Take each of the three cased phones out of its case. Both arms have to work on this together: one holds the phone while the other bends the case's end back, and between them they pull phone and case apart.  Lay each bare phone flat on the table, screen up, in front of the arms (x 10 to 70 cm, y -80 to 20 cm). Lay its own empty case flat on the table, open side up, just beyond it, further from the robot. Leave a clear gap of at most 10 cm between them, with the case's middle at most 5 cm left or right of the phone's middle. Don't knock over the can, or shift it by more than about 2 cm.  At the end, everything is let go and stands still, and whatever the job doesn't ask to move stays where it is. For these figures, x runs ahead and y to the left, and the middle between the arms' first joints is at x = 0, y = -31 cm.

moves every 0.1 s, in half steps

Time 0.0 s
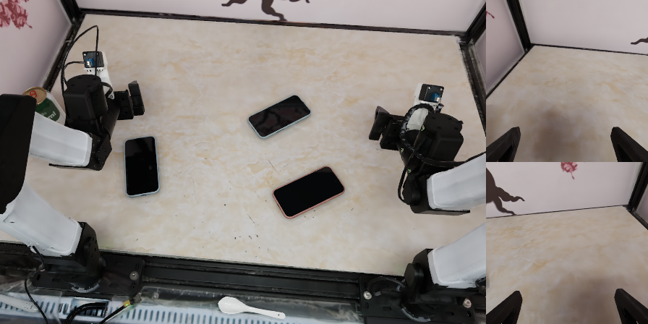C560 R588657373512532594599506485094 L428658393492538592600502508093

R501516490488508499500 L507504491494504501500
R502530478476514501500 L516510482488508499500
R496532466466522500500 L527506471484514500500
R492526461464528500500 L534500464484516500500
R485520455460534502500 L545500453480522500500
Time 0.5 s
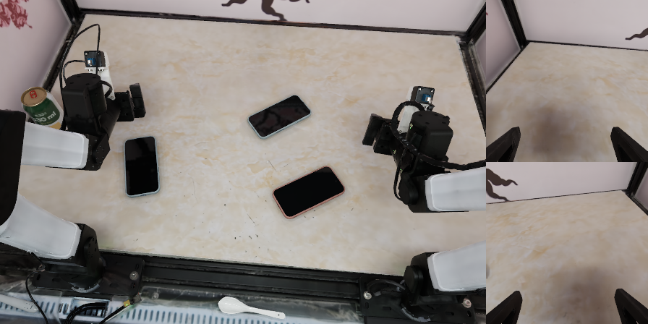C560 R585660370517544588598504480094 L431656390496542591600502504093

R486520445454538503500 L551506446474526501500
R481518440452540505500 L556506436470530503500
R481514436450542507500 L561504431468532503500
R479514434451544509500 L567494429470534505500
R479512432453544511500 L567484432470534505500
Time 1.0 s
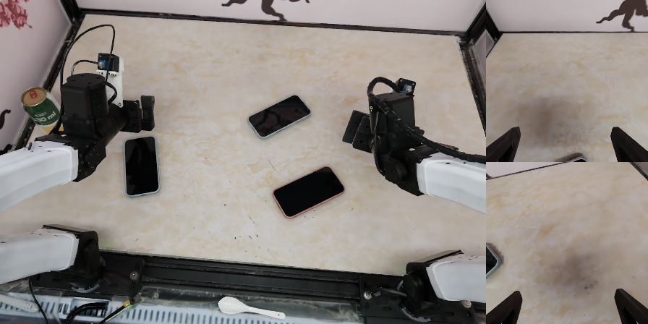C560 R574658364524565572593504465094 L442652379512552584599501486093

R496512442464536506500 L547490453478526504500
R496514440462536506500 L545486453479524506500
R487514439461538508500 L549488447477526509500
R489506455470530505500 L542484457483522506500
R481500454471532509500 L544470457487524505500
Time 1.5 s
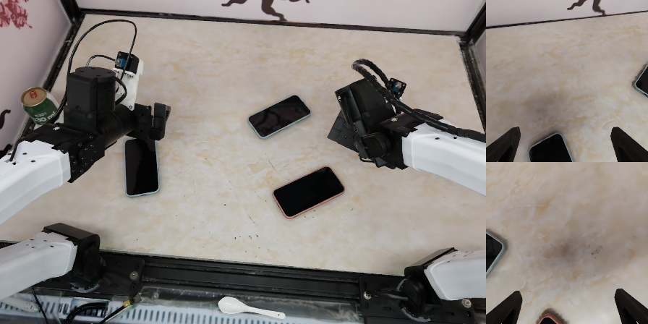C560 R567658357527579555586505450094 L451648370523561576595501470093

R480504448467534512500 L547472451485526506500
R485504457471528509500 L538476460487522505500
R473502453469528513500 L546470457488526505500
R468504445466530518500 L547470453487526507500
R473504455471524513500 L538476462489522507500
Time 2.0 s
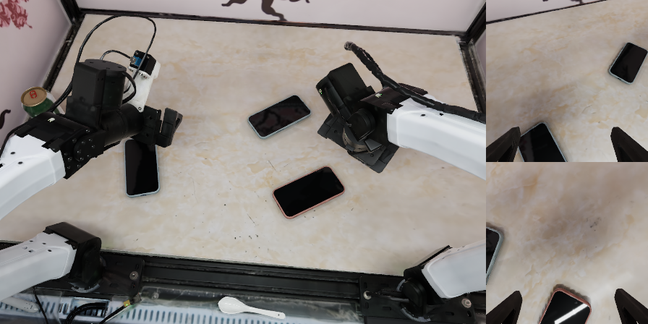C560 R560657353525589539577506436094 L460643363532567567590501456093

R469502453469526515500 L546468457489524507500
R466504447464528518500 L547468451487526507500
R473502455469524513500 L536474462491520507500
R467502451468524518500 L542474459489522507500
R462502444464526520500 L545478453485524510500
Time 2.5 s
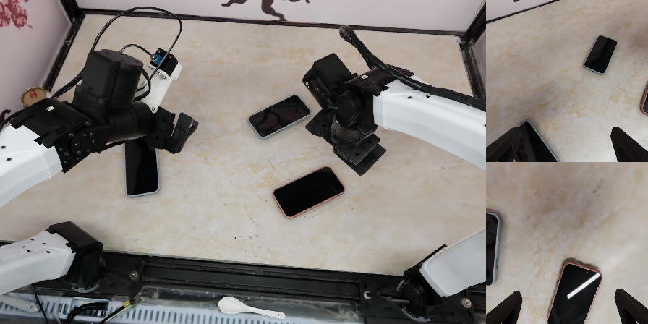C560 R552657349516596523567506426094 L469638356539572558582501443093

R471502453469522515500 L536480464489520509500
R465502453470522517500 L546476461491522509500
R460502448466524520500 L548478459489524509500
R469502455471520515500 L539482468489518509500
R465502455472520517500 L545480473493518507500
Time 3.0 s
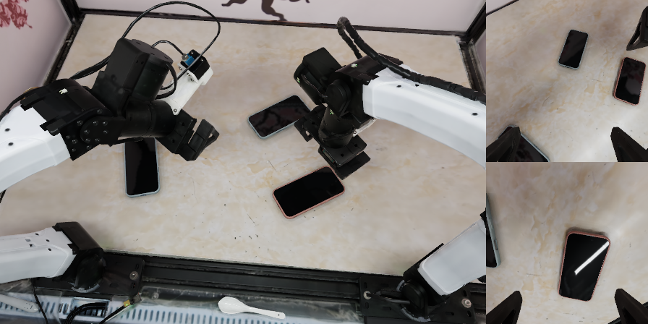C560 R543657344503600509557506418094 L480633349544576547572501431093

R467504455472520517500 L544484475494516505500
R467504459474518517500 L544484479494516505500
R468506463476516517500 L539492490496512502500
R472508467477514514500 L532498503498506500500
R475510471481512512500 L529504507
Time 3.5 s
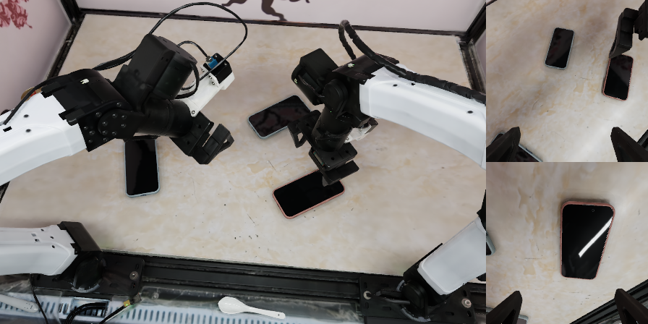C560 R536657340490599499548504413094 L487633347545579541566501425093

R481510476485510508500 L527498509
R491516477486506503500 L521494510
R499522476486504498500 L517492510504500496500
R505528475485502496500 L515494508
R509532473485502494500 L513500507
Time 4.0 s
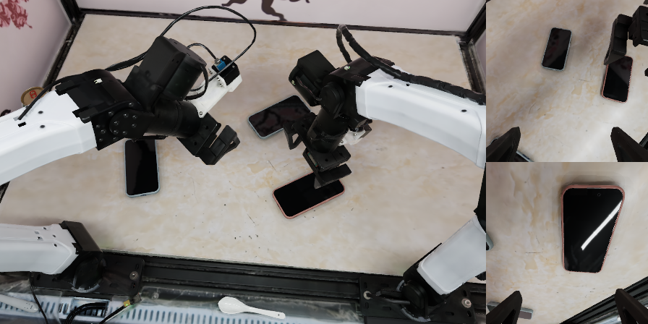C560 R533659340485599497546504411094 L489635348546579540565501424093

R511530473487502493500 L511504507
R509524475489502493500 L509504505500500498500
R510518477489502493500 L506506503
R510514479489502493500 L504506502
R510514479489502493500 L504504502
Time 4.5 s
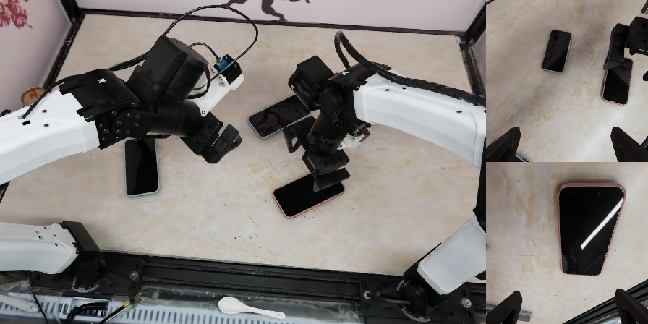C560 R533661339485599496545504411094 L490635348546579540565501424093

R512514479489500493500 L502504502
R512514479489500493500 L502504502
R512510479489500493500
R508506483491500495500
R507502487496500496500
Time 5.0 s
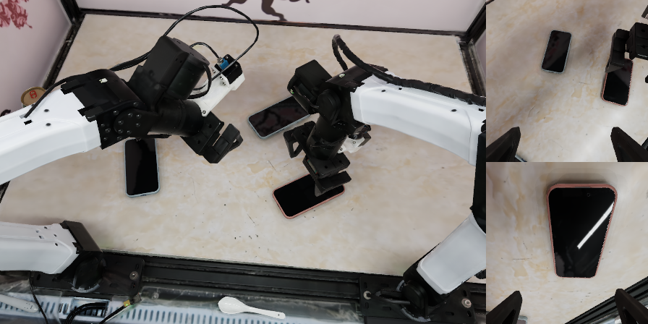C560 R534662337487599493545499411094 L490635349546579540565501424093

R505500491
R504500496
hold
hold
R498498502
hold
R498498502
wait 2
R500498504
R500498504
R492510505502500504500
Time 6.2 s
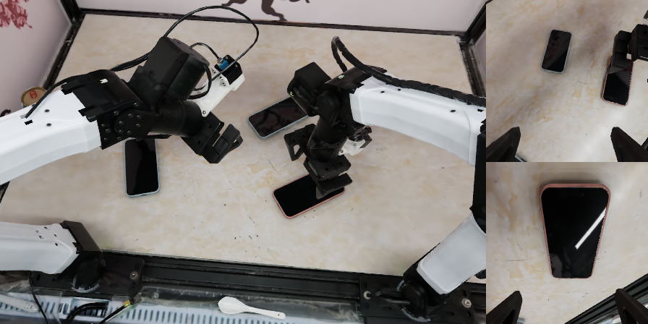C560 R535663336488599491545498411094 L490635349546579540565500424093

R487524505505500510500
R482544502503500512500
R480554498499500514500
R478540502501500514500
R476538505499500512500
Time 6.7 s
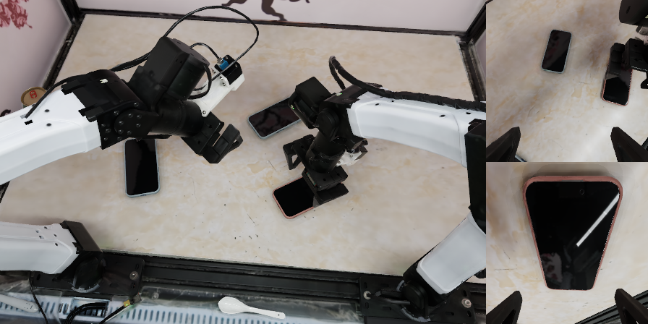C560 R534670334483598491545500411094 L490635349546579540565500424093

R478538502499500510500
R482540500497500510500
R485538496497500508500
R486530498497500506500
R486524499497500506500
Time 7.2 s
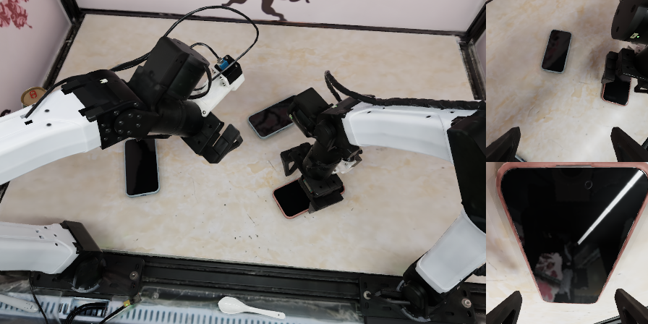C560 R532676334480598490545500411094 L490635349546579540565500424093

R488522499496500504500
R491524495494500505500
R495524492494500503500
R497522492
R495516494
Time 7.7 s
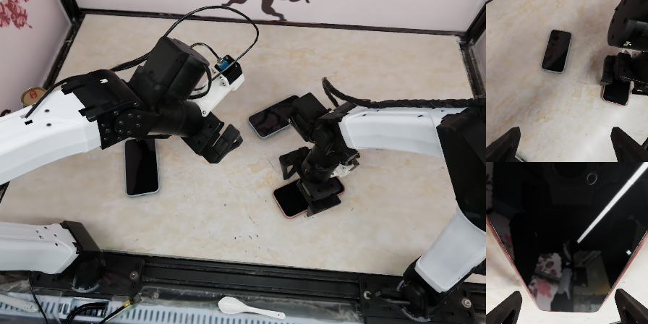C560 R532679333480597489545499411094 L490635349546579540565500424093

R496512498
R496510498
R496510498
R496510498
R496508496
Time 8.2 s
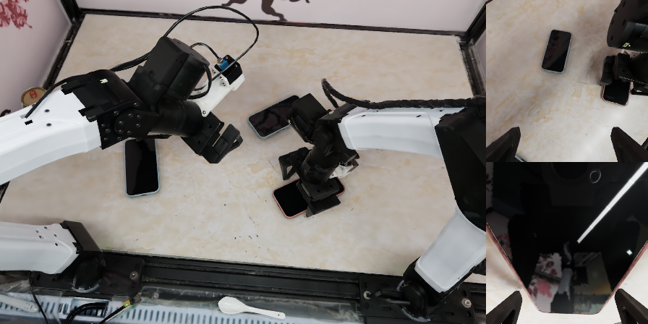C560 R532679333479597489545499411094 L490635349546579540565500424093

R498506498
hold
hold
hold
hold
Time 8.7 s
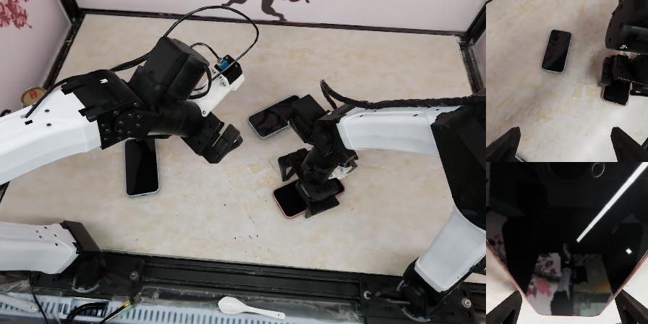C560 R531680332479597488545499411094 L490635349546579540565500424093

R500500500500500498460
R500500500500500498460
R500500500500500500460
R500500500500500500460
R500500500500500500460
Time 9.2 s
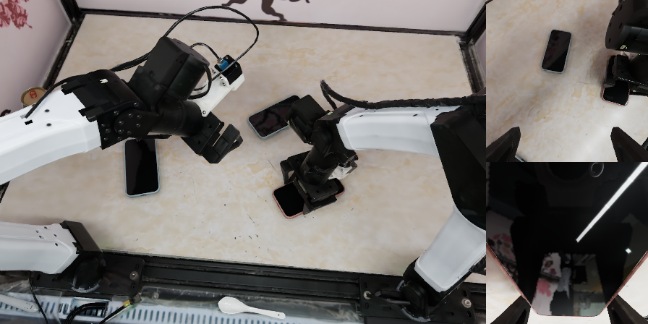C560 R531680332479597487545498411075 L490635349546579540565500424093

hold
R505486493496500498490
R508470485493500495490
R504444485490500497490
R499418488490498501490
R471394511490494515490
R453382527487490526490
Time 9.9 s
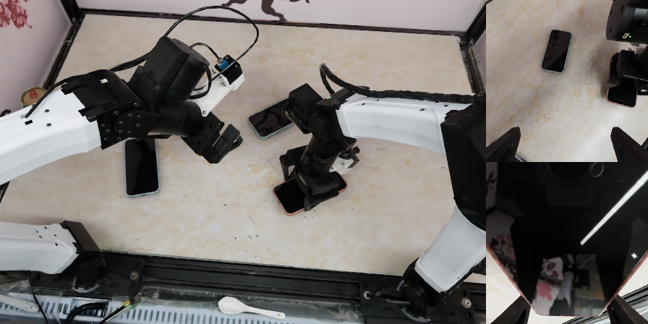C560 R529671332479596481546493412075 L490635349546579540565500424093

R432384543482484534490
R427398550476480537490
R434424541471478533490
R441436530471478531490
R452440521473480527490
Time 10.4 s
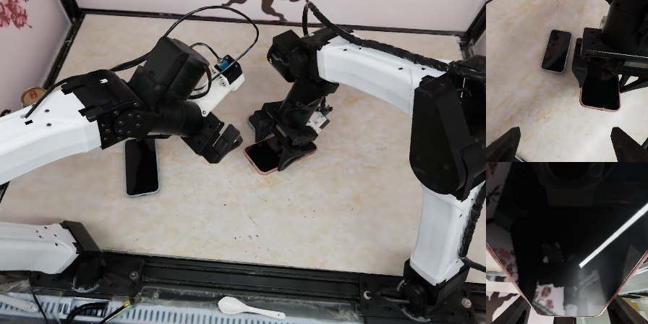C560 R515656347463588469556495418075 L490635349546579540565500424093

R458442521476484525490
R464448518480486522490
R471454513484488520490
R479458506486490518490
R487464505490492515490
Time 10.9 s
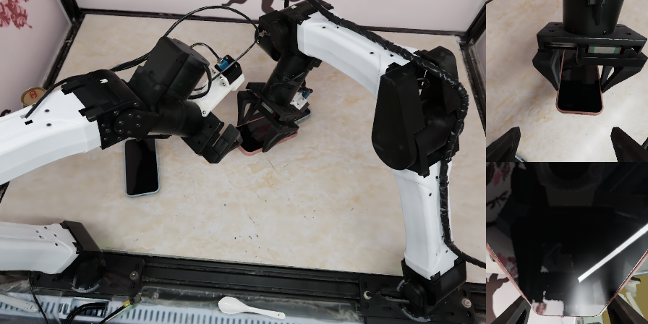C560 R507652353458581460564495423075 L490635349546579540565500424093

R491468507493494513490
R493472507495496511490
R491476509497498510490
R491478509497498510490
R491476511497498510490
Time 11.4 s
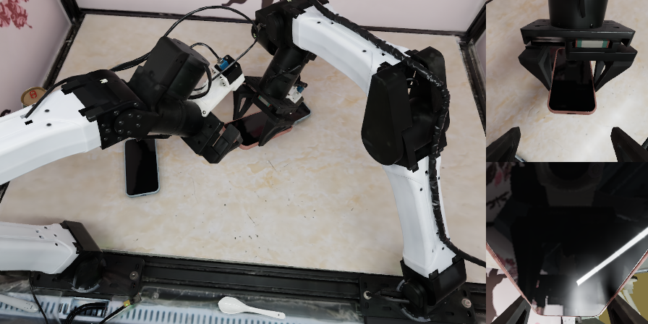C560 R505650356457580459566497425075 L490635349546579540565500424093

R491476511499498510490
R495476507499498510490
R498478500497498508490
R500478498497500508490
R500480498497500508490
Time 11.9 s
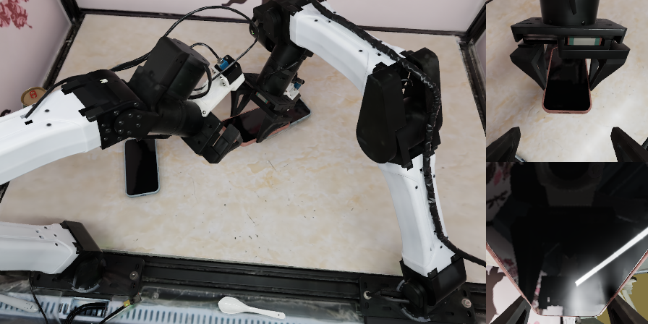C560 R504650357456580459566498425075 L490635349546579540565500424093

R500480498497500508490
R500480498497500508490
R500482498497500506490
R500486498
R498490498
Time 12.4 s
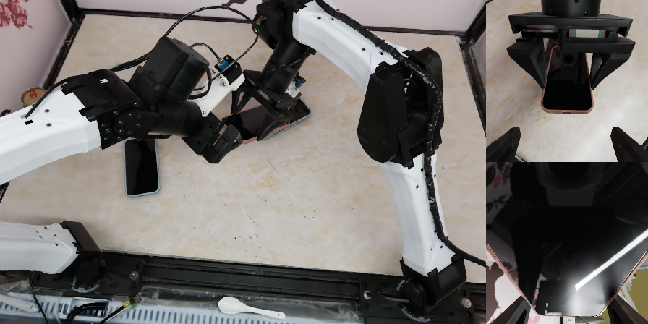C560 R504648357454578458566499425075 L490635349546579540565500424093

R500496498
hold
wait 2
L511506507502502498500
L521514512506502495500
L530530519506502495500
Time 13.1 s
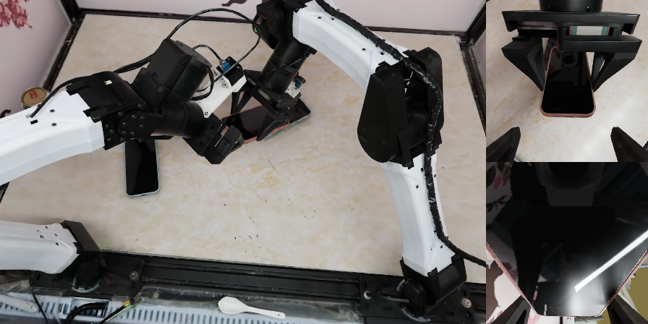C560 R504648357454578457567499425075 L492638349546579540565500424093

L537536524506502495500
L535532528504502496500
L533526529504500496500
L527516523504500496500
L520512518
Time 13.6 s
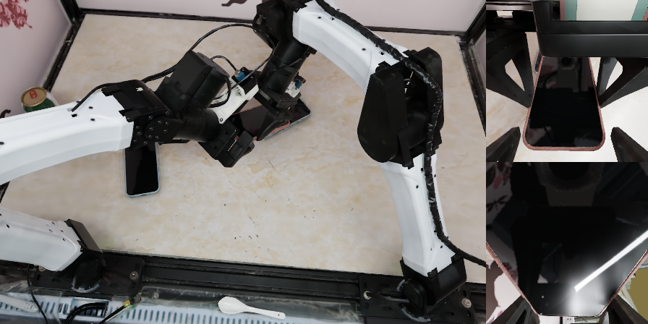C560 R504648357454578457567499425075 L496646352546580539564500423093

L513504513
L507500507
L505496506
L505496506
L505494506
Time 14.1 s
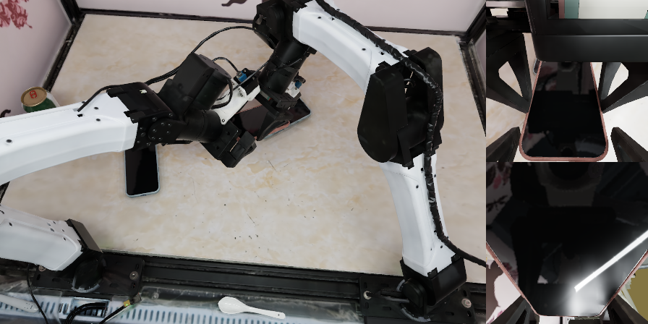C560 R504648357454578457567499425075 L497647353546579539564500423093

L505494506
L502496504502500498460
L500498502500500500460
L502498500500500500460
L502498500500500500460
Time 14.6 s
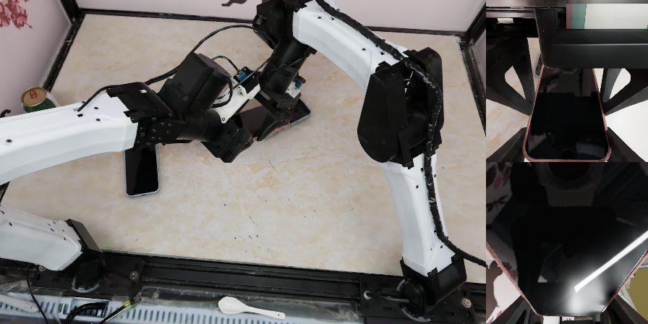C560 R504648357454578457567499426075 L497647354546579540565501424075

L502498500500500500460
hold
L509488507509500489490
L517480512518500478490
L518474514528500465490
R496496498 L517464512536502456490
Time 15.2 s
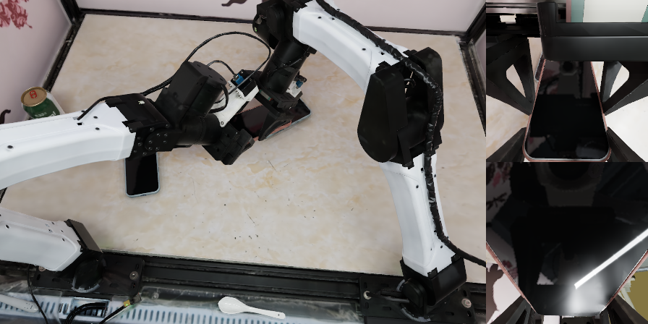C560 R505648357456579458567498426075 L498648354552573545565501424075

R494494497 L515462510541502451490
R494494497 L515458510543502447490
R494494497 L513456511544500445490
R494496497 L513452509544500445490
R494496497 L509452505543500447490
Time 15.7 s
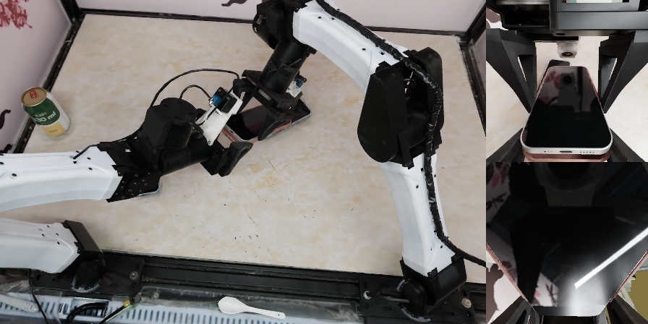C560 R505648357455579458567498425075 L497650354567547558565501424075

R494496497 L506452503543500447490
R496498498 L504480500530500461490
L500506496519500474490
L500502496510500485490
R498498498 L500498496505500491518
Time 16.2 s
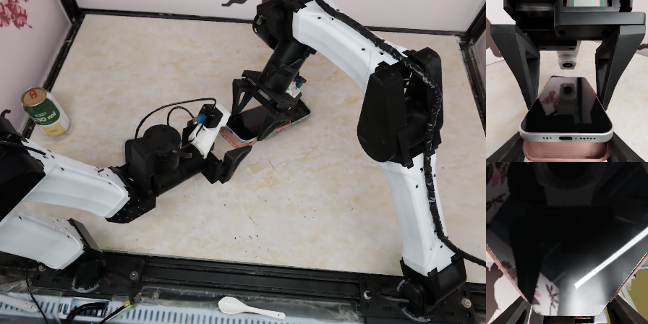C560 R505648357455578458566498425074 L497652354573528563565501424075

R498496498 L500496496502502496518
R498496498 L500498496500500496516
R504500500
R510504501503498494490
R510506501503500494490
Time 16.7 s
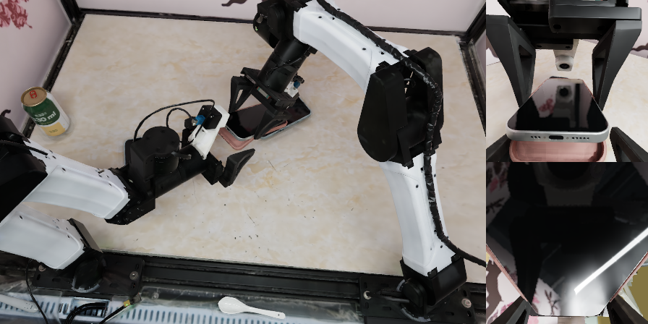C560 R503647357451576457566500425074 L498651354573527562565501424091

R512508501503500492490 L494516497489500511500
R510508499503500492490 L489534493479500526500
R510506499503500494490 L489532491470500537500
R508504499 L491520493466500542500
R506500499 L489514491463500546500
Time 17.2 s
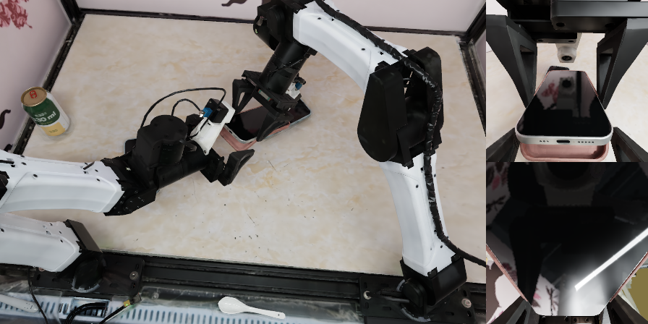C560 R505649357453577457566498425074 L497651354569541559565500424091

R500494502 L480520484457500553500
R498492502 L478520480455502553500
R498490502 L476512480457502553500
R500490500 L478504482461502548500
R500492500 L482504484464502544500
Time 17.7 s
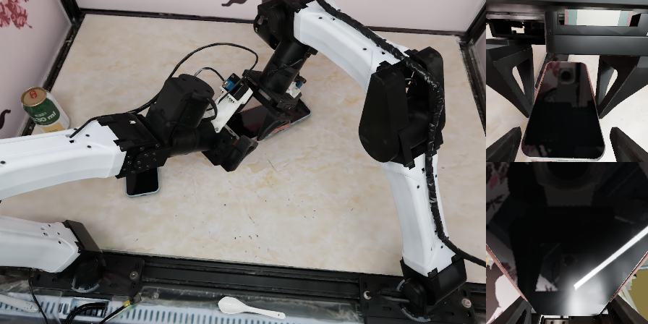C560 R505648357453578458566500425074 L498647354557566549565500424091

L489502489472502537500
L495492494479502528500
L493494495486502520500
L489498493491502513500
L487504491493502511500
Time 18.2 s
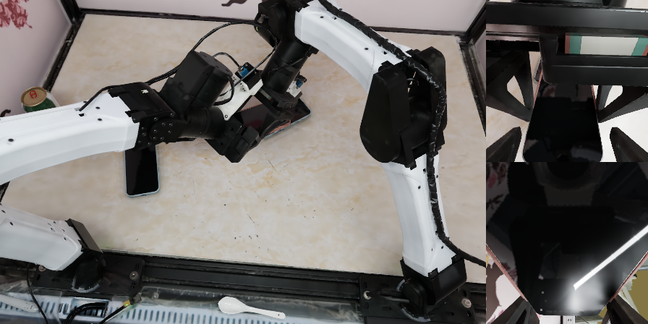C560 R505647357453578459566500425074 L499645355549577542565500424091

L489502493495502509500
L491498495497502506500
L496494496
L498494498
L500494500
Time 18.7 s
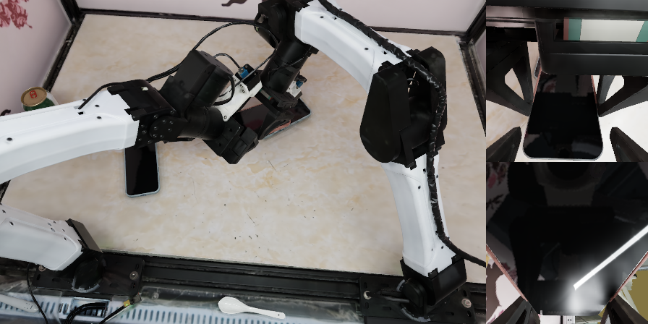C560 R505647357453578459566500425074 L498645354547579540565500424091

L498498500
hold
hold
hold
hold
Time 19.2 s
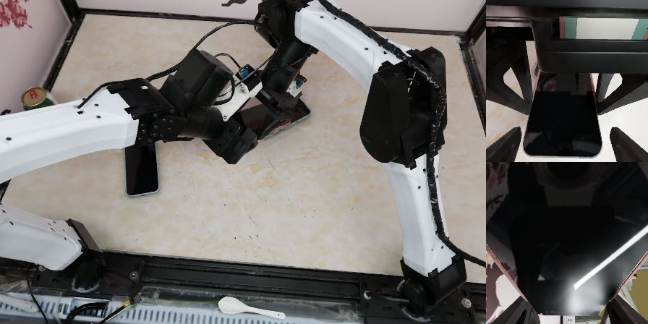C560 R505647357453578459566500425074 L498645354547579540564501423091

L502500500500500500460
L500500500500500500460
L502500500500500498460
R496504502 L502500500500500498460
R496504502 L502500500500500498460
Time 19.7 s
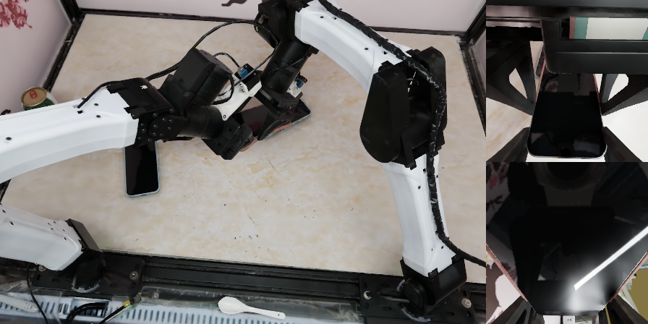C560 R505647357453578458566499425074 L498645354546579540565501424071

R498504502 L502500500500500498460
R496506504 L500498498498500502490
R496508504502500500490 L500496498496500504490
R494510503 L500490500494500505490
R494514505504500498490 L502486500495500507490
R494514505 L502488500
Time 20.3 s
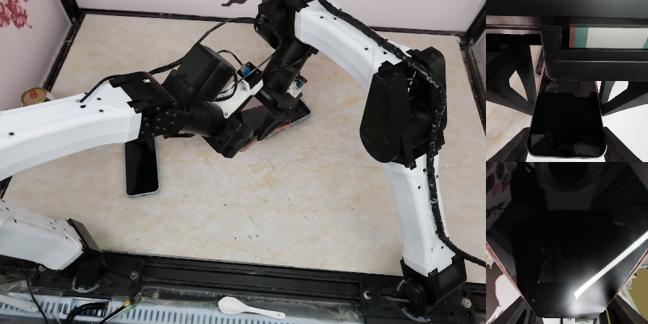C560 R505647357453578458566499425074 L498645354544582538565501424071

R496516504 L502482500
R496516504 L504478502
R498516504 L504478504
R501514506506500495490 L509474505
R503514508505500493490 L511470509505500493490
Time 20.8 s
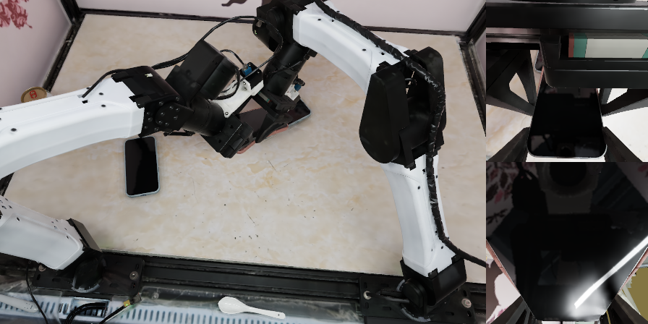C560 R504648356452577457566499425074 L497645353541584536565501424071

R505514510505500493490 L513468509505500493490
R505514510507500493490 L513470509505500493490
R505512510505500493490 L513470509507500491490
R503512508506500495490 L513470509507500491490
R505510510506500495490 L513470509507500491490
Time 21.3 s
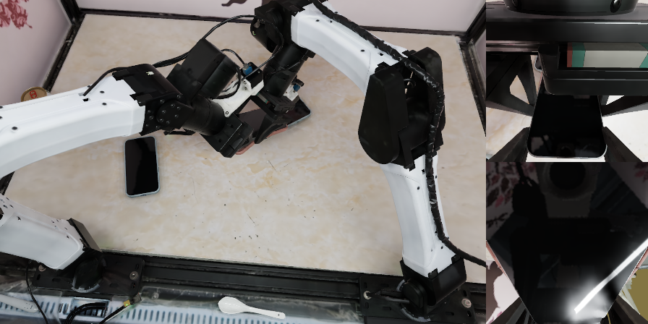C560 R503649356454578457566498425074 L497645354540584535565501424071

R503508508 L513470509507500491490
R503504506 L513472509507500491490
L508482503503502494490
R500496496 L506486501503502494490
R500496496 L506486501503502494490
R500496496 L506486501503502494490
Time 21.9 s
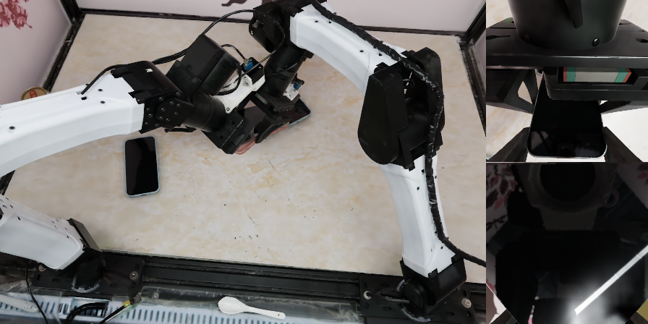C560 R504650357456580460566499425074 L498643354542583537565501424071

R500496496 L506488501503502494490
R500496496 L504492502
R498496496 L504496502
R496496496
R496496496
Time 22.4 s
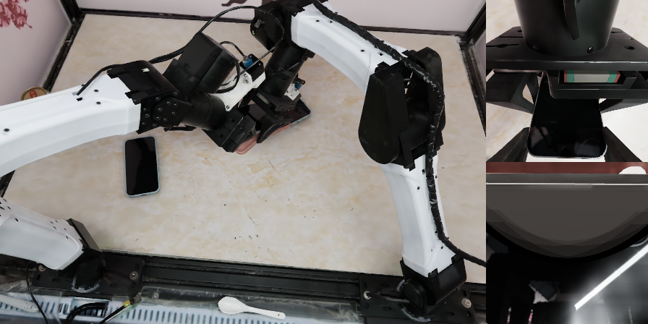C560 R505650357456580460567499425074 L498641355544582538564501424071

R496496496
R498498498 L496500496
R500500500496502504490 L491498493
R507506505494502503490 L482498484
R513514509494502503490 L471500477
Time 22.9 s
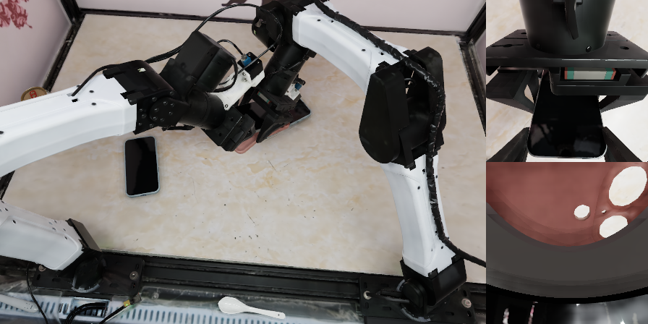C560 R505649357454578459566499425074 L498639354546580539564500423071

R519518512494502501490 L460500468
R522522516494502501490 L452504461498500504490
R526528519 L443508454495498507490
R529530523 L434512447491498511490
R532534533502498496490 L432508447491498511490
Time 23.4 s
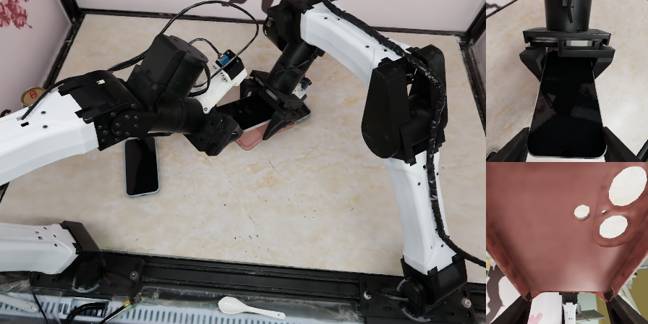C560 R508651360451576457565499424074 L492632349551575543564500423071

R531534543508498497490 L434506449491498511490
R552536537517506490490 L462512446498506502490
R571540529522516484490 L490520445506516495490
R592538510522522478490 L516542442509518493490
R593514508524524477490 L537548448511516491490
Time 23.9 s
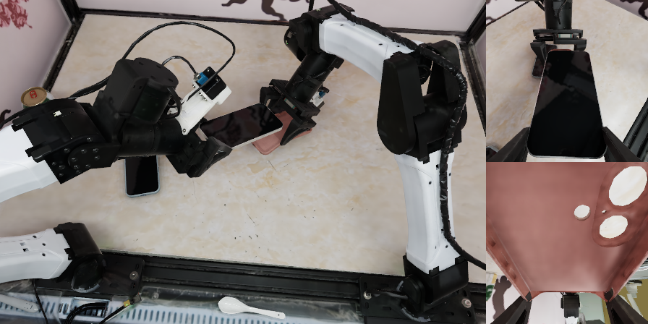C560 R520660362453580463560499420074 L490630337561568540556499417071

R580496512526522479490 L540542464513510491490
R572498510520522480490 L545540473511504489490
R567508503514520478490 L548540481511500489490
R568514497510520479490 L554544480509498487490
R554510498508516481490 L543538489507494491490
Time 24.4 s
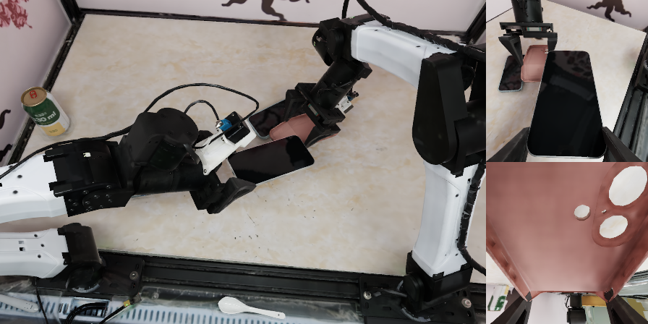C560 R532662361456586475550501414074 L501637326573560533542499409071

R554504500508516481490 L546540495505494491490
R556502500510518481490 L552538494505496489490
R566506493508520479490 L561546487505498489490
R554502494506516481490 L546540493503496494490
R552502498508516481490 L548538499505498493490
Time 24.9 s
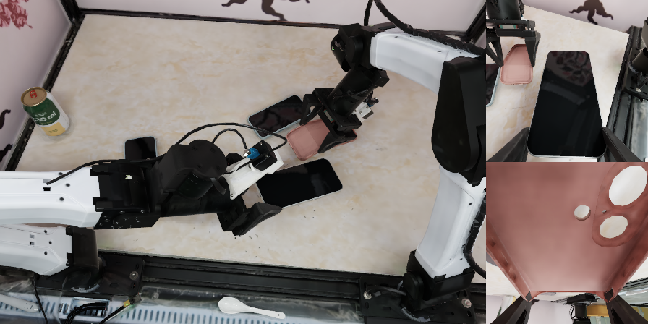C560 R540663360459589482543501410074 L513643319579555527534497406071

R552504498508516481490 L555538502505498491490
R561508491506518479490 L566550499505502491490
R552504496504514483490 L544546499506500495490
R550504497504514483490 L549538505505500493490
R550504495506514481490 L559528510505502491490
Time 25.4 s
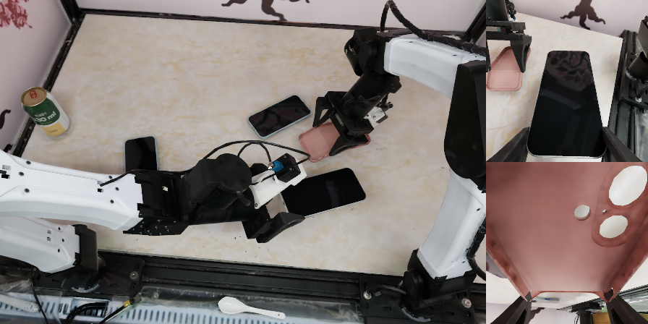C560 R547665359462592486536500407074 L524649318583551524529497404071

R557506490504516479490 L579534510507506491490
R548502493504514483490 L561526508506504495490
R548502497504514483490 L564518511507504491490
R548506495504514481490 L566518517507502491490
R551506493504514481490 L575532522507502493490
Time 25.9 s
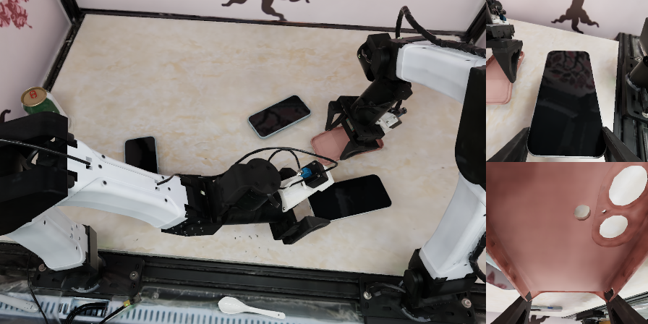C560 R553667358466593489530500404074 L537655318586547519523498403071

R554508494504516481490 L573548524506502497490
R556512496506516481490 L571554527506504497490
R548510497504514481490 L559542524506502497490
R544516497504512483490 L555546526506500495490
R544520499506512483490 L553552527506500495490
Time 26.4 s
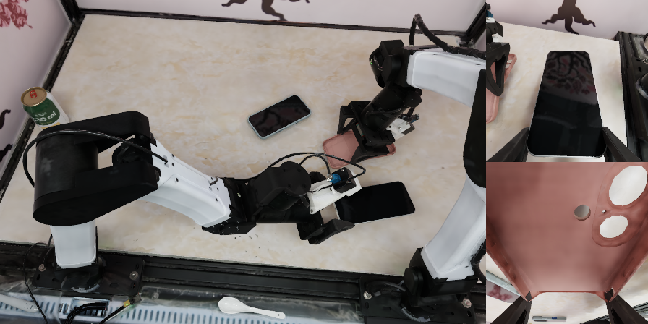C560 R560670357470595493523500403074 L550663320588545515517499402071

R540536496502512484490 L547564527
R536546494500510484490 L533576527
R526546497501508486490 L512574523502494504490
R522548496499506488490 L504568520502494504490
R519546492495506488490 L498558518502492504490
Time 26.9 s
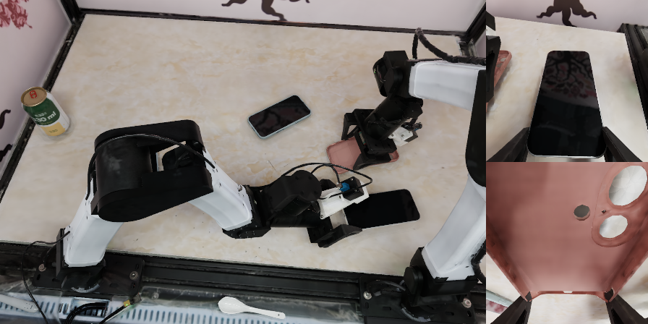C560 R563675356471596495520501402075 L556674321589544513515499401071

R519548490493506489490 L496552521502492504490
R513540489493504489490 L495544513503492506490
R509528489495502488490 L493542507501494510490
R507520489495502488519 L493536507501494510522
R509520489495502488519 L493534507501492508522
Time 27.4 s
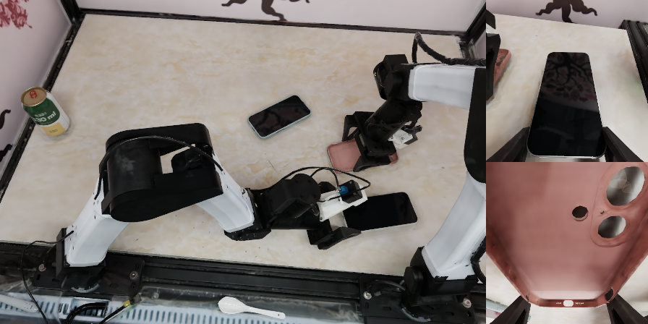C560 R563677357472596496519501402083 L557675321589543513515499401082

R509520487495502490517 L491536509501492510520
R511520487495502488500 L483548510499492514500
R512518485493502489500 L479556510500492518500
R513516487493502489500 L479558510500492518500
R511514487495502490500 L479558508498492518500
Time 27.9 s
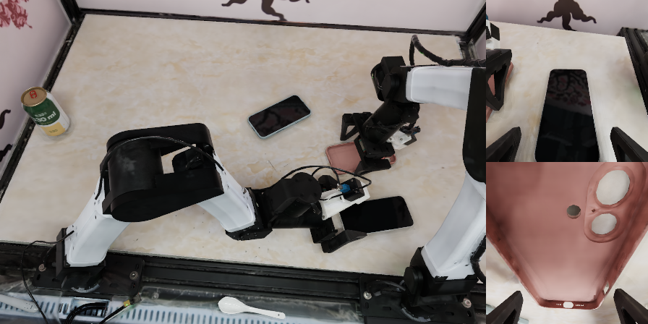C560 R563679356474596495519500402092 L558675322590541514516500401092

R512482483491504493500 L477528512498492518500
R512448481489504495500 L475490515498494518500
R505424493496502498500 L485448506499496510500
R499408508506500499500 L498410498502498500500
R497424508508498501500 L502420498501498494500
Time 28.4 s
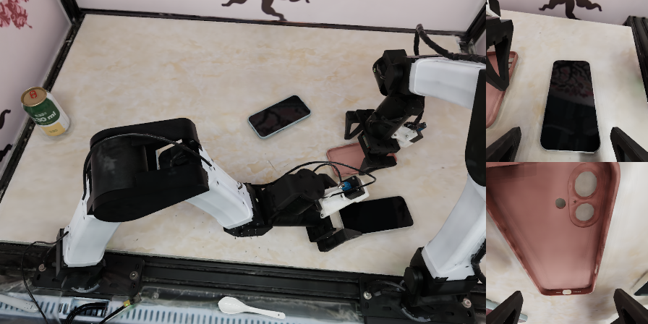C560 R564672355476597492518496402092 L555672322586548515518500402092

R498448504506498501500 L502452500
R498470498 L498482502
R498478498 L498490502
R498478502 L500484502
R498478504 L500482502
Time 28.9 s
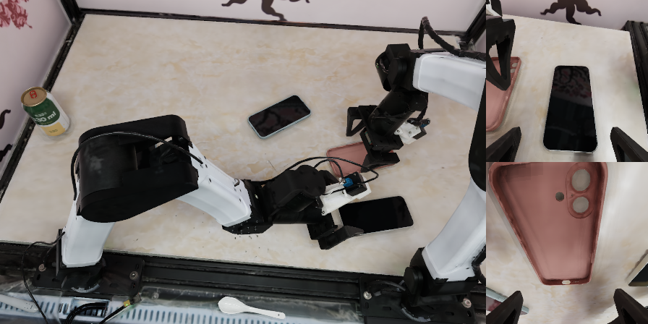C560 R564670354476597491518496402092 L555671322586549516518500402092

R499478506 L502480502
R499480508 L502478502
R498488504 L504480502
L504486500
L502496500
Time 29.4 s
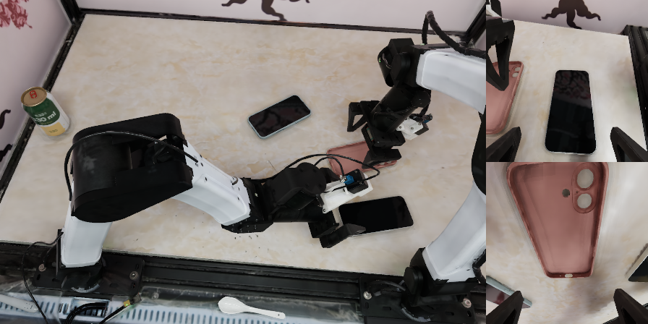C560 R564667355476597494519498402092 L555668322587547516518500402092

hold
hold
R488500505498498498500 L488502503500498504500
R479496512498494496500 L477502509499496508500
R461492526497490492500 L461496514499492512500
R451494535495488490500 L445496516498490516500
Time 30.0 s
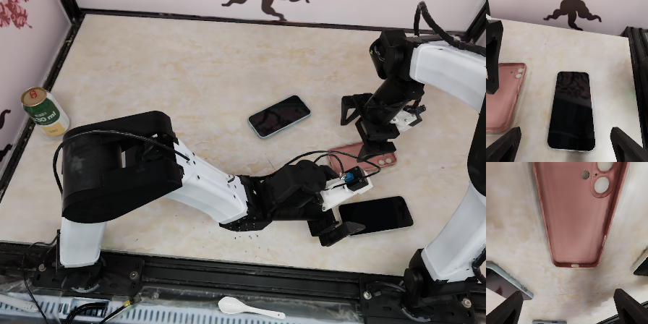C560 R559663358477597495525501403092 L554665323586548517520501402092

R444500540493488487500 L432504521496486521500
R444502540490488485500 L424510526494484523500
R455504533490490485500 L430520524494486523500
R457504533490490485500 L428520522492486523500
R455506531490490485500 L424516522492486523500
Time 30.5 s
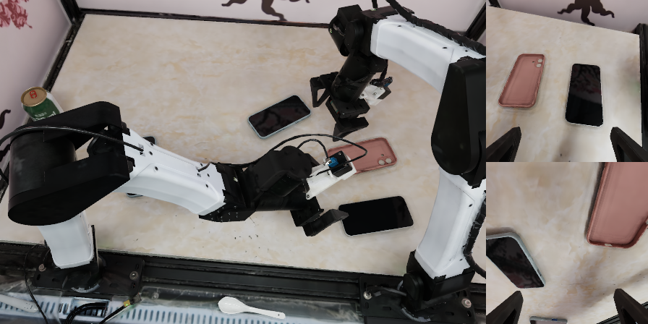C560 R546659369482598493536500407092 L543660327581554523527501404092

R451508535490488483500 L420512523492486523500
R447510536492488485500 L424506524494484521500
R447512536492488485500 L426508524494486521500
R451514535493488487500 L428512522492486521500
R470520523493492487500 L441522514492490521500
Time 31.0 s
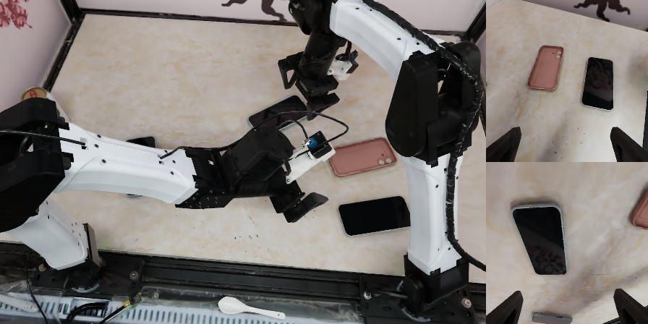C560 R532656379487599494547501412092 L533653332575559529536501407092

R478528516493494491500 L451524509494492517500
R481534512493496491500 L456526507494492517500
R476534521495496494500 L459522508494492515500
R474536521497494494500 L463518510495492513500
R480536516495494494500 L467516510497494510500
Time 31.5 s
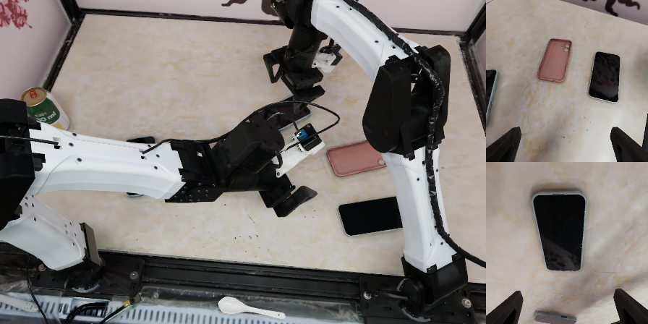C560 R526657384487599495550502414092 L527652333572563531539500408092

R487534511495496494500 L473520507497496508500
R495540507493498495500 L477518507497496508500
R500544500493500495500 L477518507497496506500
R498548500491500495500 L479514506497496506500
R496552500492500497500 L479512508496496504500
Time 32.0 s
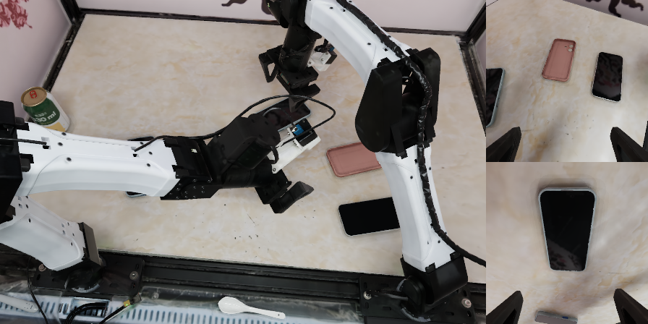C560 R524658385487599495551502414092 L526650334571563532541500409092

R494556501492500497500 L481512506498496504500
R494550501494500499500 L482514504498496504500
R494544501 L484520502497498506500
R496542500 L484524502497498508500
R496536500 L484526502497498508500
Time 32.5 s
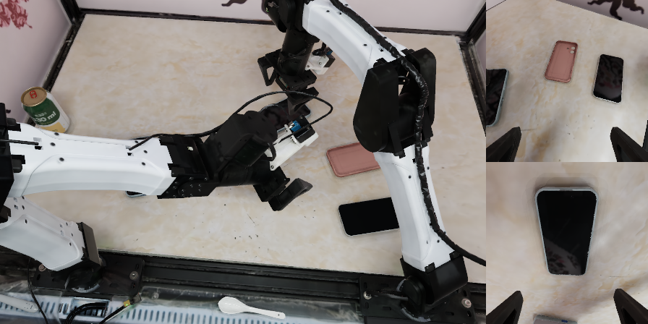C560 R524660385488599494551501414092 L525649335571562533542500409092

R496536500 L486524501497498506500
R496536500 L488522501497498506500
R498530500 L488522501497500506500
R498526498 L492516501
R500514498 L496512498
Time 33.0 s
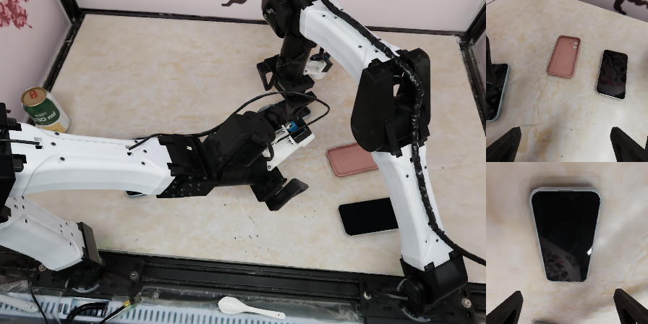C560 R524664385488599492552499414092 L523651336569564533543500410092

L500508496
L502508496
L502506496
L502506498
L502504498
L502504498
L502504498
L502504498
hold
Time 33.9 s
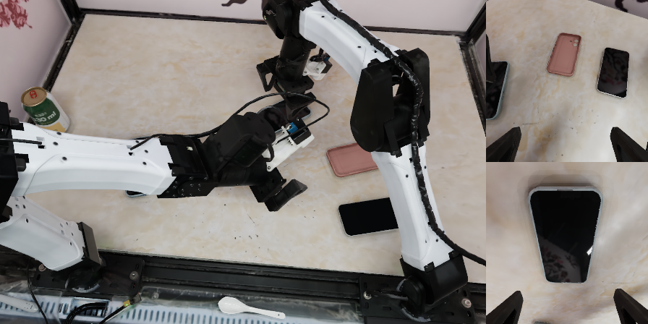C560 R524665385488599492552499414092 L523652336568565533543500410092

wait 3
R490510505500500504500
R483522508503502508500
R477540507499502512500
R476554503497502512500
R480542502499502510500
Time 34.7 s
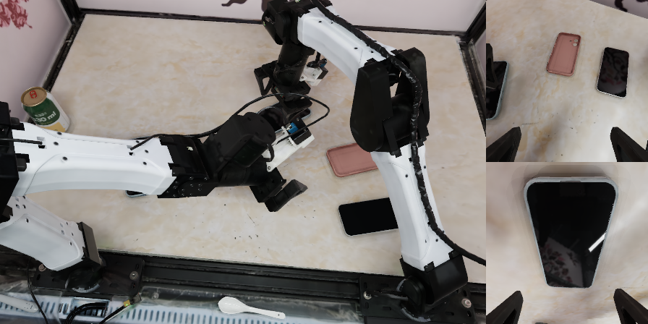C560 R521670385484598491552500414092 L523652335568565533543500410092

R482540500497502508500
R484538500497502506500
R486538498497502506500
R489530495
R491526493
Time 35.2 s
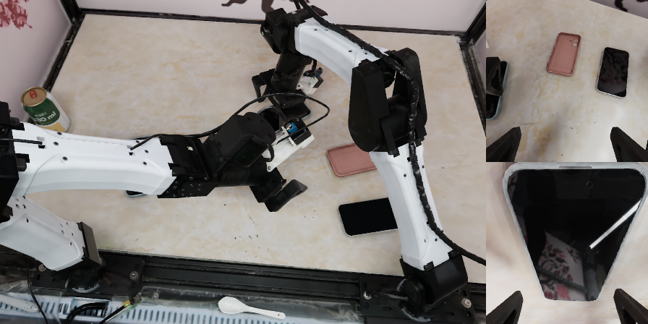C560 R520675385481598489551501414092 L523652335568565533543500410092

R491522495496500502500
R493524493
R493522495
R495524494496500500500
R497526490
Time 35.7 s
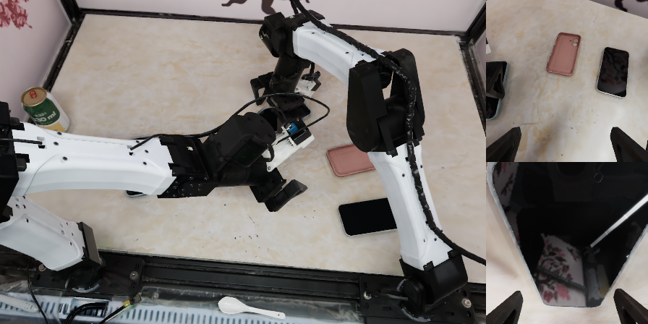C560 R519678384480597488551500414092 L523652335568565533543500410092

R499524490
R499518492
R498510496
R498508498
R498508496
R498508496
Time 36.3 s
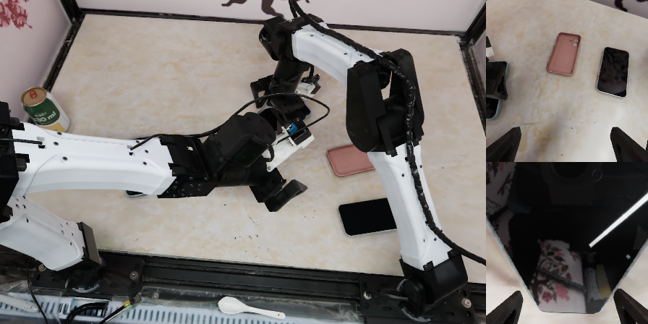C560 R519679384480597487552499414092 L523652335568565533543500410092

R498508496
R500506496
R500506498
R502504498
hold
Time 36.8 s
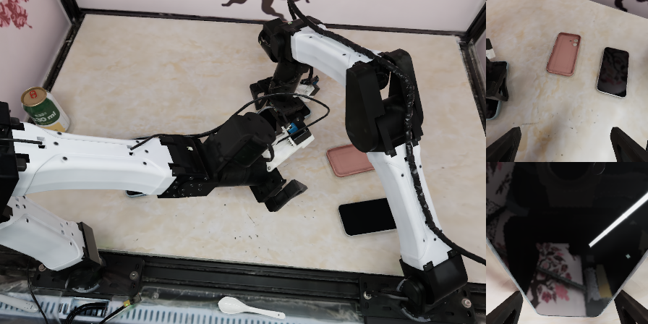C560 R519680383480597487552499414092 L523652335568565533543500410092

hold
hold
hold
R500500500498500500460
R500500500498500500460
R500500500500500500460
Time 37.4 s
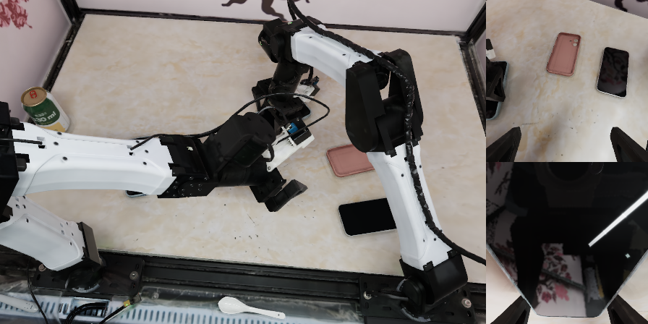C560 R519680383480597487551499414075 L523652335568565533543500410092

R500498502500500500460
R500498502500500500460
R503486494496500500490 L482498502498496504500
R507470487494500499490 L466498502497494510500
R502446484492500501490 L444490502494490515500
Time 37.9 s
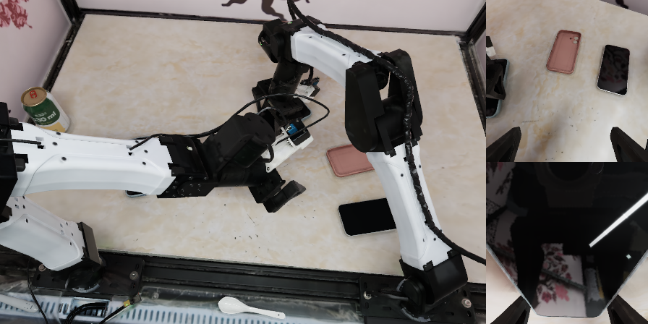C560 R519680382481597484551496414075 L521653335567567532543500410092

R498422482492498503490 L424476506492488517500
R485402475493496513490 L412464509492484517500
R476398462492494519490 L409460510490484519500
R477406456490494521490 L422466504490486517500
R464388442489488529490 L412456509488484517500
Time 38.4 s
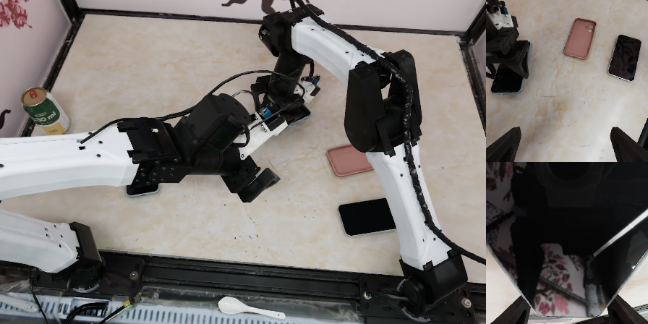C560 R517673377476594475552491415075 L508646337559573535550501413092

R450366431490484539490 L399446511486480520500
R456374446496486535490 L418456507490484515500
R460380444496488535490 L426452508491486511500
R466398443495488531490 L434464507491488511500
R470410443493488529490 L435460513491488509500
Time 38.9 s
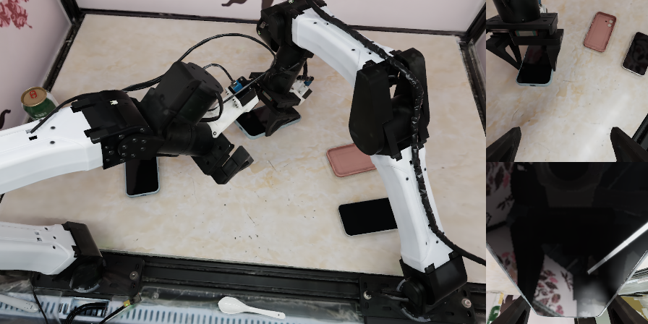C560 R510661368464587466558493419075 L495637341550578537560500420092

R477418452497490525490 L449462507495492507500
R477420456499490524490 L467472512498494502500
R479420458498490522490 L480484516498494502500
R482420460498492522490 L486488524500494500500
R482422464500492520490 L492488523
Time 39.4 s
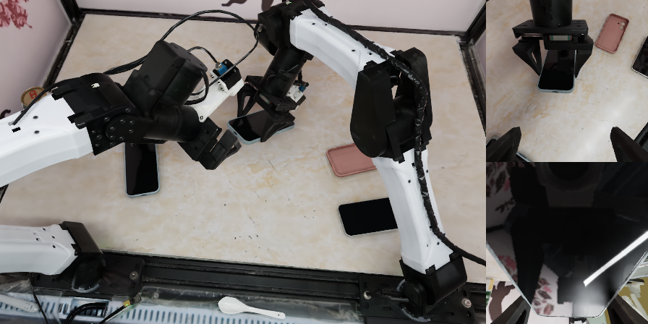C560 R507658362459581459562492422075 L490634345547579539564500423092

R487426469502494518490 L496488517502496498500
R489430475504494516490 L501490512
R491434477506494515490 L505492510502500498500
R491436477506494515490 L507498511
R491434477505494513490 L507504511
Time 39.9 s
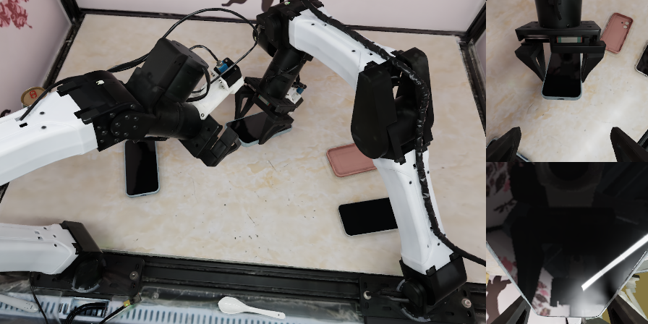C560 R506656360457579457564493424075 L490635347546580539564500423092

R490434479505494513490 L507502511
R492436481505496513490 L503498510
R492436485507496513490 L501498506
R495436488507498513490 L498498504
R495438488507498513490
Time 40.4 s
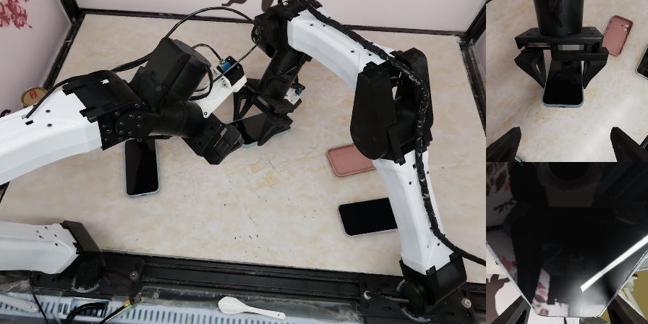C560 R505655359457579456565493424075 L491635348547579540564501423092

R495438488507498513490
R497444488507498511490
R497460490505498508490
R499482494
hold
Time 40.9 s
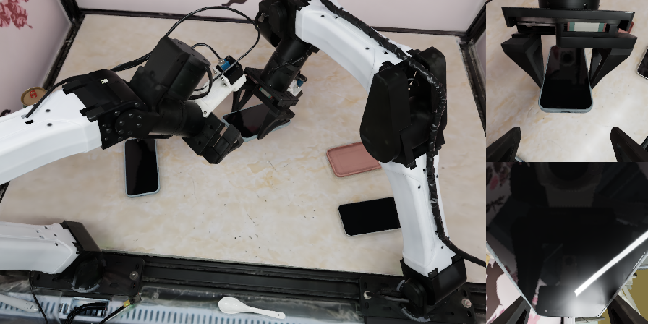C560 R505647357453578458566500425075 L491635348547579540564500423092

R500508502
R500510502
R500508502
R500508502
R498508502
R498508502
R498508502
R498508502
R500508502
R500508502 L511506507502500498500
R500506502 L522512516504500496500
R500506502 L531526525
R500504502 L537540528
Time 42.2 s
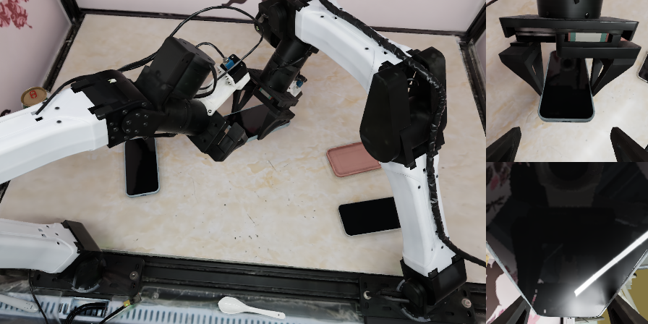C560 R505647357453578458566500425075 L493637351548578540564500423092

R500504502 L533546525
R500504502 L528542521500500500500
R500504502 L524530516
L519524512
L513516507502500500500
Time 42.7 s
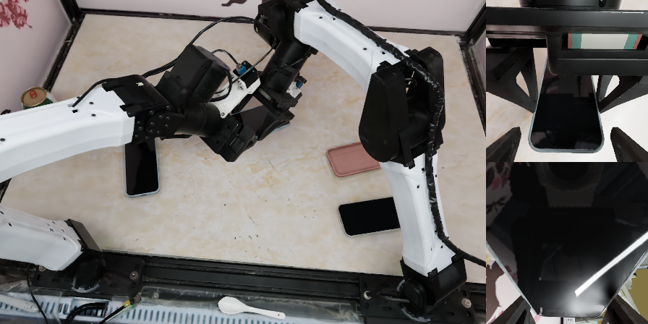C560 R505648357453578458566499425075 L497644354547579540564500423092

L506514501
L504512500
L502510498
L502512498
L500512498
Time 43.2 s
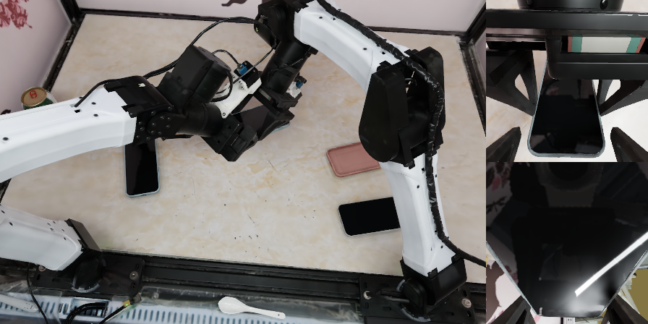C560 R505648357453578458566499425075 L498644355547578540564500423092

L500510500498500502460
L502506500498500500460
L502502500498500500460
L502502500500500500460
L500502500500500500460
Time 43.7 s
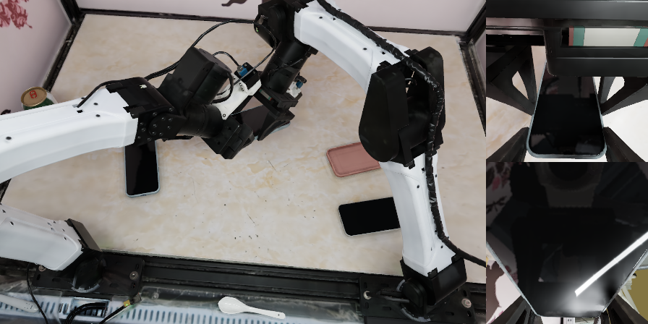C560 R505648357453578458566499425075 L498645355547579540564500423074

L509492507509500489490
L515482512518500478490
R498496500 L517476512527500467490
R494490497 L515464510536500458490
R493488495497502506490 L513460511541500451490
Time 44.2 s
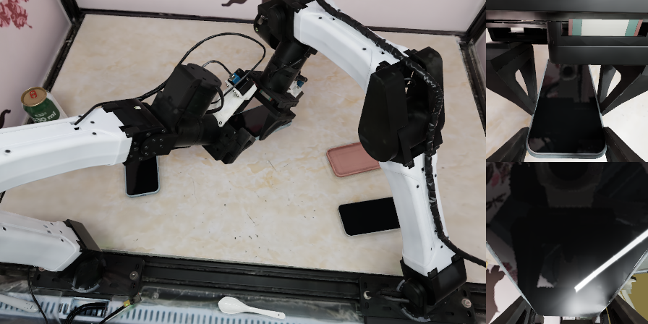C560 R506649358456580459567499425075 L498647355556568548565500424074

R493488495497502506490 L513460509543500449490
R493488495497502506490 L513458509545502447490
R493488495496502504490 L513454509545502447490
R493490493496502504490 L511452507543500447490
R493490493496500504490 L506452503541500449490
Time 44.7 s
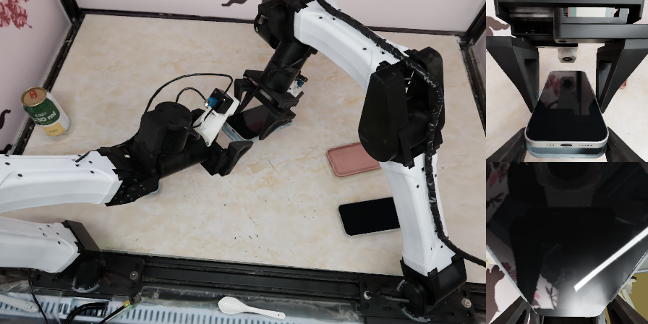C560 R506649358455580459566499425075 L498649355569541559565501424074

R493490495496500504490 L502478502530500463490
R493490495 L500504498520500476490
R495492494 L500500498510500485518
R493492495 L500498498505500491518
R493492495 L500496498502500496516
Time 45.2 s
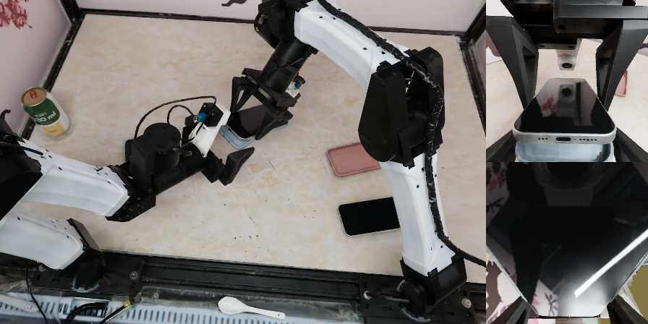C560 R503646357450575456566500425075 L497652355573529562565501424091

R508506503503498494490 L502490500
R519518510507500487490 L502488500
R521520512509500487490 L502488500
R519520512509498487490 L497508494491500509500
R517520510509498487490 L491528491478500522500
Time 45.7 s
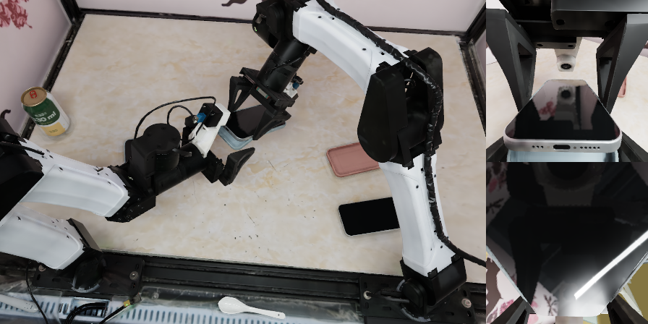C560 R503646356450575456566500425075 L497652354573530562564501424091

R515516508507498489490 L489526491469500533500
R511514507505498493490 L491518493466500540500
R506510503 L489512491461500546500
R502506502 L480520486457500553500
L476520482455500553500
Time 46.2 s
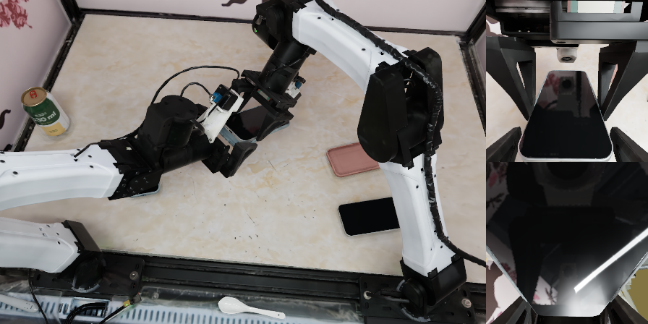C560 R504648357454578457567499425075 L498649355565552555565500424091

L474516481457500553500
L478508482461500548500
L480504486463500546500
L487502493472500537500
L496492498479502528500
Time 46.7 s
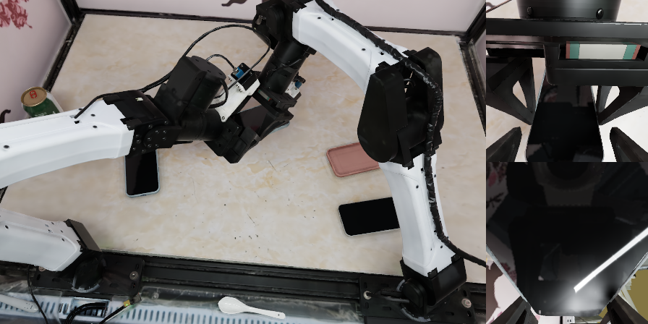C560 R504648357454578458567499425075 L499645356552573544565500424091

L491496495486502520500
L489500493489502513500
L487504491493502511500
L489502493495502509500
L494498497499502506500
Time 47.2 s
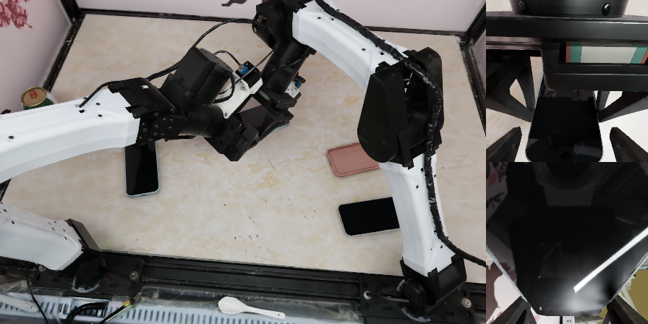C560 R504648357454578458567499426075 L499645355548578540565500424091

L494494499
L496494500
L498496500
hold
hold
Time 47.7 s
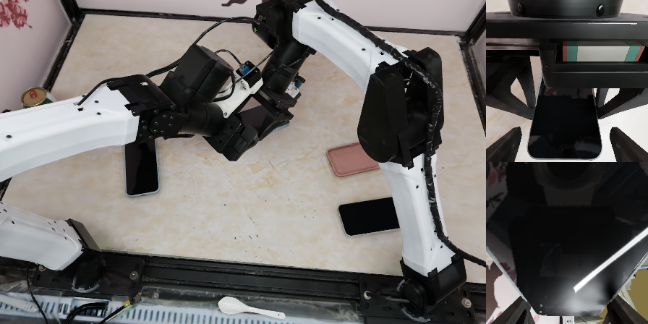C560 R504648357454578458567499426075 L498644355547579540564501423091

hold
hold
L500504500498498500500
L498508498496496502500
L498508498
L498506498
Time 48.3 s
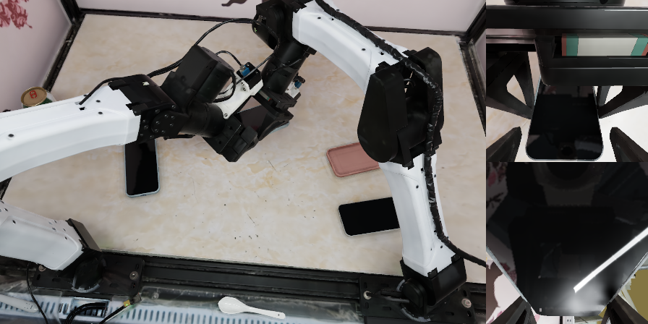C560 R504648357454578458567499426075 L498645354546580539564501423091

hold
hold
hold
L500500502500498500460
L500500502500498500460
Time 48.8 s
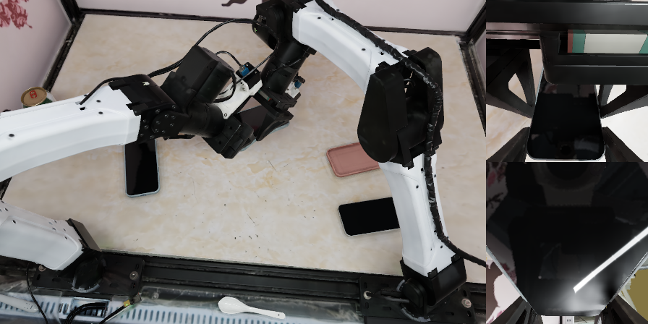C560 R504648357454578457567499426075 L498645354545580539565500424072

L500500500500500500460
L502500498500500500460
L502500498500500500460
L502500498500500500460
R498502502 L500498498498500502490
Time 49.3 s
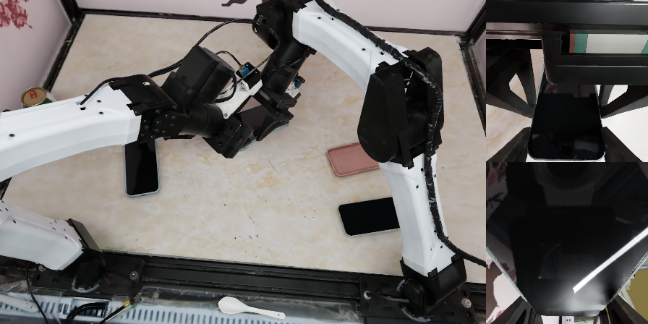C560 R504648357454578457567499426075 L498645354545580539565501424071

R498504502502502498490 L500496498496500504490
R498508502 L500492498494500505490
R498512502 L502488500494500505490
R498510502 L502488500
R498512502505502493490 L504482502
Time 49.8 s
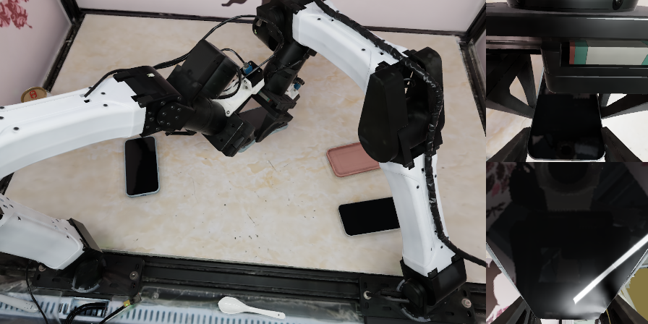C560 R504648356453577457567499426075 L497645354541583536565501424071

R500512504505502493490 L504478504
R501512506505502493490 L507478505
R503514508505502491490 L507476507
R503518508505502491490 L509474509
R503518508505502491490 L509476509503500494490
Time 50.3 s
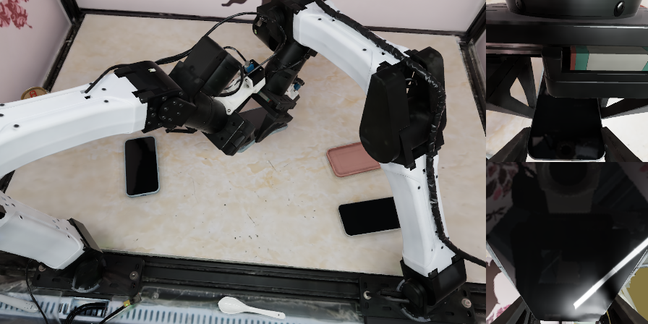C560 R504648356452576457567500426075 L497644354540585535565501424071

R505516508505502491490 L509476509503500494490
R505516508505502491490 L509476509505500493490
R505514510505502493490 L509476509505500491490
R503510508503502494490 L511474511507500491490
R505508508 L511474511507500491490
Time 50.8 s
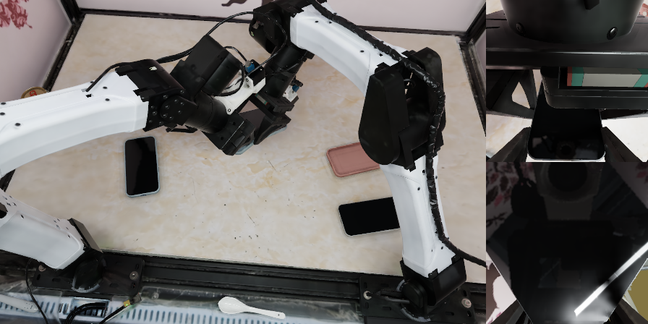C560 R503649356454578458566499425075 L497644354539585535565501424071

R505504508 L509476509507500491490
R505504506 L507480507505500493490
R505504506 L507480507505500493490
R505504506 L509480507505500493490
R505504506 L509480505505500493490
R504504504 L507482505505500493490
R504506504 L507484505505500493490
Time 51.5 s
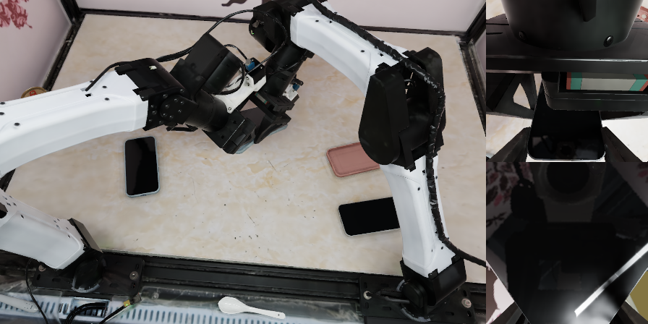C560 R503649356454579459566499425075 L498643354539585535565501424071

R502506502 L507484505503500494490
R502506502 L506484503503502494490
R502506502 L506484503503502494490
R502504502 L506486503503502494490
R502504502 L506488501
R491498489494498505490 L498514496
R482496480493496507490 L493536493491500509490
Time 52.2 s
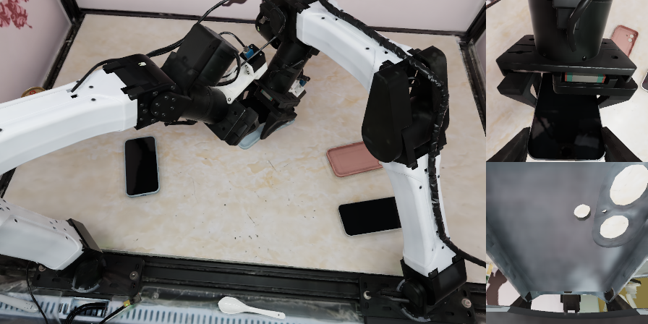C560 R507650360456582462564500424075 L500637356546579540565501424071

R482496480493496507490 L491538493491500511490
R482496480493496507490 L493538491491500511490
R484496482495496507490 L493536493491500511490
R491498487495498507490 L487524489495500507490
R499500494494500505490 L482512486
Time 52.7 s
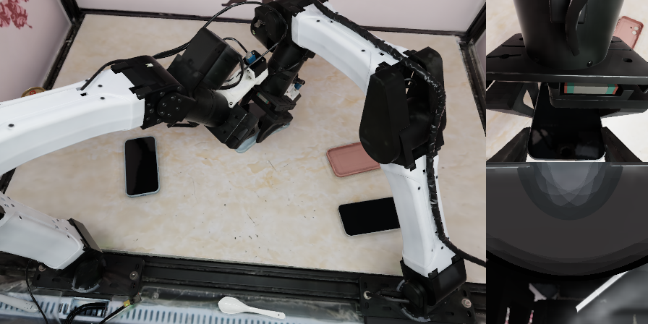C560 R504650357455580459566499425075 L499641355543582537565500424071

R511506507494502503490 L476502478
R520512516494504501490 L469494473
R526514519494502501490 L458486466
R533512525 L452480461
R537508530 L445478454
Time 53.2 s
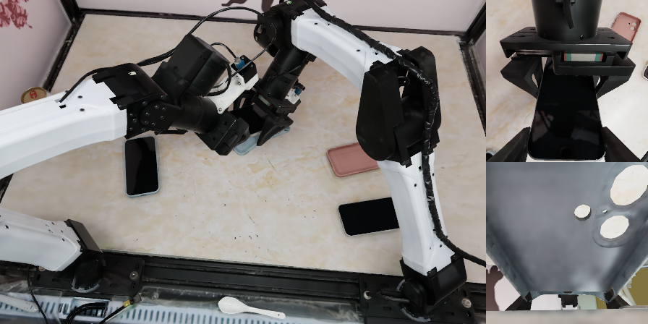C560 R505653358453576455566496425075 L495639351544581538565500424071

R540506534 L440478448
R540510538506500499490 L438474450500500502490
R545518542508500497490 L439472452502498502490
R549524543517500490490 L449480451513496493490
R549528543526500481490 L458490450522494484490
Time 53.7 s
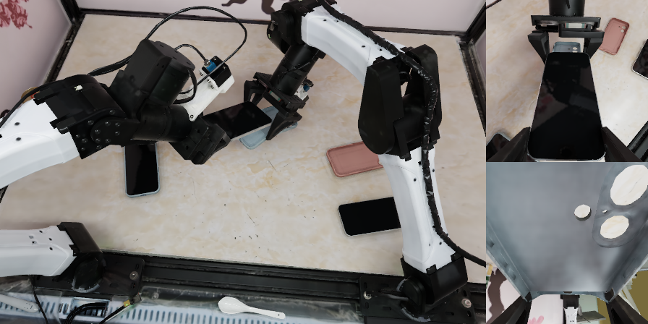C560 R510656363453577457565498424075 L486632343549577542565500424071

R548530537530498477490 L488512443526492477490
R548526533529498473490 L519518452527488473490
R544510532528500477490 L537514468525484473490
R538496532528500479490 L541514486522480476490
R537490528526502481490 L538512500520476478490
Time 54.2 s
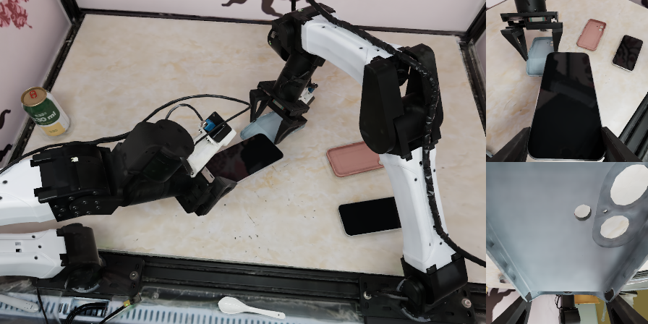C560 R515665366462585463566497425075 L491640328558567546561501421071

R535486528524502483490 L539516504520476478490
R535484526524502483490 L540524500518478480490
R535486526526502481490 L550522495517484474490
R537488526526502481490 L560516498517484468490
R535490528526502479490 L568510497514486460490
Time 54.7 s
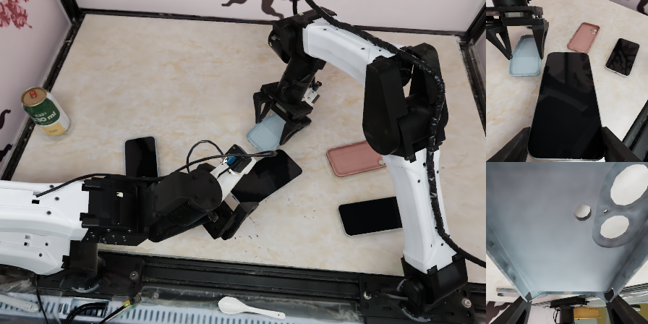C560 R518668367469590468566497425075 L501651322562561550562501422071

R531484527524502483490 L555496504512486463490
R529488527526502483490 L554500512512488463490
R531488527526502481490 L554508518514490464490
R531486529526502483490 L548518519515490468490
R527492529526502483490 L537532522516490476490
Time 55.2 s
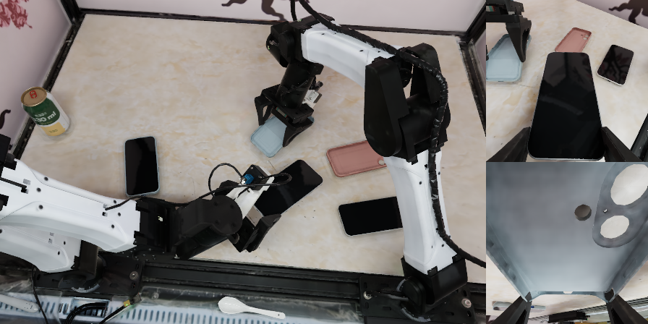C560 R520671368476593474567497425075 L511662321568552551562496422071

R527498529525504485490 L531528525516490478490
R525494527523504488490 L525514527516490480490
R523506526521504490490 L513524525514490484490
R521518524517502490490 L505532524515490488490
R520524522515502490490 L496542523513490495490
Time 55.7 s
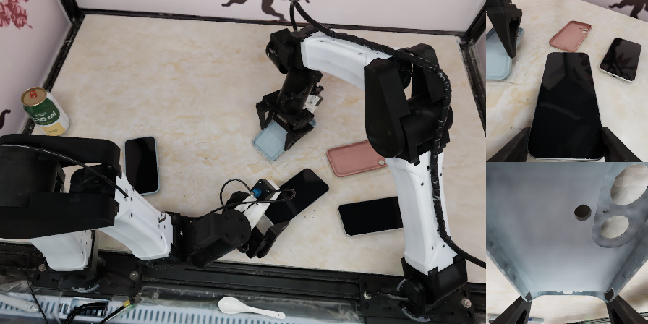C560 R522675368478595478566498425075 L516674322570549552562496422071

R522538520511502489490 L488542521512490499490
R522540516509502489490 L486524522510490499490
R521540512509502489490 L488514521510490497490
R521526512509502489490 L490508517508492501490
R521514512509502489490 L491506513508492503490
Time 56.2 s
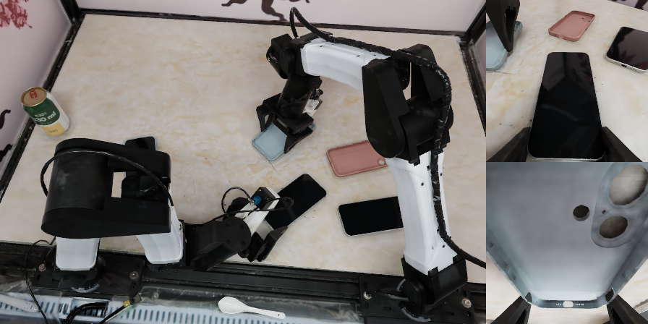C560 R522679369478595480566499425075 L516680323570548553562496422071

R521508512507502489519 L489506513507492505522
R521508512507502489519 L487506513507492505522
R521506512507502489517 L487506513507492505520
R521504512507502489500 L483510512507492507500
R521504512507502487500 L481514512507492509500
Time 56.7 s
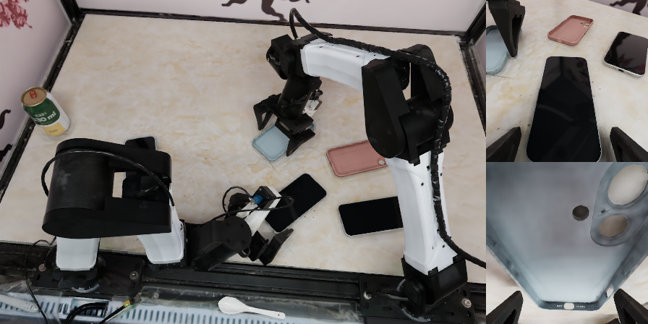C560 R522679369478595480566500425092 L517679323571546554562496422092

R521504512507502487500 L481514512505492512500
R519504510505502489500 L483514510505494510500
R518476500501502492500 L473500509504496516500
R515452492497502494500 L467490508502498522500
R513444491495502494500 L466484506500498520500
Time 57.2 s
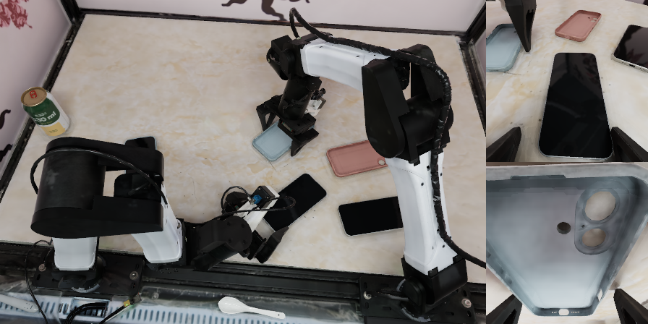C560 R524679368484597480566496425092 L515678324567548557564501423092

R502424502502502500500 L488448503501498506500
R496410515508500503500 L502432498500500498500
R497422512509500505500 L504448498
R499436508507500505500 L506466497
R500452502504500504500
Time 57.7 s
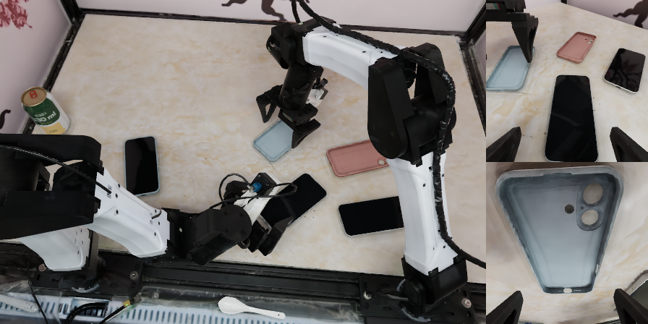C560 R524672370484597481566496425092 L515668325568546557565499424092

R500460502 L494508499499500506500
R498462504504500504500
R499462506507500505500
R496466504506500503500
R496472504 L502496500
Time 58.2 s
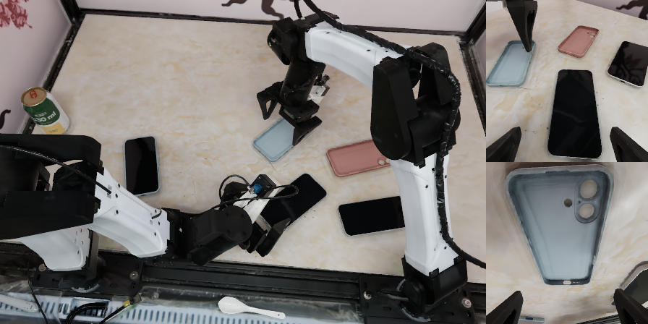C560 R524668370483597482566498425092 L514669325566548557565501424092

R498486502 L502494500
L504492500
R502506498 L504492500
R500506498 L502494500
R500506498
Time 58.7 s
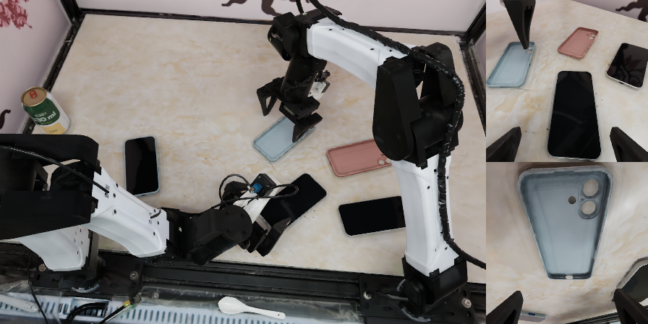C560 R524667370483597483566499425092 L515669325567548557565501424092

R500506498
R500506498
R500506498
R500506498
R502506498
R502506498
R506502495500496496500 L486510501497498508500
R507498493503490494500 L470518505494494519500
R511490489507482489500 L455522509489488525500
R512482485510474485500 L443524514485484530500
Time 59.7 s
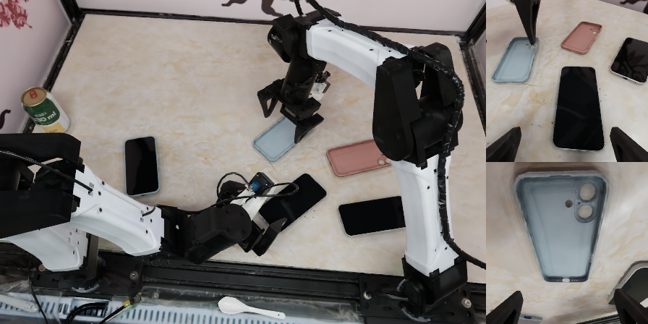C560 R525668369486598483568497427092 L512668325563552557566502425092

R510468481518464482500 L430522520479476532500
R510454479522458482500 L418524521476472537500
R510448479526454483500 L410520522472470535500
R512448483528452483500 L406520522468468536500
R512452485528452483500 L404520520463468534500
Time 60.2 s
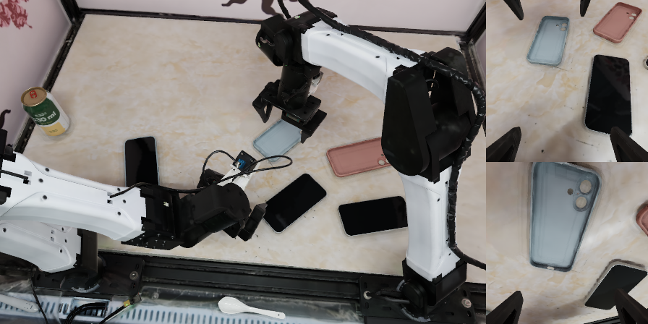C560 R526660364498600493584497446092 L500666330545567559578502438092

R509456487531452485500 L407518516461468532500
R507456491533450486500 L409516512461468530500
R505454491535450488500 L409514510459468529500
R504452496535450492500 L411512510459468527500
R500450496538450494500 L410508508456468525500
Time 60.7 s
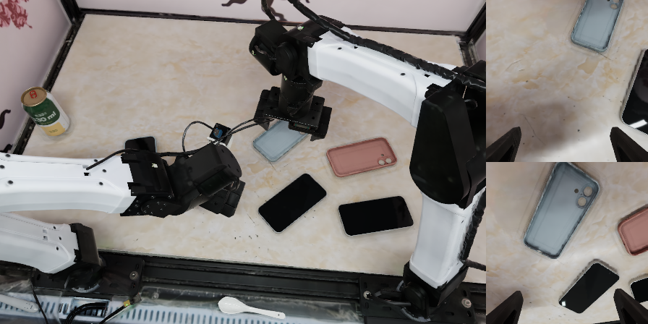C560 R527653358505599509596497473092 L486664336524582551590501456092

R498452496538450496500 L414506505456470521500
R496452496538450498500 L416506503456470519500
R494452499538450500500 L418506501454472517500
R494450499538450502500 L419504499453472515500
R490450499539450504500 L421504498453472513500
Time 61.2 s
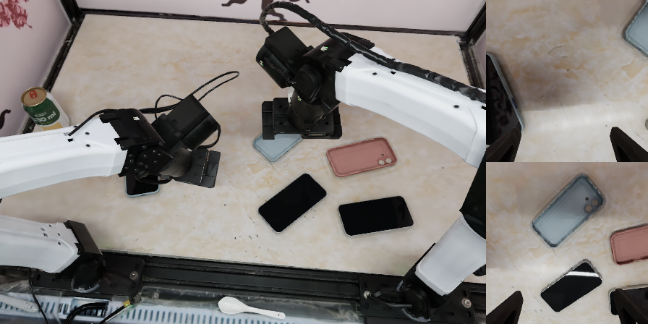C560 R529646353501596527600499503092 L472661342510593536598498479092

R488450497537450506500 L421508496451474513500
R486450498537450508500 L423510494449476513500
R483450496537450510500 L425510494449478511500
R481450494537448512500 L429508492449478507500
R477450492536446516500 L431508491448478506500
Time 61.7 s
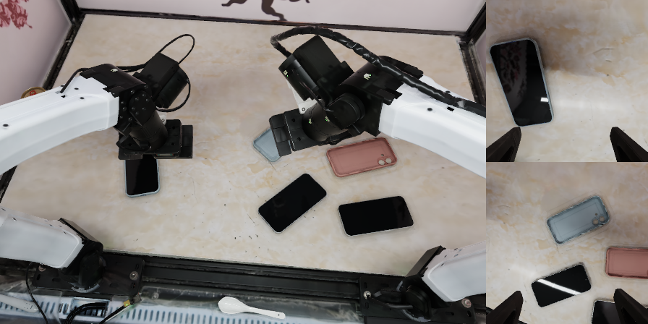C560 R530639348487590542595499532092 L459660348502599515600498501092

R473450493534446518500 L433508491450480503500
R471454493530450519500 L440510488452482501500
R470460499526460517500 L458510482460488500500
R472466505524466516500 L468512479466492498500
R475470511522470516500 L476514480470494497500
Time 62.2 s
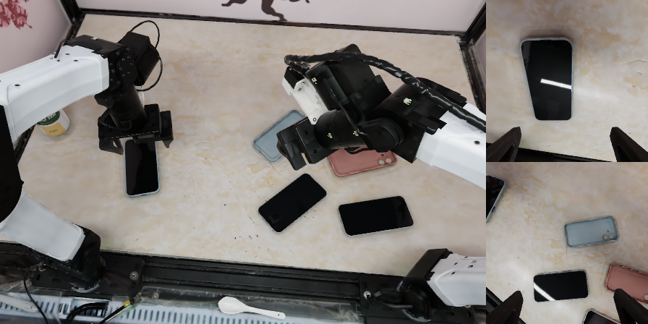C560 R528634344470583547584499555092 L449660352502600498599499515092

R479472510520474514500 L476516484472494497500
R479472512518480514500 L482514484476496499500
R477480514513484513500 L490516477480500498500
R478490516511490509500 L495518472482502500500
R480496520509492507500 L497522470480502500500
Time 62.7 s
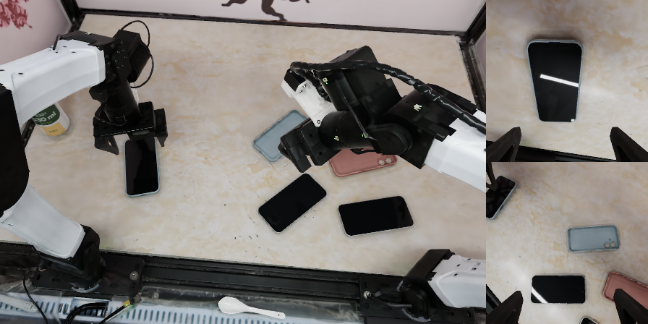C560 R528633344465580548578497562092 L447661353503600493598498518092

R480500520509494507500 L495528470480500502500
R480504522507496507500 L495532468480500502500
R480502520507496507500 L495528470482500502500
R482498518507496507500 L495522470482500500500
R482492518507498507500 L495518472484500500500
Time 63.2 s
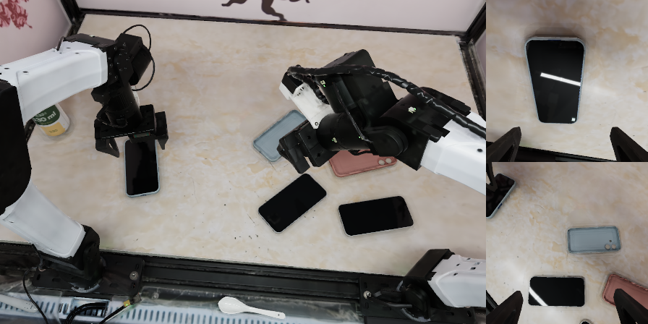C560 R528635345464580548578496563092 L447663352503600492598499518092

R482490516507498507500 L495518472484500500500
R484490516505498508500 L495518472484500502500
R484490516507498507500 L495518472484500502500
R485490514505498508500 L495514476484500502500
R489492511505498506500 L496508480488500501500
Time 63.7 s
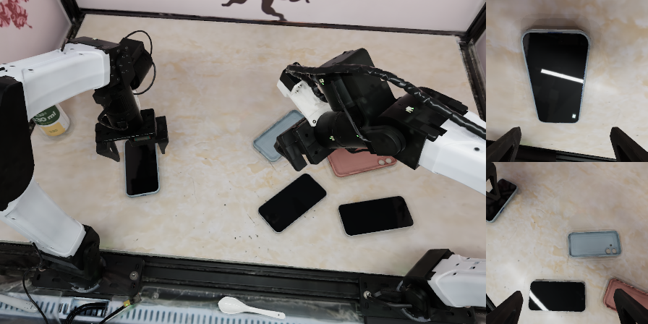C560 R526634346462578550577497563092 L446665350503599487598500518092

R493494507 L497502486492500501500
R496498502 L497498490
L497500494
hold
hold
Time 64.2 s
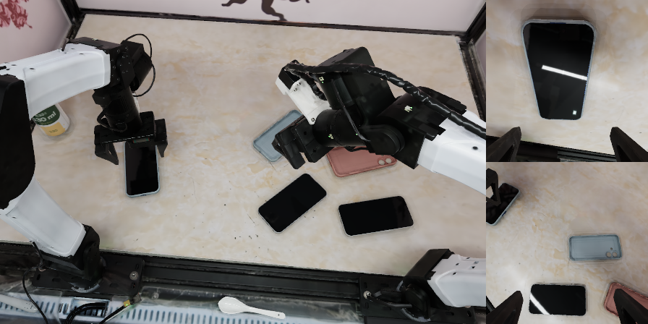C560 R525634347461577550577497564092 L446665349502599484598500518092

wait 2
L498512502
L494524505500502498500
L492542503498502496500
L494550503498502496500
L499540506
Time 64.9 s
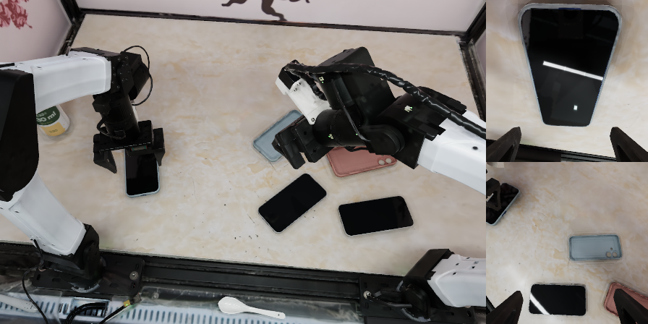C560 R525634347461577550577497564092 L444671346502598479598502518092

L503534508502504496500
L505530512502502496500
L505530508
L505522508
L505518508502502498500
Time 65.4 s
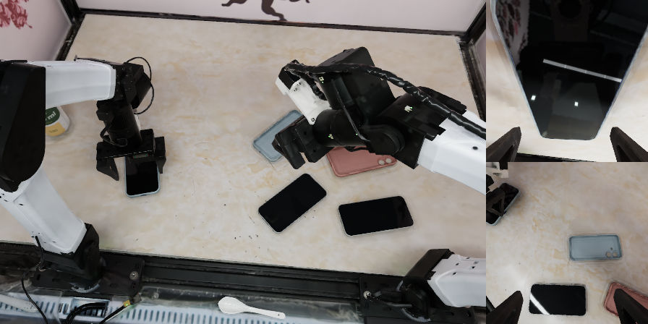C560 R525634347461577550577497564092 L444676345503597476599501517092

L507516507
L504520504500502498500
L504518504
L504518502500500498500
L504518502500500498500
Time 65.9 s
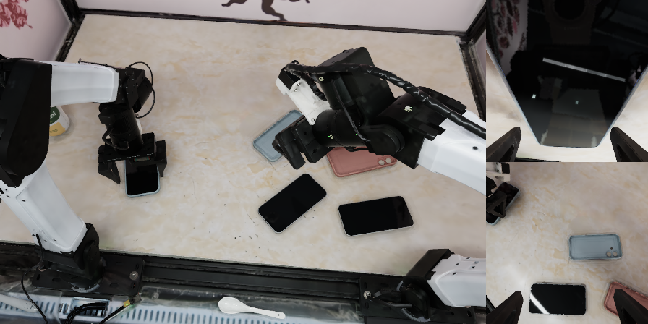C560 R525634347461578550577497564092 L444679344503597474599501516092

L504512502
L505508506
L505504508
L505504510
L505504508
L503504508
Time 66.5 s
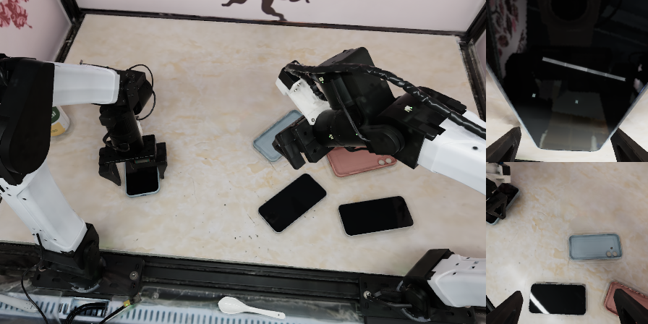C560 R525634347461578550577497564092 L444680344504596474599501517092

L503504508
L502502504
hold
hold
hold
hold
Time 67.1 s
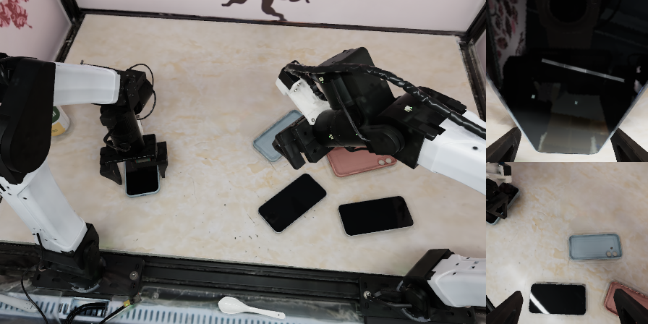C560 R525634347461578550577497564092 L444680344504597474599500517092

L500500500500500500460
L500500500500500500460
L500500500500500500460
L500500500500500500460
L500500500498500500460
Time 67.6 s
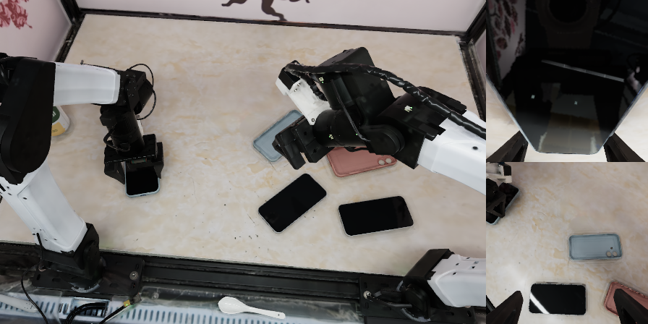C560 R525634347461578550577497564092 L444680344504597474599500517075

L499480490494500501490
L496462482490500501490
L510434481488498499490
L523410486488494497490
L548406499489488495490
L566414501487484495490
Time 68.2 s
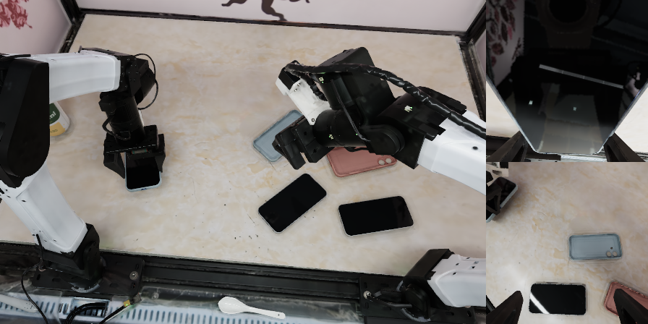C560 R525634347461578550577497564092 L448671344506595470598500518075

L578426496483478496490
L553448488482480498490
L553460488480478498490
L559462492478476498490
L577456502480474498490
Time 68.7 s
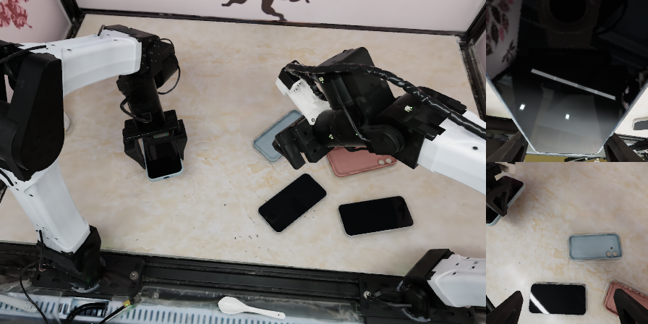C560 R525634347461578550577497564092 L461663346511592464596499527075

L568460501484478498490
L568460499481476496490
L570460497477474496490
L581458501477472496490
L566464499482476498490
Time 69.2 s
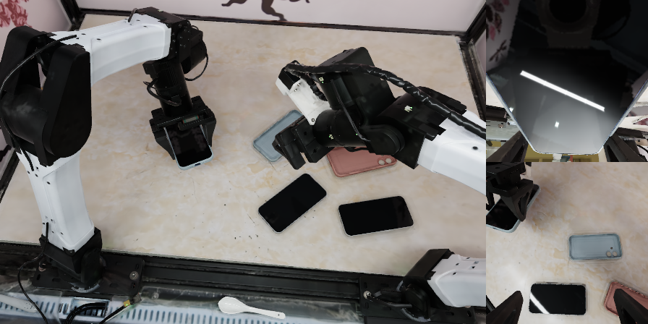C560 R525634347461578550577497564092 L476659350519589459593497537075

L568462493479476496490
L570460495477476496490
L583458501477474494490
L566466499481478496490
L568464493479478496490
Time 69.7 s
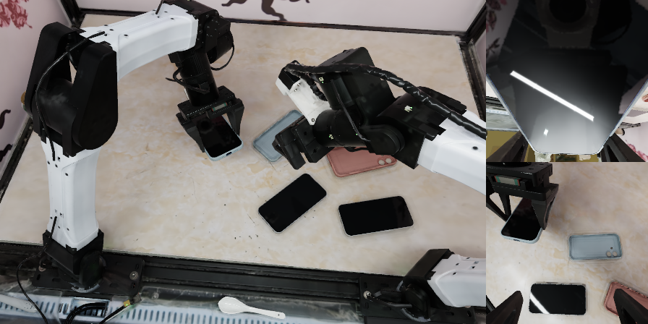C560 R525634347461578550577497564092 L490655352526585455589497546075

L572462494477476494490
L583460501477474494490
L566466499481478494490
L558468494481480496490
L550468493481480496490
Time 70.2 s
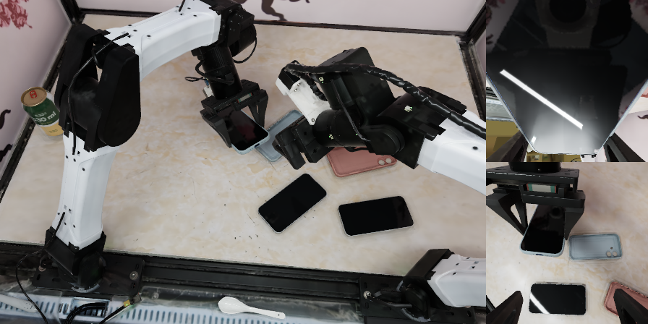C560 R525634347461578550577497564092 L503652354534581453584497555075

L550468497483482496490
L544472499485484496490
L538474494486486498490
L525476491488490497490
L521478492488490497490
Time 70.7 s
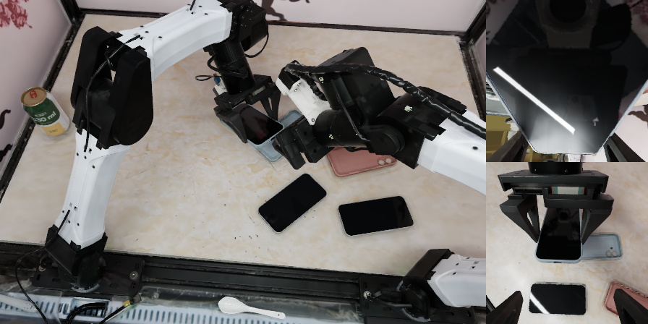C560 R525634347461578550577497564092 L510650356538579452580498560075

L519478494490490497490
L524478495492492497490
L526478497492492497490
L526478497492492497490
L519480494492492499490
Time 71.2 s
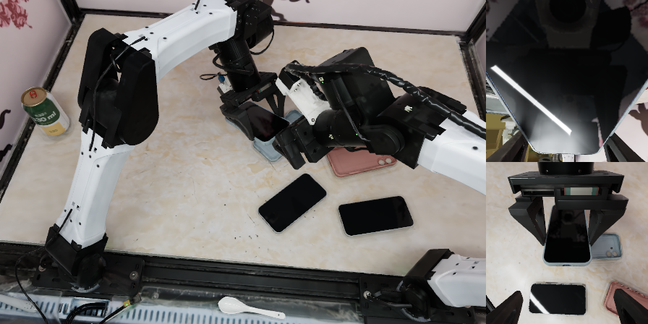C560 R525634347461578550577497564092 L513649357540579453578498563075

L513482491492494499490
L509482491492496499490
L507482491494496497490
L507482491494496497490
L507482491494496497490
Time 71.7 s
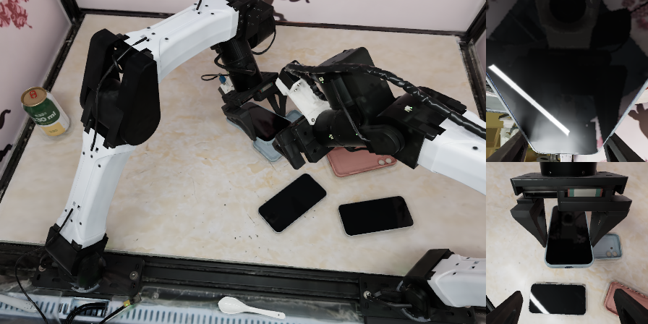C560 R525634347461578550577497564092 L514649357541578452577499564074

L505484491494498499490
L503486494
L502490498
hold
hold
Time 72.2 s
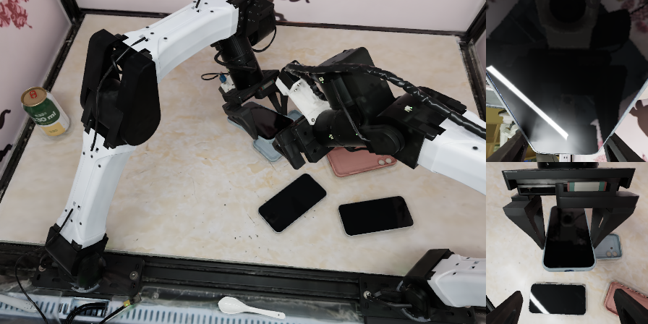C560 R525634347461578550577497564092 L515647356542577451576500564074

L500504500
L500504502
hold
hold
hold
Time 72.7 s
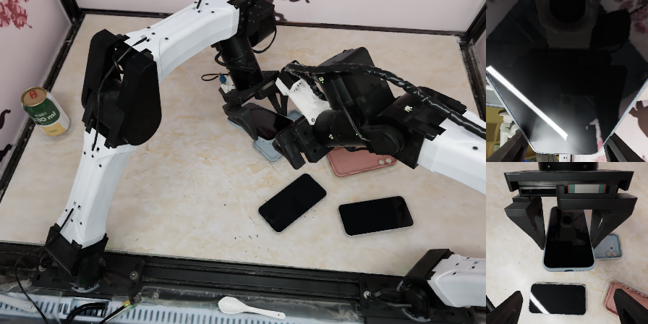C560 R525634347461578550577497564092 L515647356541577451576500564074

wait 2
R491506513502498502500
R480514524505498506500
R472530535504498504500
R468550542
R472562537
R477562531498498498500
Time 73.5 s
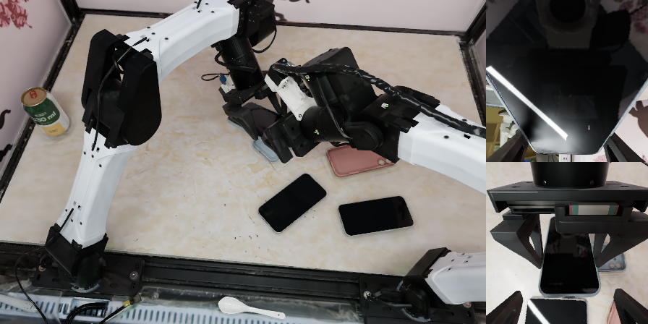C560 R521638353460576551577497564092 L515647356541577451576500564074

R484554520496498498500
R488546515
R495538507
R500534502496498496500
R504532500496500496500
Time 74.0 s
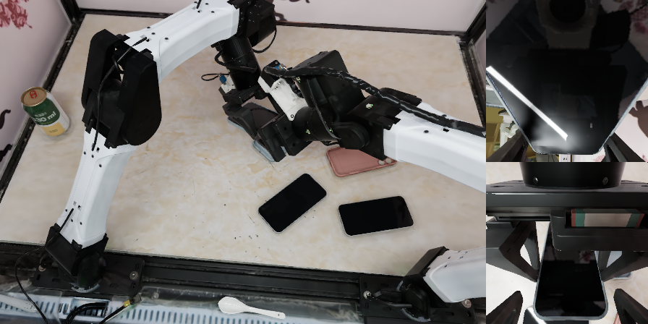C560 R518641355459575551576497565092 L515647356541577451576500564074

R504532498493500495500
R504532498493500495500
R506532497493500495500
R506530497494500497460
R506526497496500496460
R504518498496500498460
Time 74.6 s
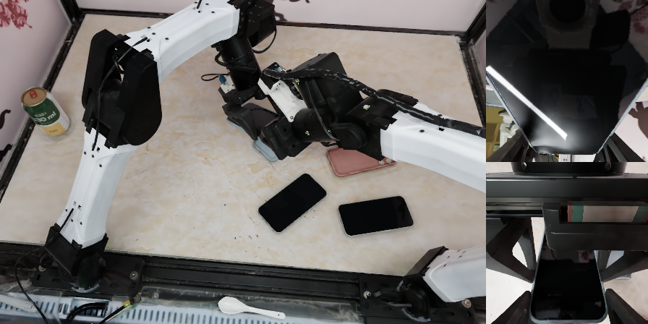C560 R519643356460576551576497565074 L514647356541577451576501565074

R502516496496500496460
R503514494496500496460
R496504502507500507490 L502496500
R491492509518498516490 L504496498
R489486509529498525490 L504494498
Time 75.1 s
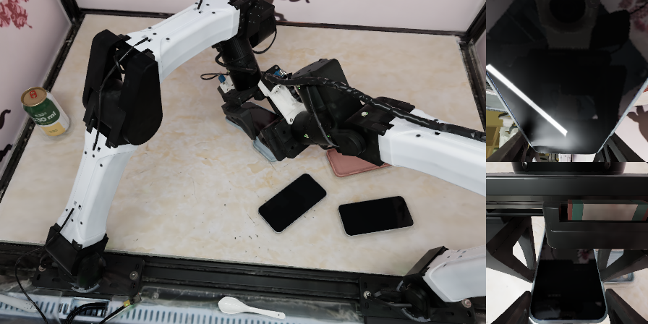C560 R518645356457572554577497564074 L514649357539579452577501564074

R491474507538498532490 L505488493497498494490
R490470505544498538490 L507486491495498492490
R489466507547498541490 L507486489495498492490
R489462507549498543490 L505486489495498492490
R489458507551498545490 L505484489495498494490
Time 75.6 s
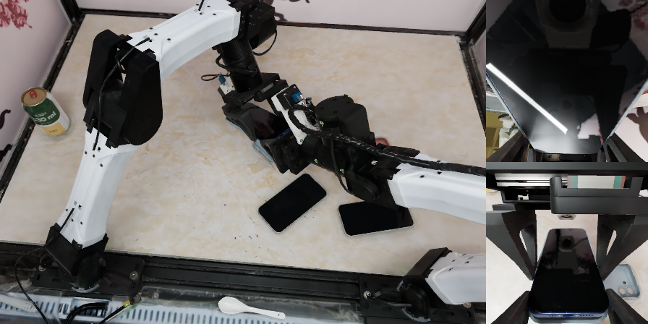C560 R519648355446550568577498564074 L514650357539579452577501564074

R490454505551498543490 L505480491495498492490
R492452505549498541490 L505478491497498494490
R494478501535498530490 L503480494497498494490
R498506496522498520490 L503480494
R498504498511498513518 L503482494
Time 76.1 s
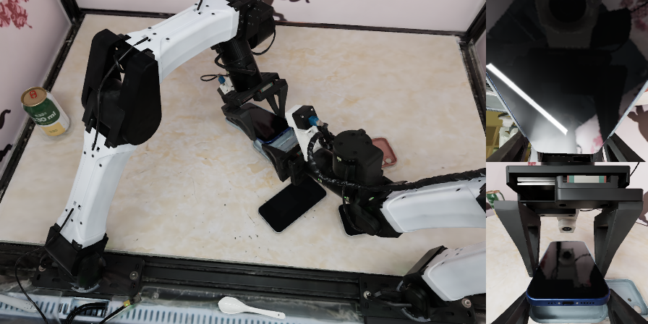C560 R520649354439525575577498563074 L514650357540578452576500564075

R498502498505498506518 L505484493
R498502496500498502516 L505484491
R496486500 L492510505507502509490
R496480504505500506500 L484540518508502517490
R496476504507500505500 L480550524510502519490
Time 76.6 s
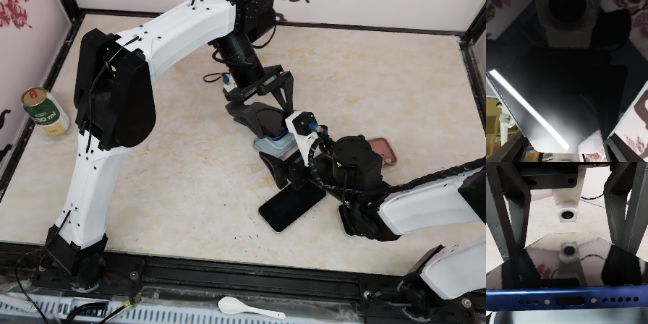C560 R520652353438527574577498564090 L517641353548571449575496566075

R500494500493500495500 L482550524510502519490
R506512495480502484500 L484548522510504519490
R506512495469502473500 L486542518510504517490
R506512495462502468500 L487530513509502511490
R509512489456500462500 L489514509507502507490
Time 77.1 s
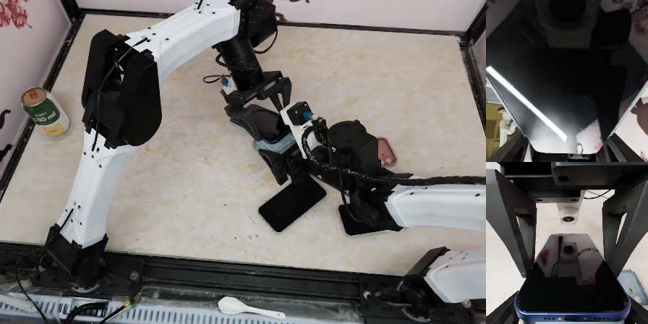C560 R520650354441540570576499565090 L516647355543575450576500565075

R516518482451500457500 L492506505504502504490
R518516478449500455500 L496502502
R518508478451500457500
R516500480458500460500
R516500484460500462500
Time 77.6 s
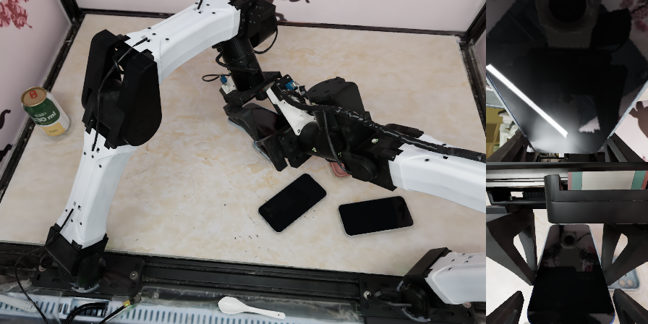C560 R519645355451566558576500565090 L515647355541577451576500564075

R509500493468500467500
R502492502477500474500
R504496498486500483500
R508500495493500487500
R508502495497500490500
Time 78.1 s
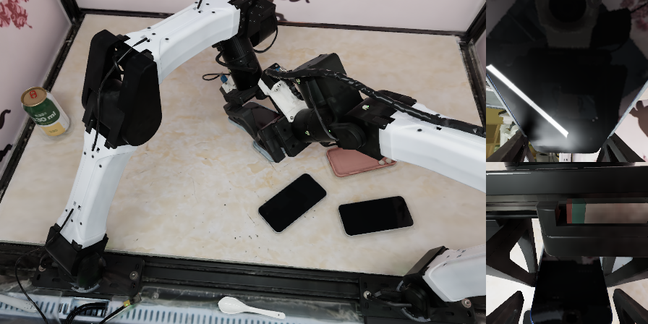C560 R518644355458576549576500565090 L515647356541577451577500564075

R506498497499500492500
R502494502
R500492502
R500492504
hold
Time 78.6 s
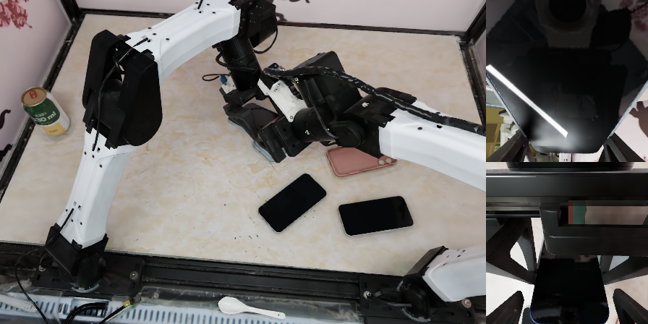C560 R519644355460577549576498565090 L515647355541577451577500564075

hold
hold
hold
hold
R498498500500500502460
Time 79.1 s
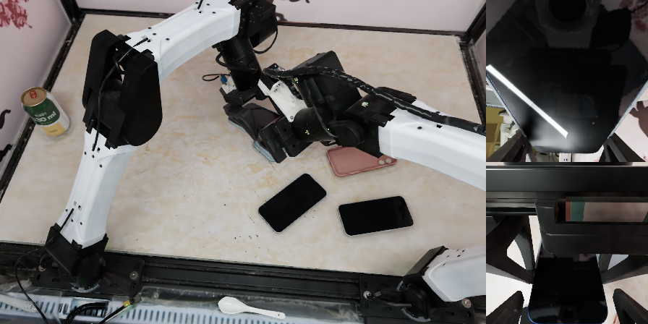C560 R519644355461578549576497565081 L515647355541577451577500564075

R498500500500500502460
R498500500500500502460
R498500500500500502460
R498500500500500502460
R498500500500500502460
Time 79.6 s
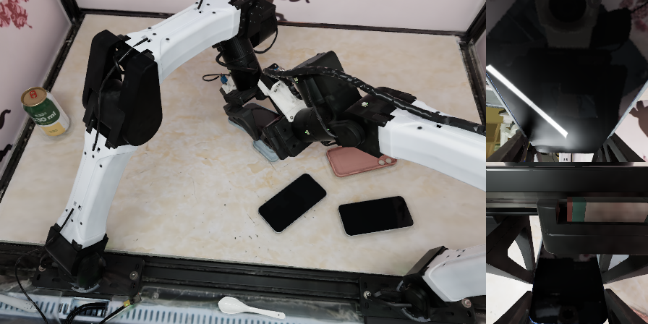C560 R519644355461578549576497565071 L515647355541577451577500564075

R500498500498500500490 L502502500502500500490
R500496498496500496490 L502504500
R498492500494500497490 L504508500504500500490
R498486500493500495490 L504510498
R498488500 L504510500
R496482502 L500510502506500503490
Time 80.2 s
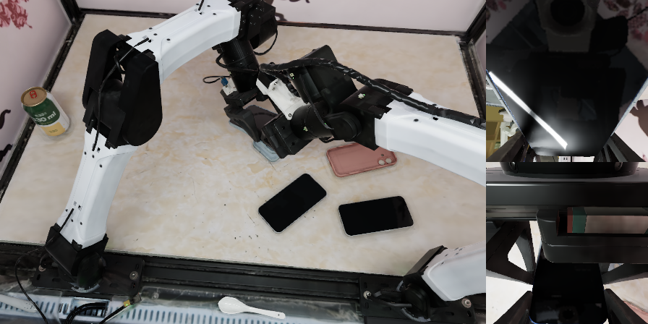C560 R519644355463581546576497565071 L515648355542575450577500564075

R494474505 L498510502509500505490
R493476507 L498510504509500505490
R491474507 L496512504509498505490
R491470509504500504490 L494512505509498505490
R489470509505500506490 L494512505509498505490
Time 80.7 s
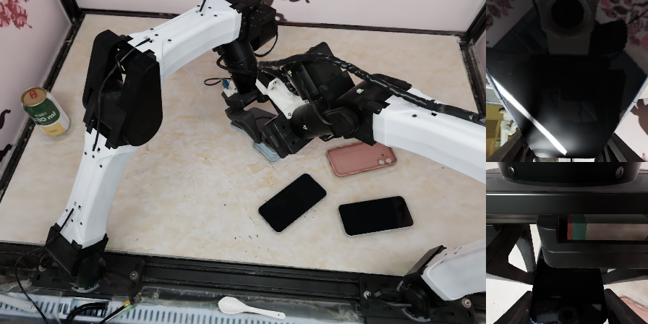C560 R520644355465583543576497565071 L516648354543574449577500564075

R489468511507500507490 L493508507511500507490
R487466513509500507490 L493508509511500507490
R487466513509500509490 L491506509511500509490
R487466513509500509490 L491506509511500507490
R487466513509500509490 L493506509511498507490
R487468513509500507490 L493506509509498507490
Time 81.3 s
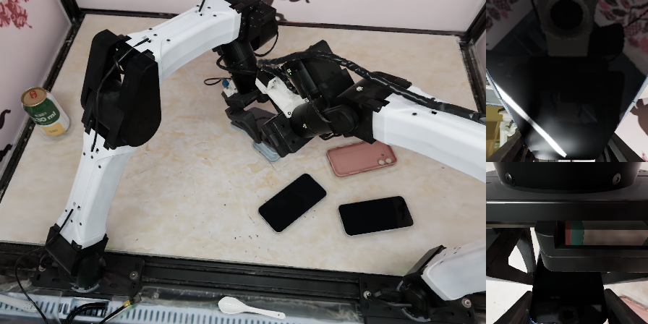C560 R519643355465583544576497565071 L516648354543576450576499565075

R489472511509500507490 L495508507507500505490
R491478509507500507490 L494512505
R496490502 L496510502
R503502494 L502502496
R505506493 L503498494
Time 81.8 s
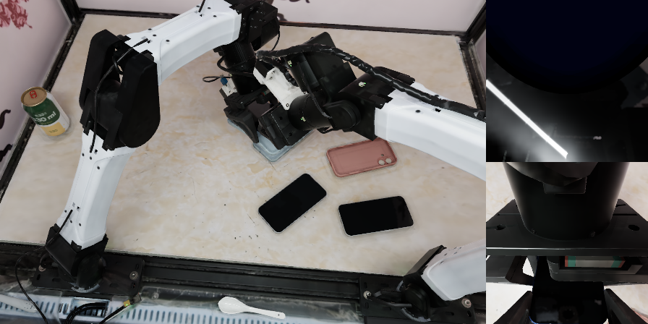C560 R518639357463580547576497565071 L515650356539580454577499564075

R505506493 L503498494
R505508493 L503498494
R506508495 L503498494
R504508496 L503498494
R504510498 L504498496
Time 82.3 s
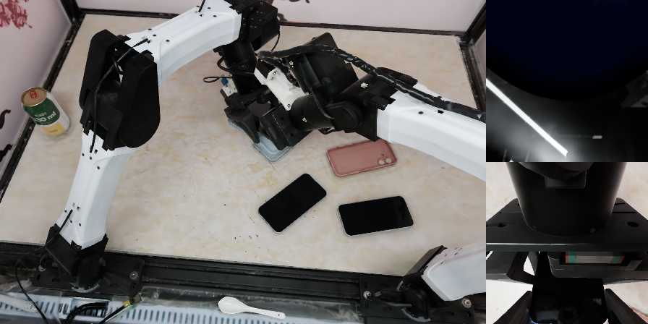C560 R518639357463580547576497565071 L515649355540579453577499564075

R502508498 L502500496
R502506498
hold
hold
hold
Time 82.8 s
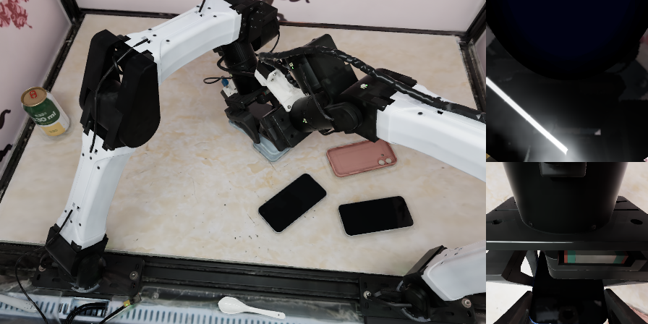C560 R518640357463580547576497565071 L516649355541578452577499564075

R504500496 L498504502
R507496491 L496504504
R514494482 L491508511498498500490
R522492476 L486512518496496500490
R530490465500500500490 L480514522496496498490
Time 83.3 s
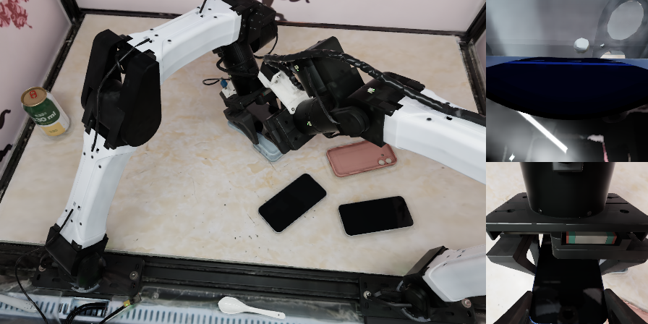C560 R520638354462579548576498565071 L514651356541577451576501565075

R536488460 L480514522496498498490
R541482453 L478512522
R545480449 L478512522
R543472451498500500490 L479512532502500498490
R543468453500500502490 L478512541508500497490
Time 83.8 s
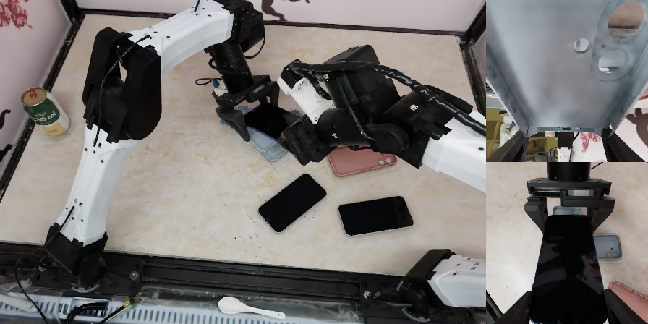C560 R527632346459577550576498565071 L510655360541576450576502565075

R528478461511496509490 L469516552519496504490
R512492464522490516490 L458522561527490511490
R478518466528488521490 L450528564532486519490
R443524476533488527490 L445526566534484520490
R437510491531490523490 L458504557532486517490
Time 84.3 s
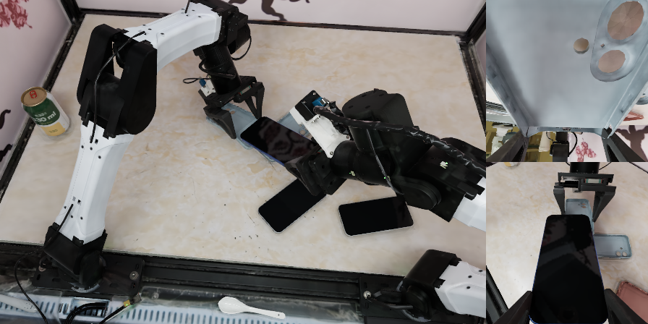C560 R526636335448567553570499571071 L502663368537582457572504569075

R432502505527496525490 L466488554532486513490
R429496514525500526490 L469484550529486511490
R423508512523500528490 L467486546528486513490
R437508509518500520490 L472486541523488512490
R437510517516500520490 L470488543523488512490
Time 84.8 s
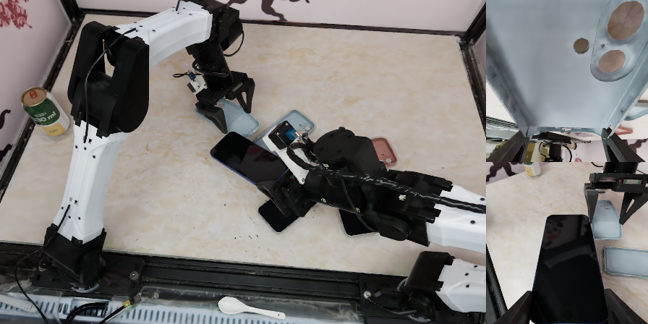C560 R514644332438558553565500576071 L498665373533588466568503573075

R432506525519500524490 L468488544523486512490
R420514527519496526490 L465490546526486513490
R423524532518494522490 L463488546526484513490
R424520544518494522490 L465486548526486513490
R427506548519494524490 L469484548526486513490
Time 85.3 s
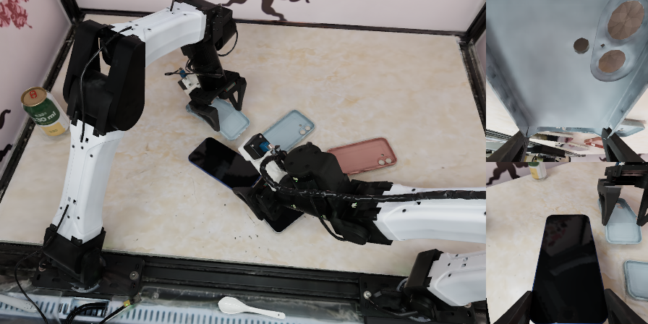C560 R503655335433552553562501578071 L493669377528592472563504577075

R429504552520492522490 L471488545525486511490
R428504558520492522490 L473492545523486512490
R437494555520494520490 L476492541521488510490
R439500553520496520490 L478500543521488510490
R443508546520496518490 L478512539519490510490
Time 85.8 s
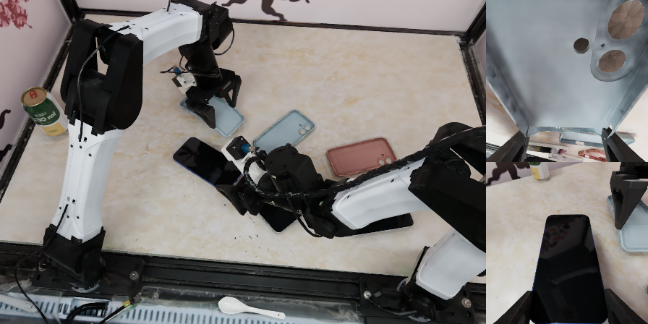C560 R494665342429547552560501580071 L490671381525594478560503580075

R454504539518496514490 L481510532517492508490
R467516532513498511490 L483520530515492506490
R477520527513500509490 L485528528513492507490
R480530522511500507490 L486536524511492505490
R488540517508500503490 L488540521511494505490
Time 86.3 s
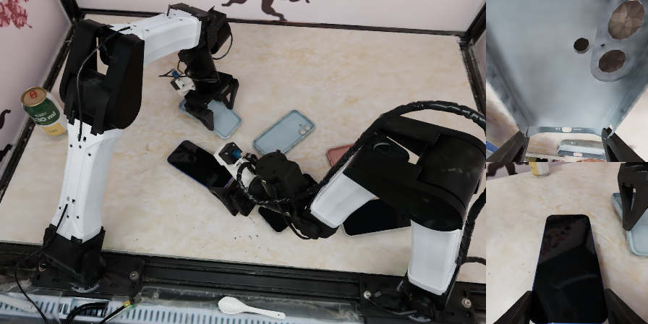C560 R490674344428546552559500581071 L488676382524595481558501581075

R491530513506502503490 L488538517509494505490
R491520513506502503490 L490538515507494507490
R491510511506502503490 L497524512507496507490
R490510505506500499490 L503516508509500505490
R492508505504500498522 L501512510509500505519
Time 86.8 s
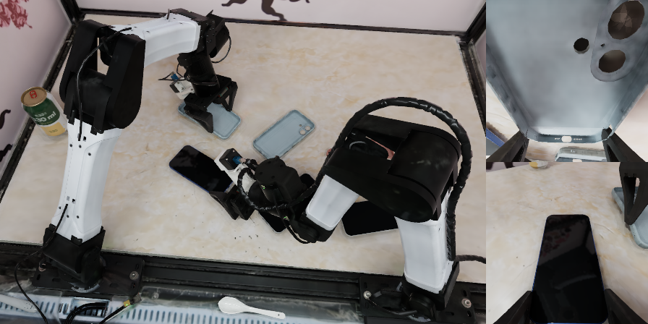C560 R490678344428546552559500581072 L488678383524595482558501582075

R493508507504500498522 L499512510509498505519
R495508507504500498520 L499510510509498505517
R498514504 L497508510507498507500
R502522502499500494500 L495506513507498505500
R504524502499500492500 L495506513507498505500
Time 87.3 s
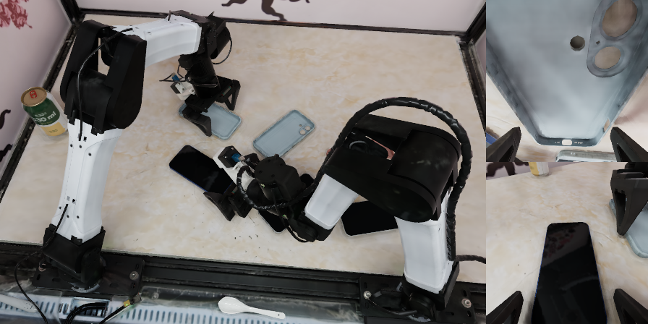C560 R489676345427543553558500581092 L488679383524596482558501582092

R508512501497502490500 L489492511505496506500
R514496499495502488500 L483478508501494506500
R526472503495506490500 L487460505500496504500
R535446508497510492500 L492442503
R558442514497518494500 L488436499
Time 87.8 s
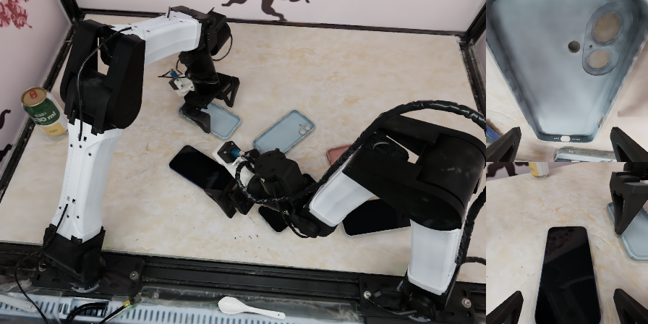C560 R490670345428544553559499581092 L487676384522596483557501582092

R581460522495524492500 L481432494502496502500
R587486521493526491500 L479434490
R593498522493528491500 L469428489504492500500
R593496520493528493500 L458428486506488497500
R595492522493528495500 L450434479504488498500
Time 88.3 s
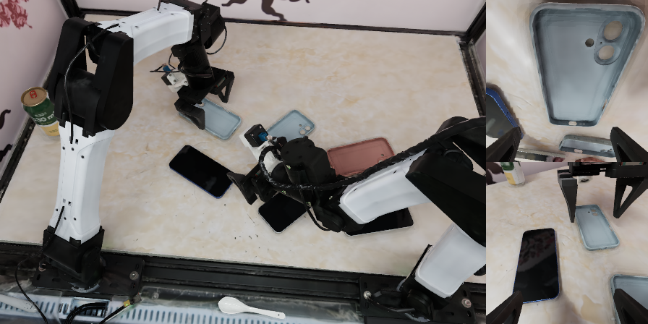C560 R505664350437545563570498572092 L483670381521596483555502584092

R595486526494530497500 L443440478504486498500
R597490526494530497500 L445444478506486497500
R595496522494530497500 L447448477506486497500
R597502520491530495500 L448450479508486497500
R597502520492530497500 L446450482510486497500
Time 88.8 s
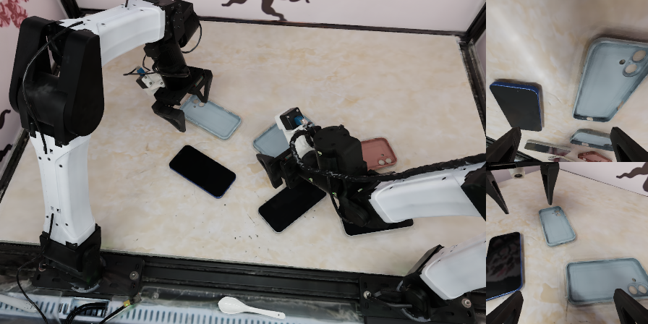C560 R521659356449544573581498558092 L473664376522596485547503588092

R594502518492528497500 L446454482508486497500
R594502516492528497500 L444456480508486497500
R594504516492526497500 L441460478508486497500
R588504513492524499500 L443464474506488499500
R586504513494524499500 L443462472506488499500
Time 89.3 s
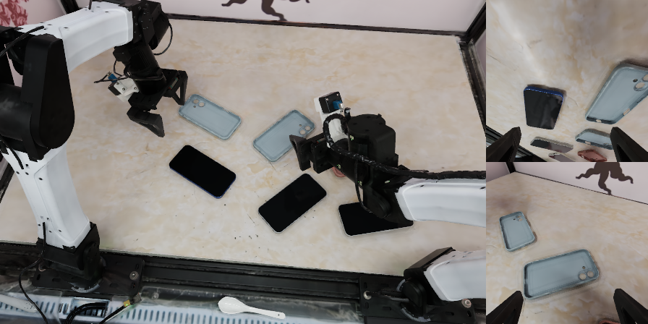C560 R540655363464544582591498541092 L462660371524596487538503592092

R582502513494522499500 L442464470506488499500
R582500515494522499500 L442466464504488500500
R583494519496522500500 L442466464502490500500
R574490518496520500500 L446468468502492500500
R562486518498518500500 L452472469502494500500
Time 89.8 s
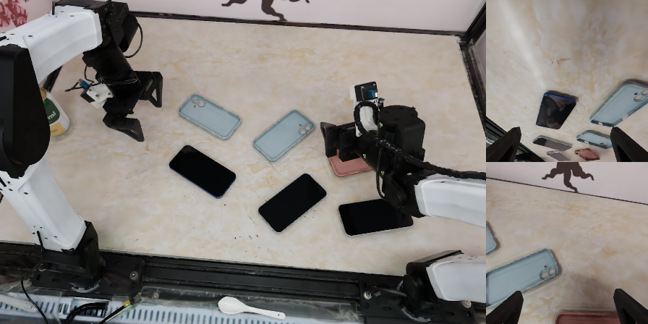C560 R557654367479545587597499524092 L451657366525596490529502596092

R548482517500514500500 L460474468502496500500
R530482513500508500500 L471476475
R527488511500506500500 L478478480502500500500
R525490509500506500500 L482480484
R525492509500506500500 L484482484504500500500
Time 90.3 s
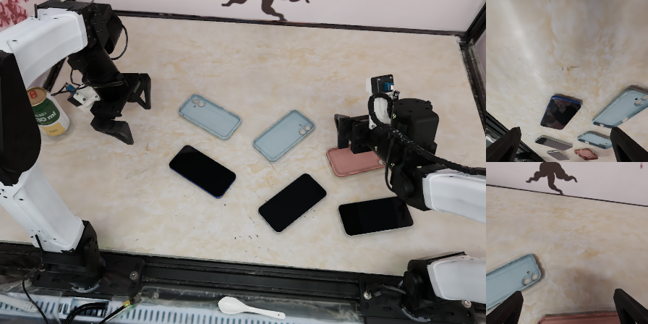C560 R564653370486545588599498517092 L447656364526596491526503597092

R521492508500506500500 L484482484
R519494508498506500500 L486480485
R517496506 L487480489506500499500
R519498508498506500500 L487482489
R519500506498506500500 L487482489
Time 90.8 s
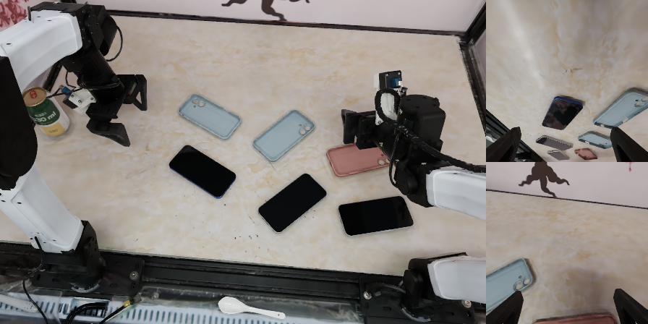C560 R567651371489544589599498513092 L446655363526596491525502597092

R513502505 L489482491
R508500503 L491482491
R504498504 L493482491
R504498502 L493482491
R504498502 L495486490
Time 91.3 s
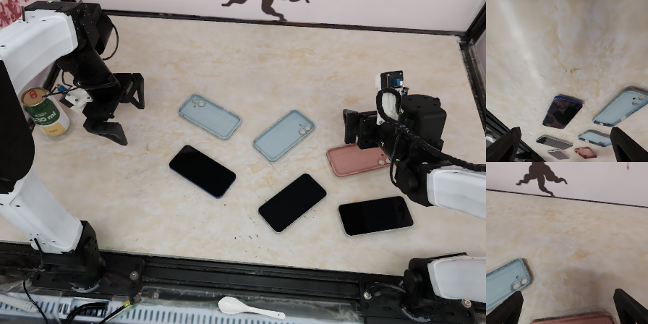C560 R568652372490544589599498512092 L445653362526596493525500597092

R504498502 L497492492
R504498502 L498500496
hold
hold
hold
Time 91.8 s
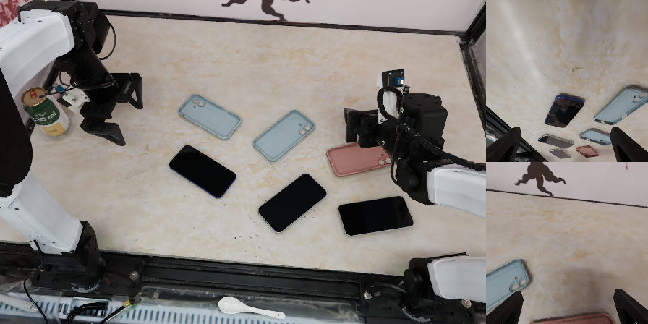C560 R569652372491545589599498511092 L444652362526596493526500597092

hold
hold
hold
hold
hold
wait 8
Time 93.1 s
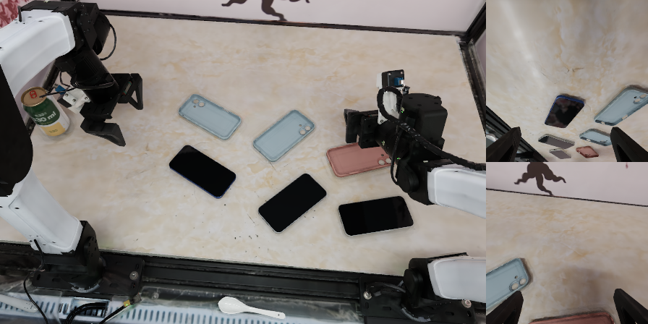C560 R569652372491545589599498511092 L444653361526596493526500597092

hold
hold
hold
hold
hold
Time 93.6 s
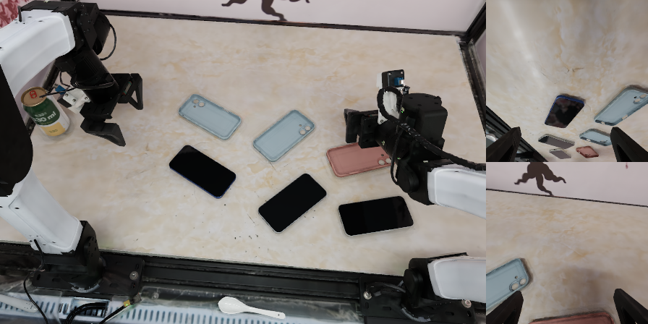C560 R569652372491545589599498511092 L444653361526596493526500597092

done
